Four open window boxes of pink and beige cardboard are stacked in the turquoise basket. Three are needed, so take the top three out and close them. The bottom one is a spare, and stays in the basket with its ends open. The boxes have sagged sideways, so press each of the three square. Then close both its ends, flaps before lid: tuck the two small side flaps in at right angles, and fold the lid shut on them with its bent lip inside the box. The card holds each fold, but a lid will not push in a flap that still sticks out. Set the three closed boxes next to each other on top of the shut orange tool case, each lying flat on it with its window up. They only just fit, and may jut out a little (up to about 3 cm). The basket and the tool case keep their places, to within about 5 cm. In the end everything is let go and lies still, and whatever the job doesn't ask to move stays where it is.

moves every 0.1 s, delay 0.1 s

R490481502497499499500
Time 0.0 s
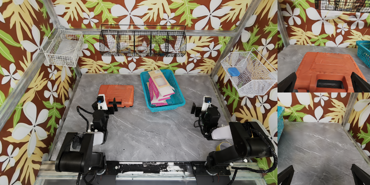C552 R603697380517528594598490485095 L449680379501506600600493500096

R479462503494497497500
R472446505492497496500
R474448503487498494500
R475468498479500493500
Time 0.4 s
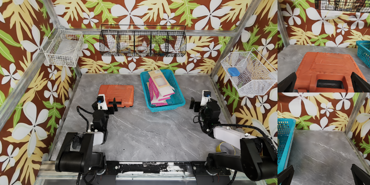C552 R595680383512525596599490490095 L449680379501506600600493500096

R475479495475500491500
R468479496475499490500
R464476497477498490500
R463486497477499489500
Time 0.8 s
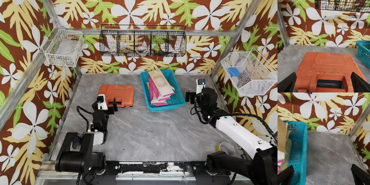C552 R583665385509539592599483498095 L449680379501506600600493500096

R466498495476499489500
R474506493478500489500
R475506495481500489500
R472503496483499490500
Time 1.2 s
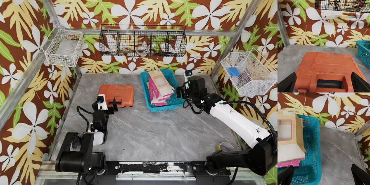C552 R568660386507555583597476508095 L449680379501506600600493500096

R467500499484498491500
R465501500485498491500
R466503500484498491500
R468505499485498490500
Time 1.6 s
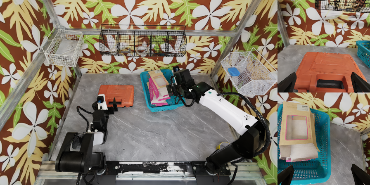C552 R555659388506566575594471518095 L449680379501506600600493500096

R468507500484497490500
R469509500483496489500
R470510500484496490500
R482511496487497492500
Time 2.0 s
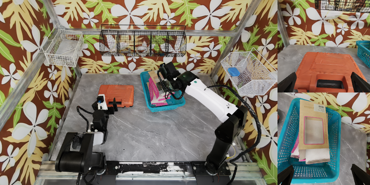C552 R541659391507575566591468527095 L449680379501506600600493500096

R492513499490498494500
R498512504494500496500
R497509511497500498500
R496510512
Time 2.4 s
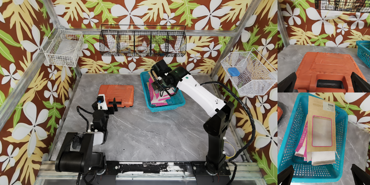C552 R537662393509579560589466531095 L449680379501506600600493500096

R497509512
R498506512
R499505510
R499505509
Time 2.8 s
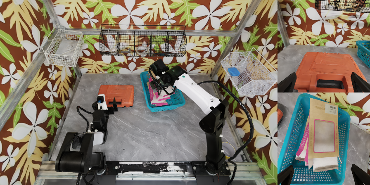C552 R535664396508580560589467531095 L449680379501506600600493500096

R499506509
R499506509
R501506507
R502505504
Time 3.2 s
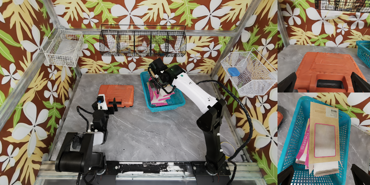C552 R533665399508579560589467531095 L449680379501506600600493500096

R503504501
R503503501
R503503501
R502503502
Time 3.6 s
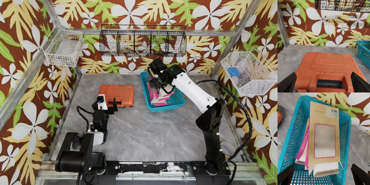C552 R534665399509580560589467532095 L449680379501506600600493500096

R502503501
R501502500
hold
hold
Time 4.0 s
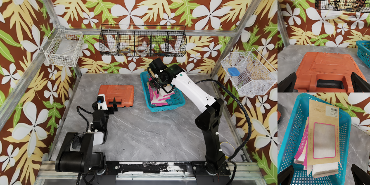C552 R534666399510580559588466532095 L449680379501506600600493500096

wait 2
R499505505501500501500
R499511510
R501518513
R502524513499501501500
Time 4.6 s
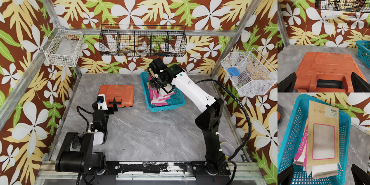C552 R534666401509580559588466532095 L449680379501506600600493500096

R502528512
R500525512
R499519509
R499515508
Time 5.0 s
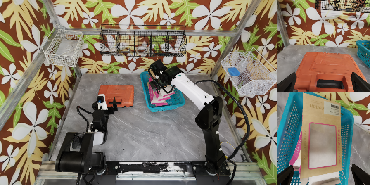C552 R536673404510581558589466531095 L449680379501506600600493500096

R500513508
R501513506
R503513505499500500500
R503513503
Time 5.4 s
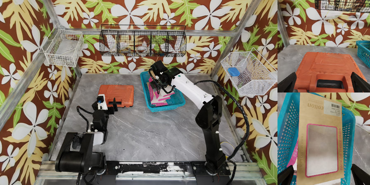C552 R537676406510581558589466531095 L449680379501506600600493500096

R503514502499500499500
R504515501
R503512501498500499500
R501508501
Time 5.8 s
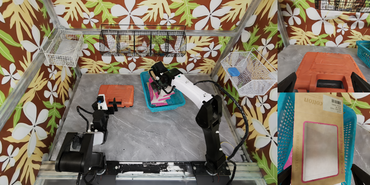C552 R538678406511581557589466532095 L449680379501506600600493500096

R500506501
R499505500
R499504500
R499503500
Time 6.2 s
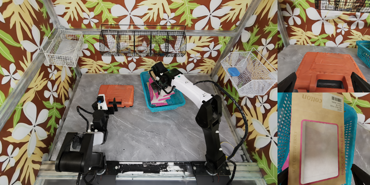C552 R539679406511582557588466532095 L449680379501506600600493500096

R499503500
R499503500
R500503500
R500503500
R500502500
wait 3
R501504502501500501500
R500506505502499501500
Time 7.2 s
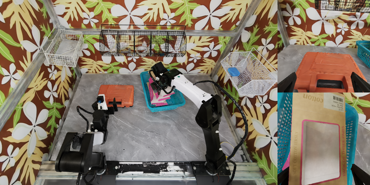C552 R538680407511582557589466532095 L449680379501506600600493500096

R502508505
R502504506503499502500
R503503505502499502500
R503501503
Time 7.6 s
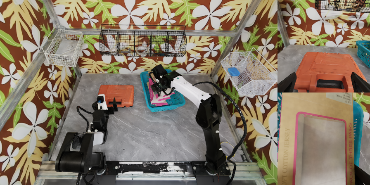C552 R540686407512582556588466532095 L449680379501506600600493500096

R502496502502500501500
R502493500
R502490499502500500495
R502490499501500500495
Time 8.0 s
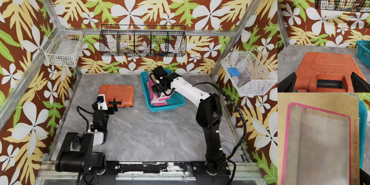C552 R540688408511582556588466533094 L449680379501506600600493500096

R502489499501500500492
R503488498501500500492
R503488497500500500492
R504487496500500499492
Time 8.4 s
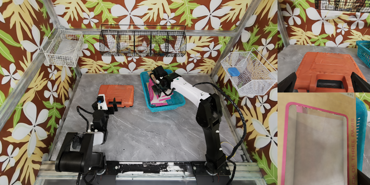C552 R540688408511582556588466533085 L449680379501506600600493500096

R504480495500500499492
R504473495500500499492
R500458483502496501495
R496446471504491502495
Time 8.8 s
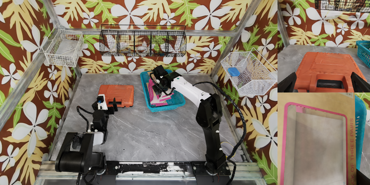C552 R541687407512583554588466534084 L449680379501506600600493500096

R496451458504484503506
R496457450505479504500
R494469461505482503500
R492480466504481503500
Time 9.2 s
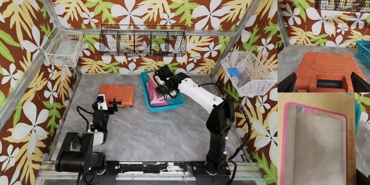C552 R542677395505583555583466544084 L449680379501506600600493500096

R491487468504479503500
R493491470503481502500
R492485467504479503500
R490481466505477505500
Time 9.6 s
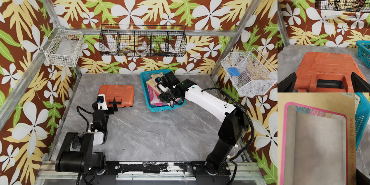C552 R543678384496584554573466559084 L449680379501506600600493500096

R491484469504480505500
R491485466504478504500
R490487464504477504500
R492490467503479503500
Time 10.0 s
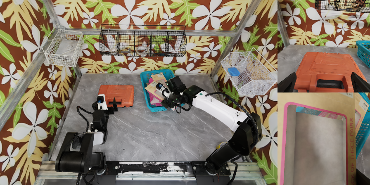C552 R543677374485584553562466571084 L449680379501507600600493500096

R493489464503479504500
R494490462503478504500
R494492466502481503500
R493492463503479504500
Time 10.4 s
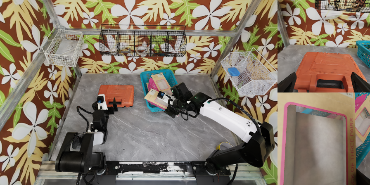C552 R543678363475584549547466582084 L449680379501507600600493500096

R493495461503477504500
R496497465502481503500
R494498465503479504500
R492501462504477505500
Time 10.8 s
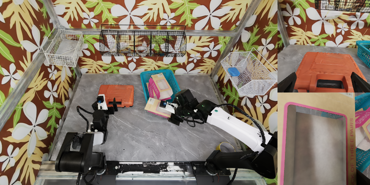C552 R544679353466583544532466588084 L449680379501507600600493500096

R493502468503481504500
R493507472503484505500
R494513476503487505500
R496522473502487504500
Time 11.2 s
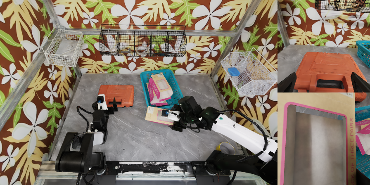C552 R544683344458582539518465592084 L449680379501507600600493500096

R495525478502489504500
R493525487503491505500
R492527492503493505500
R491516495503495505500
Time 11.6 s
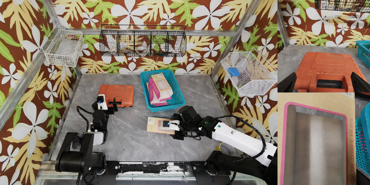C552 R546696337457584534510467594084 L449680379501507600600493500096

R489511498504495506500
R488509499504496506500
R491513497502496505500
R492512497501496504500
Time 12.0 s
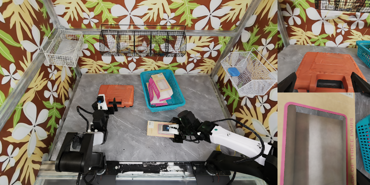C552 R546704336456583534508466594084 L449680379501507600600493500096

R491507498501497504500
R491504499502497504500
R492503498501497504500
R493504497501497503500
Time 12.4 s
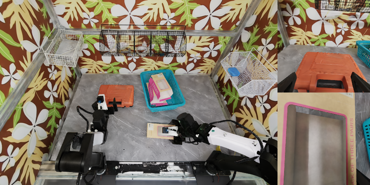C552 R545708335455583533507466594084 L449680379501507600600493500096

R493504497501497503500
R494504497501497503500
R494502497501497503500
R493499497500497503500
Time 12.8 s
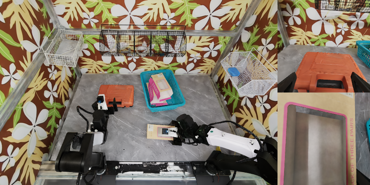C552 R545711335455583533507466594084 L449680379501507600600493500096

R493497498500497503500
R493496497500497503500
R493496497500498503500
R494496498501498503500
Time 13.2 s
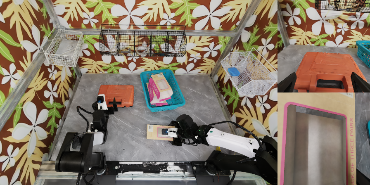C552 R545712335454583533506466594084 L449680379501507600600493500096

R494496498501498502500
R496497499
R498498499
R499498500
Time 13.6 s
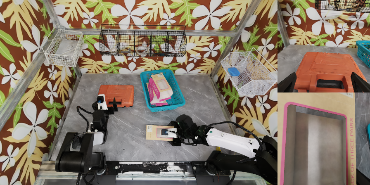C552 R544711334453582532505466594084 L449680379501507600600493500096

R500498500
hold
hold
hold
hold
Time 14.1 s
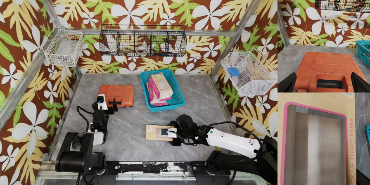C552 R544710334452581533505465594084 L449680379501507600600493500096

hold
R499503502501501500500 L510493491500506501500
R498505505503501500500 L520487481500513502500
R498506505504501500500 L522485479500514502500
R500511504503501498500 L529491476496518504500
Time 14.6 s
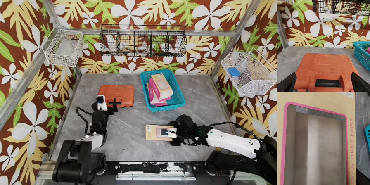C552 R543710335451580534505464593084 L450675376505503600600493495096

R502515502502501497500 L534504475491521505500
R502514502501502497500 L532509478490520506500
R503511501500502497500 L533508476490521506500
R503507501 L536507474490523506500
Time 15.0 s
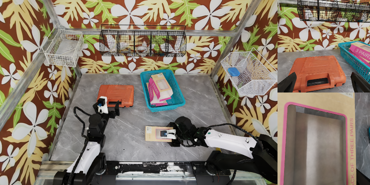C552 R543714334452581534504463593084 L458670368521502598598496479096

R503505501499502498500 L532503477491521505500
R504506501499502498514 L533494474495522505500
R504506501499502498513 L535492472496523505500
R504505501499502498509 L531495475496520505500
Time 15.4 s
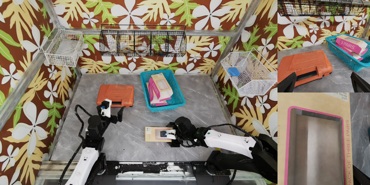C552 R543714334452581534503463593091 L466670360539509592592498461096

R505509495492502496500 L532494473497521505500
R506513489485502495500 L533494470497522505500
R505511488484502495500 L528492473498519504500
R506511490482502493500 L529489471500520504500
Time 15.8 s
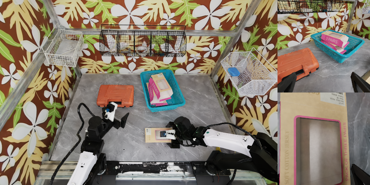C552 R542715333453583530503467594095 L475669352556514582582499443096

R508511493480502491500 L530488469501521504500
R508510495483502492500 L524488475502517503500
R508509495484502492500 L523487475503517503500
R508508494485501493500 L522487477503515502500
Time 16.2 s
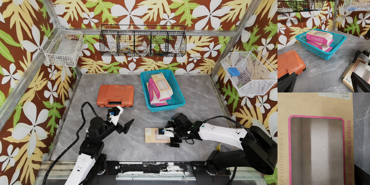C552 R542717333458589518503481598095 L483668345569517570571500430096

R508508496485501492500 L523486476504516502500
R507507495488501494500 L516485482504512501500
R507506496490501495500 L512485486504509501500
R506505497491501496500 L512484487504508500500
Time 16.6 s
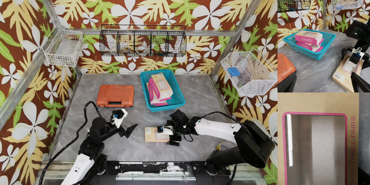C552 R543718334461592511504490599096 L489668339577519561561502421096

R505505498492501495500 L513484486504509500500
R504505499492501496500 L510484489504507500500
R504504499493501496500 L508485491504506500500
R504503500494501497500 L508485491504506500500
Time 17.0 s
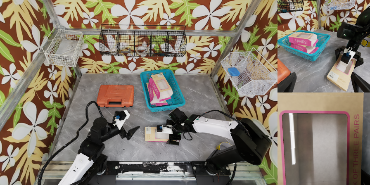C552 R543718334463593507504494600096 L492667336581519555556502417096

R503503500494501497500 L508486491504506500500
R503503501495501497500 L508487491504506500500
R503503501495501497500 L506487493503505500500
R503502500496501498500 L504488496503504500500
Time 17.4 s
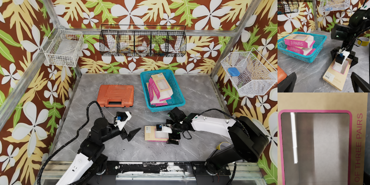C552 R542719335465593505504497600096 L494666334584518551552503414096

R504502500496500498500 L503488498503503500500
R504502500497500498500 L503489497503502500500
R504502500497500498500 L502489497503502499500
R503501499498500498500 L502488498503502499500
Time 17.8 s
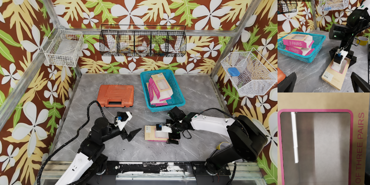C552 R543719335465594503505498600096 L495665333585519550550503414096

R503502499 L501490499503501499500
R503502499 L501493499
R502501499 L500498499
R502501500
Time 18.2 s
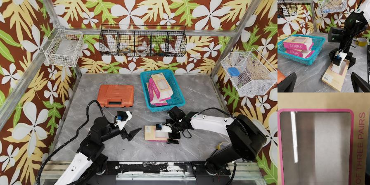C552 R543719335465594502504499600096 L495663333585517550550505413096

R502501500
hold
hold
hold
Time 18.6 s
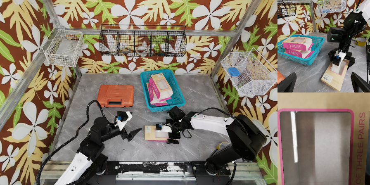C552 R543719335465594502504499600096 L495663333586517549549505413096

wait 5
R501501500500501499492 L500499500
R501501499499501500492 L500498500
R503502494497500499484 L500498500
R505502488495499498484 L500498500
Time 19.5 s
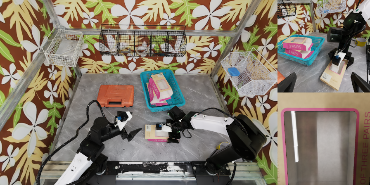C552 R543719335466594503505498600090 L495663333586517549549505413096

R502488488494498501484
R500473487493496503492
R497460487493495506492
R487452497498494515492
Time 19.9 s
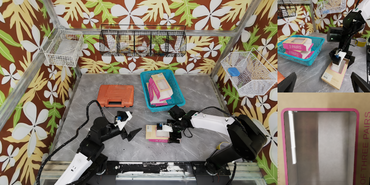C552 R545717334468595498505504600090 L495662333586517549549505413096

R478449508503493523490
R478460509504494522490
R475461507503492525490
R472458505502490528490
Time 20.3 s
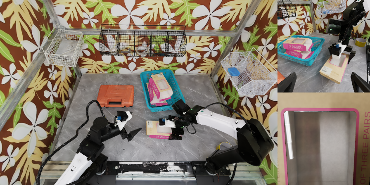C552 R543707335457590496503505600090 L495662333586516549549505413096

R470452508503489533490
R469449508504488534490
R473456505505489529490
R474458504505489527490
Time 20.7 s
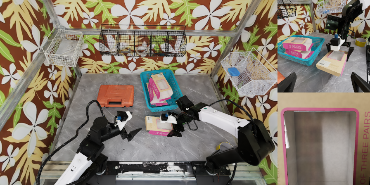C552 R539700337440579492497508600090 L495662333586517549549505413096

R476461503505490525490
R478463505505491524490
R480467505505492522490
R483471504505493518490
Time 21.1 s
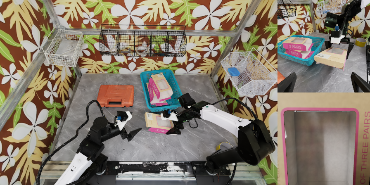C552 R536693338428568489491507599090 L495662333586517549549505413096

R485474505505494516490
R486475507504495515490
R487476509504496515490
R488477510504496515490
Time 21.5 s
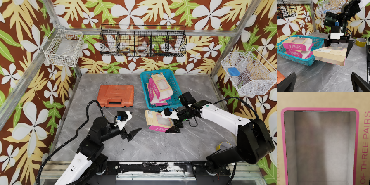C552 R534690339423562487488506599090 L495662333585517549549505413096

R489478507505496513490
R489480505505496511490
R489481503505496510490
R490482503505496509490
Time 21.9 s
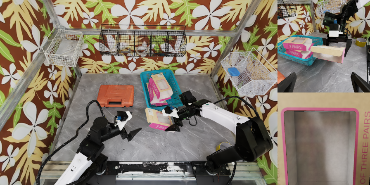C552 R533689341420559487488506599090 L495662333585517549549505413096

R490483503505497509490
R491484503505497509490
R492486502505497507490
R495489501503498505490
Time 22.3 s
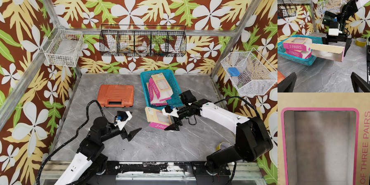C552 R532687342418556487487504599090 L495662333585517549549505413096

R497492500503499503490
R499496499
R500498499
hold
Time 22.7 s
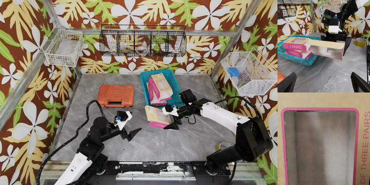C552 R531685342416553487485501599090 L495662333585517549549505413096

R501501498
R501502498
R501502498
R501503498
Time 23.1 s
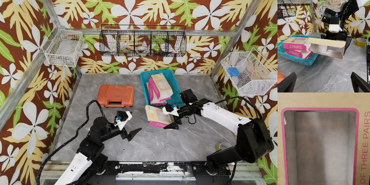C552 R531684342416552488485499599090 L495662333585517549549505413096

R501504499
R501504498
R501504499
R501503499
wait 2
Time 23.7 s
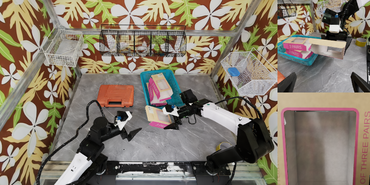C552 R531684342416553488485500599089 L495662333585517549549505413096

L510491508503497495500
L520483515505494489500
L526488514505496490500
L523498513503496494500
L519504510501497497500
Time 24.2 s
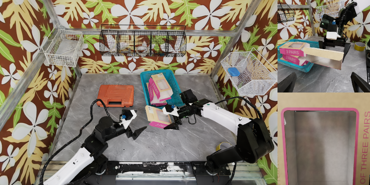C552 R531684342416553488485500599089 L502660334587512548548505412096

L520506507500498498500
L515507502500501498500
L508505500500502499500
L501501504
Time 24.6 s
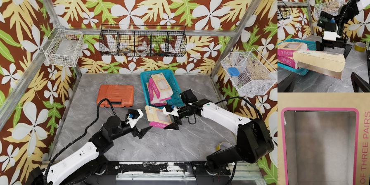C552 R531685342416553488486500599089 L508662335587513547547504412096

L499500507501502498500
L500500508501504498500
L502499505501507498500
L505496499501514497500
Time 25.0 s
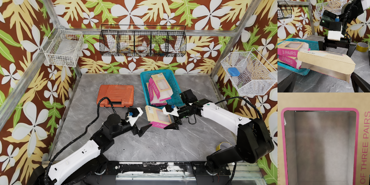C552 R531685342416553488486500599089 L508664339587514548548503412096

L507494495501521497500
L509492493502525497500
L510490491503528496500
L509491493502526496500
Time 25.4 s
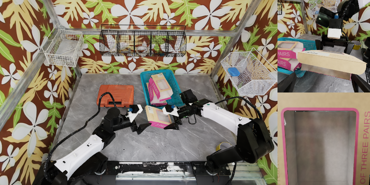C552 R531685342416553488486500599089 L509665341593516534535499406096

L507492497502524497500
L504493498503514498500
L501494499503506498500
L500496494503502498486
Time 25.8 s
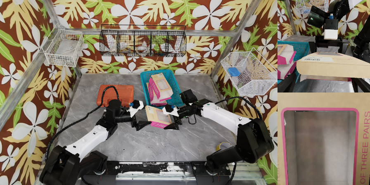C552 R531685342416553488486500599089 L511665343597515518519495402096

L501497493503501499486
L502498490503501499479
L502501489502501499486
L503504491501501499481
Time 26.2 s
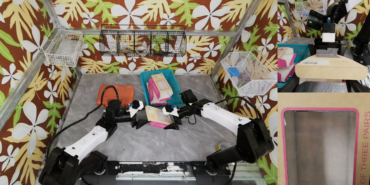C552 R531685342416553488486500599089 L512663342597514518518498402073

L503508494500501500488
L504510495499501500483
L504512496498501501488
L502512496498501501494
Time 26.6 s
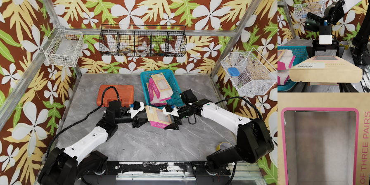C552 R531685342416553488486500599089 L513663341598513517517500401050

L501511496
L500510496
L500510496
L500510496
L500510496
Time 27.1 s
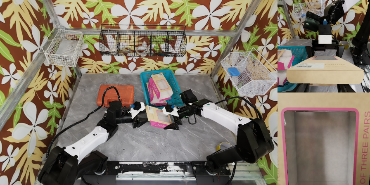C552 R531685342416553488486500599089 L513664340598513517517499401047

L500508497
L500504499
hold
hold
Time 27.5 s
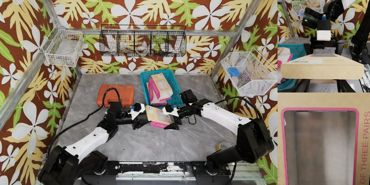C552 R531685342416553488486500599089 L513665340598514516516498401047

hold
L502500501501500498500
L504499502502501496500
L504502501501502498500
L502502500500502499500
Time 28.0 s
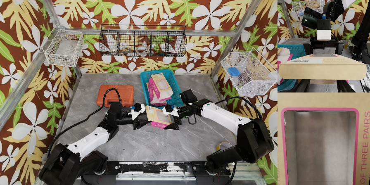C552 R531685342416553488486500599089 L514667340598513516516498401047

L496506493497503502500
L491512488495505504500
L478513481492507508500
L468511478492507511500
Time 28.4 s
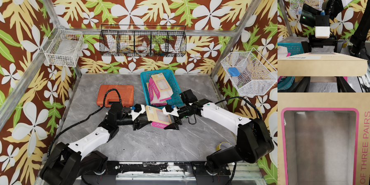C552 R531685342416553488486500599089 L513668339598514513514496401047

L467509479492507511500
L466490490498503509500
L464474503504499506500
L473476503505499504500
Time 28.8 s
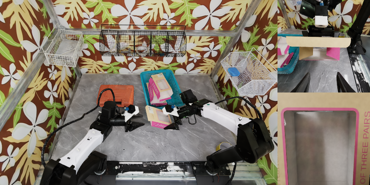C552 R531685342416553488486500599089 L502668337596524514515494401047

L486485495503502502500
L497499489498505501500
L499499490498504500500
L500496492499503499500
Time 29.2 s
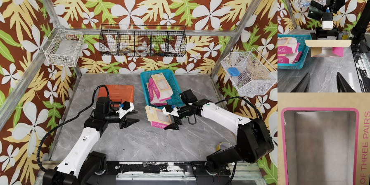C552 R531685342416553488486500599089 L497664339595526517518498402047

L500495494500503499500
L500494495
L500494497
L500495499
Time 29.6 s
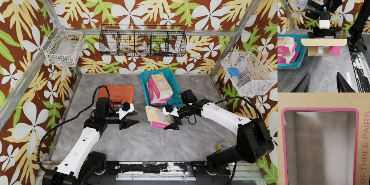C552 R531685342416553488486500599089 L497664337596526514515497401047

L500496500
L499498501
L499499502
hold
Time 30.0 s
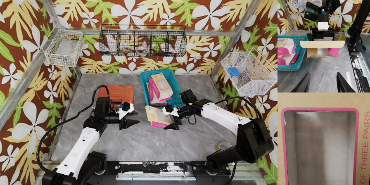C552 R531685342416553488486500599089 L498663337596525514515498401047

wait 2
L504495502498499508500
L508490502496499515500
L510486503495498522500
L510495501492497526500
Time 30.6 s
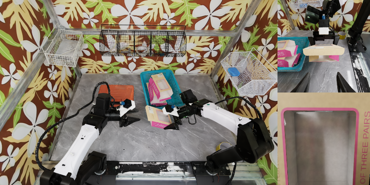C552 R531685342416553488486500599090 L499656338594530514514501401047

L506504500489495530500
L503508500489494532500
L500506500490494532500
L499504500491494532500
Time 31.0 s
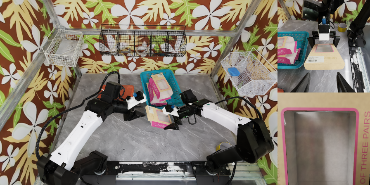C552 R531685342416553488486500599090 L505650339585552512514499401047

L503507502493493531500
L507509505494494529500
L515519506496495524500
L522526507497496520500
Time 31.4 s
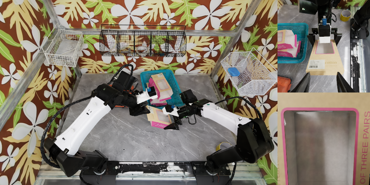C552 R531685342416553488486500599090 L510646341570571511515501401047

L515526504497497514500
L503522503499497508500
L492517501500498503500
L487520499
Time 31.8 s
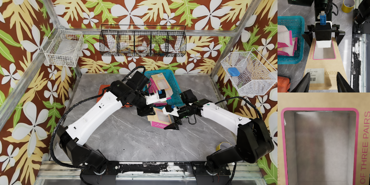C552 R531685342416553488486500599090 L516652341561579508513500401047

L486523501501498501500
L492524502
L498524504502499499500
L505524504
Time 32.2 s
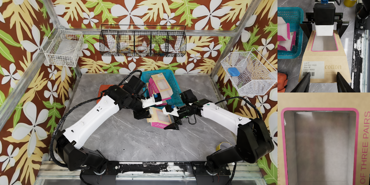C552 R531685342416553488486500599090 L511658340559580509516499401047

L509523506502498499500
L514521505
L517520503501498500500
L511517502500497502500
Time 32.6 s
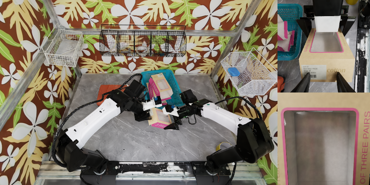C552 R531685342416553488486500599090 L513664341560580509516500401047

L504515504499496504500
L492507504503489505500
L485499503507483505500
L485493499510482504524
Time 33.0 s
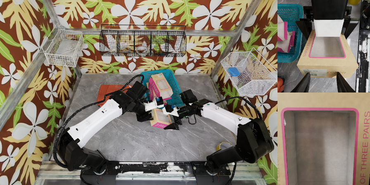C552 R531685342416553488486500599090 L514666341558580512519501402047

L487488498511482501524
L491490498511484500538
L492495497509485500526
L496500499506490500514
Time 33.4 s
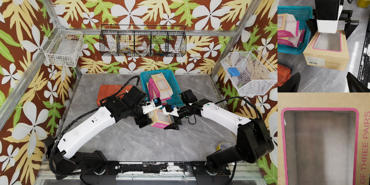C552 R531685342416553488486500599090 L511660338557578528530512405088

L499502502504494500500
L507507506503495500500
L513512507502496499500
L517518506501497500500
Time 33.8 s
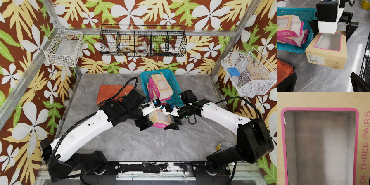C552 R531685342416553488486500599090 L511658338556576533534515407095

L517522506500497501500
L512518506500498502500
L506513506
L502509509501498501500
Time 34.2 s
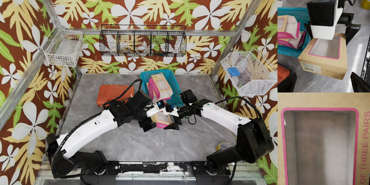C552 R531685342416553488486500599090 L515662338556577532533514407095

L500508512
L500508514
L500507516
L502506509499503500500
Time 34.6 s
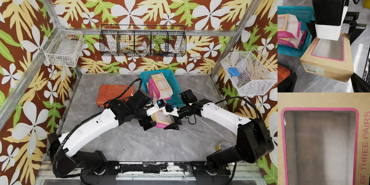C552 R531685342416553488486500599090 L515664340555577531534514407095

L503505505498505500500
L505504503495510499500
L507505501492514498500
L508505504490515498500
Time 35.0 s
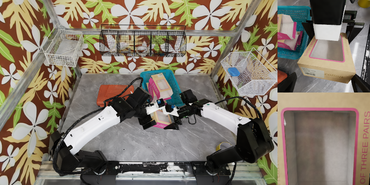C552 R531685342416553488486500599090 L516665341558578523527508404095

L508505506490515497500
L508505507495508498500
L508505508500501499500
L507504508503497500500
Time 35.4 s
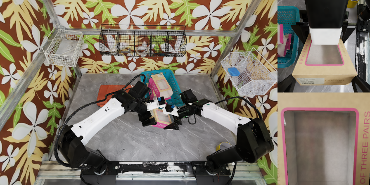C552 R531685342416553488486500599090 L518667341562579506515496401095

L507504506503498500500
L508506505503498501500
L508507503503498501500
L508509502502498501500
L507509503502498501500
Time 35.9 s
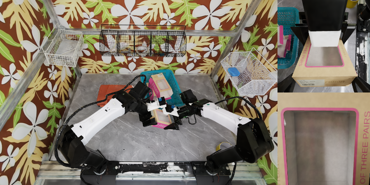C552 R531685342416553488486500599090 L519667341562578507514498401095

L506509503
L503511502500497502500
L502511502500497502500
L502511502500497502500
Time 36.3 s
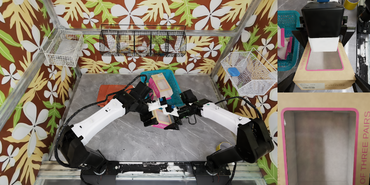C552 R531685342416553488486500599090 L520666341563578508514499401095

L501511502500498502500
L501509502500498502500
L500506502
L500504502
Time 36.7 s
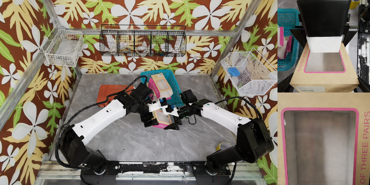C552 R531685342416553488486500599090 L520668341562578509515499401095

L499502501
hold
hold
hold
L500501501500500501487
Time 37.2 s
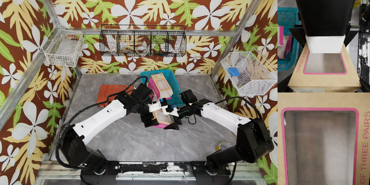C552 R531685342416553488486500599090 L520668342561578509516499401095

L500501501500500501487
L500500501500500500492
L500500501500500500494
L500500501500500500494
L500500500500500500494
L501500500500500500504
hold
R500500499500499500514
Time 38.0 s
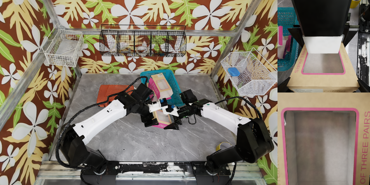C552 R531685342416553488486500599090 L521668341561578509516499401090

R500500499500499500507
R500500500500499500505
L500498500
L499496499
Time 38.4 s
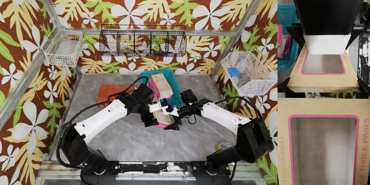C552 R531685342416553488485500599095 L521670342560579509516499401090

L500496499
R508502497499498506500 L500496499
R515502496500495513500 L500497499
R523506494498495516500 L500497499
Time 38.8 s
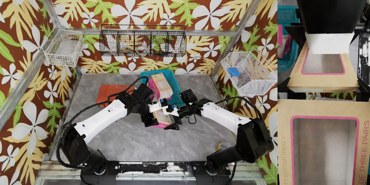C552 R532684342415551487484497599095 L521670342560579509516499401090

R528514494496496515500 L500497499
R527517494494498512500 L499497499
R523516495494499510500 L499497499
R519514495494500508500 L500498498
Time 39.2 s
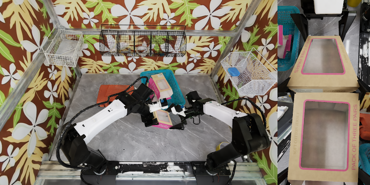C552 R539686344409538485482496598095 L521669342560579509516499401090

R514510494495500505500 L500499498
R510510495495501501500
R507509498495502498500
R506509499495503497500
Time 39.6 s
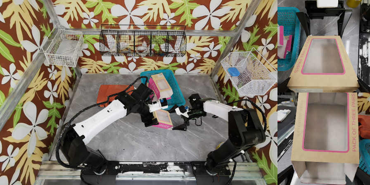C552 R543688344407533483481497598095 L521669342561579509516499401090

R505509499494503497500
R504508499494503497500
R503507499495503497486
R502507499495503497486
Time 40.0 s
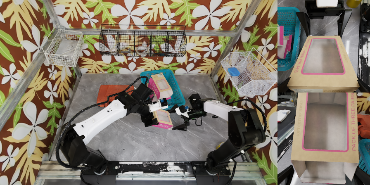C552 R543688344407533484482497598092 L521669342561579509516499401090

R501506498495502498480
R500505498495502498487
R499503496496502498482
R498502495496501498489
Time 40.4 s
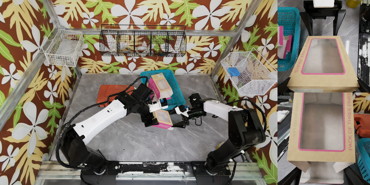C552 R542688345407533485483498599067 L521669342561579509516499401090

R498502494497501498494
R500502494497501498500
R501502495497502498500
R502503495497502498500
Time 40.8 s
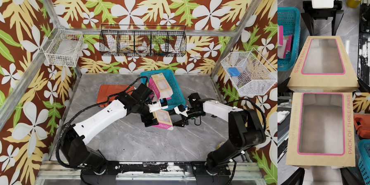C552 R541688345407533484483499599059 L521669342561579509516499401090

R502504495497501498500
R502504495498501498500
R502504496498501498500
R502503497
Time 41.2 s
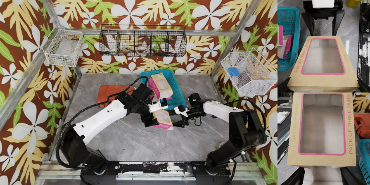C552 R541688344407533484484500599059 L521669341561579509516499401090

R501502499
R501503501
R501503501
R501502500
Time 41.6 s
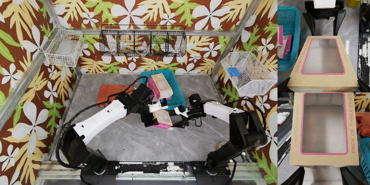C552 R542688343407533485484502599059 L521669341561579509516499401090

R501502500
hold
hold
hold
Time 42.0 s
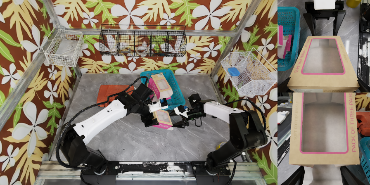C552 R542688343407534485484502599059 L521669341561579509516499401090

hold
R497499502500500500492
R494498504500500499492
R494497503500500499494
R495497501
R497496500501499500500
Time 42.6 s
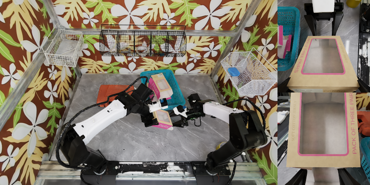C552 R541689343408535484484502599050 L521669341561579509516499401090

R498496497
R506499496500498500500 L503497500501502498500
R513502495498498499500 L506495500501503497500
R520496497497501495500 L505492500502506490500
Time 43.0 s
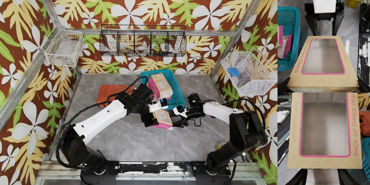C552 R541689342408535483483502599049 L521669342561579509516499401090

R524489501496504491500 L504490499503508483500
R524483501497506487500 L499490498504510478500
R523479499499507485500 L498487499505511474500
R521478496499507484500 L500484500506513472500
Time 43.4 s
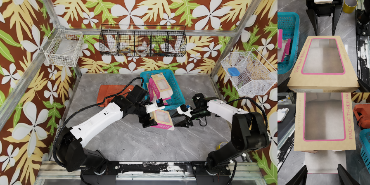C552 R548687342410542487488506599049 L519669341571571507512497401090

R520480495498509483500 L500483500507514470500
R519481494497510482500 L500484500507515470500
R518482494496510483500 L500483499508515471500
R515485496496508486500 L502482498508513476500
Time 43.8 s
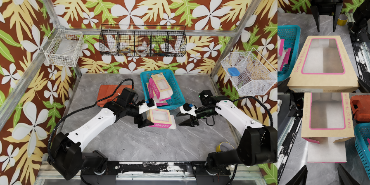C552 R553680340418556494496504600049 L516670342586551503505497400090

R511487498498506490500 L502485498507510481500
R507489499499505493500 L500489498505508486500
R505487500501504495500 L498494499503505489500
R503485502503503496500 L497497500501504492500
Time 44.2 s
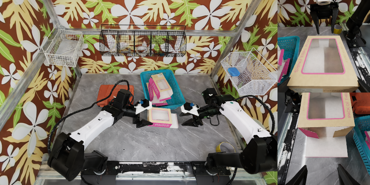C552 R556677339423564498502505600049 L516669342593537498498500400090

R502484503503502497500 L497500499500503493500
R501485503503502497500 L497500500500503494500
R501485502503502498500 L497503500499502494500
R500487501503501498500 L497502500499502495500
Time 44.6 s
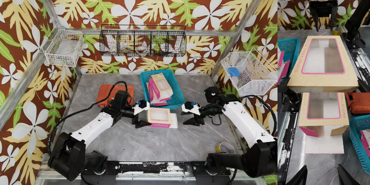C552 R557674339425567502504502600049 L514670342595532497497501400090

R500489501 L499500500499502496500
R499492502 L500498501499502497500
R499493502
R499493503
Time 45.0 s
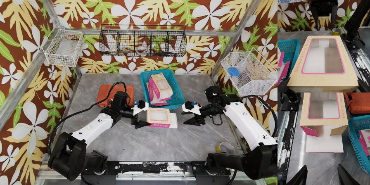C552 R558673339426568503505501600049 L514670342596529497496502400090

R499493503
R499494502
R499497501
hold
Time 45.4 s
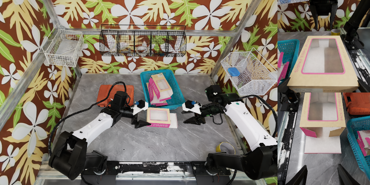C552 R557671339426568504505500600049 L514670342596528496495500400090

hold
hold
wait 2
R493504504499504492500
R486507508498507485500
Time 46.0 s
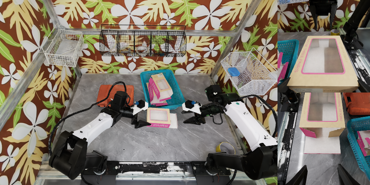C552 R557671339427568504505500600049 L514670342596528495495500400090

R477506509499507482500
R477504513501508484500
R485505514501508489500
R488508513501506493500
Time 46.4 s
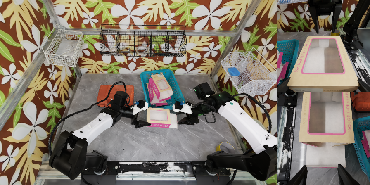C552 R549671338438578502505501600049 L514670342596528495495500400090

R489508511501504496500
R486506508
R486504508502501500500
R489503508
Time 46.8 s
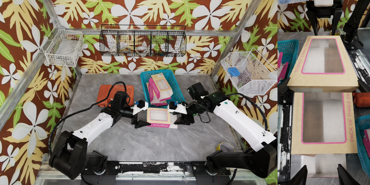C552 R545673339442581503507502600049 L514670342596528495495500400090

R490502507502500501500
R491502505
R492502504501499500500
R491501504
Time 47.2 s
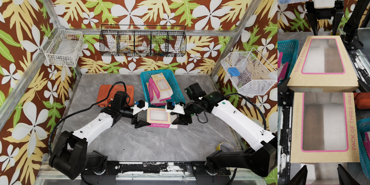C552 R543674339442581502507502600049 L514670342596528495495500400090

R491501505502498501500
R492500505
R495500506
R496500507
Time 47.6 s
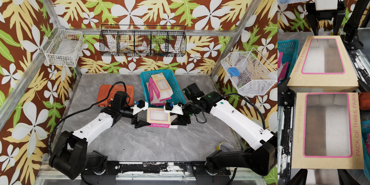C552 R541674338442582501505503600049 L514670342596528495495500400090

R496499507
R496500507
R496500507
R496500506
R498499504
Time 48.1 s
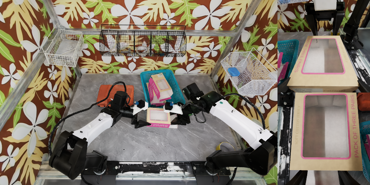C552 R541674339442581502505502600049 L514670342596528495495500400090

R499499502
hold
hold
hold
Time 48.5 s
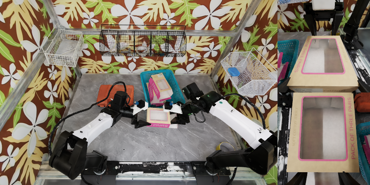C552 R540674340441581503505501600049 L514670342596528495495500400090

hold
R507497496499498498500
R515495493498495496500
R519487492499494503500
R522483492499495509500
R525487490499495514500
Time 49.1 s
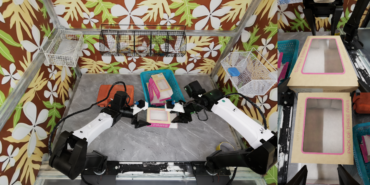C552 R543671341441581502503499600049 L514670342596528495495500400090

R523489488500494516500
R516494485500494513500
R511502484497495509500
R509505486496497507500
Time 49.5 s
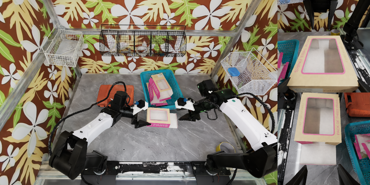C552 R551667342432573504502496600049 L514670342596528495495500400090

R510506488495500505500
R510506490495501504500
R509505489496501504500
R508505489496501504500
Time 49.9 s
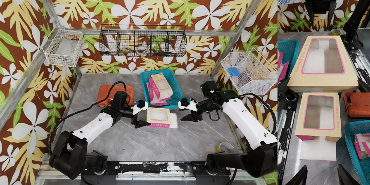C552 R554669342429571504502496600049 L514670342596528495495500400090

R509505489495501504500
R507504489495501504500
R504504488495500503500
R501504487495500503500
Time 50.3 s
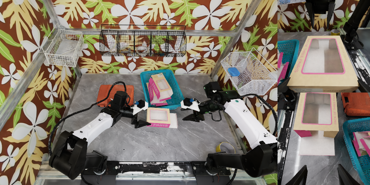C552 R557669343428569506504496600049 L514670342596528495495500400090

R500504487495500502500
R500504488495500502500
R501503488495500502500
R501502490496500502500
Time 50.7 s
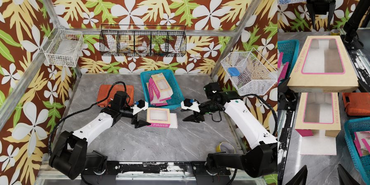C552 R557670342428569505504498600049 L514670342596528495495500400090

R500500494
R500500496
hold
hold
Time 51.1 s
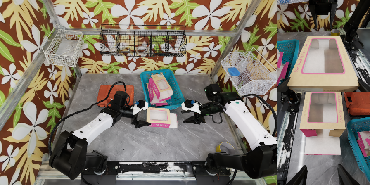C552 R557670340427568503504500600049 L514670342596528495495500400090

hold
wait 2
R497509506504499506500
R494517510509498512500
R494527512509499515500
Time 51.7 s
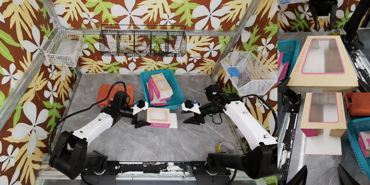C552 R557672339425566503504501600049 L514670342596528495495500400090

R494527514509500515500
R492526515507502514500
R490527516505503512500
R480520511501503508500
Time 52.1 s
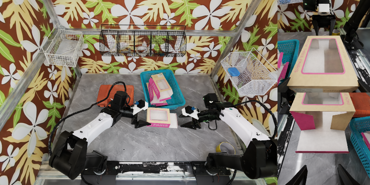C552 R555683340417556505505499600049 L514670342596528495495500400090

R471512506497502504500
R476495500497500502500
R488484497497499501500
R499477500
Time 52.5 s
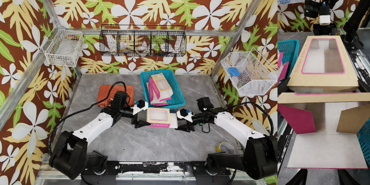C552 R549688338415552502504503600049 L514670342596528495495500400090

R500472503500501500500
R498471507
R497471508502502500500
R492473510502503500500
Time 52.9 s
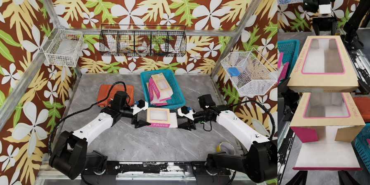C552 R549681338414552502505503600049 L514670342596528495495500400090

R488474510502504499500
R482478510502504499500
R478481513503504499500
R477487512503503499500
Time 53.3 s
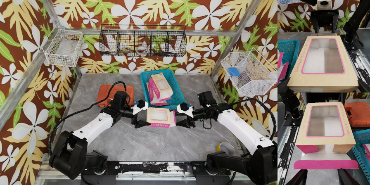C552 R545675339414551503505503600049 L514670342596528495495500400090

R476489512504502499500
R484492508504501499500
R492495504503499498500
R504492501503498498500
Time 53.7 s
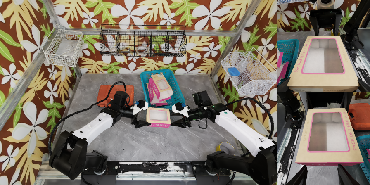C552 R540674338415552502505505600049 L514670342596528495495499400090

R513490498502497497500
R512490499502497497500
R515490500502498498500
R514490499502497498500
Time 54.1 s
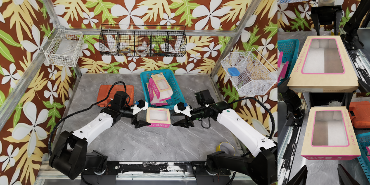C552 R543673337416554501503504600049 L514670342596528495495499400090

R515490501502498498500
R511489503503499499540
R508492505502499499540
R506493507502500500527
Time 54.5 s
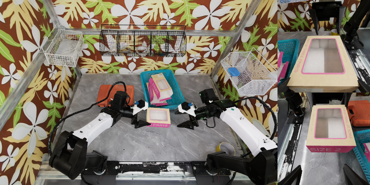C552 R548671336417556501503503600078 L514670342596528495495499400090

R505491509502500500508
R505491509503501500500
R505491510
R504492509
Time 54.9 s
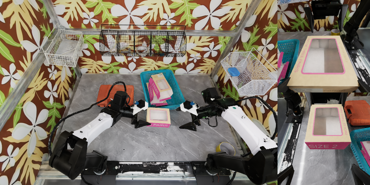C552 R551670338417556503505502600095 L514670342596528495495500400090

R502493508
R500495506
R499495505
R499495505
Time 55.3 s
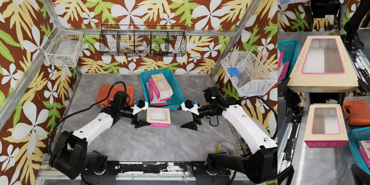C552 R552669338417556503505501600095 L514670342596528495495500400090

R499495506
R499496505
R499498503
hold
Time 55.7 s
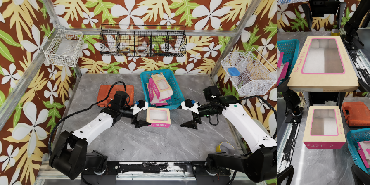C552 R551668339417556503504500600095 L514670342596528495495500400090

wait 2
R501499515496508498500 L491499511500492500500
R502498528492515497500 L482498522500484500500
R503498538489521495500 L474498531500477500500
R505500542487524494500 L470501535500473500500
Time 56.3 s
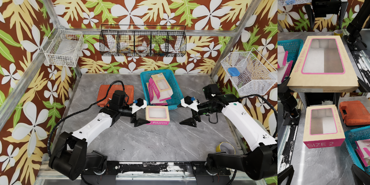C552 R551667343418556506511505599095 L512669346596527502502501400090

R506502543487525493500 L470504534500472500500
R506503544486525492500 L469505534499472500500
R507504545486526492500 L468504534499472500500
R507504545487526492500 L467503535500472500500
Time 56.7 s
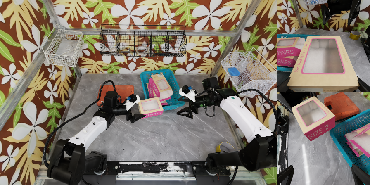C552 R552666356422561516532517593095 L503669355593527526527501404090

R507506544487526492500 L466503534500472500500
R507506543487526492500 L465504533500471500500
R506508543487526492500 L464503533500471500500
R506509543488526492500 L464502533501471499500
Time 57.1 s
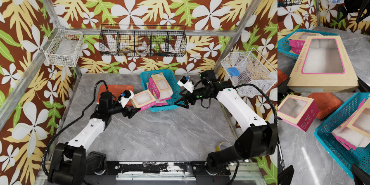C552 R554666368430568523553527580095 L494669365584526548549501413090

R506510543488526492500 L463502534501470499500
R507511543488526492500 L462504533501470499500
R507513544488526492500 L461504533501470499500
R507515542487526492500 L459506533501470499500
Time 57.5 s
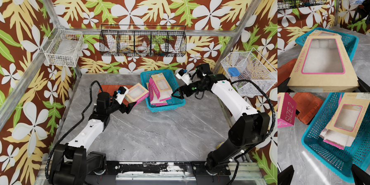C552 R555668381440574529571533562095 L486668374570525567569502428090

R506517542487527492500 L459508533501470499500
R504519542487527492500 L459509532502470499500
R504516529490521493500 L468507523502477499500
R497519526493516494500 L469506520502479499500
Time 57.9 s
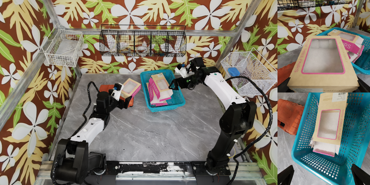C552 R555671395450581531584536540095 L477670383552525582584502446090

R491522525496512495500 L470504518503479499500
R484524530498510495500 L469506519502478499500
R488520522499506496500 L465509522503476498500
R495512514501503496500 L462511525504474498500
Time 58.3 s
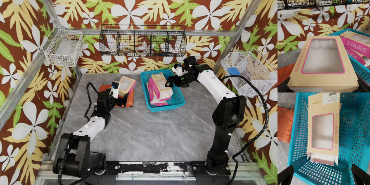C552 R551678401455584530588537530095 L471671388539523589592502460090

R501503508503503497500 L460516526504472497500
R502498508504502497500 L461517524505473497500
R502498508504502497500 L466512518505477498500
R502498508504502497500 L473510512504482499500
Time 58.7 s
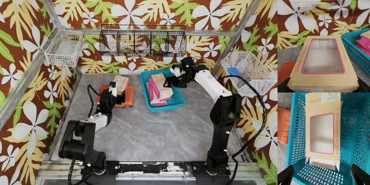C552 R550680402455585529588537529095 L464679396520524595598501479090

R502499507503503497500 L479509508503486499500
R501500506503502497500 L483510506502488499500
R500500504502501498500 L485512504500490499500
R499499503 L487509503500492500500
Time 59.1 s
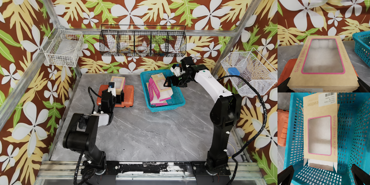C552 R551680404458585531590534528095 L460683400510524597599501489090

L489507502500493500500
L490506503500493500500
R500503499 L490507503500493500500
R500503499 L490506504501493500500
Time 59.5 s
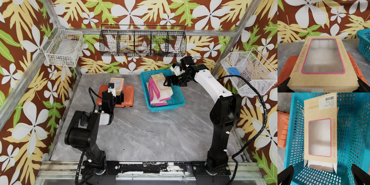C552 R551679404458585533590533528095 L459687400507526596600501492090

R500503499 L491503504501494500500
R500503499 L492499503502494500500
R500503499 L493495502503495499500
R500502499 L493495502503495499500
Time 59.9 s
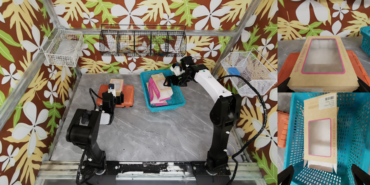C552 R551679404458585533590533528095 L458689401506527596600502494090

R500502499 L493495502503495499500
L494496502502496500500
L494497501502496500500
L496498501
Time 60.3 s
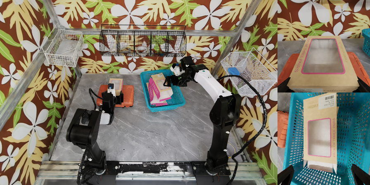C552 R551679405458585532590533528095 L457688401503526597600501496090

L498499500
hold
hold
hold
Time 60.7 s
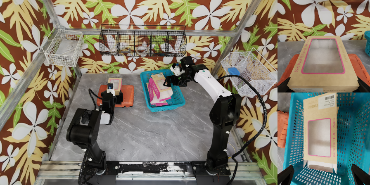C552 R551679405458585532590533528095 L456688401501524597600501499090

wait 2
R494507504501500501500 L502504503501501500500
R488514510502501501500 L502506506502501500500
R485521512 L502510505
R484522511 L502508503
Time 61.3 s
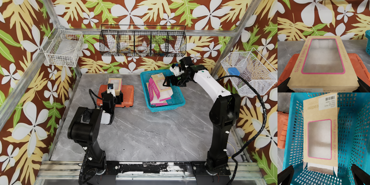C552 R549681406458584533590534528095 L456690402501525597600501499090

R488518509 L502502502
R491512507502500500500 L502504501
R493509506 L501507499
R494508505 L501510498
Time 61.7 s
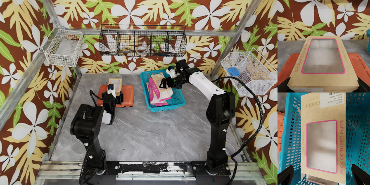C552 R545687407457584532589535528095 L456692403501523597600501499090

R494509502 L501510497499501500500
R495510501500500499500 L501511496
R495510500 L500513495497501500500
R496510501500500498500 L500515495496501501500
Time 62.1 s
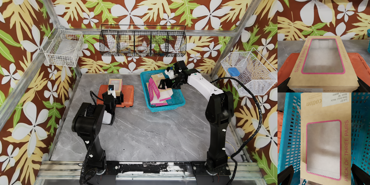C552 R543690407456584532589535529095 L456693404501522598600501499090

R497507501 L501513495496501501500
R499505501 L501511495497501501500
R500503502 L501509495
R501502502 L500509495
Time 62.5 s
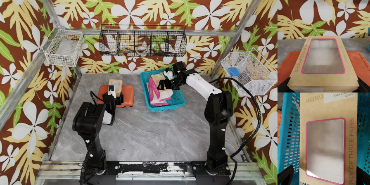C552 R542691407456585531589535529095 L456695404501523597600501499090

R501502502 L501508495
R501502502 L501508495
R501502501 L501507496
L500504498
L500502499
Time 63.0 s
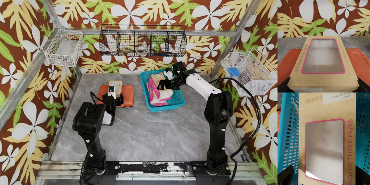C552 R542692408458585532589534529095 L456696403501525597600501499090

hold
hold
hold
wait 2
R498502501 L501501499500500500514
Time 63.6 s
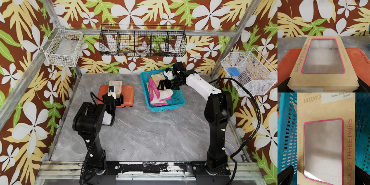C552 R543692408458585532590533529095 L456696403501525597600501499090

R496504503501501501500 L501501499500500500507
R495508503 L500501500499500500505
R495512502
R496513501 L500499498
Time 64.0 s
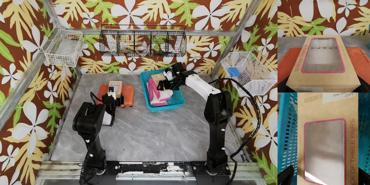C552 R541693408458585532590534529095 L456697402501525597600501499095

R496514501 L500498495
R498510500500500500500 L500496490
R499506501 L499493487
R500502502500500500495 L500488486500500500500
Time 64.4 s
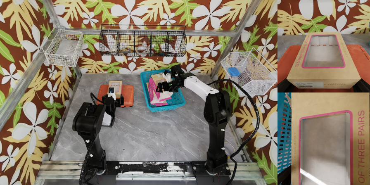C552 R540697407458585532590534528095 L456698400501527596600501499095

R500501501500500500495 L500487486
R500501501499500500492 L500488482499500500500
R500501500499500499492 L500490477
R501501499498500499492 L501487475
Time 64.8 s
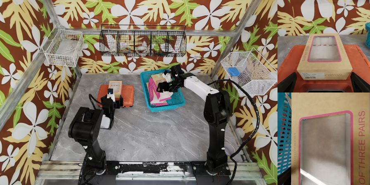C552 R540697407458585532590534528087 L455694395501526597600501498095

R501499498498500499492 L501484475
R503492495496500499492 L501487483500499500500
R504486492495500498495 L499493491500499500500
R503474487495499498495 L498502497
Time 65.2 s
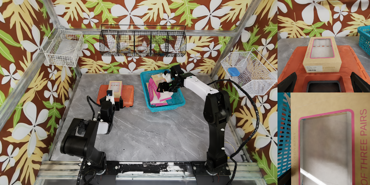C552 R540697407458586531590534528084 L457688389503524597600501496095

R502463483497499499506 L498504498
R502455480498498499500 L498503498
R500448474501493500500 L498502498
R499439470505488502500 L498502498
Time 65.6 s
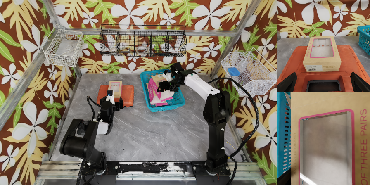C552 R541692403460588525590534526084 L457688389503524597600501496095

R498437470508485503500 L498502498
R497446465508480505500 L498501499
R497459461508476505500
R499473453506472504500
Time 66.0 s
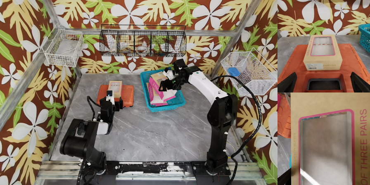C552 R541680395456587523586533538084 L456689388502526597600502497095

R501484446504469503500 L500498500
R501488445503469503500 L500497500
R501488445502469504500 L500498500
R501487445502469504500
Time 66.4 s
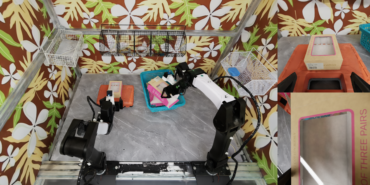C552 R542679382451587512573533559084 L456689388502526597600502498095

R501486445503469504500
R501487444503470504500
R501488444502470504500
R501491445502470505500
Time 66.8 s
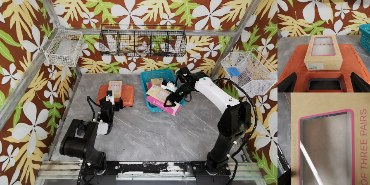C552 R543680368450587498555533577084 L456689388502526597600502498095

R501493446502470505500
R501499448503471505500
R500503451504472506500
R499512457505475506500
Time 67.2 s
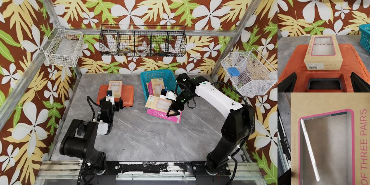C552 R543683354452587486532532589084 L456689388502526597600502498095

R497520465505478506500
R496517475505483507500
R495521486506488507500
R494524493506492507500
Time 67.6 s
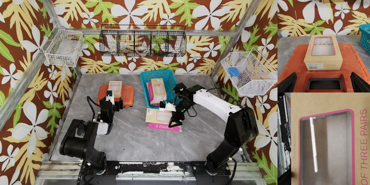C552 R543693344456587478513531594084 L456689388502526597600502498095

R493526495505494507500
R493515498504496507500
R495512496502497505500
R497512492499497504500
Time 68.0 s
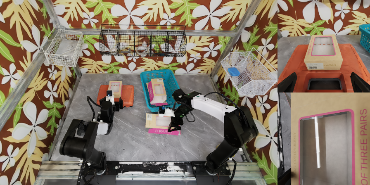C552 R543702343455587479509527596084 L456689388502526597600502498095

R499515487496497503500
R500514486494497502500
R500510487495498502500
R499507488495498502500
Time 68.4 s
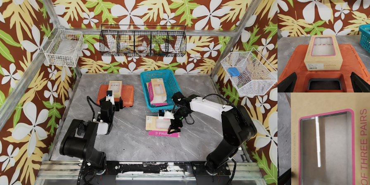C552 R544708341456587478508528596084 L456689388502525597600502498095

R499505488496498502500
R499504488495498502500
R500505487495498502500
R500505487495498502500
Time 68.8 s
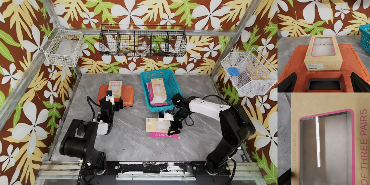C552 R544710340456587477508530595084 L456689388502525597600501498095

R499503488495498502500
R499500490496498503500
R498498491496498503500
R498497491496499503500
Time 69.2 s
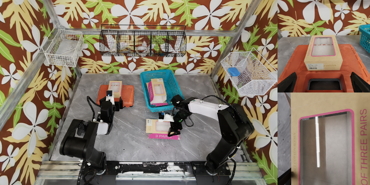C552 R544712339457587475508531595084 L456689388502525597600501498095

R499496491496499503500
R499496491496499503500
R499496491496499502500
R500497493497499501500
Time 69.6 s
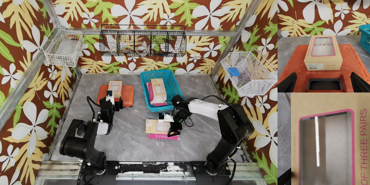C552 R544712339456586474507532595084 L456689388502525597600501498095

R501498495
R501498497
hold
hold
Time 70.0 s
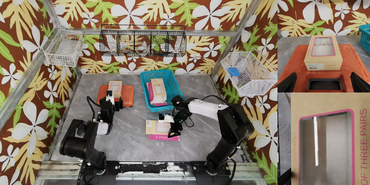C552 R544712337455585472506534594084 L456689388502525597600501498095

hold
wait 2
R499502502 L508493489500506500500
R499505503502500500500 L516485479499512500500
R498507504 L521480473499515500500
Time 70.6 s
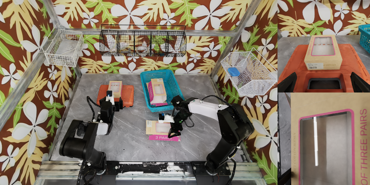C552 R544712337455585471506535594084 L456688387503525597600501496095

R499509503 L526480471498518501500
R499510503 L529490468494520503500
R499512501 L528500467491521504500
R499510501500500499500 L528501465491521504500
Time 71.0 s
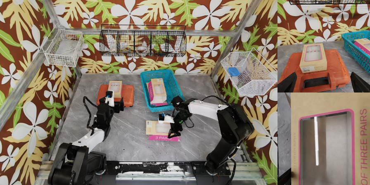C552 R544713337455585472505534594084 L462675379518518597598499481095

R499508501 L529502464491522504500
R499506502 L528502466492521504500
R500506502499501499514 L529501465493522504500
R499505502499501499513 L530500463493523503500
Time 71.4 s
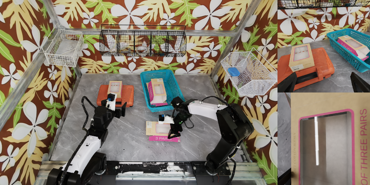C552 R544714336455585472505534594085 L469671369536520591593500464095

R499505502499501499508 L528498466494522503500
R499506507506500497500 L529492465497522502500
R499506512514500496500 L529487464500523502500
R500506512515500496500 L524488470500519502500
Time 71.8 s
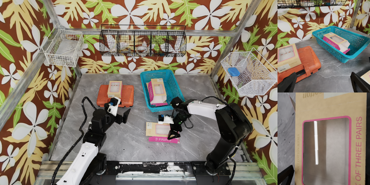C552 R543715337455585473505533594095 L477669358553522582584500446095

R504506509516501494500 L524488468502520502500
R505506508517502493500 L526488464502521501500
R505505508515503494500 L522490470502517501500
R506504508515503494500 L521490470502517501500
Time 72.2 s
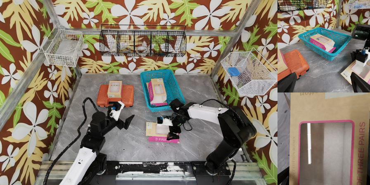C552 R542717337458589483504520598095 L484667349567520571573501432095

R506503508514503494500 L519493472502515502500
R506503507514503494500 L518491472503515501500
R506502508512503494500 L513491478503512501500
R505501506510502495500 L510492483502510501500
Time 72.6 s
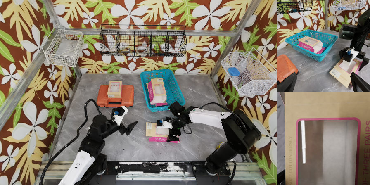C552 R543718336462592493504510599096 L490665341577519561561502421095

R505501505508502496500 L510492484502509501500
R505501503508501496500 L511491484503509501500
R505500502507501497500 L509489485503508501500
R505500502506501497500 L507489487503507500500
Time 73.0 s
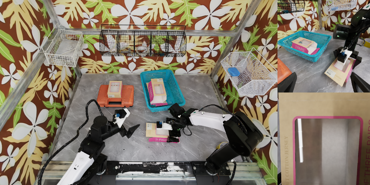C552 R543719336463593496504506600096 L492665338581519556556502417095

R505500501505501497500 L506489488503506500500
R505500500505501497500 L506489488504506500500
R505500499505501497500 L507489488504506500500
R505500500504501498500 L505490491503505500500
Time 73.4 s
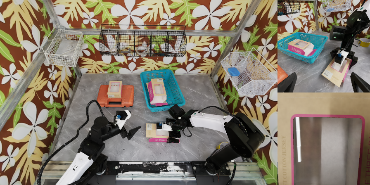C552 R543719335464593499503503600096 L494664335584518552552503415095

R504499501503502498500 L502491493503503501500
R504499502503502498500 L501492496502502501500
R504499501502502498500 L501492496502502501500
R505499501502502498500 L501491496502502501500
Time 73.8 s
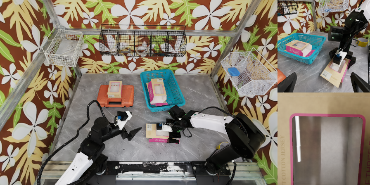C552 R543719335465594500503502600096 L495664334585517550551503414095

R504499501 L501491496503502500500
R503499502 L500493497
R502499502 L500497498
R501499502 L500498498
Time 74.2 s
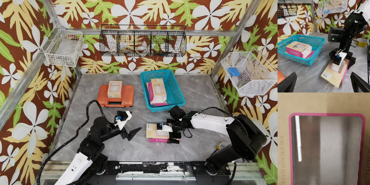C552 R544719335466594501505501600096 L495663333585517550550505413095

hold
hold
hold
hold
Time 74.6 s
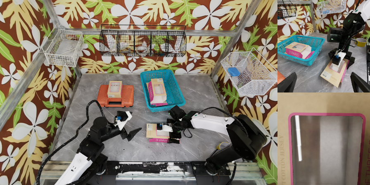C552 R544719335466594501505500600096 L495662333586516549549505413095

hold
R500499501501500500492
R500499501501500500492
R502500497498499500484 L500499501
R503501492496499499484
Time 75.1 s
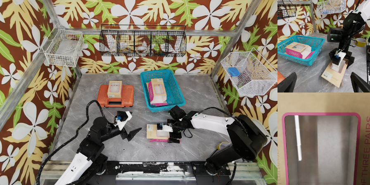C552 R545719335467594502505500600090 L495662333586516549549505413095

R500487491495497502484
R497471490495495505492
R493459491495495507492
R483452503499494516492
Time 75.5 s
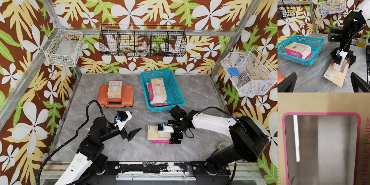C552 R546716333468595498504503600090 L495662333586516549549506413095

R479454511500494521490
R482467509500495519490
R479468506499492521490
R475464504498490525490
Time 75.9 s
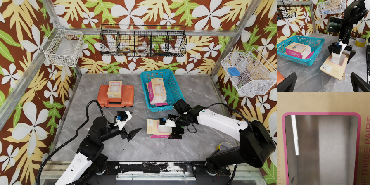C552 R543705336456590499501502600089 L495662333586516549549506413095

R472457506498489530490
R472456506499489531490
R476465503499490525490
R478468502500491523490
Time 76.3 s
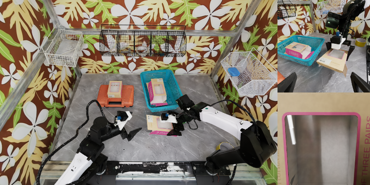C552 R538697338438579494494503600089 L495662333586516549549505413095

R479469504500491522490
R481471505500492521490
R483473506500493519490
R485478505500494516490
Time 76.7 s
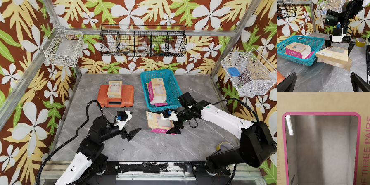C552 R535691338428568490488502599089 L495662333586516549549505413095

R487481506500495514490
R488483508500496513490
R489483510500497512490
R490483511500497512490
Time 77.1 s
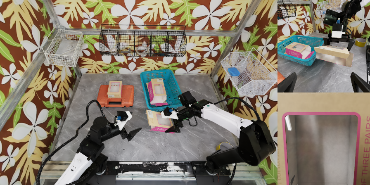C552 R533688339423562488486502599089 L495662333586516549549505413095

R490484510500497511490
R491486508500497510490
R492489505500498508490
R493490504500498507490
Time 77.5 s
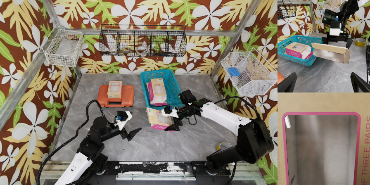C552 R532686341420559487485501599089 L495662333586516549549505413095

R494490504500498507490
R494491504500498507490
R495492504500498506490
R496494502501499504490
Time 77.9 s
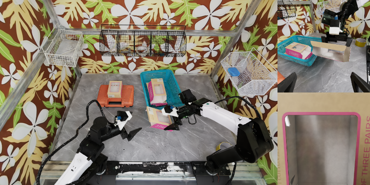C552 R531685341418556486484501599089 L495662333586516549549505413095

R498496501
hold
hold
hold
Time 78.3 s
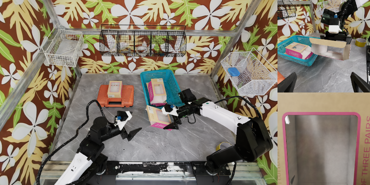C552 R530684342417553486483500599089 L495662333586516549549505413095

hold
L510494503502496497500
L519488506504492494500
L526491505504494495500
L523498508502495497500
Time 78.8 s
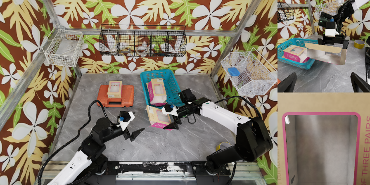C552 R530684342417553486483500599089 L500660331587513547546507412095

L518505512500494499500
L518509510499496500500
L513508504499499500500
L506506501499501499500
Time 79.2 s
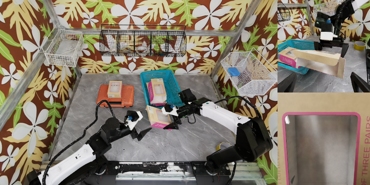C552 R530684342417553486483500599089 L508662333587514547547506412095

L500501504
L499501507500501498500
L498503512
L498503513
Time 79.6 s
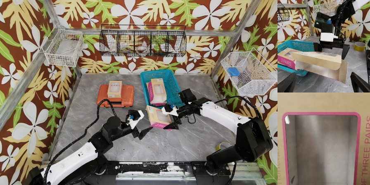C552 R530684342417553486483500599089 L509662335587514547547506412095

L500501508500504500500
L502498504501507499500
L505495499501514498500
L507495497501519498500
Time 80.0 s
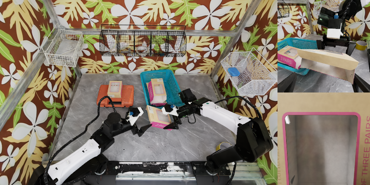C552 R530684342417553486483499599089 L508664339588516545545504411095

L508494494501524498500
L509494491501527498500
L507494493500525498500
L506496496500522499500
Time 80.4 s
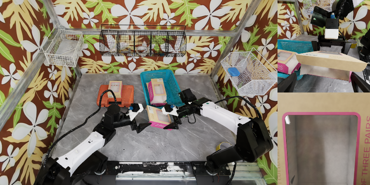C552 R530684342417554486483499599089 L510664341595517527528500404095

L503497498500513499500
L501498499501505500500
L501500495501501500487
L501500493501500500487
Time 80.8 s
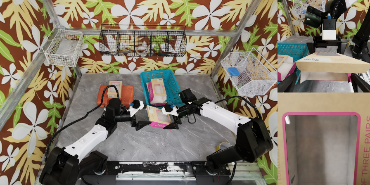C552 R530684342417554486483499599089 L511664342597517516517497401093

L502500491502500500479
L503502490501500500485
L504506492500500501481
L504509494499499501488
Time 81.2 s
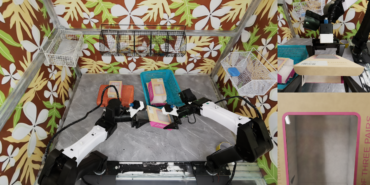C552 R530684342417554486483499599089 L512662341598515516516500401067

L503513495498499501483
L503515496498500502488
L502515496497500502494
L501513497497499502500
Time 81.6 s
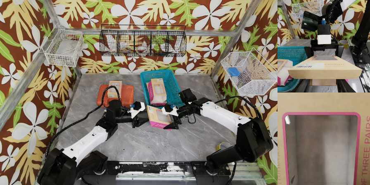C552 R530684342417554486483499599089 L513663340598514516516501401047

L501512496497499502500
L500512497497499502500
L500512496497499502500
L500512497497499502500
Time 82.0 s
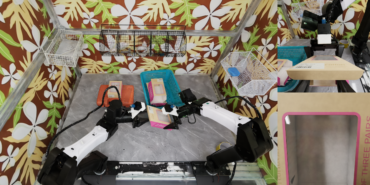C552 R530684342417554486483499599089 L513663340598515516516502401047

L500510497497500501500
L499505498
L499502499
hold
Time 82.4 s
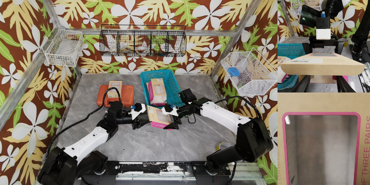C552 R530684342417554486483499599089 L513665339597516516516500401047

hold
hold
L501499500502500499500
L503498501504501497500
L503500500502501498500
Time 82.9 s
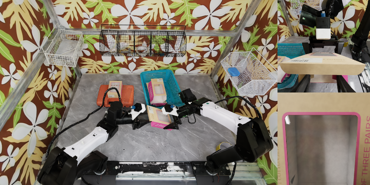C552 R530684342417554486483499599089 L513666339597516516516500401047

L502503499500502499500
L497508493497503502500
L492513488495505504500
L479513482493506508500
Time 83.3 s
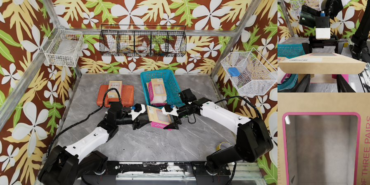C552 R530684342417554486483499599089 L513666339598515515515499401047

L469510480493507510500
L469507480493507510500
L469490491499503507500
L466476502504499505500
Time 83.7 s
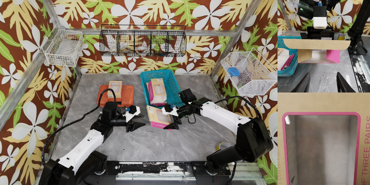C552 R530684342417554486483500599089 L505668336596523513514496401047

L474477503505499503500
L487486497503502502500
L498498490499505501500
L500500492498504500500
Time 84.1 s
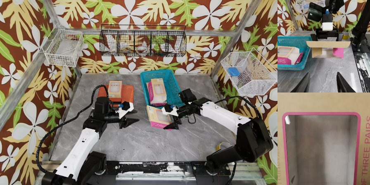C552 R530684342417554486483500599089 L497663339595526519519501402047

L501497494499504500500
L501496495500503499500
L501495496
L500495498
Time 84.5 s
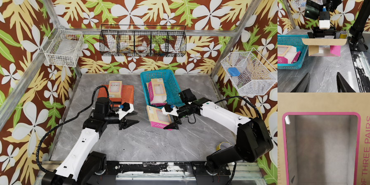C552 R530684342417554486483500599089 L497663337595526516517499401047

L500496500
L500497500
hold
hold
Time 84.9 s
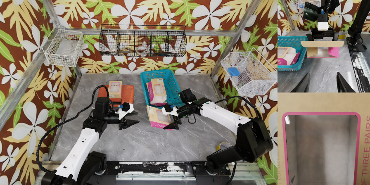C552 R530684342417554486483500599089 L497662337596526515515500401047

hold
L504495501499499508500
L508489502497498516500
L511486504496497523500
L509493504493495527500
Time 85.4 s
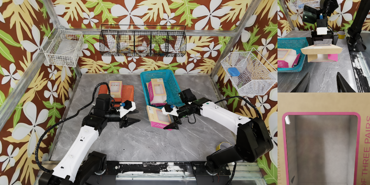C552 R530684342417554486483500599089 L500656336594530514513503401047

L504505503490493530500
L501509502489492532500
L499508502490492533500
L498503502492492532500
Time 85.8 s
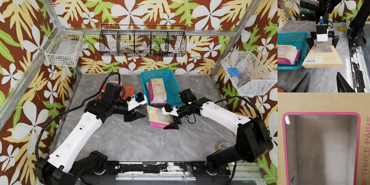C552 R530684342417554486483500599089 L506649338582555512514501401047

L501505505494492531500
L505509507495492529500
L514519508496494525500
L521527509497495520500
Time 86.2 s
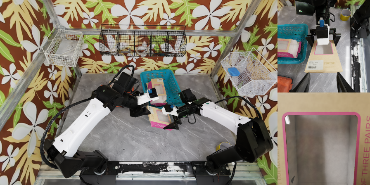C552 R530684342417554486483500599089 L511645339569572512514503401047

L513526508497495514500
L500522506499496508500
L490516503500497503500
L486519502
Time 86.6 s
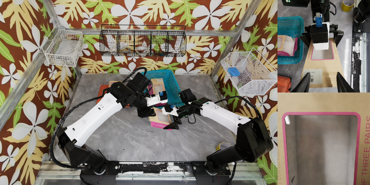C552 R530684342417554486483500599089 L516651339560580509513502401047

L485522503501497501500
L490524505502498500500
L496524506503498499500
L503524507502498499500
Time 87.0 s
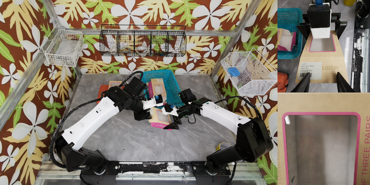C552 R530684342417554486483500599089 L512658338558581510515502401047

L508523509502498499500
L513521508
L516521506501498500500
L510519506500496502500
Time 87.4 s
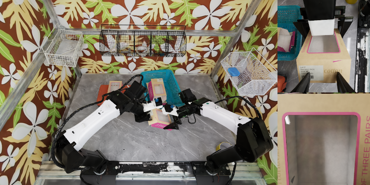C552 R530684342417554486483500599089 L513663339559580511515503401047

L503517507499495505500
L491506507504488505500
L484497506508482505500
L484492503511481502524
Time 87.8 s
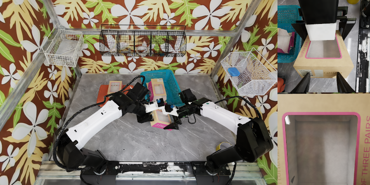C552 R530684342417554486484500599089 L515665340558580514518504402047

L487488502513482498524
L490490500512484497538
L492493499511485497526
L496498501507490498514
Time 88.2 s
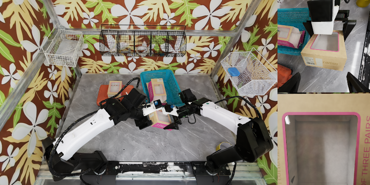C552 R530684342417554486484500599089 L511660337557576529529515405088

L498501504504493499500
L505507509502494499500
L511512511502495499500
L515518509501496500500
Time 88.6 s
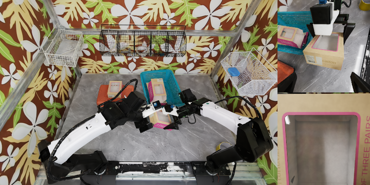C552 R530684342417554486484500599089 L511658336558573535533518407095

L517522508501497501500
L511518508501497501500
L505512508501497501500
L501507512501497501500
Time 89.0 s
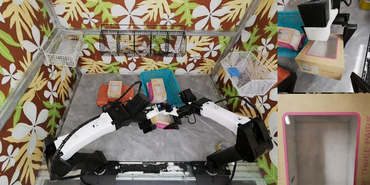C552 R530684342417554486484500599089 L515662337558574533532517407095

L499506515
L499506517
L499503519
L502501512500502499500
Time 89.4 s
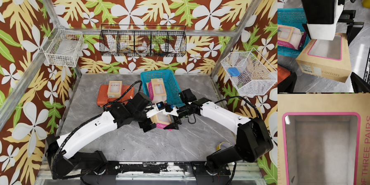C552 R530684342417554486484500599089 L515664339556576533533517407095

L504500505499505498500
L506500502495510498500
L508502500491515497500
L508504503489516498500
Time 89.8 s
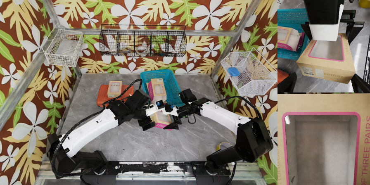C552 R530684342417554486484500599089 L516665340559576527527512405095

L507506505488515498500
L507506506493508499500
L507505506498501499500
L505504506
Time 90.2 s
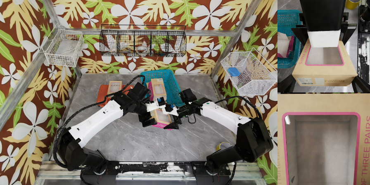C552 R531684342417554487484500599089 L518666341563577510515500401095

L505504504
L506506502502498500500
L507507500
L505509499501499501500
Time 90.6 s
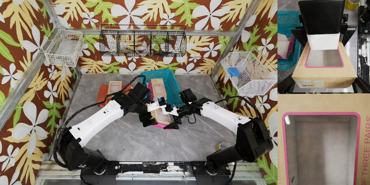C552 R531684342417554487484500599089 L519666341564576510514501401095

L502510500500498502500
L500509502500497502500
L500509502500497502500
L499509502500497502500
L499510502500497502500
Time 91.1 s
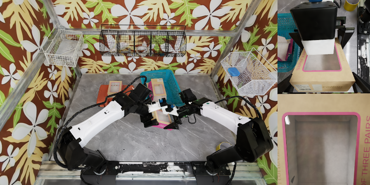C552 R531684342417554487484500599089 L520666341564576510514501401095

L499508502500498502500
L500504502
L500501502
hold
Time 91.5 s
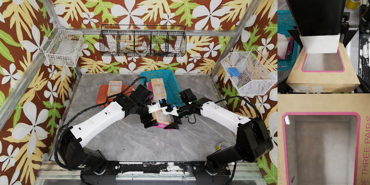C552 R531684342417554487484500599089 L520668341563577511516502401095

hold
hold
hold
L500501500500500500487
L500501500500500500487
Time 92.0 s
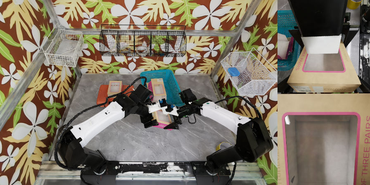C552 R531684342417554487484500599089 L520668341563577512516502401093

L500501500500500501493
L500501500500500501494
L500501501500500501494
L500501500500500501494
L500501500500500500504
hold
R499500500500499500514
R499500500500500500508
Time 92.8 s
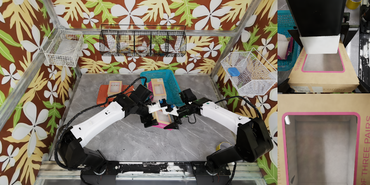C552 R531684342417554487484500599090 L520668341563577511516502401090

R499500500500500500506
hold
L500498499
L500497499
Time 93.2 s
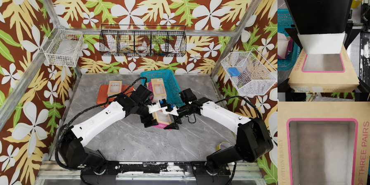C552 R531684342417554487484499599095 L520669341562578512516502401090

R506502499500498505500 L500497499
R512502498501497510500 L500497499
R518506498500497513500 L500497499
R523511498498498512500 L500497499
R522512497498498512500 L500497499
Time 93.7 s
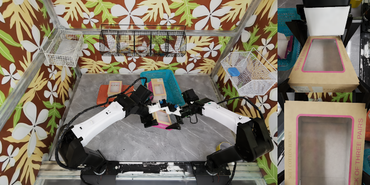C552 R535684343412545486483496598095 L520669341562578512516502401090

R522513495497498512500 L500497499
R522514495496499510500 L500497499
R520513495495500508500
R517512495495501507500
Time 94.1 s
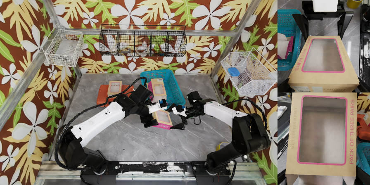C552 R540686344408537486483494598095 L520668341563577512516502401090

R512510495495501504500
R508510495494502501500
R504508495494501500496
R503507495494502499500
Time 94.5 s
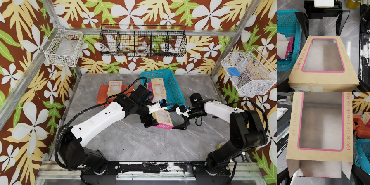C552 R543688345407534487484494598095 L520668341563577511516502401090

R502506496494502499487
R501505496494502499489
R500504496494502499483
R499503496494502499488
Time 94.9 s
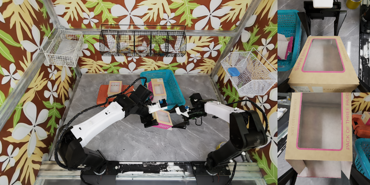C552 R543688345407534487485495599079 L520668341563577511516502401090

R498501494495501500482
R497500491496500500488
R498500491496500500494
R500500491496500500500
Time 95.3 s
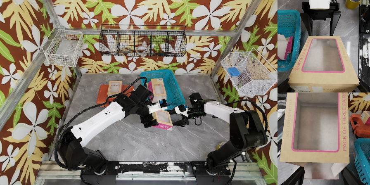C552 R542688346407534487485496599059 L520668341563577511515501401090

R501501493496501500500
R501501493496501499500
R501501493496500500500
R501501493497500500500
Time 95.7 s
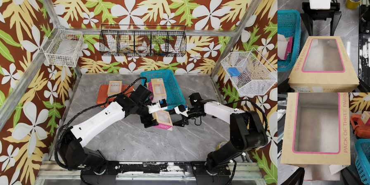C552 R542688345407534487485496599059 L520668341563577511515501401090

R501502494497500500500
R501501495
R501500497
hold
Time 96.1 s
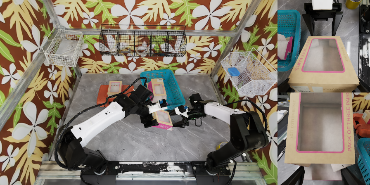C552 R542688344407533487485498599059 L520668341563577511515501401090

hold
hold
hold
hold
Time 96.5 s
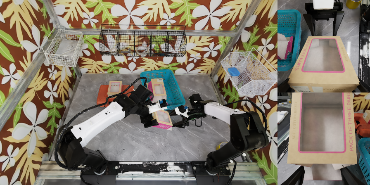C552 R542688344407533486485499599059 L520668341563577511516502401090

hold
R495497501500500499492
R491494501500501499492
R491493500500500499493
R494496500
R497500500501499499500
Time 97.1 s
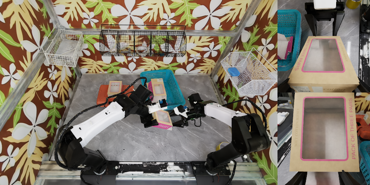C552 R540686343407533486485500599049 L520668341563577511516502401090

R498500497502498499500
R507504496501498498500 L504498500500501499500
R515507495499498497500 L507495500501503497500
R522501498497501493500 L506492500502505490500
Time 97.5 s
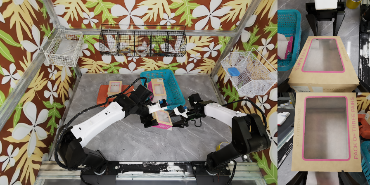C552 R541686341407533485484501599049 L520668341563577511516502401090

R526495503496504489500 L504491500502508483500
R525489504498506485500 L501492498503511477500
R524487501499507482500 L497492498503512474500
R523486498500507480500 L498490497504513472500
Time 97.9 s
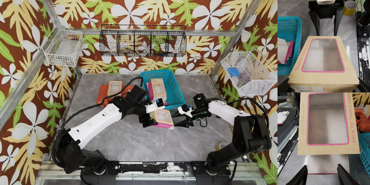C552 R547684341409539488489505599049 L519668341572568509512501401090

R522486498499508479500 L499487496505514470500
R521487498498509479500 L499488496506515469500
R520487498498509480500 L498488496506514470500
R516491500498508483500 L500487495506513476500
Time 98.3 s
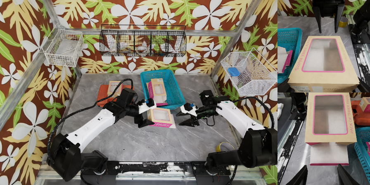C552 R552678339415553495496503600049 L516669342587549504506499400090

R514492501499507486500 L500488496506510481500
R511494502499506488500 L500490496505508484500
R509494503500505490500 L498496496502506488500
R507493505502504492500 L497500496500505491500
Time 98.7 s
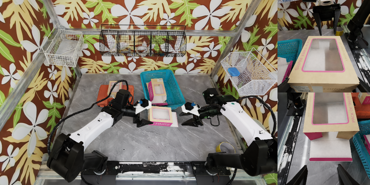C552 R555674338421561499501504600049 L516667343594533500499503400090

R506493506502503493500 L497502497499504493500
R505493506503503494500 L496506497497503495500
R505492506504502494500 L496511497496502497500
R504492505504502494500 L496512497495502497500
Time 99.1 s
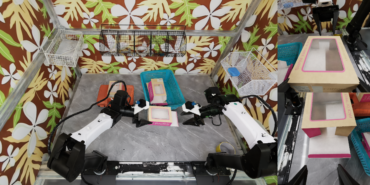C552 R556672338423564501504503600049 L515667343596528499498505400090

R503492506504501495500 L496511497495502498500
R503495506503501495500 L497508497496502498500
R503497506502501496500 L498505496497502498500
R503498506502501496500 L498505496497502498500
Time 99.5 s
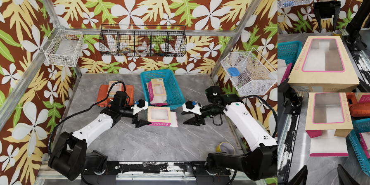C552 R557671338424565502504502600049 L515669343596527498498503400090

R502498506502501496500 L498506496497502499500
R502498506503501496500 L498506496497502499500
R502499506502501497500 L499505497497501499500
R502500505 L499504498
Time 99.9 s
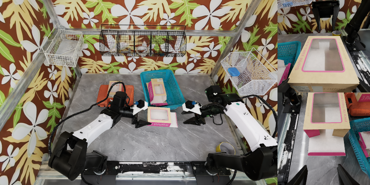C552 R557670338425567503505501600049 L514669343597526497496501400090

R501500503
R500501503
R500501502
hold
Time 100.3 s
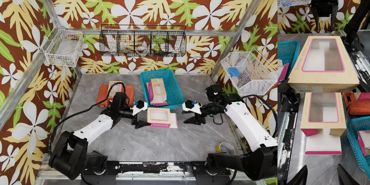C552 R557670339427568504506500600049 L514670342597525496496500400090

hold
hold
R497509505504499506500
R494517509508497512500
R494528507507498515500
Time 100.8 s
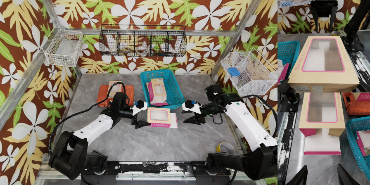C552 R557671340426567505505498600049 L514670342597525496496500400090

R495531506506498516500
R493530508504500515500
R490529509502502514500
R480520503499502510500
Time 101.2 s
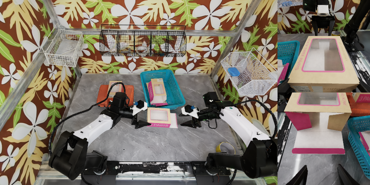C552 R556683341419558506506497600049 L514670342597525496496500400090

R471511497496501506500
R477495491496499504500
R489485488496498503500
R500479491497500502500
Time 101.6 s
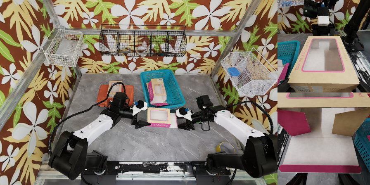C552 R549687340416555503504501600049 L514670342597525496496500400090

R501474495
R499471498500501502500
R498471500
R493473501500502502500
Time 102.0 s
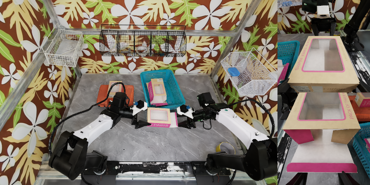C552 R549680340416554503505502600049 L514670342597525496496500400090

R489476502500503502500
R484481502500503502500
R481484504502503501500
R479487504503502501500
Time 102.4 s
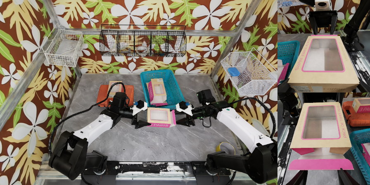C552 R545674340415553503506503600049 L514670342597525496496500400090

R477490503504501501500
R486493498503499500500
R494496494502498500500
R505492489501495501500 L502498500
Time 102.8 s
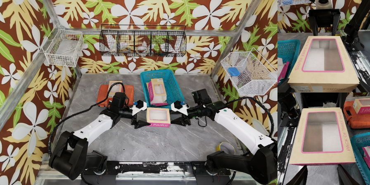C552 R540674341417555504507503600048 L513671343597525497497499400090

R514489486500494500500 L502497500
R513489488501495501500 L502497500
R516489490501496501500 L502497500
R516490490501496501500 L501497500
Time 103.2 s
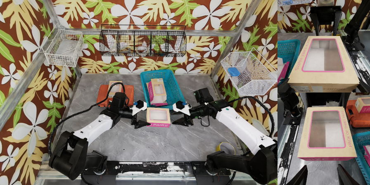C552 R543673339418557501504503600048 L513671343597525497497499400090

R516488492502497501500 L501498500
R513488495502497502540 L501498500
R510490496502498502540 L501498500
R508491498502499502528 L500498500
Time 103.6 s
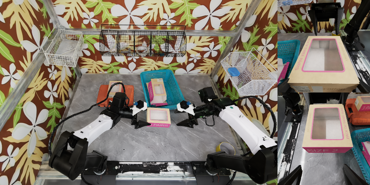C552 R548671338419558502504502600077 L514671342597525497497500400090

R506492499501499502509 L500498501
R506492501
R506492502501500502500 L500498501
R505493501
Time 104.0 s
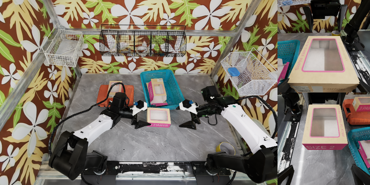C552 R551669340419559503505500600095 L514671342597525497497500400090

R503495499
R501495498
R500496498501499503500
R500496498501499503500
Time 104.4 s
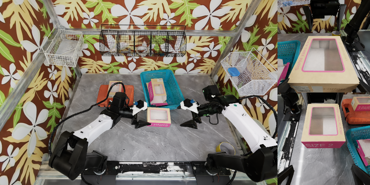C552 R552668340419559504505500600095 L514670343597525497497500400090

R500496498501499503500
R499496498501499503500
R499497498
R499498498
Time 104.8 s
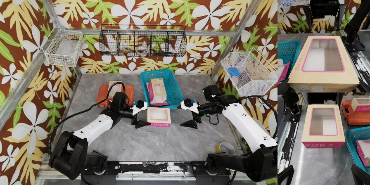C552 R552668340419558504505500600095 L514670343597525497497500400090

R500499498
hold
hold
hold
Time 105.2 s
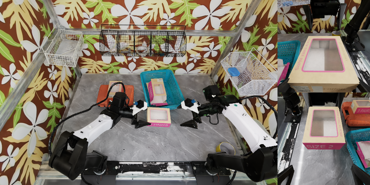C552 R551667340418557504504499600095 L514670343597525497497500400090

R499500509496507499500 L488500509500493500500
R498500520492514498500 L475499518500485500500
R498500520492514498500 L476500517500485500500
R499500527492518496500 L471503517500483500500
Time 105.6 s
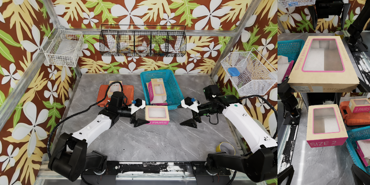C552 R551667341418556506510504599095 L510669346597524504504501400090

R499500533490521495500 L469506518499482500500
R499500528493518496500 L474508515499485501500
R498500533492520496500 L472506517500484500500
R498500536491522495500 L469505519500482500500
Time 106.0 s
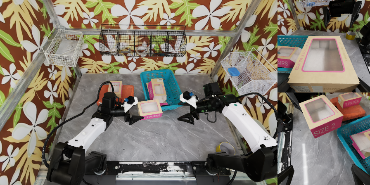C552 R551666347420558514526512596095 L502668351595524520520501402090

R498500531493518496500 L473507515499485500500
R499500535494520496500 L471505517500484500500
R500501537493523496500 L469505518501482500500
R499500532495519496500 L473506515500485500500
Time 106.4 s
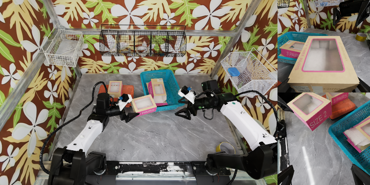C552 R551667353424562521542521589095 L493668357591524535536501407090

R499500536495520496500 L471505516501483500500
R500501538494523496500 L468504519501481500500
R499501534496519496500 L473505515501484500500
R499503535495520496500 L470504517501483500500
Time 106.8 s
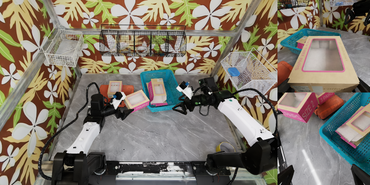C552 R550668360430566528556527578095 L484668363583523550552501414090

R499504537495521496500 L467505519501481500500
R499502532497518497500 L471505516501484500500
R499504534497519497500 L469505517501482500500
R499505536496521496500 L466504519502481500500
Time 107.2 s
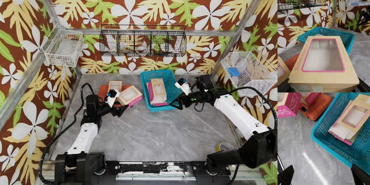C552 R550670366437570532568532566095 L476668368574523563565501424090

R498503533498517497500 L471505516501484500500
R498507535498519497500 L467506518501482500500
R499509536497521496500 L465507520501480499500
R498506533498518497500 L470507516501483499500
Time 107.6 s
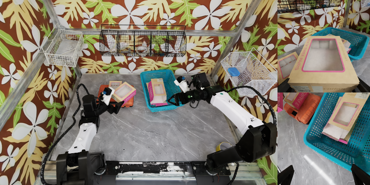C552 R550673372443574535578535552095 L467668374563522575576502435090

R498508535498519497500 L467507517501481500500
R499511537497521497500 L463506519502479500500
R498508533499518497500 L468506515502482500500
R497512535498519496500 L464507517502481500500
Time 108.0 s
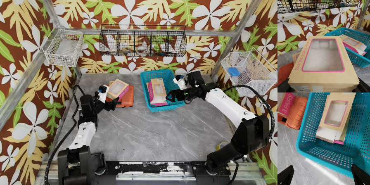C552 R549677378451579537586537537095 L458669379549522584586502449090

R497514536497521496500 L461506518502479500500
R497509533499518497500 L467506514502483500500
R495514537498518497500 L465505516503481500500
R493516541498519497500 L461503518505479500500
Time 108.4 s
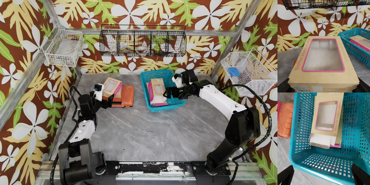C552 R548682385458582538591537521095 L449671384535522591593501464090

R493511537500516497500 L467503515504482500500
R490517534501512497500 L467504513504482500500
R488517532502508497500 L469501511505483501500
R484516536504506497500 L469502512505484501500
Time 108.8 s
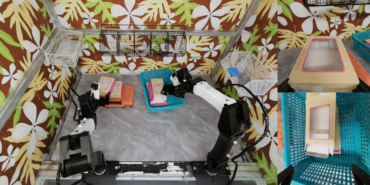C552 R546687392463585537593537509095 L441673389520521596598501479090

R485515534504505498500 L472503510504485501500
R490509525504504498500 L476503508503488501500
R494502519505503498500 L480503507503490501500
R496498515506503498500 L483503507502492500500
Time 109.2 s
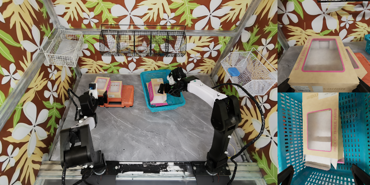C552 R543692398464586536593536506095 L435677392510522597599501490090

R497499514506503498500 L485502506502493500500
R497500513505502498500 L486500505502494501500
R497500512505502498500 L487499505503494501500
R497500511504502498500 L487499505503494501500
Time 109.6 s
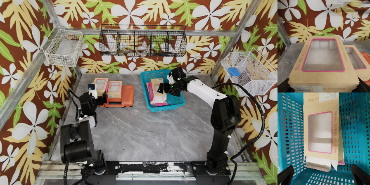C552 R542691399464585538593536507095 L433680394506524597600500494090

R498501508503501498500 L488500505502494501500
R499501505 L489498504503495501500
R500501502 L491495504503496501500
L492494502503497501500
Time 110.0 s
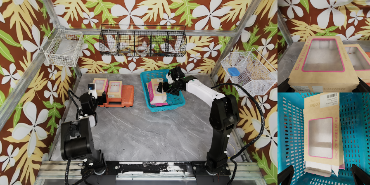C552 R542692401466585541594534507095 L432682395503525597600499497090

L493494502503497501500
L493495501503497501500
L493495501503497501500
L494496501502498501500
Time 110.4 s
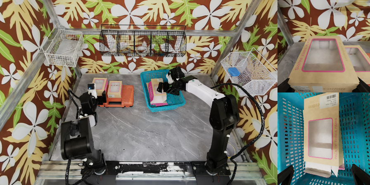C552 R542692401467585541594534507095 L431681395502524597600500498090

L496498500
hold
hold
hold
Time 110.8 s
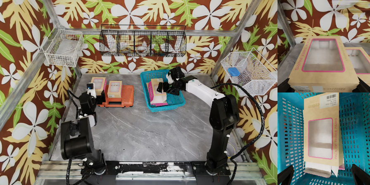C552 R542692401467585541594534507095 L430680395501522598600500499090

hold
hold
R496505504500500501500 L501504501503500501500
R493511509501500501500 L501506502507500502500
R490517512 L503518501505499501500
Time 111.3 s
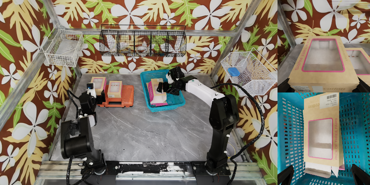C552 R541692402467585541594534507095 L429680396501520598600501499090

R490519512 L505526498
R492512509 L506519497
R493507508 L507514497501501500500
R492504508 L509510497
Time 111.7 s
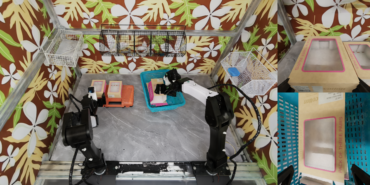C552 R538699404466585540594534507095 L428688396498519598600501502090

R494503507 L510509497
R494506505 L511514496
R495507504500501500500 L511514495498501499500
R495507504 L511514496
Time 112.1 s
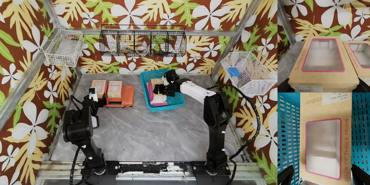C552 R536701405466585540594535507095 L429690397499518598600501501090

R497505503 L510514495497501499500
R500503502 L508515495497501499500
R501500502 L508516494496502499500
R502500502 L508516495496502499500
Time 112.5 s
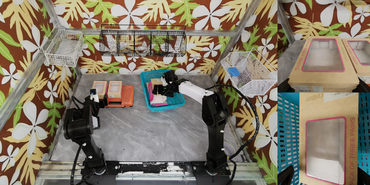C552 R535703405465585540594535507095 L430693397498519598600501501090

R502500501 L508513495497502499500
R502500501 L507510495497502499500
L507508495
R502501500 L507508495
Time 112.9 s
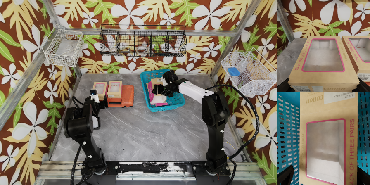C552 R535702406466585541594535507095 L430694397498520598600501501090

R502501499 L507508495
R501502498 L507508495
R501502498 L506506496
R501502498 L505504497
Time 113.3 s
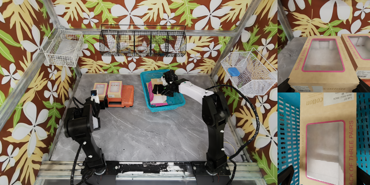C552 R535702406466584541594535507095 L431696396499521598600501501090

R501501498 L503502499
R501501498 L502501499
hold
hold
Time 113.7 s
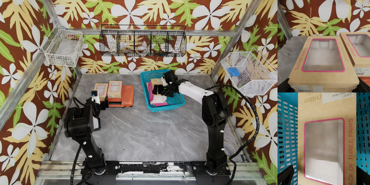C552 R535703406466585541594534507095 L432696395500522598600501500090

R500497501
R500497501
R498500502 L500500500500500500514
R496503503 L500500500500500500507
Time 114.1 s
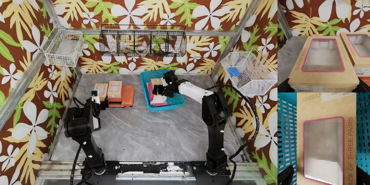C552 R535703406466585540594534506095 L432696395500522598600501500090

R495506503 L500500500500500500505
R494509503 L501501500
R493514502 L501500497
R493518501 L501500494
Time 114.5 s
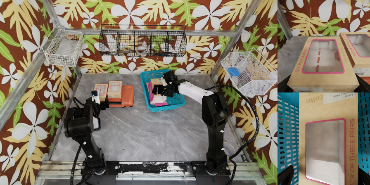C552 R534703406466584542594535507095 L432696395500522598600501500095

R496519499 L501497490499500500500
R498518498 L500492488
R500514498498500499495 L500489487
R499511499498500499495 L500493486499501500500
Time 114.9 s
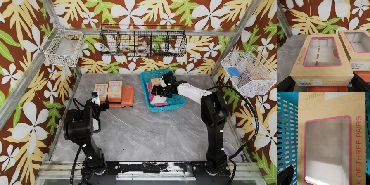C552 R533705406465584542593535507095 L433696392500523597600500500095

R499509499498500499492 L500497481497501499500
R500507498498500499492 L499497477496501499500
R500506497497500498492 L497493474498500500500
R501506496497500498492 L497490475
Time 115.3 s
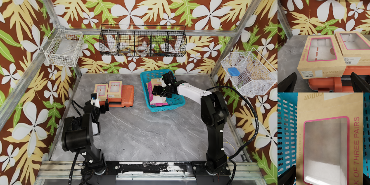C552 R533705406465584542593535507086 L434692386501522597600500499095

R503500494495500497492 L496493484499499501500
R506494492494500496492 L496496492500499501500
R506481489494500496492 L496503498
R506468488496500497492 L496506498
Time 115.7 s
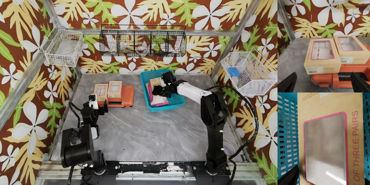C552 R533704405466585540594535506076 L434688381501520598600500499095

R504456487497500498492 L496505499
R502445484499498499492 L496505499
R500438482500495500492 L495505499
R499439479500494500493 L496505499
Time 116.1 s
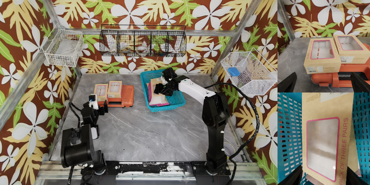C552 R534695402468588536594533505064 L433688381501520598600500499095

R500457482500494500500 L496505499
R500462478501489500500 L498504499
R500463473502483501500 L499502499
R498464476503483502500
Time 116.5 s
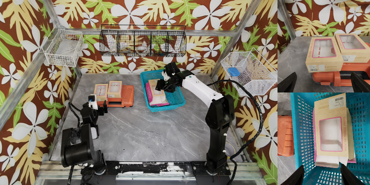C552 R534683398467587536594532510059 L432689381500521598600500500095

R499467472504479504500
R500475467504475504500
R503486460503472503500
R505494456501470501500
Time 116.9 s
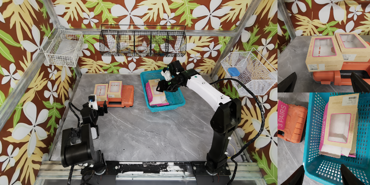C552 R534676390459585531590533528059 L432689381500522598600500500095

R507497456500470501500
R507497457500470502500
R507497455500470502500
R507496454500469502500
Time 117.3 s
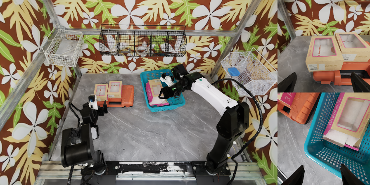C552 R536677378453586519580533551059 L432689381500522598600500500095

R507495454500469503500
R508496454500469503500
R508498453499470503500
R508498453499470503500
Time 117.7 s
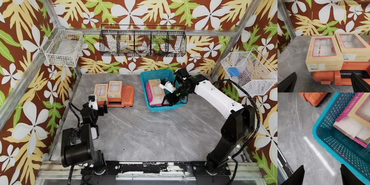C552 R538677366449586506563532571059 L432689381500522598600500500095

R508500452499469503500
R507501452499468504500
R506506453500468504500
R506509455501468504500
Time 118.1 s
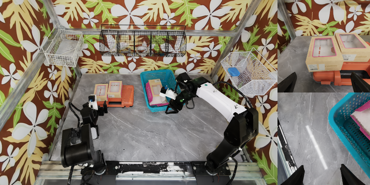C552 R541680355450586493541531586059 L432689381500522598600501500095

R503519460502471505500
R500526464503473505500
R498520474503480506500
R496523484503486506500
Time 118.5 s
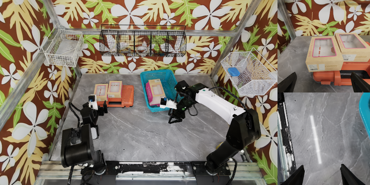C552 R543689345454587481518530594059 L432689381500522598600501500095

R494526491502491506500
R494531491501493505500
R494522493500495505500
R495520492498496504500
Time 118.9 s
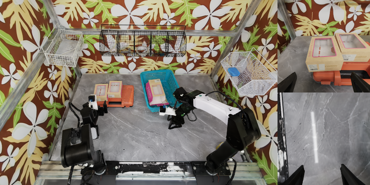C552 R543698342455587480510527596059 L432689381500522598600501500095

R497519490496496503500
R498521486493497502500
R499519485492497501500
R498515486493497502500
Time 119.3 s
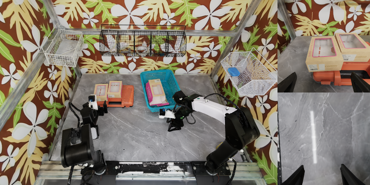C552 R544705341455587480508527596059 L432689381500522598600501500095

R498511487494497502500
R498510487494497502500
R498510487493498502500
R498510487493498501500
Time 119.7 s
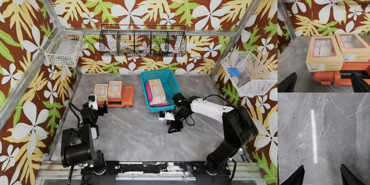C552 R544708340455587479508527596059 L432689381500522598600501500095

R499510486492498501500
R499507487493498502500
R499505488493498502500
R498502488493498502500
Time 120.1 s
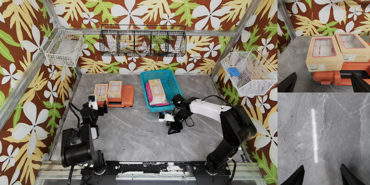C552 R544711339456587477508529596059 L432689381500522598600501500095

R498501489494498502500
R498501489494498502500
R498501489494498502500
R499501490494499501500
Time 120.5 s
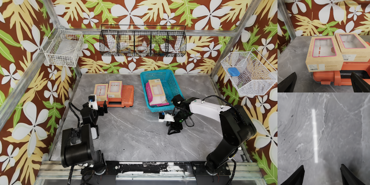C552 R544711339455586476507529595059 L432689381500522598600501500095

R500500491495499501500
R501499493497499500500
R501499496
R501500498
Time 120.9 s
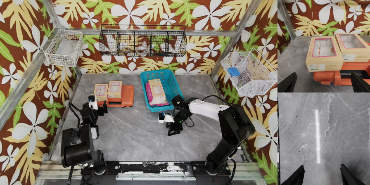C552 R544711337455585472505533594059 L432689381500522598600501500095

hold
hold
hold
R503477497496503498500
R506454494493506496500
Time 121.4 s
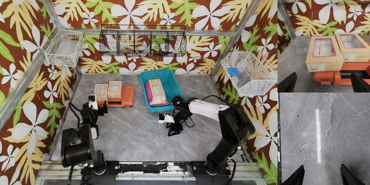C552 R544711336455585471505535594059 L432689381500522598600501500095

R504434502494510497506
R502422512498514498506
R500428524501520499506
R501439534501525500500
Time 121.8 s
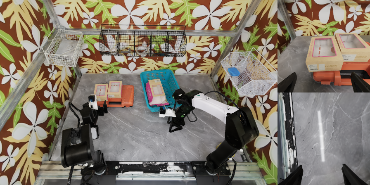C552 R543694338455584471511537592065 L432689381500522598600501500095

R502455540501528500505
R502466543502530500500
R501479531501522500500
R501485533501523500500
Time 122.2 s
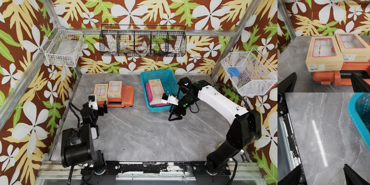C552 R543681348449584484533536587070 L432689381500522598600501500095

R501487540502525500500
R501488549504529500507
R502489555505531500507
R502491555505532500507
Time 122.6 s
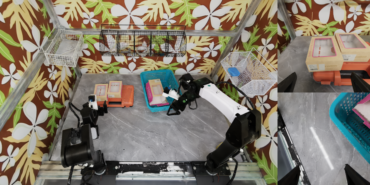C552 R543679355446584493550539577075 L432689381500522598600501500095

R503492557506532499500
R503492558506532499505
R504492559507533500500
R505493560507533500505
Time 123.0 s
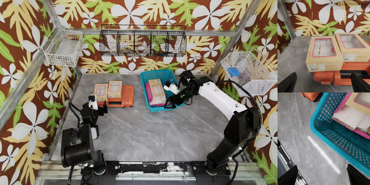C552 R543679366447585506569539561082 L432689381500522598600501500095

R506494560507533500500
R505496562508534500505
R505498563509534501500
R504503564510533501505
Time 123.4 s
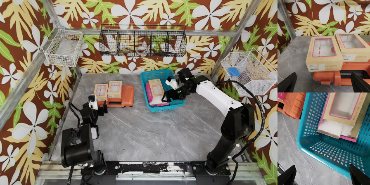C552 R543682378452586519584538539088 L432689381500522598600501500095

R502504563510531501500
R501502556510526501500
R498500548510518501500
R495496540510512501500
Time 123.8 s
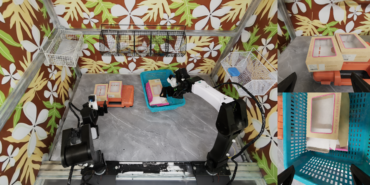C552 R544689389460587529591536517092 L432689381500522598600501500095

R492494536510507501500
R491494532509505501500
R492494529509505501500
R494493526509504501500
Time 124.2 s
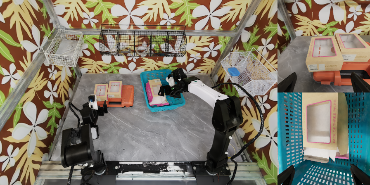C552 R542693394461587531592536514092 L432689381500522598600501500095

R494491525509504501500
R494491526509504500500
R494492526508504500500
R495491525508504500500
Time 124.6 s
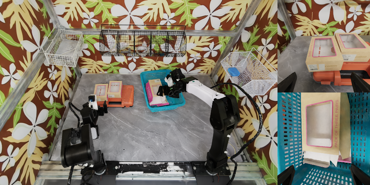C552 R540695395461587530592537514092 L432689381500522598600501500095

R497490523508504500500
R499488521509504501500
R499487521509504501500
R499487520509504501500
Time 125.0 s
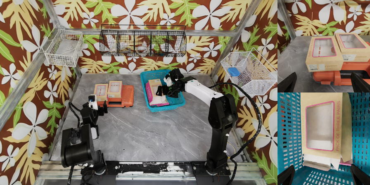C552 R539696396461587530592537514092 L432689381500522598600501500095

R499487519508504500500
R499488517507504500500
R499490513505503500500
R500496507503501500500
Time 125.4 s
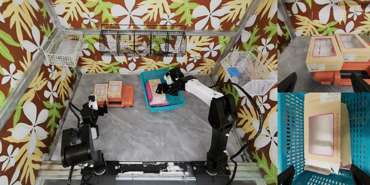C552 R539693400462585536592536514092 L432689381500522598600501500095

R500501502
R500503500
R500502499
R500502498
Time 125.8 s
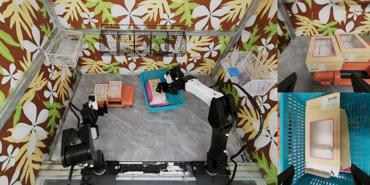C552 R539692402462584538592536513092 L432689381500522598600501500095

R500501498
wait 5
R503503498500501494500
R505505497500501489500
R502504498501501487500
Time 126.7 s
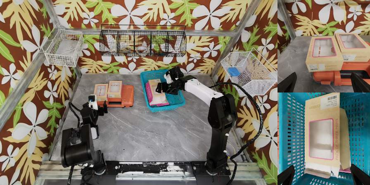C552 R539693401464585539593534513092 L432689381500522598600501500095

R499501501502500488500
R495505507503499492500
R494510511503499496500
R497511510
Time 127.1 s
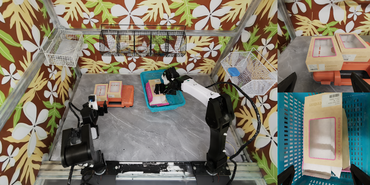C552 R537695401471587539596525514092 L432689381500522598600501500095

R498511510
R497508510
R496507510502500500500
R497508508
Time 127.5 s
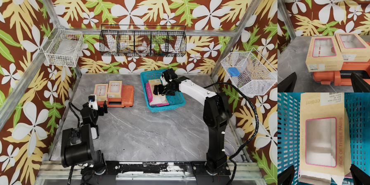C552 R536698403472587539596525514092 L432689381500522598600501500095

R496508507
R495504506501500499500
R495501506
R494501507
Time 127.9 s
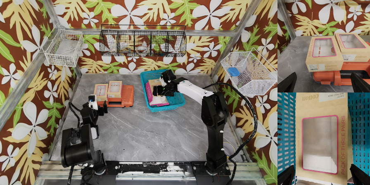C552 R535702404472588538596524514092 L432689381500522598600501500095

R495501507
R496501507
R497500506
R498498505
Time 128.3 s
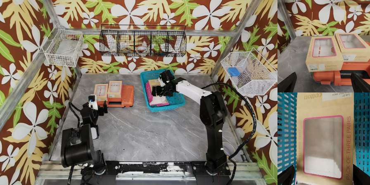C552 R534703404473588538596523515092 L432689381500522598600501500095

R499496506
R499496506
R499496506
R499497505
R500498504
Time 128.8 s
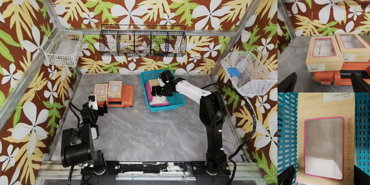C552 R534703405473588539596523515092 L432689381500522598600501500095

R500499502
hold
hold
hold
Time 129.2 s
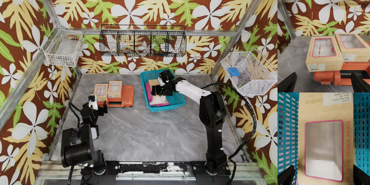C552 R533702405473588540596523514092 L432689381500522598600501500095

hold
R499503501
R497505503
R496508503
R496509502501500501500
R497506500
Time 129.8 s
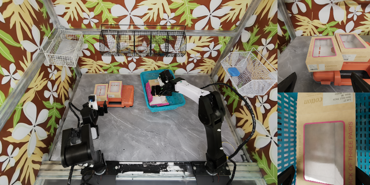C552 R533704406473588540596523514092 L432689381500522598600501500095

R498506499
R500511496498500499500
R501514494497500499500
R501513493497500499500
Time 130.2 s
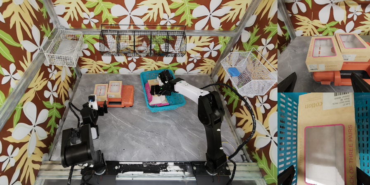C552 R532704408472587542596524514092 L432689381500522598600501500095

R502511494
R502509494
R503509493
R503509493
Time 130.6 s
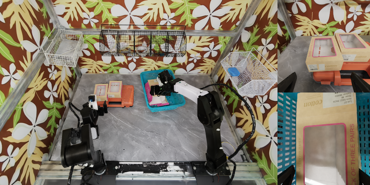C552 R531705408472587541596524514092 L432689381500522598600501500095

R503509493
R503507494
R503505494
R503504495
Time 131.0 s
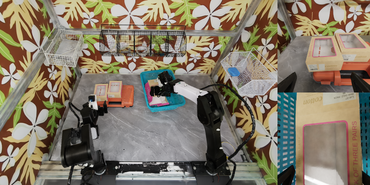C552 R531706407472587541596524514092 L432689381500522598600501500095

R503503496
R502501496
R502501497
R502500498
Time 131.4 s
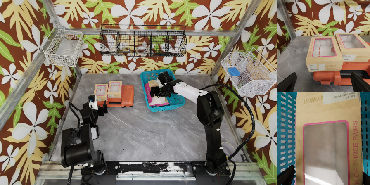C552 R532707406472587540596524514092 L432689381500522598600501500095

hold
hold
hold
hold
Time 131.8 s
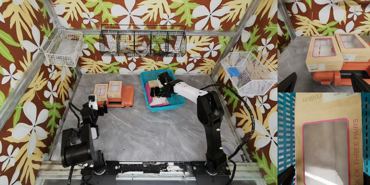C552 R532708406473588539596524513092 L432689381500522598600501500095

R500498501
R500498501
R500498501
R499498501
R499498501
R503493497500500499500
R506488492499500499500
R509479486498499499500
R509470483498498500500
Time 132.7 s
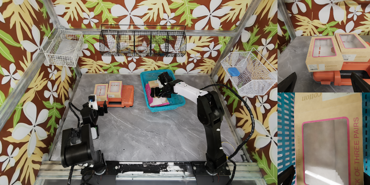C552 R533708404474589537596523513092 L432689381500522598600501500095

R511464481497496505486
R513464480496494509486
R518472481494493510475
R518480484494494510482
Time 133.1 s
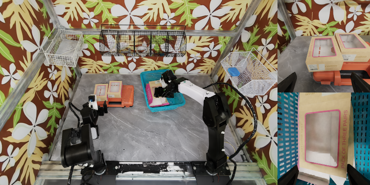C552 R537700398471590532596525515075 L432689381500522598600501500095

R512487487495494509491
R508491489496495508482
R506491493498497507482
R506489496500498506491
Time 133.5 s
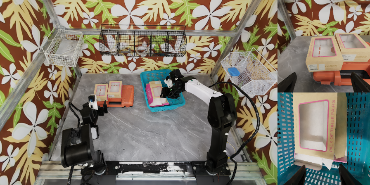C552 R543699394465590525594532516049 L432689381500522598600501500095

R505488498501499505500
R505487500501499505500
R505488500501499505500
R506490500501500504500
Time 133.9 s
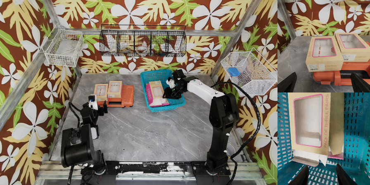C552 R546699393463590522593534515044 L432689381500522598600501500095

R503489500502500504500
R500488500502499504500
R497487501503499504500
R497487502503499504500
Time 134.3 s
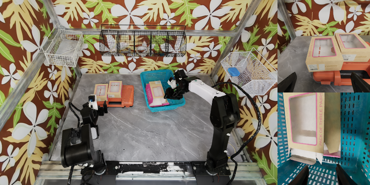C552 R548700392463590521593535514044 L432689381500522598600501500095

R498488503503499503500
R498488503503500503500
R498489503503500503500
R498492503502500502500
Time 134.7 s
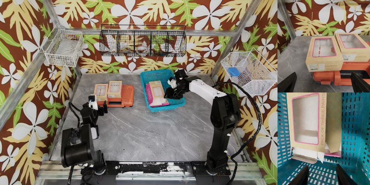C552 R548698392462590522592536515044 L432689381500522598600501500095

R498496502
R499499502
R499500502
R499500502
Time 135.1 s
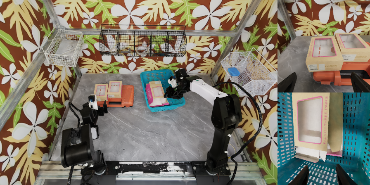C552 R547697393460589523592537516044 L432689381500522598600501500095

R500500502
R500500502
R500500502
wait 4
R497504503502502501500
R495507505503504501500
R493513501502505501500
R494518495500505500500
R494520493499503499500
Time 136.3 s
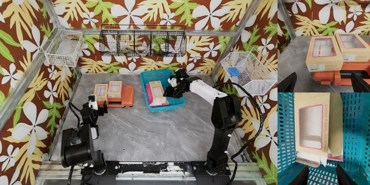C552 R547698395459587527591538514044 L432689381500522598600501500095

R492518494
R492517496
R493520496
R494524494497500498500
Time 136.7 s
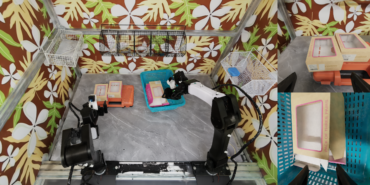C552 R545700395459587529591539514044 L432689381500522598600501500095

R494527492495500497500
R496527491495500497495
R498525491495500497495
R499521491496500497492
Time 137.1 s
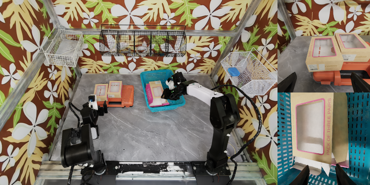C552 R543702395458586529591539514041 L432689381500522598600501500095

R500519492496500497492
R500520491495500497492
R500520491495500497492
R500518492496500497492
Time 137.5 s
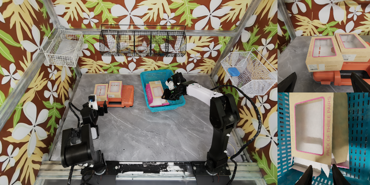C552 R543704395459587528591539514030 L432689381500522598600501500095

R500512494497500498492
R500504498499501499492
R500499501500501500492
R500498501
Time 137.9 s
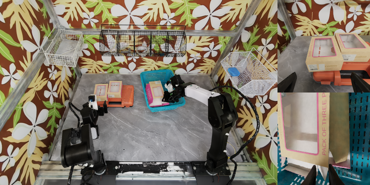C552 R543708393461589525592537512017 L432689381500522598600501500095

hold
hold
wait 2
R501498500500499500495
R501497500500499500495
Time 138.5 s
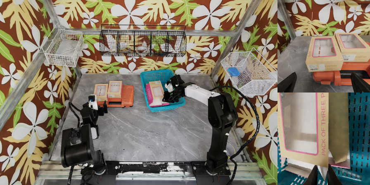C552 R543708393461589525592537512013 L432689381500522598600501500095

R502496500500500500495
R503496500500500500495
R505496501500500499495
R506496501
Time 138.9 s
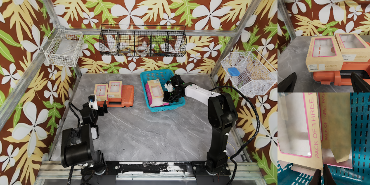C552 R542708392460588525591539512002 L432689381500522598600501500095

R506495501
R505495501
R504495501501500499535
R504495501501500499535
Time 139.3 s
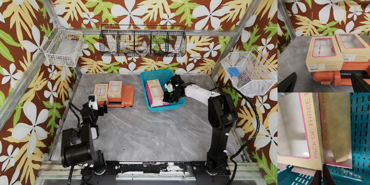C552 R543708392460588525592538512008 L432689381500522598600501500095

R504495501501500499521
R503495501
R502494502
R501494503
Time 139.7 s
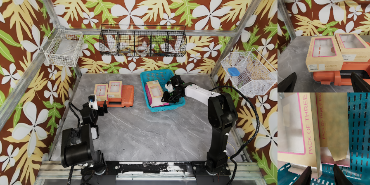C552 R543708392462589524592537511035 L432689381500522598600501500095

R507485499500499500500
R512475494498499499500
R514465499501501498500
R512459504504503498500
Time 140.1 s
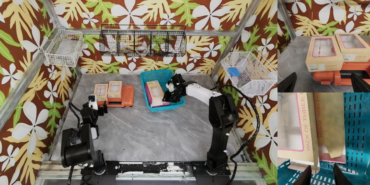C552 R546705392463590523593536511035 L432689381500522598600501500095

R500465512508504496500
R492476514510505495500
R488486515509505494500
R489493509506504496500
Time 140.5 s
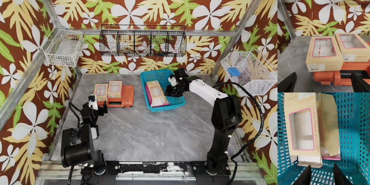C552 R547695396467589531594531511035 L432689381500522598600501500095

R487494508506503498500
R488499507504503499500
R486501506503502499500
R484501505503501500500
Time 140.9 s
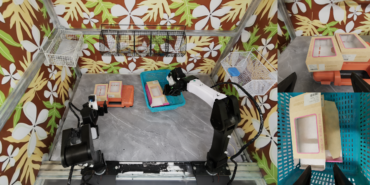C552 R544693397470588536595527512035 L432689381500522598600501500095

R484502506503501500500
R485505505
R485506506502501500500
R486507506
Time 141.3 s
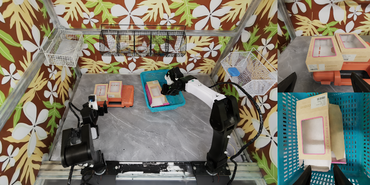C552 R541691397470587538596526513035 L432689381500522598600501500095

R489509505501501500540
R492510505500501500540
R493510504500501500540
R493510504500501500521
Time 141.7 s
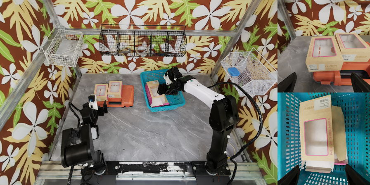C552 R540690398471587539596526514079 L432689381500522598600501500095

R493510504500501500511
R494508503
R496504502
R499500502
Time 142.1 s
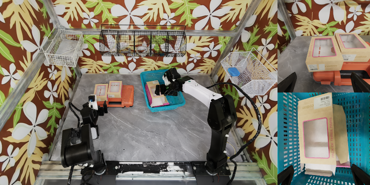C552 R538693398471587539596526513095 L432689381500522598600501500095

R500498502
hold
hold
hold
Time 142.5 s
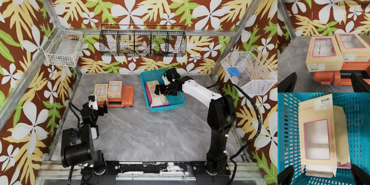C552 R538693399471587540596526513095 L432689381500522598600501500095

hold
R496500498500495500500
R492500497500489500500
R490507502501491501500
R490515505500494501500
R492516503499497500500
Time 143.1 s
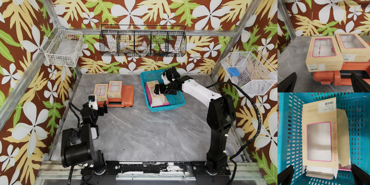C552 R537693400469586540595526517095 L432689381500522598600501500095

R492517503499497500500
R492514503
R492512504
R493509502
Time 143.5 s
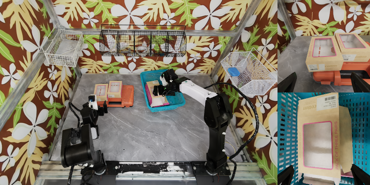C552 R535698402470587539595525517095 L432689381500522598600501500095

R492508500
R492508499
R492508499499498500500
R493511498
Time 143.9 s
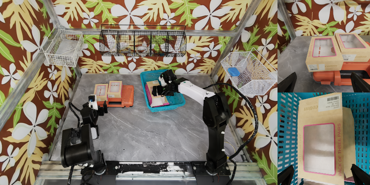C552 R534700403469586540595526519095 L432689381500522598600501500095

R493511499
R493509498
R494506499
R496503499
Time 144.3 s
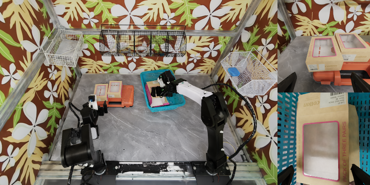C552 R532702403469587538595525519095 L432689381500522598600501500095

R497502499
R498502499
R498502499
R498502499
R498502499
R498501499
hold
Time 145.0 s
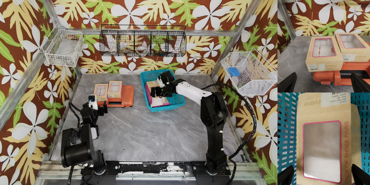C552 R532703403469587538595525519095 L432689381500522598600501500095

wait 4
R499503500
R497506501
R496508501
R496510501
R497507501
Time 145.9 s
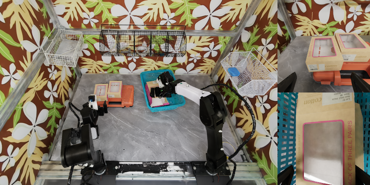C552 R531704403469587538595525520095 L432689381500522598600501500095

R498507501
R499509499
R499511498499499500500
R500511496
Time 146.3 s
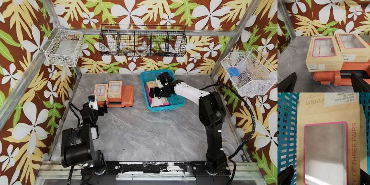C552 R530705404468586539594526520095 L432689381500522598600501500095

R502511495
R502509495
R502508495
R502508495
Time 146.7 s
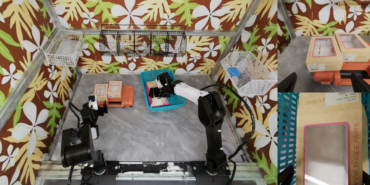C552 R529706404468586539594526520095 L432689381500522598600501500095

R502508495
R502507496
R501504498
hold
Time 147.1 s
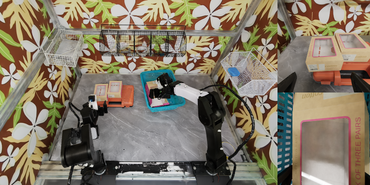C552 R530708403468587537594526520095 L432689381500522598600501500095

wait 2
R501501500500500499495
R501500500500500499495
R501500500500500499492
R501500500500500499492
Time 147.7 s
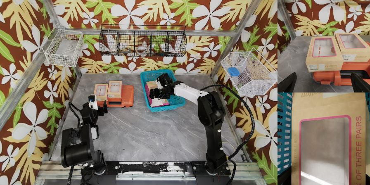C552 R530708402468587537594526520090 L432689381500522598600501500095

R501500500500500499492
R501500500500500500492
R500500500500500500495
R500500500500500500495
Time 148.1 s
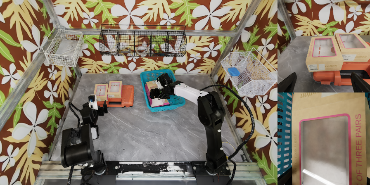C552 R530708402468587537594526520085 L432689381500522598600501500095

R501497498499500499506
R502494496498500499500
R504486494
R505479493
R505469497
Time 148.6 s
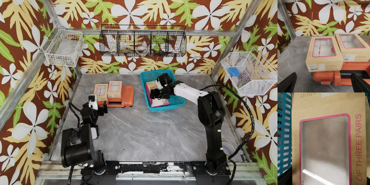C552 R530708402468588536595526520085 L432689381500522598600501500095

R504460501502500501500
R503462503503501502500
R502467504504501502500
R502470503504501502500
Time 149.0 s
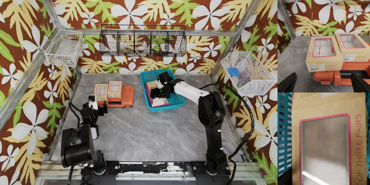C552 R530706401470590533595525520085 L432689381500522598600501500095

R501470505505501503500
R500470507506501503500
R500469507506501504500
R499471507506500503500
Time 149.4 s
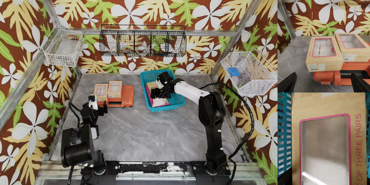C552 R531704400470590532595524520085 L432689381500522598600501500095

R499479505505500503500
R500491503
R501503500
R501507500
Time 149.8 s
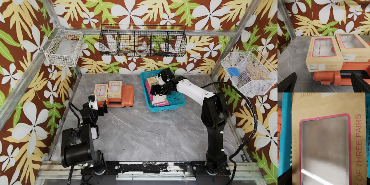C552 R530696401467587538594526521085 L432689381500522598600501500095

R501507500
R502507500
R501507500
R501507499
R500508498
R501507498
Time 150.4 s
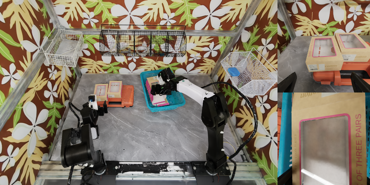C552 R530697402468587538594526521085 L432689381500522598600501500095

R500505499
R500504500
R500504500
R506487490495499498500
R512471480492499496500
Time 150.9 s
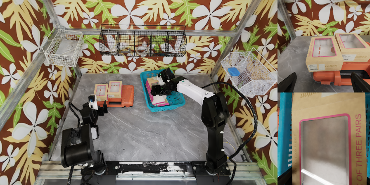C552 R531697401468587537594526521085 L432689381500522598600501500095

R511449478494495497500
R508431480499491500500
R506433473502484503500
R505440465504478504500
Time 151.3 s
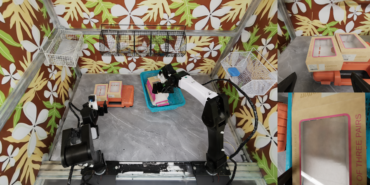C552 R533687398469589532594524524085 L432689381500522598600501500095

R506460457503474504500
R505477453501472503500
R506491448498471502500
R506495448498470502500
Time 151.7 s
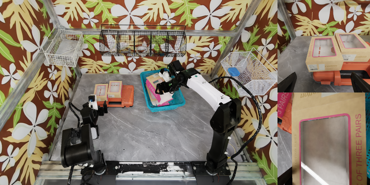C552 R535677388460588527585525546085 L432689381500522598600501500095

R506494448499470502500
R506491448499470503500
R506489449500471503500
R507491449499471503500
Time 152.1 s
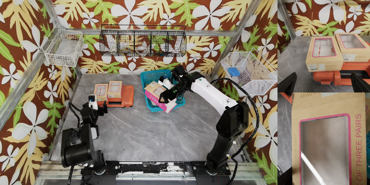C552 R537678374455588513570526567085 L432689381500522598600501500095

R507493448499471503500
R507494448498472503500
R507496448498472504500
R506498449499472504500
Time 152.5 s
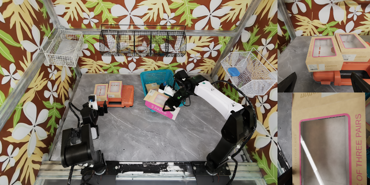C552 R540679362453588500549526583085 L432689381500522598600501500095

R505503451500472504500
R503507453501472504500
R501517459501475505500
R497524464502477505500
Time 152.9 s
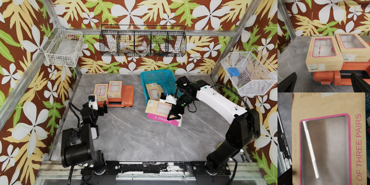C552 R543684350454588489527526593085 L432689381500522598600501500095

R496520474502483505500
R494522484503489506500
R492524492503493506500
R493528493502495506500
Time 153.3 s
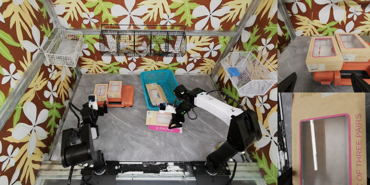C552 R543695344456588483512525596085 L432689381500522598600501500095

R494524491500496504500
R495520489497497503500
R496516487495498502500
R497514486494498501500
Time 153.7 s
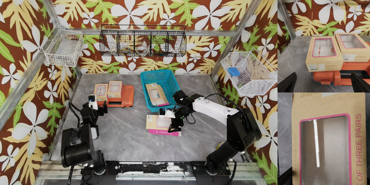C552 R544704343455588484510522597085 L432689381500522598600501500095

R497511485493498501500
R497509485493498501500
R498508485493498501500
R498507484493498501500
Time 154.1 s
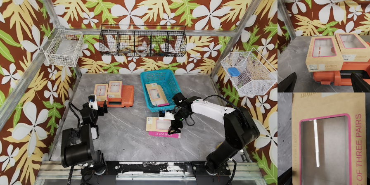C552 R544708341456588482509524597085 L432689381500522598600501500095

R498507484493498501500
R498507485493498500500
R498505486493499501500
R498502487494499501500
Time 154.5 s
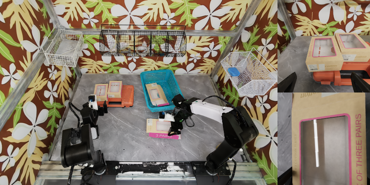C552 R544711340457588481509525596085 L432689381500522598600501500095

R498500487494499501500
R497498488494499501500
R497498488494499501500
R497498488494499501500
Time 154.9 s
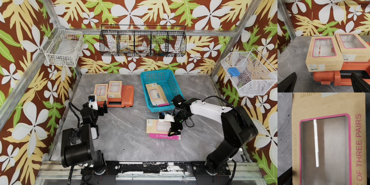C552 R544711340457588481509526596085 L432689381500522598600501500095

R498498489495499501500
R500499491496500500500
R500499494497500500500
R501500496
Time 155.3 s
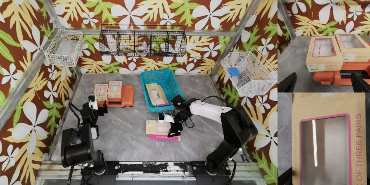C552 R544711338456587477508529595085 L432689381500522598600501500095

R501500498
hold
hold
hold
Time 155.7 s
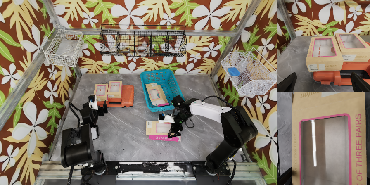C552 R544711337456586476508531595085 L432689381500522598600501500095

hold
R499504502 L511494492499505500500
R498507503501500500500 L522487484499510499500
R498509504502500501500 L531483478498515499500
R498510504 L536489474495517499500
R498510504502500501500 L539500472490519498500
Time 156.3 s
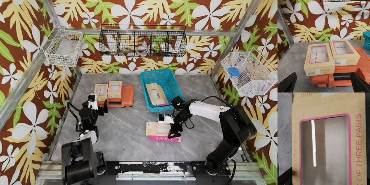C552 R544713336456586475508531595085 L437679377507515599600502493095

R498510504 L540506471488520498500
R498507503501500501500 L541507471488520498500
R498504503 L541504471489521498500
R498501503501500500500 L542499471490521499500
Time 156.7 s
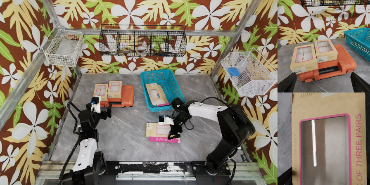C552 R544715336456586475508532595085 L448675368524518595597501475095

R498501503 L529499480492516499500
R499500503501500500514 L529497480494515500500
R499500503501500500511 L531495478495516500500
R499500503501500500508 L534490475497517500500
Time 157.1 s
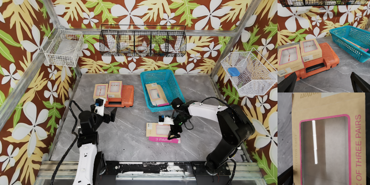C552 R544715336456586475508532595091 L457673362539522589592499460095

R500503505507499498500 L536484473500518501500
R501505507513499496500 L537483473501518501500
R502506507516498495500 L532490476500516501500
R505506508519500493500 L533491475500516501500
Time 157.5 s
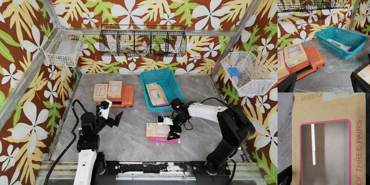C552 R543716336456587478506527596095 L468667354554519582583501445095

R506506510519502492500 L531492476501515501500
R506505511519504492500 L530491477502515501500
R506503509515504494500 L524491481502512501500
R506502507512503495500 L519492485502510501500
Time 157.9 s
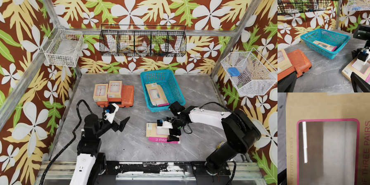C552 R543718336461592490505513599096 L478666346567518572573501431095

R506501505510502496500 L516492487502508501500
R506501504509501496500 L513493490502506501500
R505501503508501497500 L510492491502505501500
R505500503506501497500 L508492493502504501500
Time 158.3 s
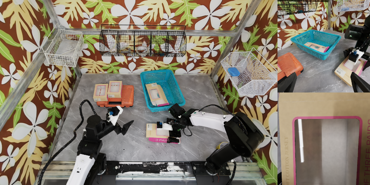C552 R543718335464593496505507600096 L483665342574518564565502424095

R505500502506501497500 L506492494502503501500
R505500501505501497500 L507493494502503501500
R505500500505501497500 L507493494502503501500
R505499500504501498500 L505493495502502501500
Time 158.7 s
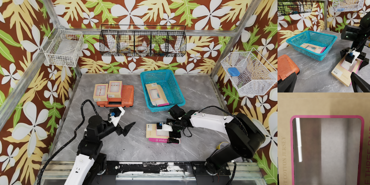C552 R543719335465594498505504600096 L486664340577518561562502421095

R505499501504501498500 L502493498
R504498501503501499500 L500493499
R504498502503501499500 L500494500
R504498501503501499500 L500494499
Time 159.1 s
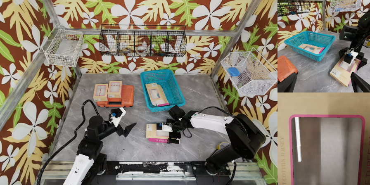C552 R544719335465594500505502600096 L487664339578518560561503421095

R503498502 L500494499
R502498502 L500495500
R501499502 L500497500
hold
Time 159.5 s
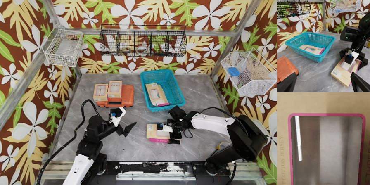C552 R545719335467594501505501600096 L487663339578517561561504421095

hold
hold
hold
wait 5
R499499501500500500492 L512499491501506500500
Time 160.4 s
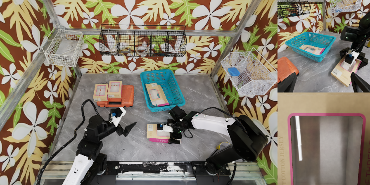C552 R545719335467594502506500600096 L487663339578517561561504421095

R499499501500500500492 L525497482501511500500
R499499501500500500484 L527497480502512500500
R501500497498499499484 L516497489501507500500
R504501492496499498484 L505498499501502500500
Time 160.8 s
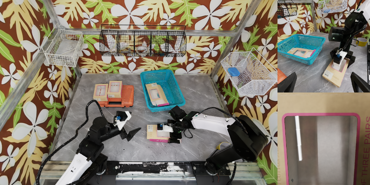C552 R545719335467594502506500600090 L495662332585517549549505413095

R501486491495498501492 L500498504
R498471491495496504492 L500498503
R494458492495495507492 L500497502
R485453503498494514490 L500497502
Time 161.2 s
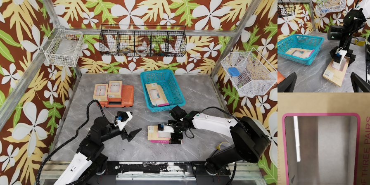C552 R546715333467594499504503600089 L495663332586518548548505413095

R481455510500494519490 L500498502
R485469508499495516490 L500498502
R482470505498492519490 L500498502
R478466503498490523490 L499499502
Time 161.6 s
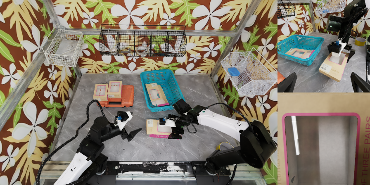C552 R542704336454589499501502600089 L495662332586517548548506413095

R475460505498489528490
R474459505499489529490
R478466503499490524490
R480468503500491522490
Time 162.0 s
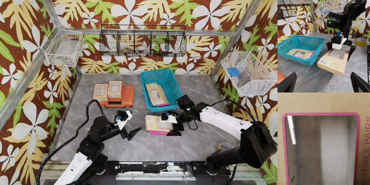C552 R538697338437578494494503600089 L495662333585517549549506413095

R482471504500492520490
R483473505500493519490
R485475505500493517490
R487480505500494514490
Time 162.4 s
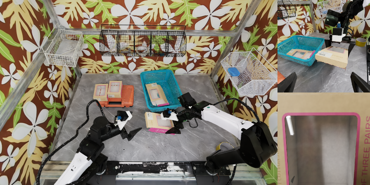C552 R534690338427567490488502599089 L495662333586517549549506413095

R489483506499496511490
R490485508499497510490
R491486509499497510490
R491486511499497510490
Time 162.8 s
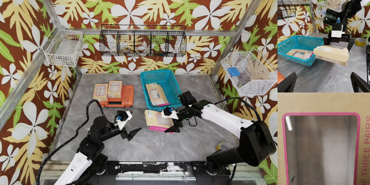C552 R532687339422561488486501599089 L495662333586517549549506413095

R492487509500497509490
R493489507500498508490
R494490505500498506490
R495492504500498505490
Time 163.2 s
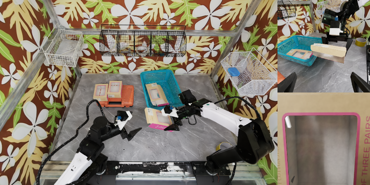C552 R531686341419558487485501599089 L495662333586517549549506413095

R496493503500498505490
R496493504500498505490
R496494503500498504490
R497496502
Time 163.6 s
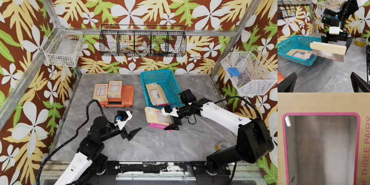C552 R531685341418556487484501599089 L495662333586517549549506413095

R498498500
hold
hold
hold
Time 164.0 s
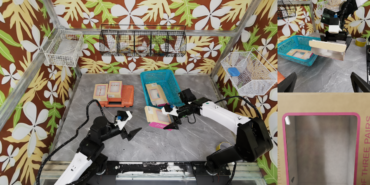C552 R530684342417554486483500599089 L495662333586517549549506413095

hold
L509496503503498493500
L518492507507497486500
L523495509506497487500
L522495513504495490500
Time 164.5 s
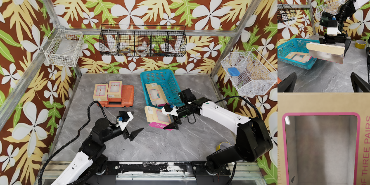C552 R530684342417554486483500599089 L499663333587512548547506412095

L519491512503495493500
L520493508502497495500
L514497504500499496500
L508498501499501497500
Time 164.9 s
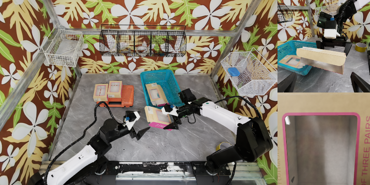C552 R530684342417554486483500599089 L506664335587509548547506412095

L502494504500501497500
L500492507501501496500
L501493508501504497500
L503492506501506497500
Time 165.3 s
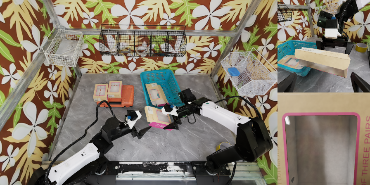C552 R530684342417554486483500599089 L507665337587509548547505412095

L507490500501514497500
L509487495502520496500
L510485494502525496500
L510485491503527496500
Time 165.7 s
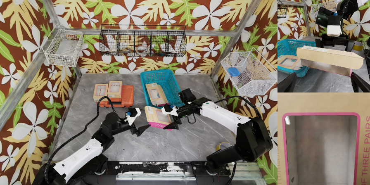C552 R530684342417554486483500599089 L508667340592511539539501408095

L510486494503526497500
L509488497502523497500
L505489499502514498500
L503490500502505498500
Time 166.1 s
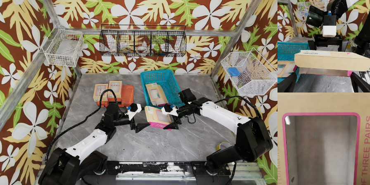C552 R530684342417554486483500599089 L510667342597511519520497402095

L502492496503501499487
L503493494503500499487
L504494492503500499478
L505497491502500499485
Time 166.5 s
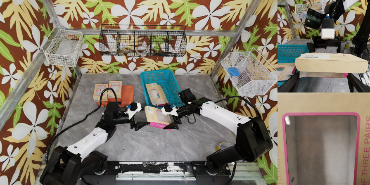C552 R530684342417554486483500599089 L510665341598510517517499402080

L505501493501500500481
L505503495500500500488
L505506497499500500483
L506508497499500500489
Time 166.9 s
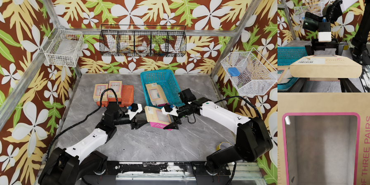C552 R530684342417554486483500599089 L511664340598509517517501401056

L505508497498500501494
L503507497
L502505498
L502505498
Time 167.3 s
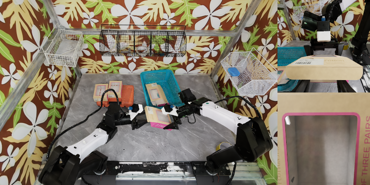C552 R530684342417554486483500599089 L512665340598509517517501401048

L502505498
L502505498
L501505498
L500504499
L500503499
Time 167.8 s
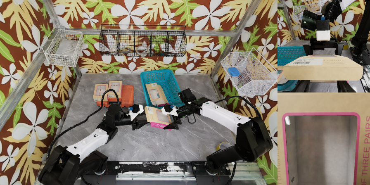C552 R530684342417554486483500599089 L512665339598509517517501401048

hold
hold
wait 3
L502499500501501498500
L505499501503501496500
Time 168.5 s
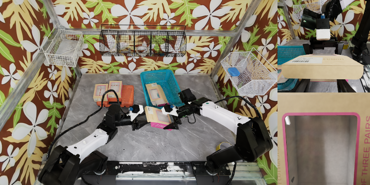C552 R530684342417554486483500599089 L512666339598510517517500401048

L505501500501501497500
L503501498500502499500
L496506494498503502500
L491515490495504505500
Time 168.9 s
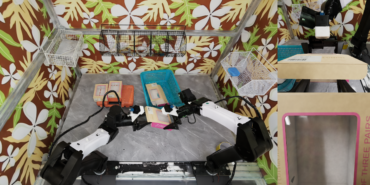C552 R530684342417554486483500599089 L514668339598509516516499401048

L478516482492506510500
L468516477490507514500
L468513477489507514500
L468489491498503511500
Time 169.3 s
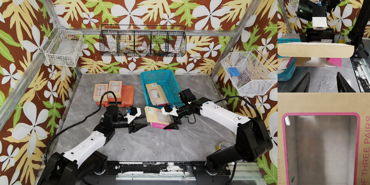C552 R530684342418555486483500599089 L507671336598518513514496401048

L466469504505499508500
L474471505506498504500
L487483496504502502500
L497499489499505501500
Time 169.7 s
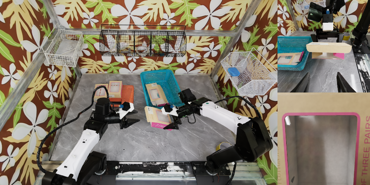C552 R530684342417555486483500599089 L497663338595524520520502402048

L500500492499504500500
L500496494501503499500
L500494496501503499500
L500495497
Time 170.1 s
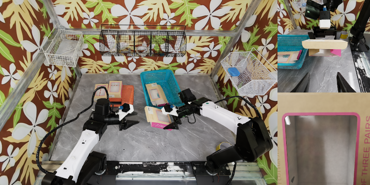C552 R530684342417554486483500599089 L497664337595526517518500402048

L500495498
L500494500
L500496501
L500497501
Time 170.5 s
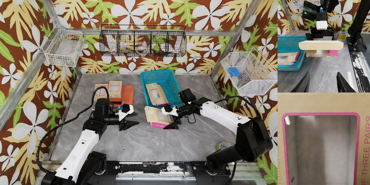C552 R530684342417554486483500599089 L497663336596525515515500401048

L500498501
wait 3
L503495502498499508500
L507490503496498515500
L509487504496497522500
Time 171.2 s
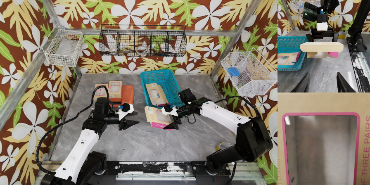C552 R530684342417554486483500599089 L498660336595527515515501401048

L508497501493496526500
L503505500490495529500
L500508500489494531500
L499507500490494532500
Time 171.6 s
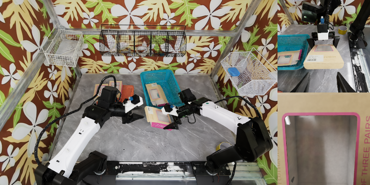C552 R530684342417554486483500599089 L503652338588546514515502401048

L498505499492494532500
L502507502494494530500
L506510505495494529500
L515520506496495524500
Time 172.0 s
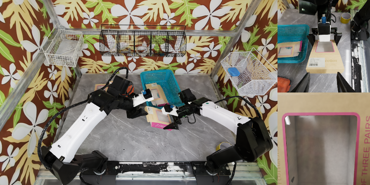C552 R530684342417554486483500599089 L507647339573567513516502401048

L522526507497497519500
L513525504498497514500
L501520503499498508500
L491515500500499502500
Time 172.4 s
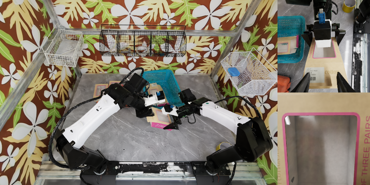C552 R530684342417554486483500599089 L515652340561578510514502401048

L489517498501499501500
L489522499
L495522502
L499523505502499499500
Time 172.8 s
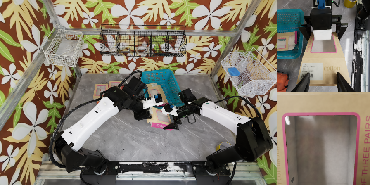C552 R530684342417554486483500599089 L512657339559580511516501401048

L505523505
L509521505502499499500
L513518504501499499500
L515518503
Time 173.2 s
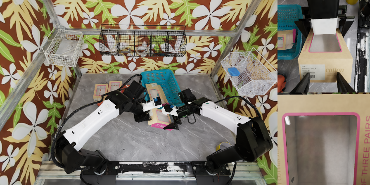C552 R530684342417554486483500599089 L512663340560579511516502401048

L510518502500498503500
L503518503499496505500
L492507504503489505500
L485497504508483505500
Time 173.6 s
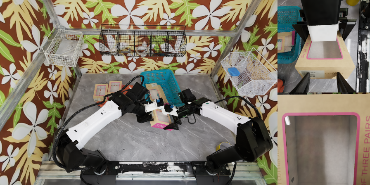C552 R530684342417554486483500599089 L515665340560579512517502401048

R500498501 L485492501511482502524
R500498501 L487488499513483498524
L490490498512485496538
L492494497511487497526
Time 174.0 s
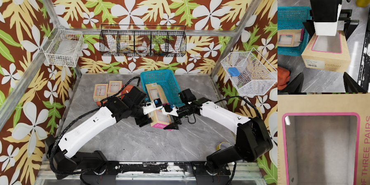C552 R530684342417554486483500599089 L512661339558577527529512405076

L496498499507491498513
L499501501504495499500
L506507506502496499500
L512512507502497499500
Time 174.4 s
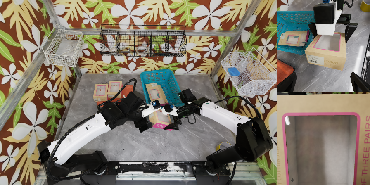C552 R530684341417554486483501599089 L511658337559573535534517408095

L516518506
L517522505501498501500
R499499501 L512517505500499502500
L506512506
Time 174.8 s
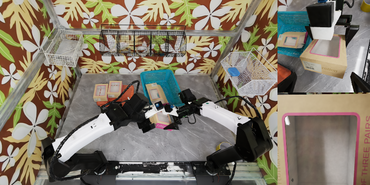C552 R530684341417554486483501599089 L515662337559573535534517407095

L502507509
R500499502 L500504512
L500504514
L499504516
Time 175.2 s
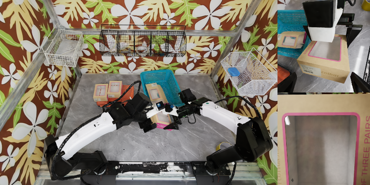C552 R530684342417554486483500599089 L515664339558574534534516408095

L502503509500504500500
L504501504499506499500
L506502502496511499500
L506503500492515498500
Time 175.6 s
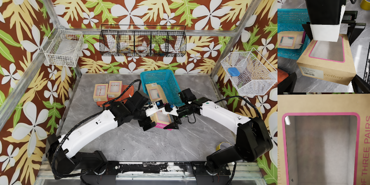C552 R530684342417554486483500599089 L516665340559575529531513406095

L507504503490517498500
L507504505490516497500
L508504506495509498500
L507504506500502499500
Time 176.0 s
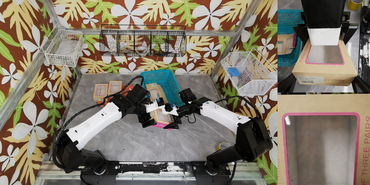C552 R531684343417554487484500599089 L518667342564576510516500401095

R500500498 L505502505
R500501498 L506503503
R500500498 L507505502503499500500
R500500498 L507506500502499501500
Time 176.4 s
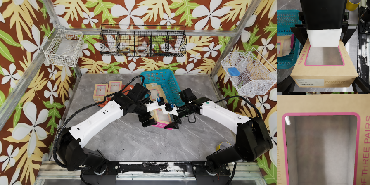C552 R531684343417554487484500599089 L519667342564576510516500401095

L506508499
L503509499
L502509500
L501510501
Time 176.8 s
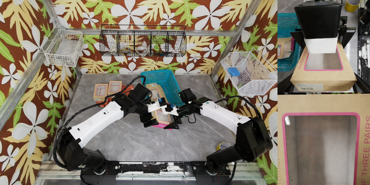C552 R531684342417554486484500599089 L520666341565575511515501401095

L501510500
L501510500
L501510500
L500509500
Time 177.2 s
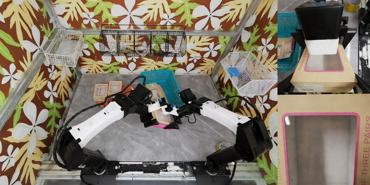C552 R531684342417554486484500599089 L520667341565575512516502401095

L499507501
L500504500
hold
hold
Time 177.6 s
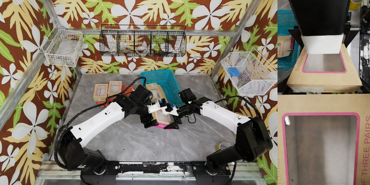C552 R531684342417554486484500599090 L520668341563576512517502401095

hold
hold
hold
L499500500500501500487
L499500500500501500487
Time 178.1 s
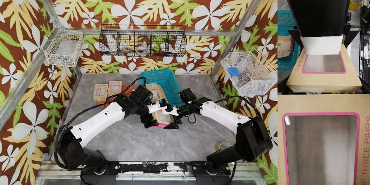C552 R531684342417554486484500599090 L520668341564576512517501401093

L499500500500501500493
L500500500500500500494
L500500500500500500494
L500500500500500500494
L499500501500500500504
hold
R500500500500500500514
R500500500500500500507
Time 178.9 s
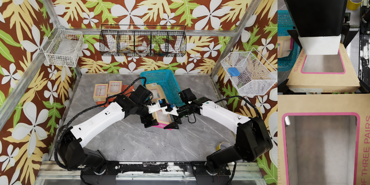C552 R531684342417554486484500599090 L520668341564576512517501401090

R500500500500500500506
hold
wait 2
R505501499500499505500
R511501498501497510500
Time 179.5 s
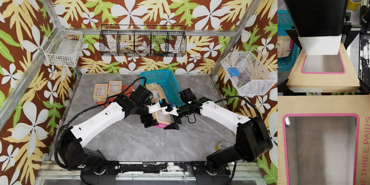C552 R531684342417554486483500599095 L521669341564576512517501401090

R518504499501497513500
R522507501500498513500
R522508500500498512500
R521511498498498511500
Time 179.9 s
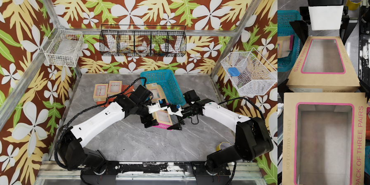C552 R536684343412544486483496598095 L521669341564576511516501401090

R520514499497499510500
R518514499496499508500
R516512499495500506500
R511510499495500503500
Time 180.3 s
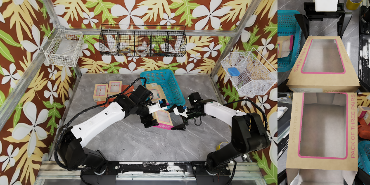C552 R541687344408536486483495598095 L521669341564576511516501401090

R508509501495501501500
R504507501495501500496
R503505501495502499500
R501503501495502499487
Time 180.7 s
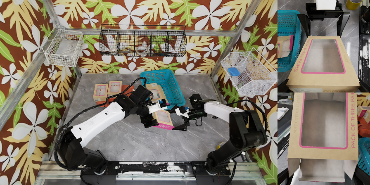C552 R543689344407534486483496598093 L521669341564576511516501401090

R500502501495502499489
R499501501496502499482
R499500500496502499488
R498499499497501500483
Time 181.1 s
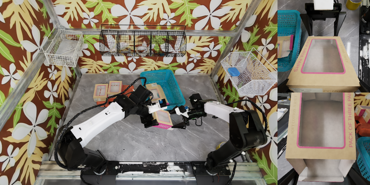C552 R543689345407534486484497599073 L521669341564576511516501401090

R496498496497500500489
R497499495497500500494
R499500496497500499500
R500501497497500499500
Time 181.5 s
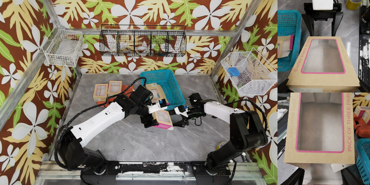C552 R542688345407534486484496599059 L521669341564576511516501401090

R500502497497500499500
R500502497497500499500
R501502497496500499500
R501502498497501499500
R501501498497501499500
hold
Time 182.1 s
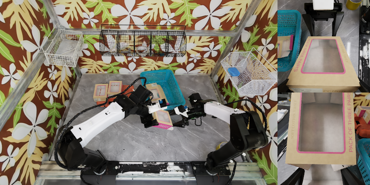C552 R542688344407534486484498599059 L521669341564576511516501401090

hold
hold
hold
hold
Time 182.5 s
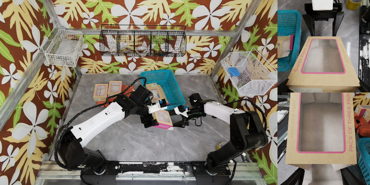C552 R542688344407534486485500599059 L521669341564576511516501401090

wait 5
R496498500500500499491
R491495500499501499491
R491495499500500499493
R494496500
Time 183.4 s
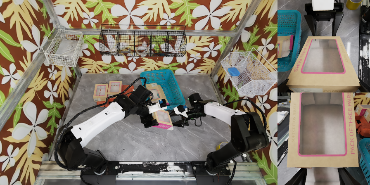C552 R541687343407535486485501599050 L521669341564576511516501401090

R498499500502499500500
R499500498503498500500
R507504496501498499500 L503497499501502498500
R516507496500498499500 L506494499501503496500
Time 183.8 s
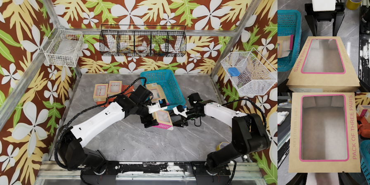C552 R540686342407535485485501599049 L520669341564576511516501401090

R523501498498501494500 L505492499502506489500
R526494502496504490500 L505490499503509482500
R523486502498505487500 L500489499503510477500
R522482501500506485500 L500486499504511474500
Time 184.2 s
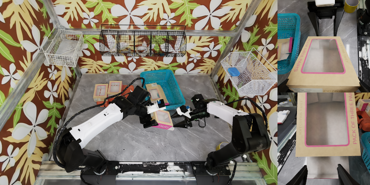C552 R546686341409539486488506599049 L520669341569571509513500401090

R521481498501506484500 L501484499505513471500
R521482498500508482500 L501483499506514470500
R520484497498509481500 L501483499507514469500
R519485496497509481500 L501481499507514470500
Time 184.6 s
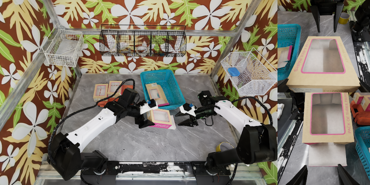C552 R552680340415552493495505600049 L517670342584554505507498400090

R515489498497508485500 L502480498508512475500
R511490500499506489500 L502483498506510481500
R508491502501504492500 L501489498504507486500
R505489504503503494500 L499496498501505489500
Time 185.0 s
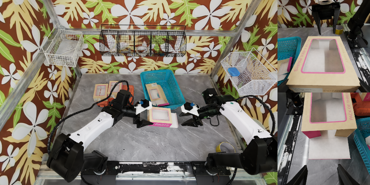C552 R556676338422563498502506600049 L516668342594535500499502400090

R504487505504502495500 L497501499499503492500
R503487505504502496500 L497502499498503493500
R502487505504501497500 L497503500498502494500
R502487505505501497500 L497505500497502494500
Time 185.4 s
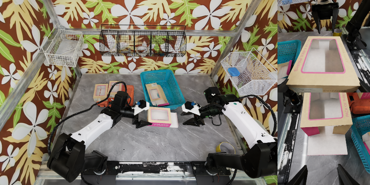C552 R557673338425566501505504600049 L515669342596529499498503400090

R501489505504500497500 L498505500497502496500
R500492505504500498500 L499502500497502497500
R500494505503500498500 L500499500498502497500
R500495505503500499500 L500499499498502498500
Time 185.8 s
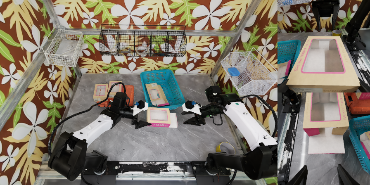C552 R557671338426567502506503600049 L514670342596527498497502400090

R500495505503500499500 L500500499498502498500
R500495505503500499500 L500501499498501498500
R500496504
R500497503
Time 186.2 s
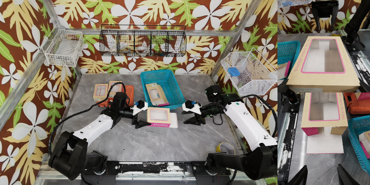C552 R557671339426567503506502600049 L514670342597525497496501400090

R500499502
hold
hold
hold
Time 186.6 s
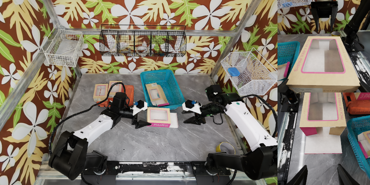C552 R558670339427568504506501600049 L514670342597524496496500400090

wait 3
R496508505504498506500
R493516509508497512500
R493528508507497515500
R494533506505498516500
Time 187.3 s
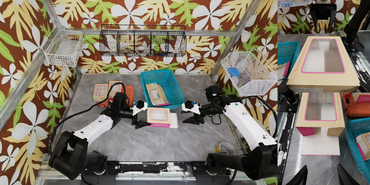C552 R556674341424565505505497600049 L514670342597524496496500400090

R493531507503500515500
R489531508501502514500
R480523503497502510500
R472515497494502507500
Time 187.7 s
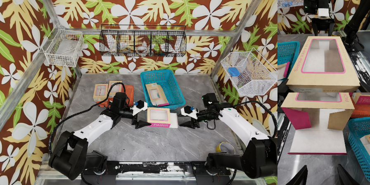C552 R555684341418556507506497600049 L514670342597524496496500400090

R478499492494499505500
R490489489494499503500
R499481492495500502500
R501475495497500502500
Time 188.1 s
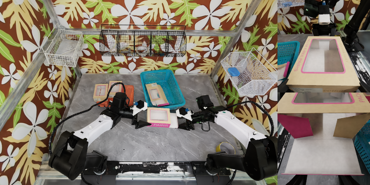C552 R549685339416554503504501600049 L514670342597524496496500400090

R500474499498501502500
R498476500497501502500
R493479501497502502500
R489480503498503502500
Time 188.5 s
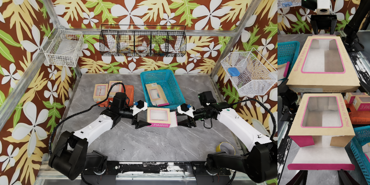C552 R548677340416554504505500600049 L514670342597524496496500400090

R483484502499502502500
R480487505
R479491505
R478495504501502501500
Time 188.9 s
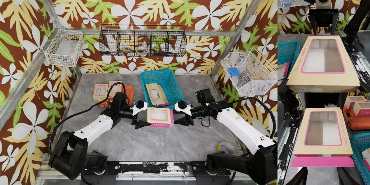C552 R543672340415552503505502600049 L514670342597524496496500400090

R487499500500500500500
R494501495500497500500
R505498490499495500500 L502498500
R514495487499494499500 L502498500
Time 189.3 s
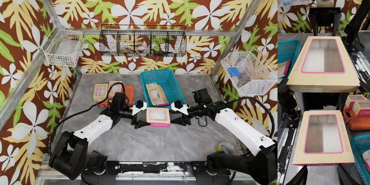C552 R540672340416555504506502600048 L513671343597524497497499400090

R513495489499495500500 L502498500
R517494491499496500500 L502498500
R517495492499496500500 L501498501
R517493494500497500500 L501498501
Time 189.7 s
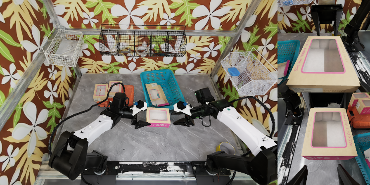C552 R544671338418557501503502600048 L514671342597525497497499400090

R513494496500498501540 L500498501
R510496497499498502540 L500497501
R508496500499499502529 L500498500
R507495502500500502509 L500498500
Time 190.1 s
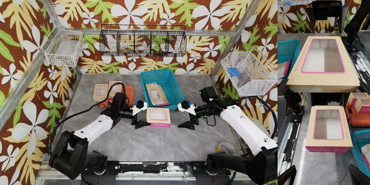C552 R549669338419558502503501600089 L514671343597525497497499400090

R506496503 L500498500
R506497503 L500498500
R505497503499500502500 L500498500
R503498501 L500498500
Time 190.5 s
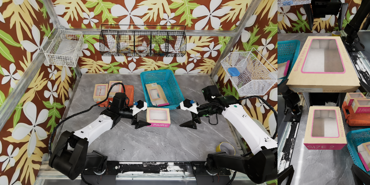C552 R551667339419558504504499600095 L514671343597525497497499400090

L500498500
R500500500498499503500 L500498500
R500499500499499503500 L500498500
hold
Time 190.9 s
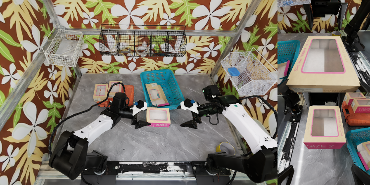C552 R551667340419558504504499600095 L514671343597524497497499400090

hold
hold
hold
hold
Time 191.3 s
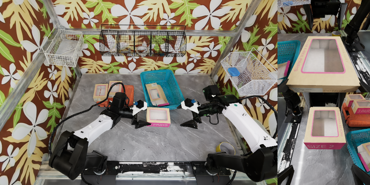C552 R551667340418556503504500600095 L514670343597524497497500400090

hold
hold
R507501499500499499500 L495498510500492500500
R514501498500497499500 L491498521500484500500
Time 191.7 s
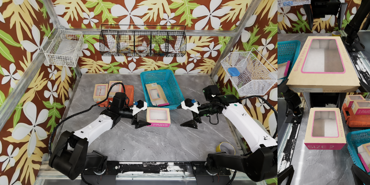C552 R551667339417556503503500600095 L514670343597524497497500400090

R520501503 L486498530500477500500
R520501506500498500500 L482504535499472500500
R513501504500499500500 L480509537497470500500
R505500500500500500500 L479509537497469500500
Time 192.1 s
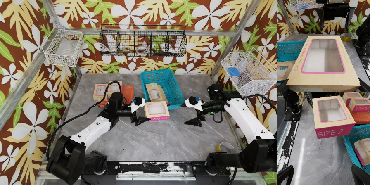C552 R558667343418557504504500600095 L511667349596523515515503401090

R500499497 L478507537498469499500
R499499497 L476507535498469499500
R500499497 L475507534498470499500
R500499498 L474507534498470499500
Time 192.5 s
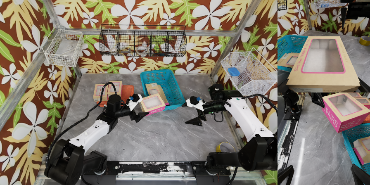C552 R558668343418557504504500600095 L507668358589523540540502408090

R500499498 L474507534499470499500
R500499498 L474508533499470499500
R500499498 L474508531499470499500
R500499498 L474508531499470498500
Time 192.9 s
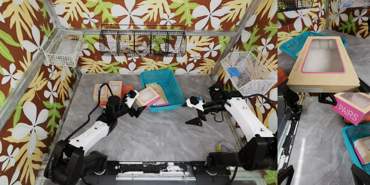C552 R558668343418557503504500600095 L500668367575522562563502422090

L475509529499471498500
L475512529499471498500
L474513528499471499500
L474512527500471498500
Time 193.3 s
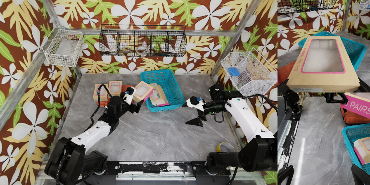C552 R558667342418557503504500600095 L495668375558521578580502440090

L474511527500471498500
L474509527501471498500
L474508527502471497500
L474504528503471496500
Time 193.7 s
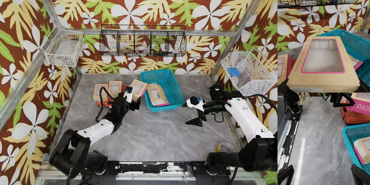C552 R558667342418557503504500600095 L490673382538523590592502461090

L475505528504471496500
L475507527504471496500
L478514525503473497500
L480518523502475498500
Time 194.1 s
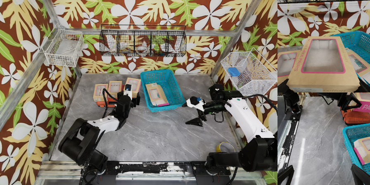C552 R558667342418557503504500600095 L485677390515522596599501484090

L488511516503484498500
L495501509504492497500
L496502504505496496500
L496509503506497496500
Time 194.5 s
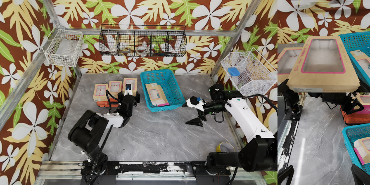C552 R558667342418557503504500600095 L483681395503522598600501497090

L495524502503497498500
L492534499
L491530496
L490524496500498500500
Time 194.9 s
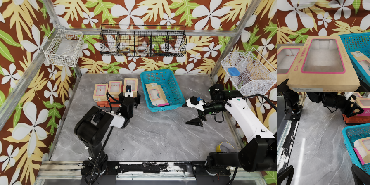C552 R558667342418557503504500600095 L484686396503519598600499497090

L490518496
L490516497499498500500
L488520497498497501500
L487520497498497501500
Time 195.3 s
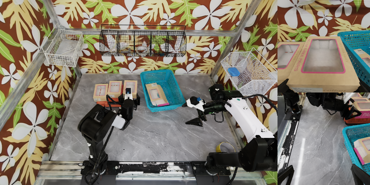C552 R558667342418557503504500600095 L483689396503518598600498497090

L487522496498498502500
L488520496497498502500
L490518496497498502500
L491518496497498502500
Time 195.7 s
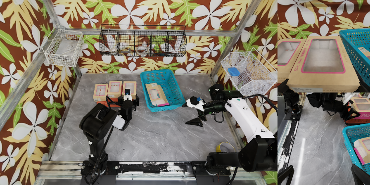C552 R558667342418557503504500600095 L482691396502518598600498498090

L491521496496498502500
L491522495496498502500
L491519495497498502500
L491516495497498502500
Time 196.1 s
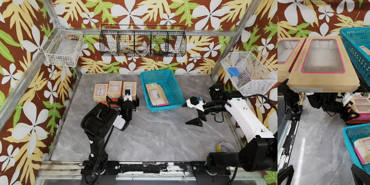C552 R558667342418557503504500600095 L482693396502519598600499498090

L491514495497498502500
L491513495497498502500
L491513495497498502500
L491513496497498502500
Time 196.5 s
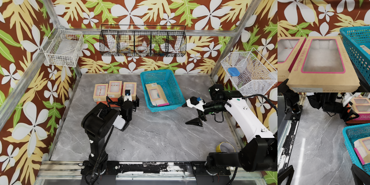C552 R558667342418557503504500600095 L482694396502520598600499498090

L492512497498498501500
L494508498
L497504499
hold
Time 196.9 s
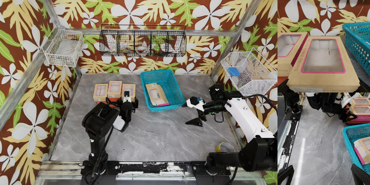C552 R558667342418557503504500600095 L480697395501521598600500499090

hold
hold
L499501500500499500514
L499501500500500500507
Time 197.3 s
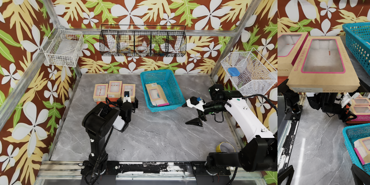C552 R558667342418557503504500600095 L480697395501521598600500499090

L499501500500500501505
hold
hold
hold
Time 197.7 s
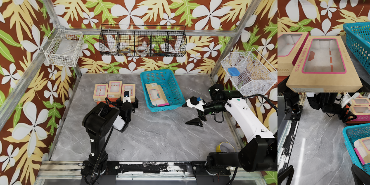C552 R558667342418557503504500600095 L480697395501521598600500499095

hold
L500500499499500501500
L500500496
L499499494
L499496490499499501500
L500492487
L500487485
L501487484500499500500
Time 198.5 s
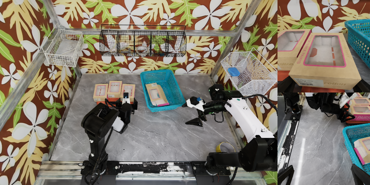C552 R558667342418557503504500600095 L478698392500523597600501500095

L502488482
L501490481499498500500
L500492482
L502488480499500499500
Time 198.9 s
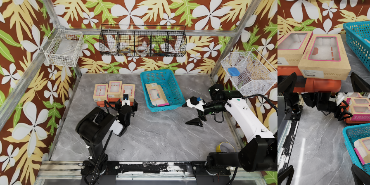C552 R558667342418557503504500600095 L478694387499522598600502500095

L504484478501501498500
L505486483
L504492490
L501499496
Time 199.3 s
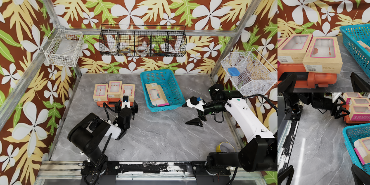C552 R558667342418557503504500600095 L479690381501520598600502499095

L500501497
L501500497
L501499497
L502498497
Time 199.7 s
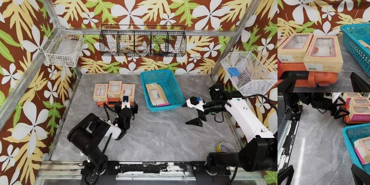C552 R558667342418557503504500600095 L479690381500521598600502499095

L502498498
L501499499
hold
hold
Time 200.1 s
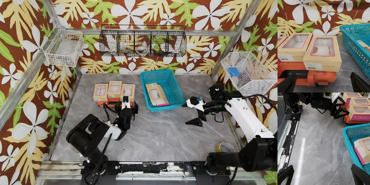C552 R558667342418557503504500600095 L479690380500521598600501499095

hold
hold
hold
hold
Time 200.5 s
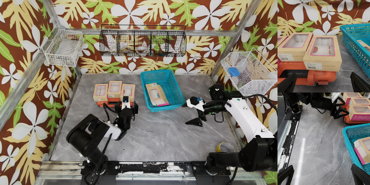C552 R558667342418557503504500600095 L479690380500522598600501500095

hold
hold
hold
hold
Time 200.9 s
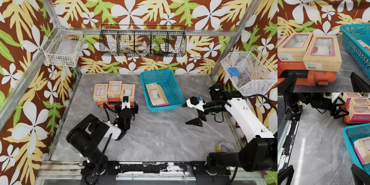C552 R558667342418557503504500600095 L479690380500521598600501500095

hold
hold
hold
hold
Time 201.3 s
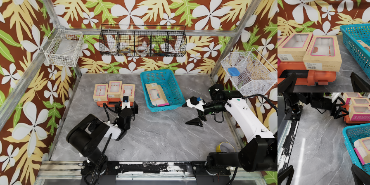C552 R558667342418557503504500600095 L479690380500521598600501500095

done
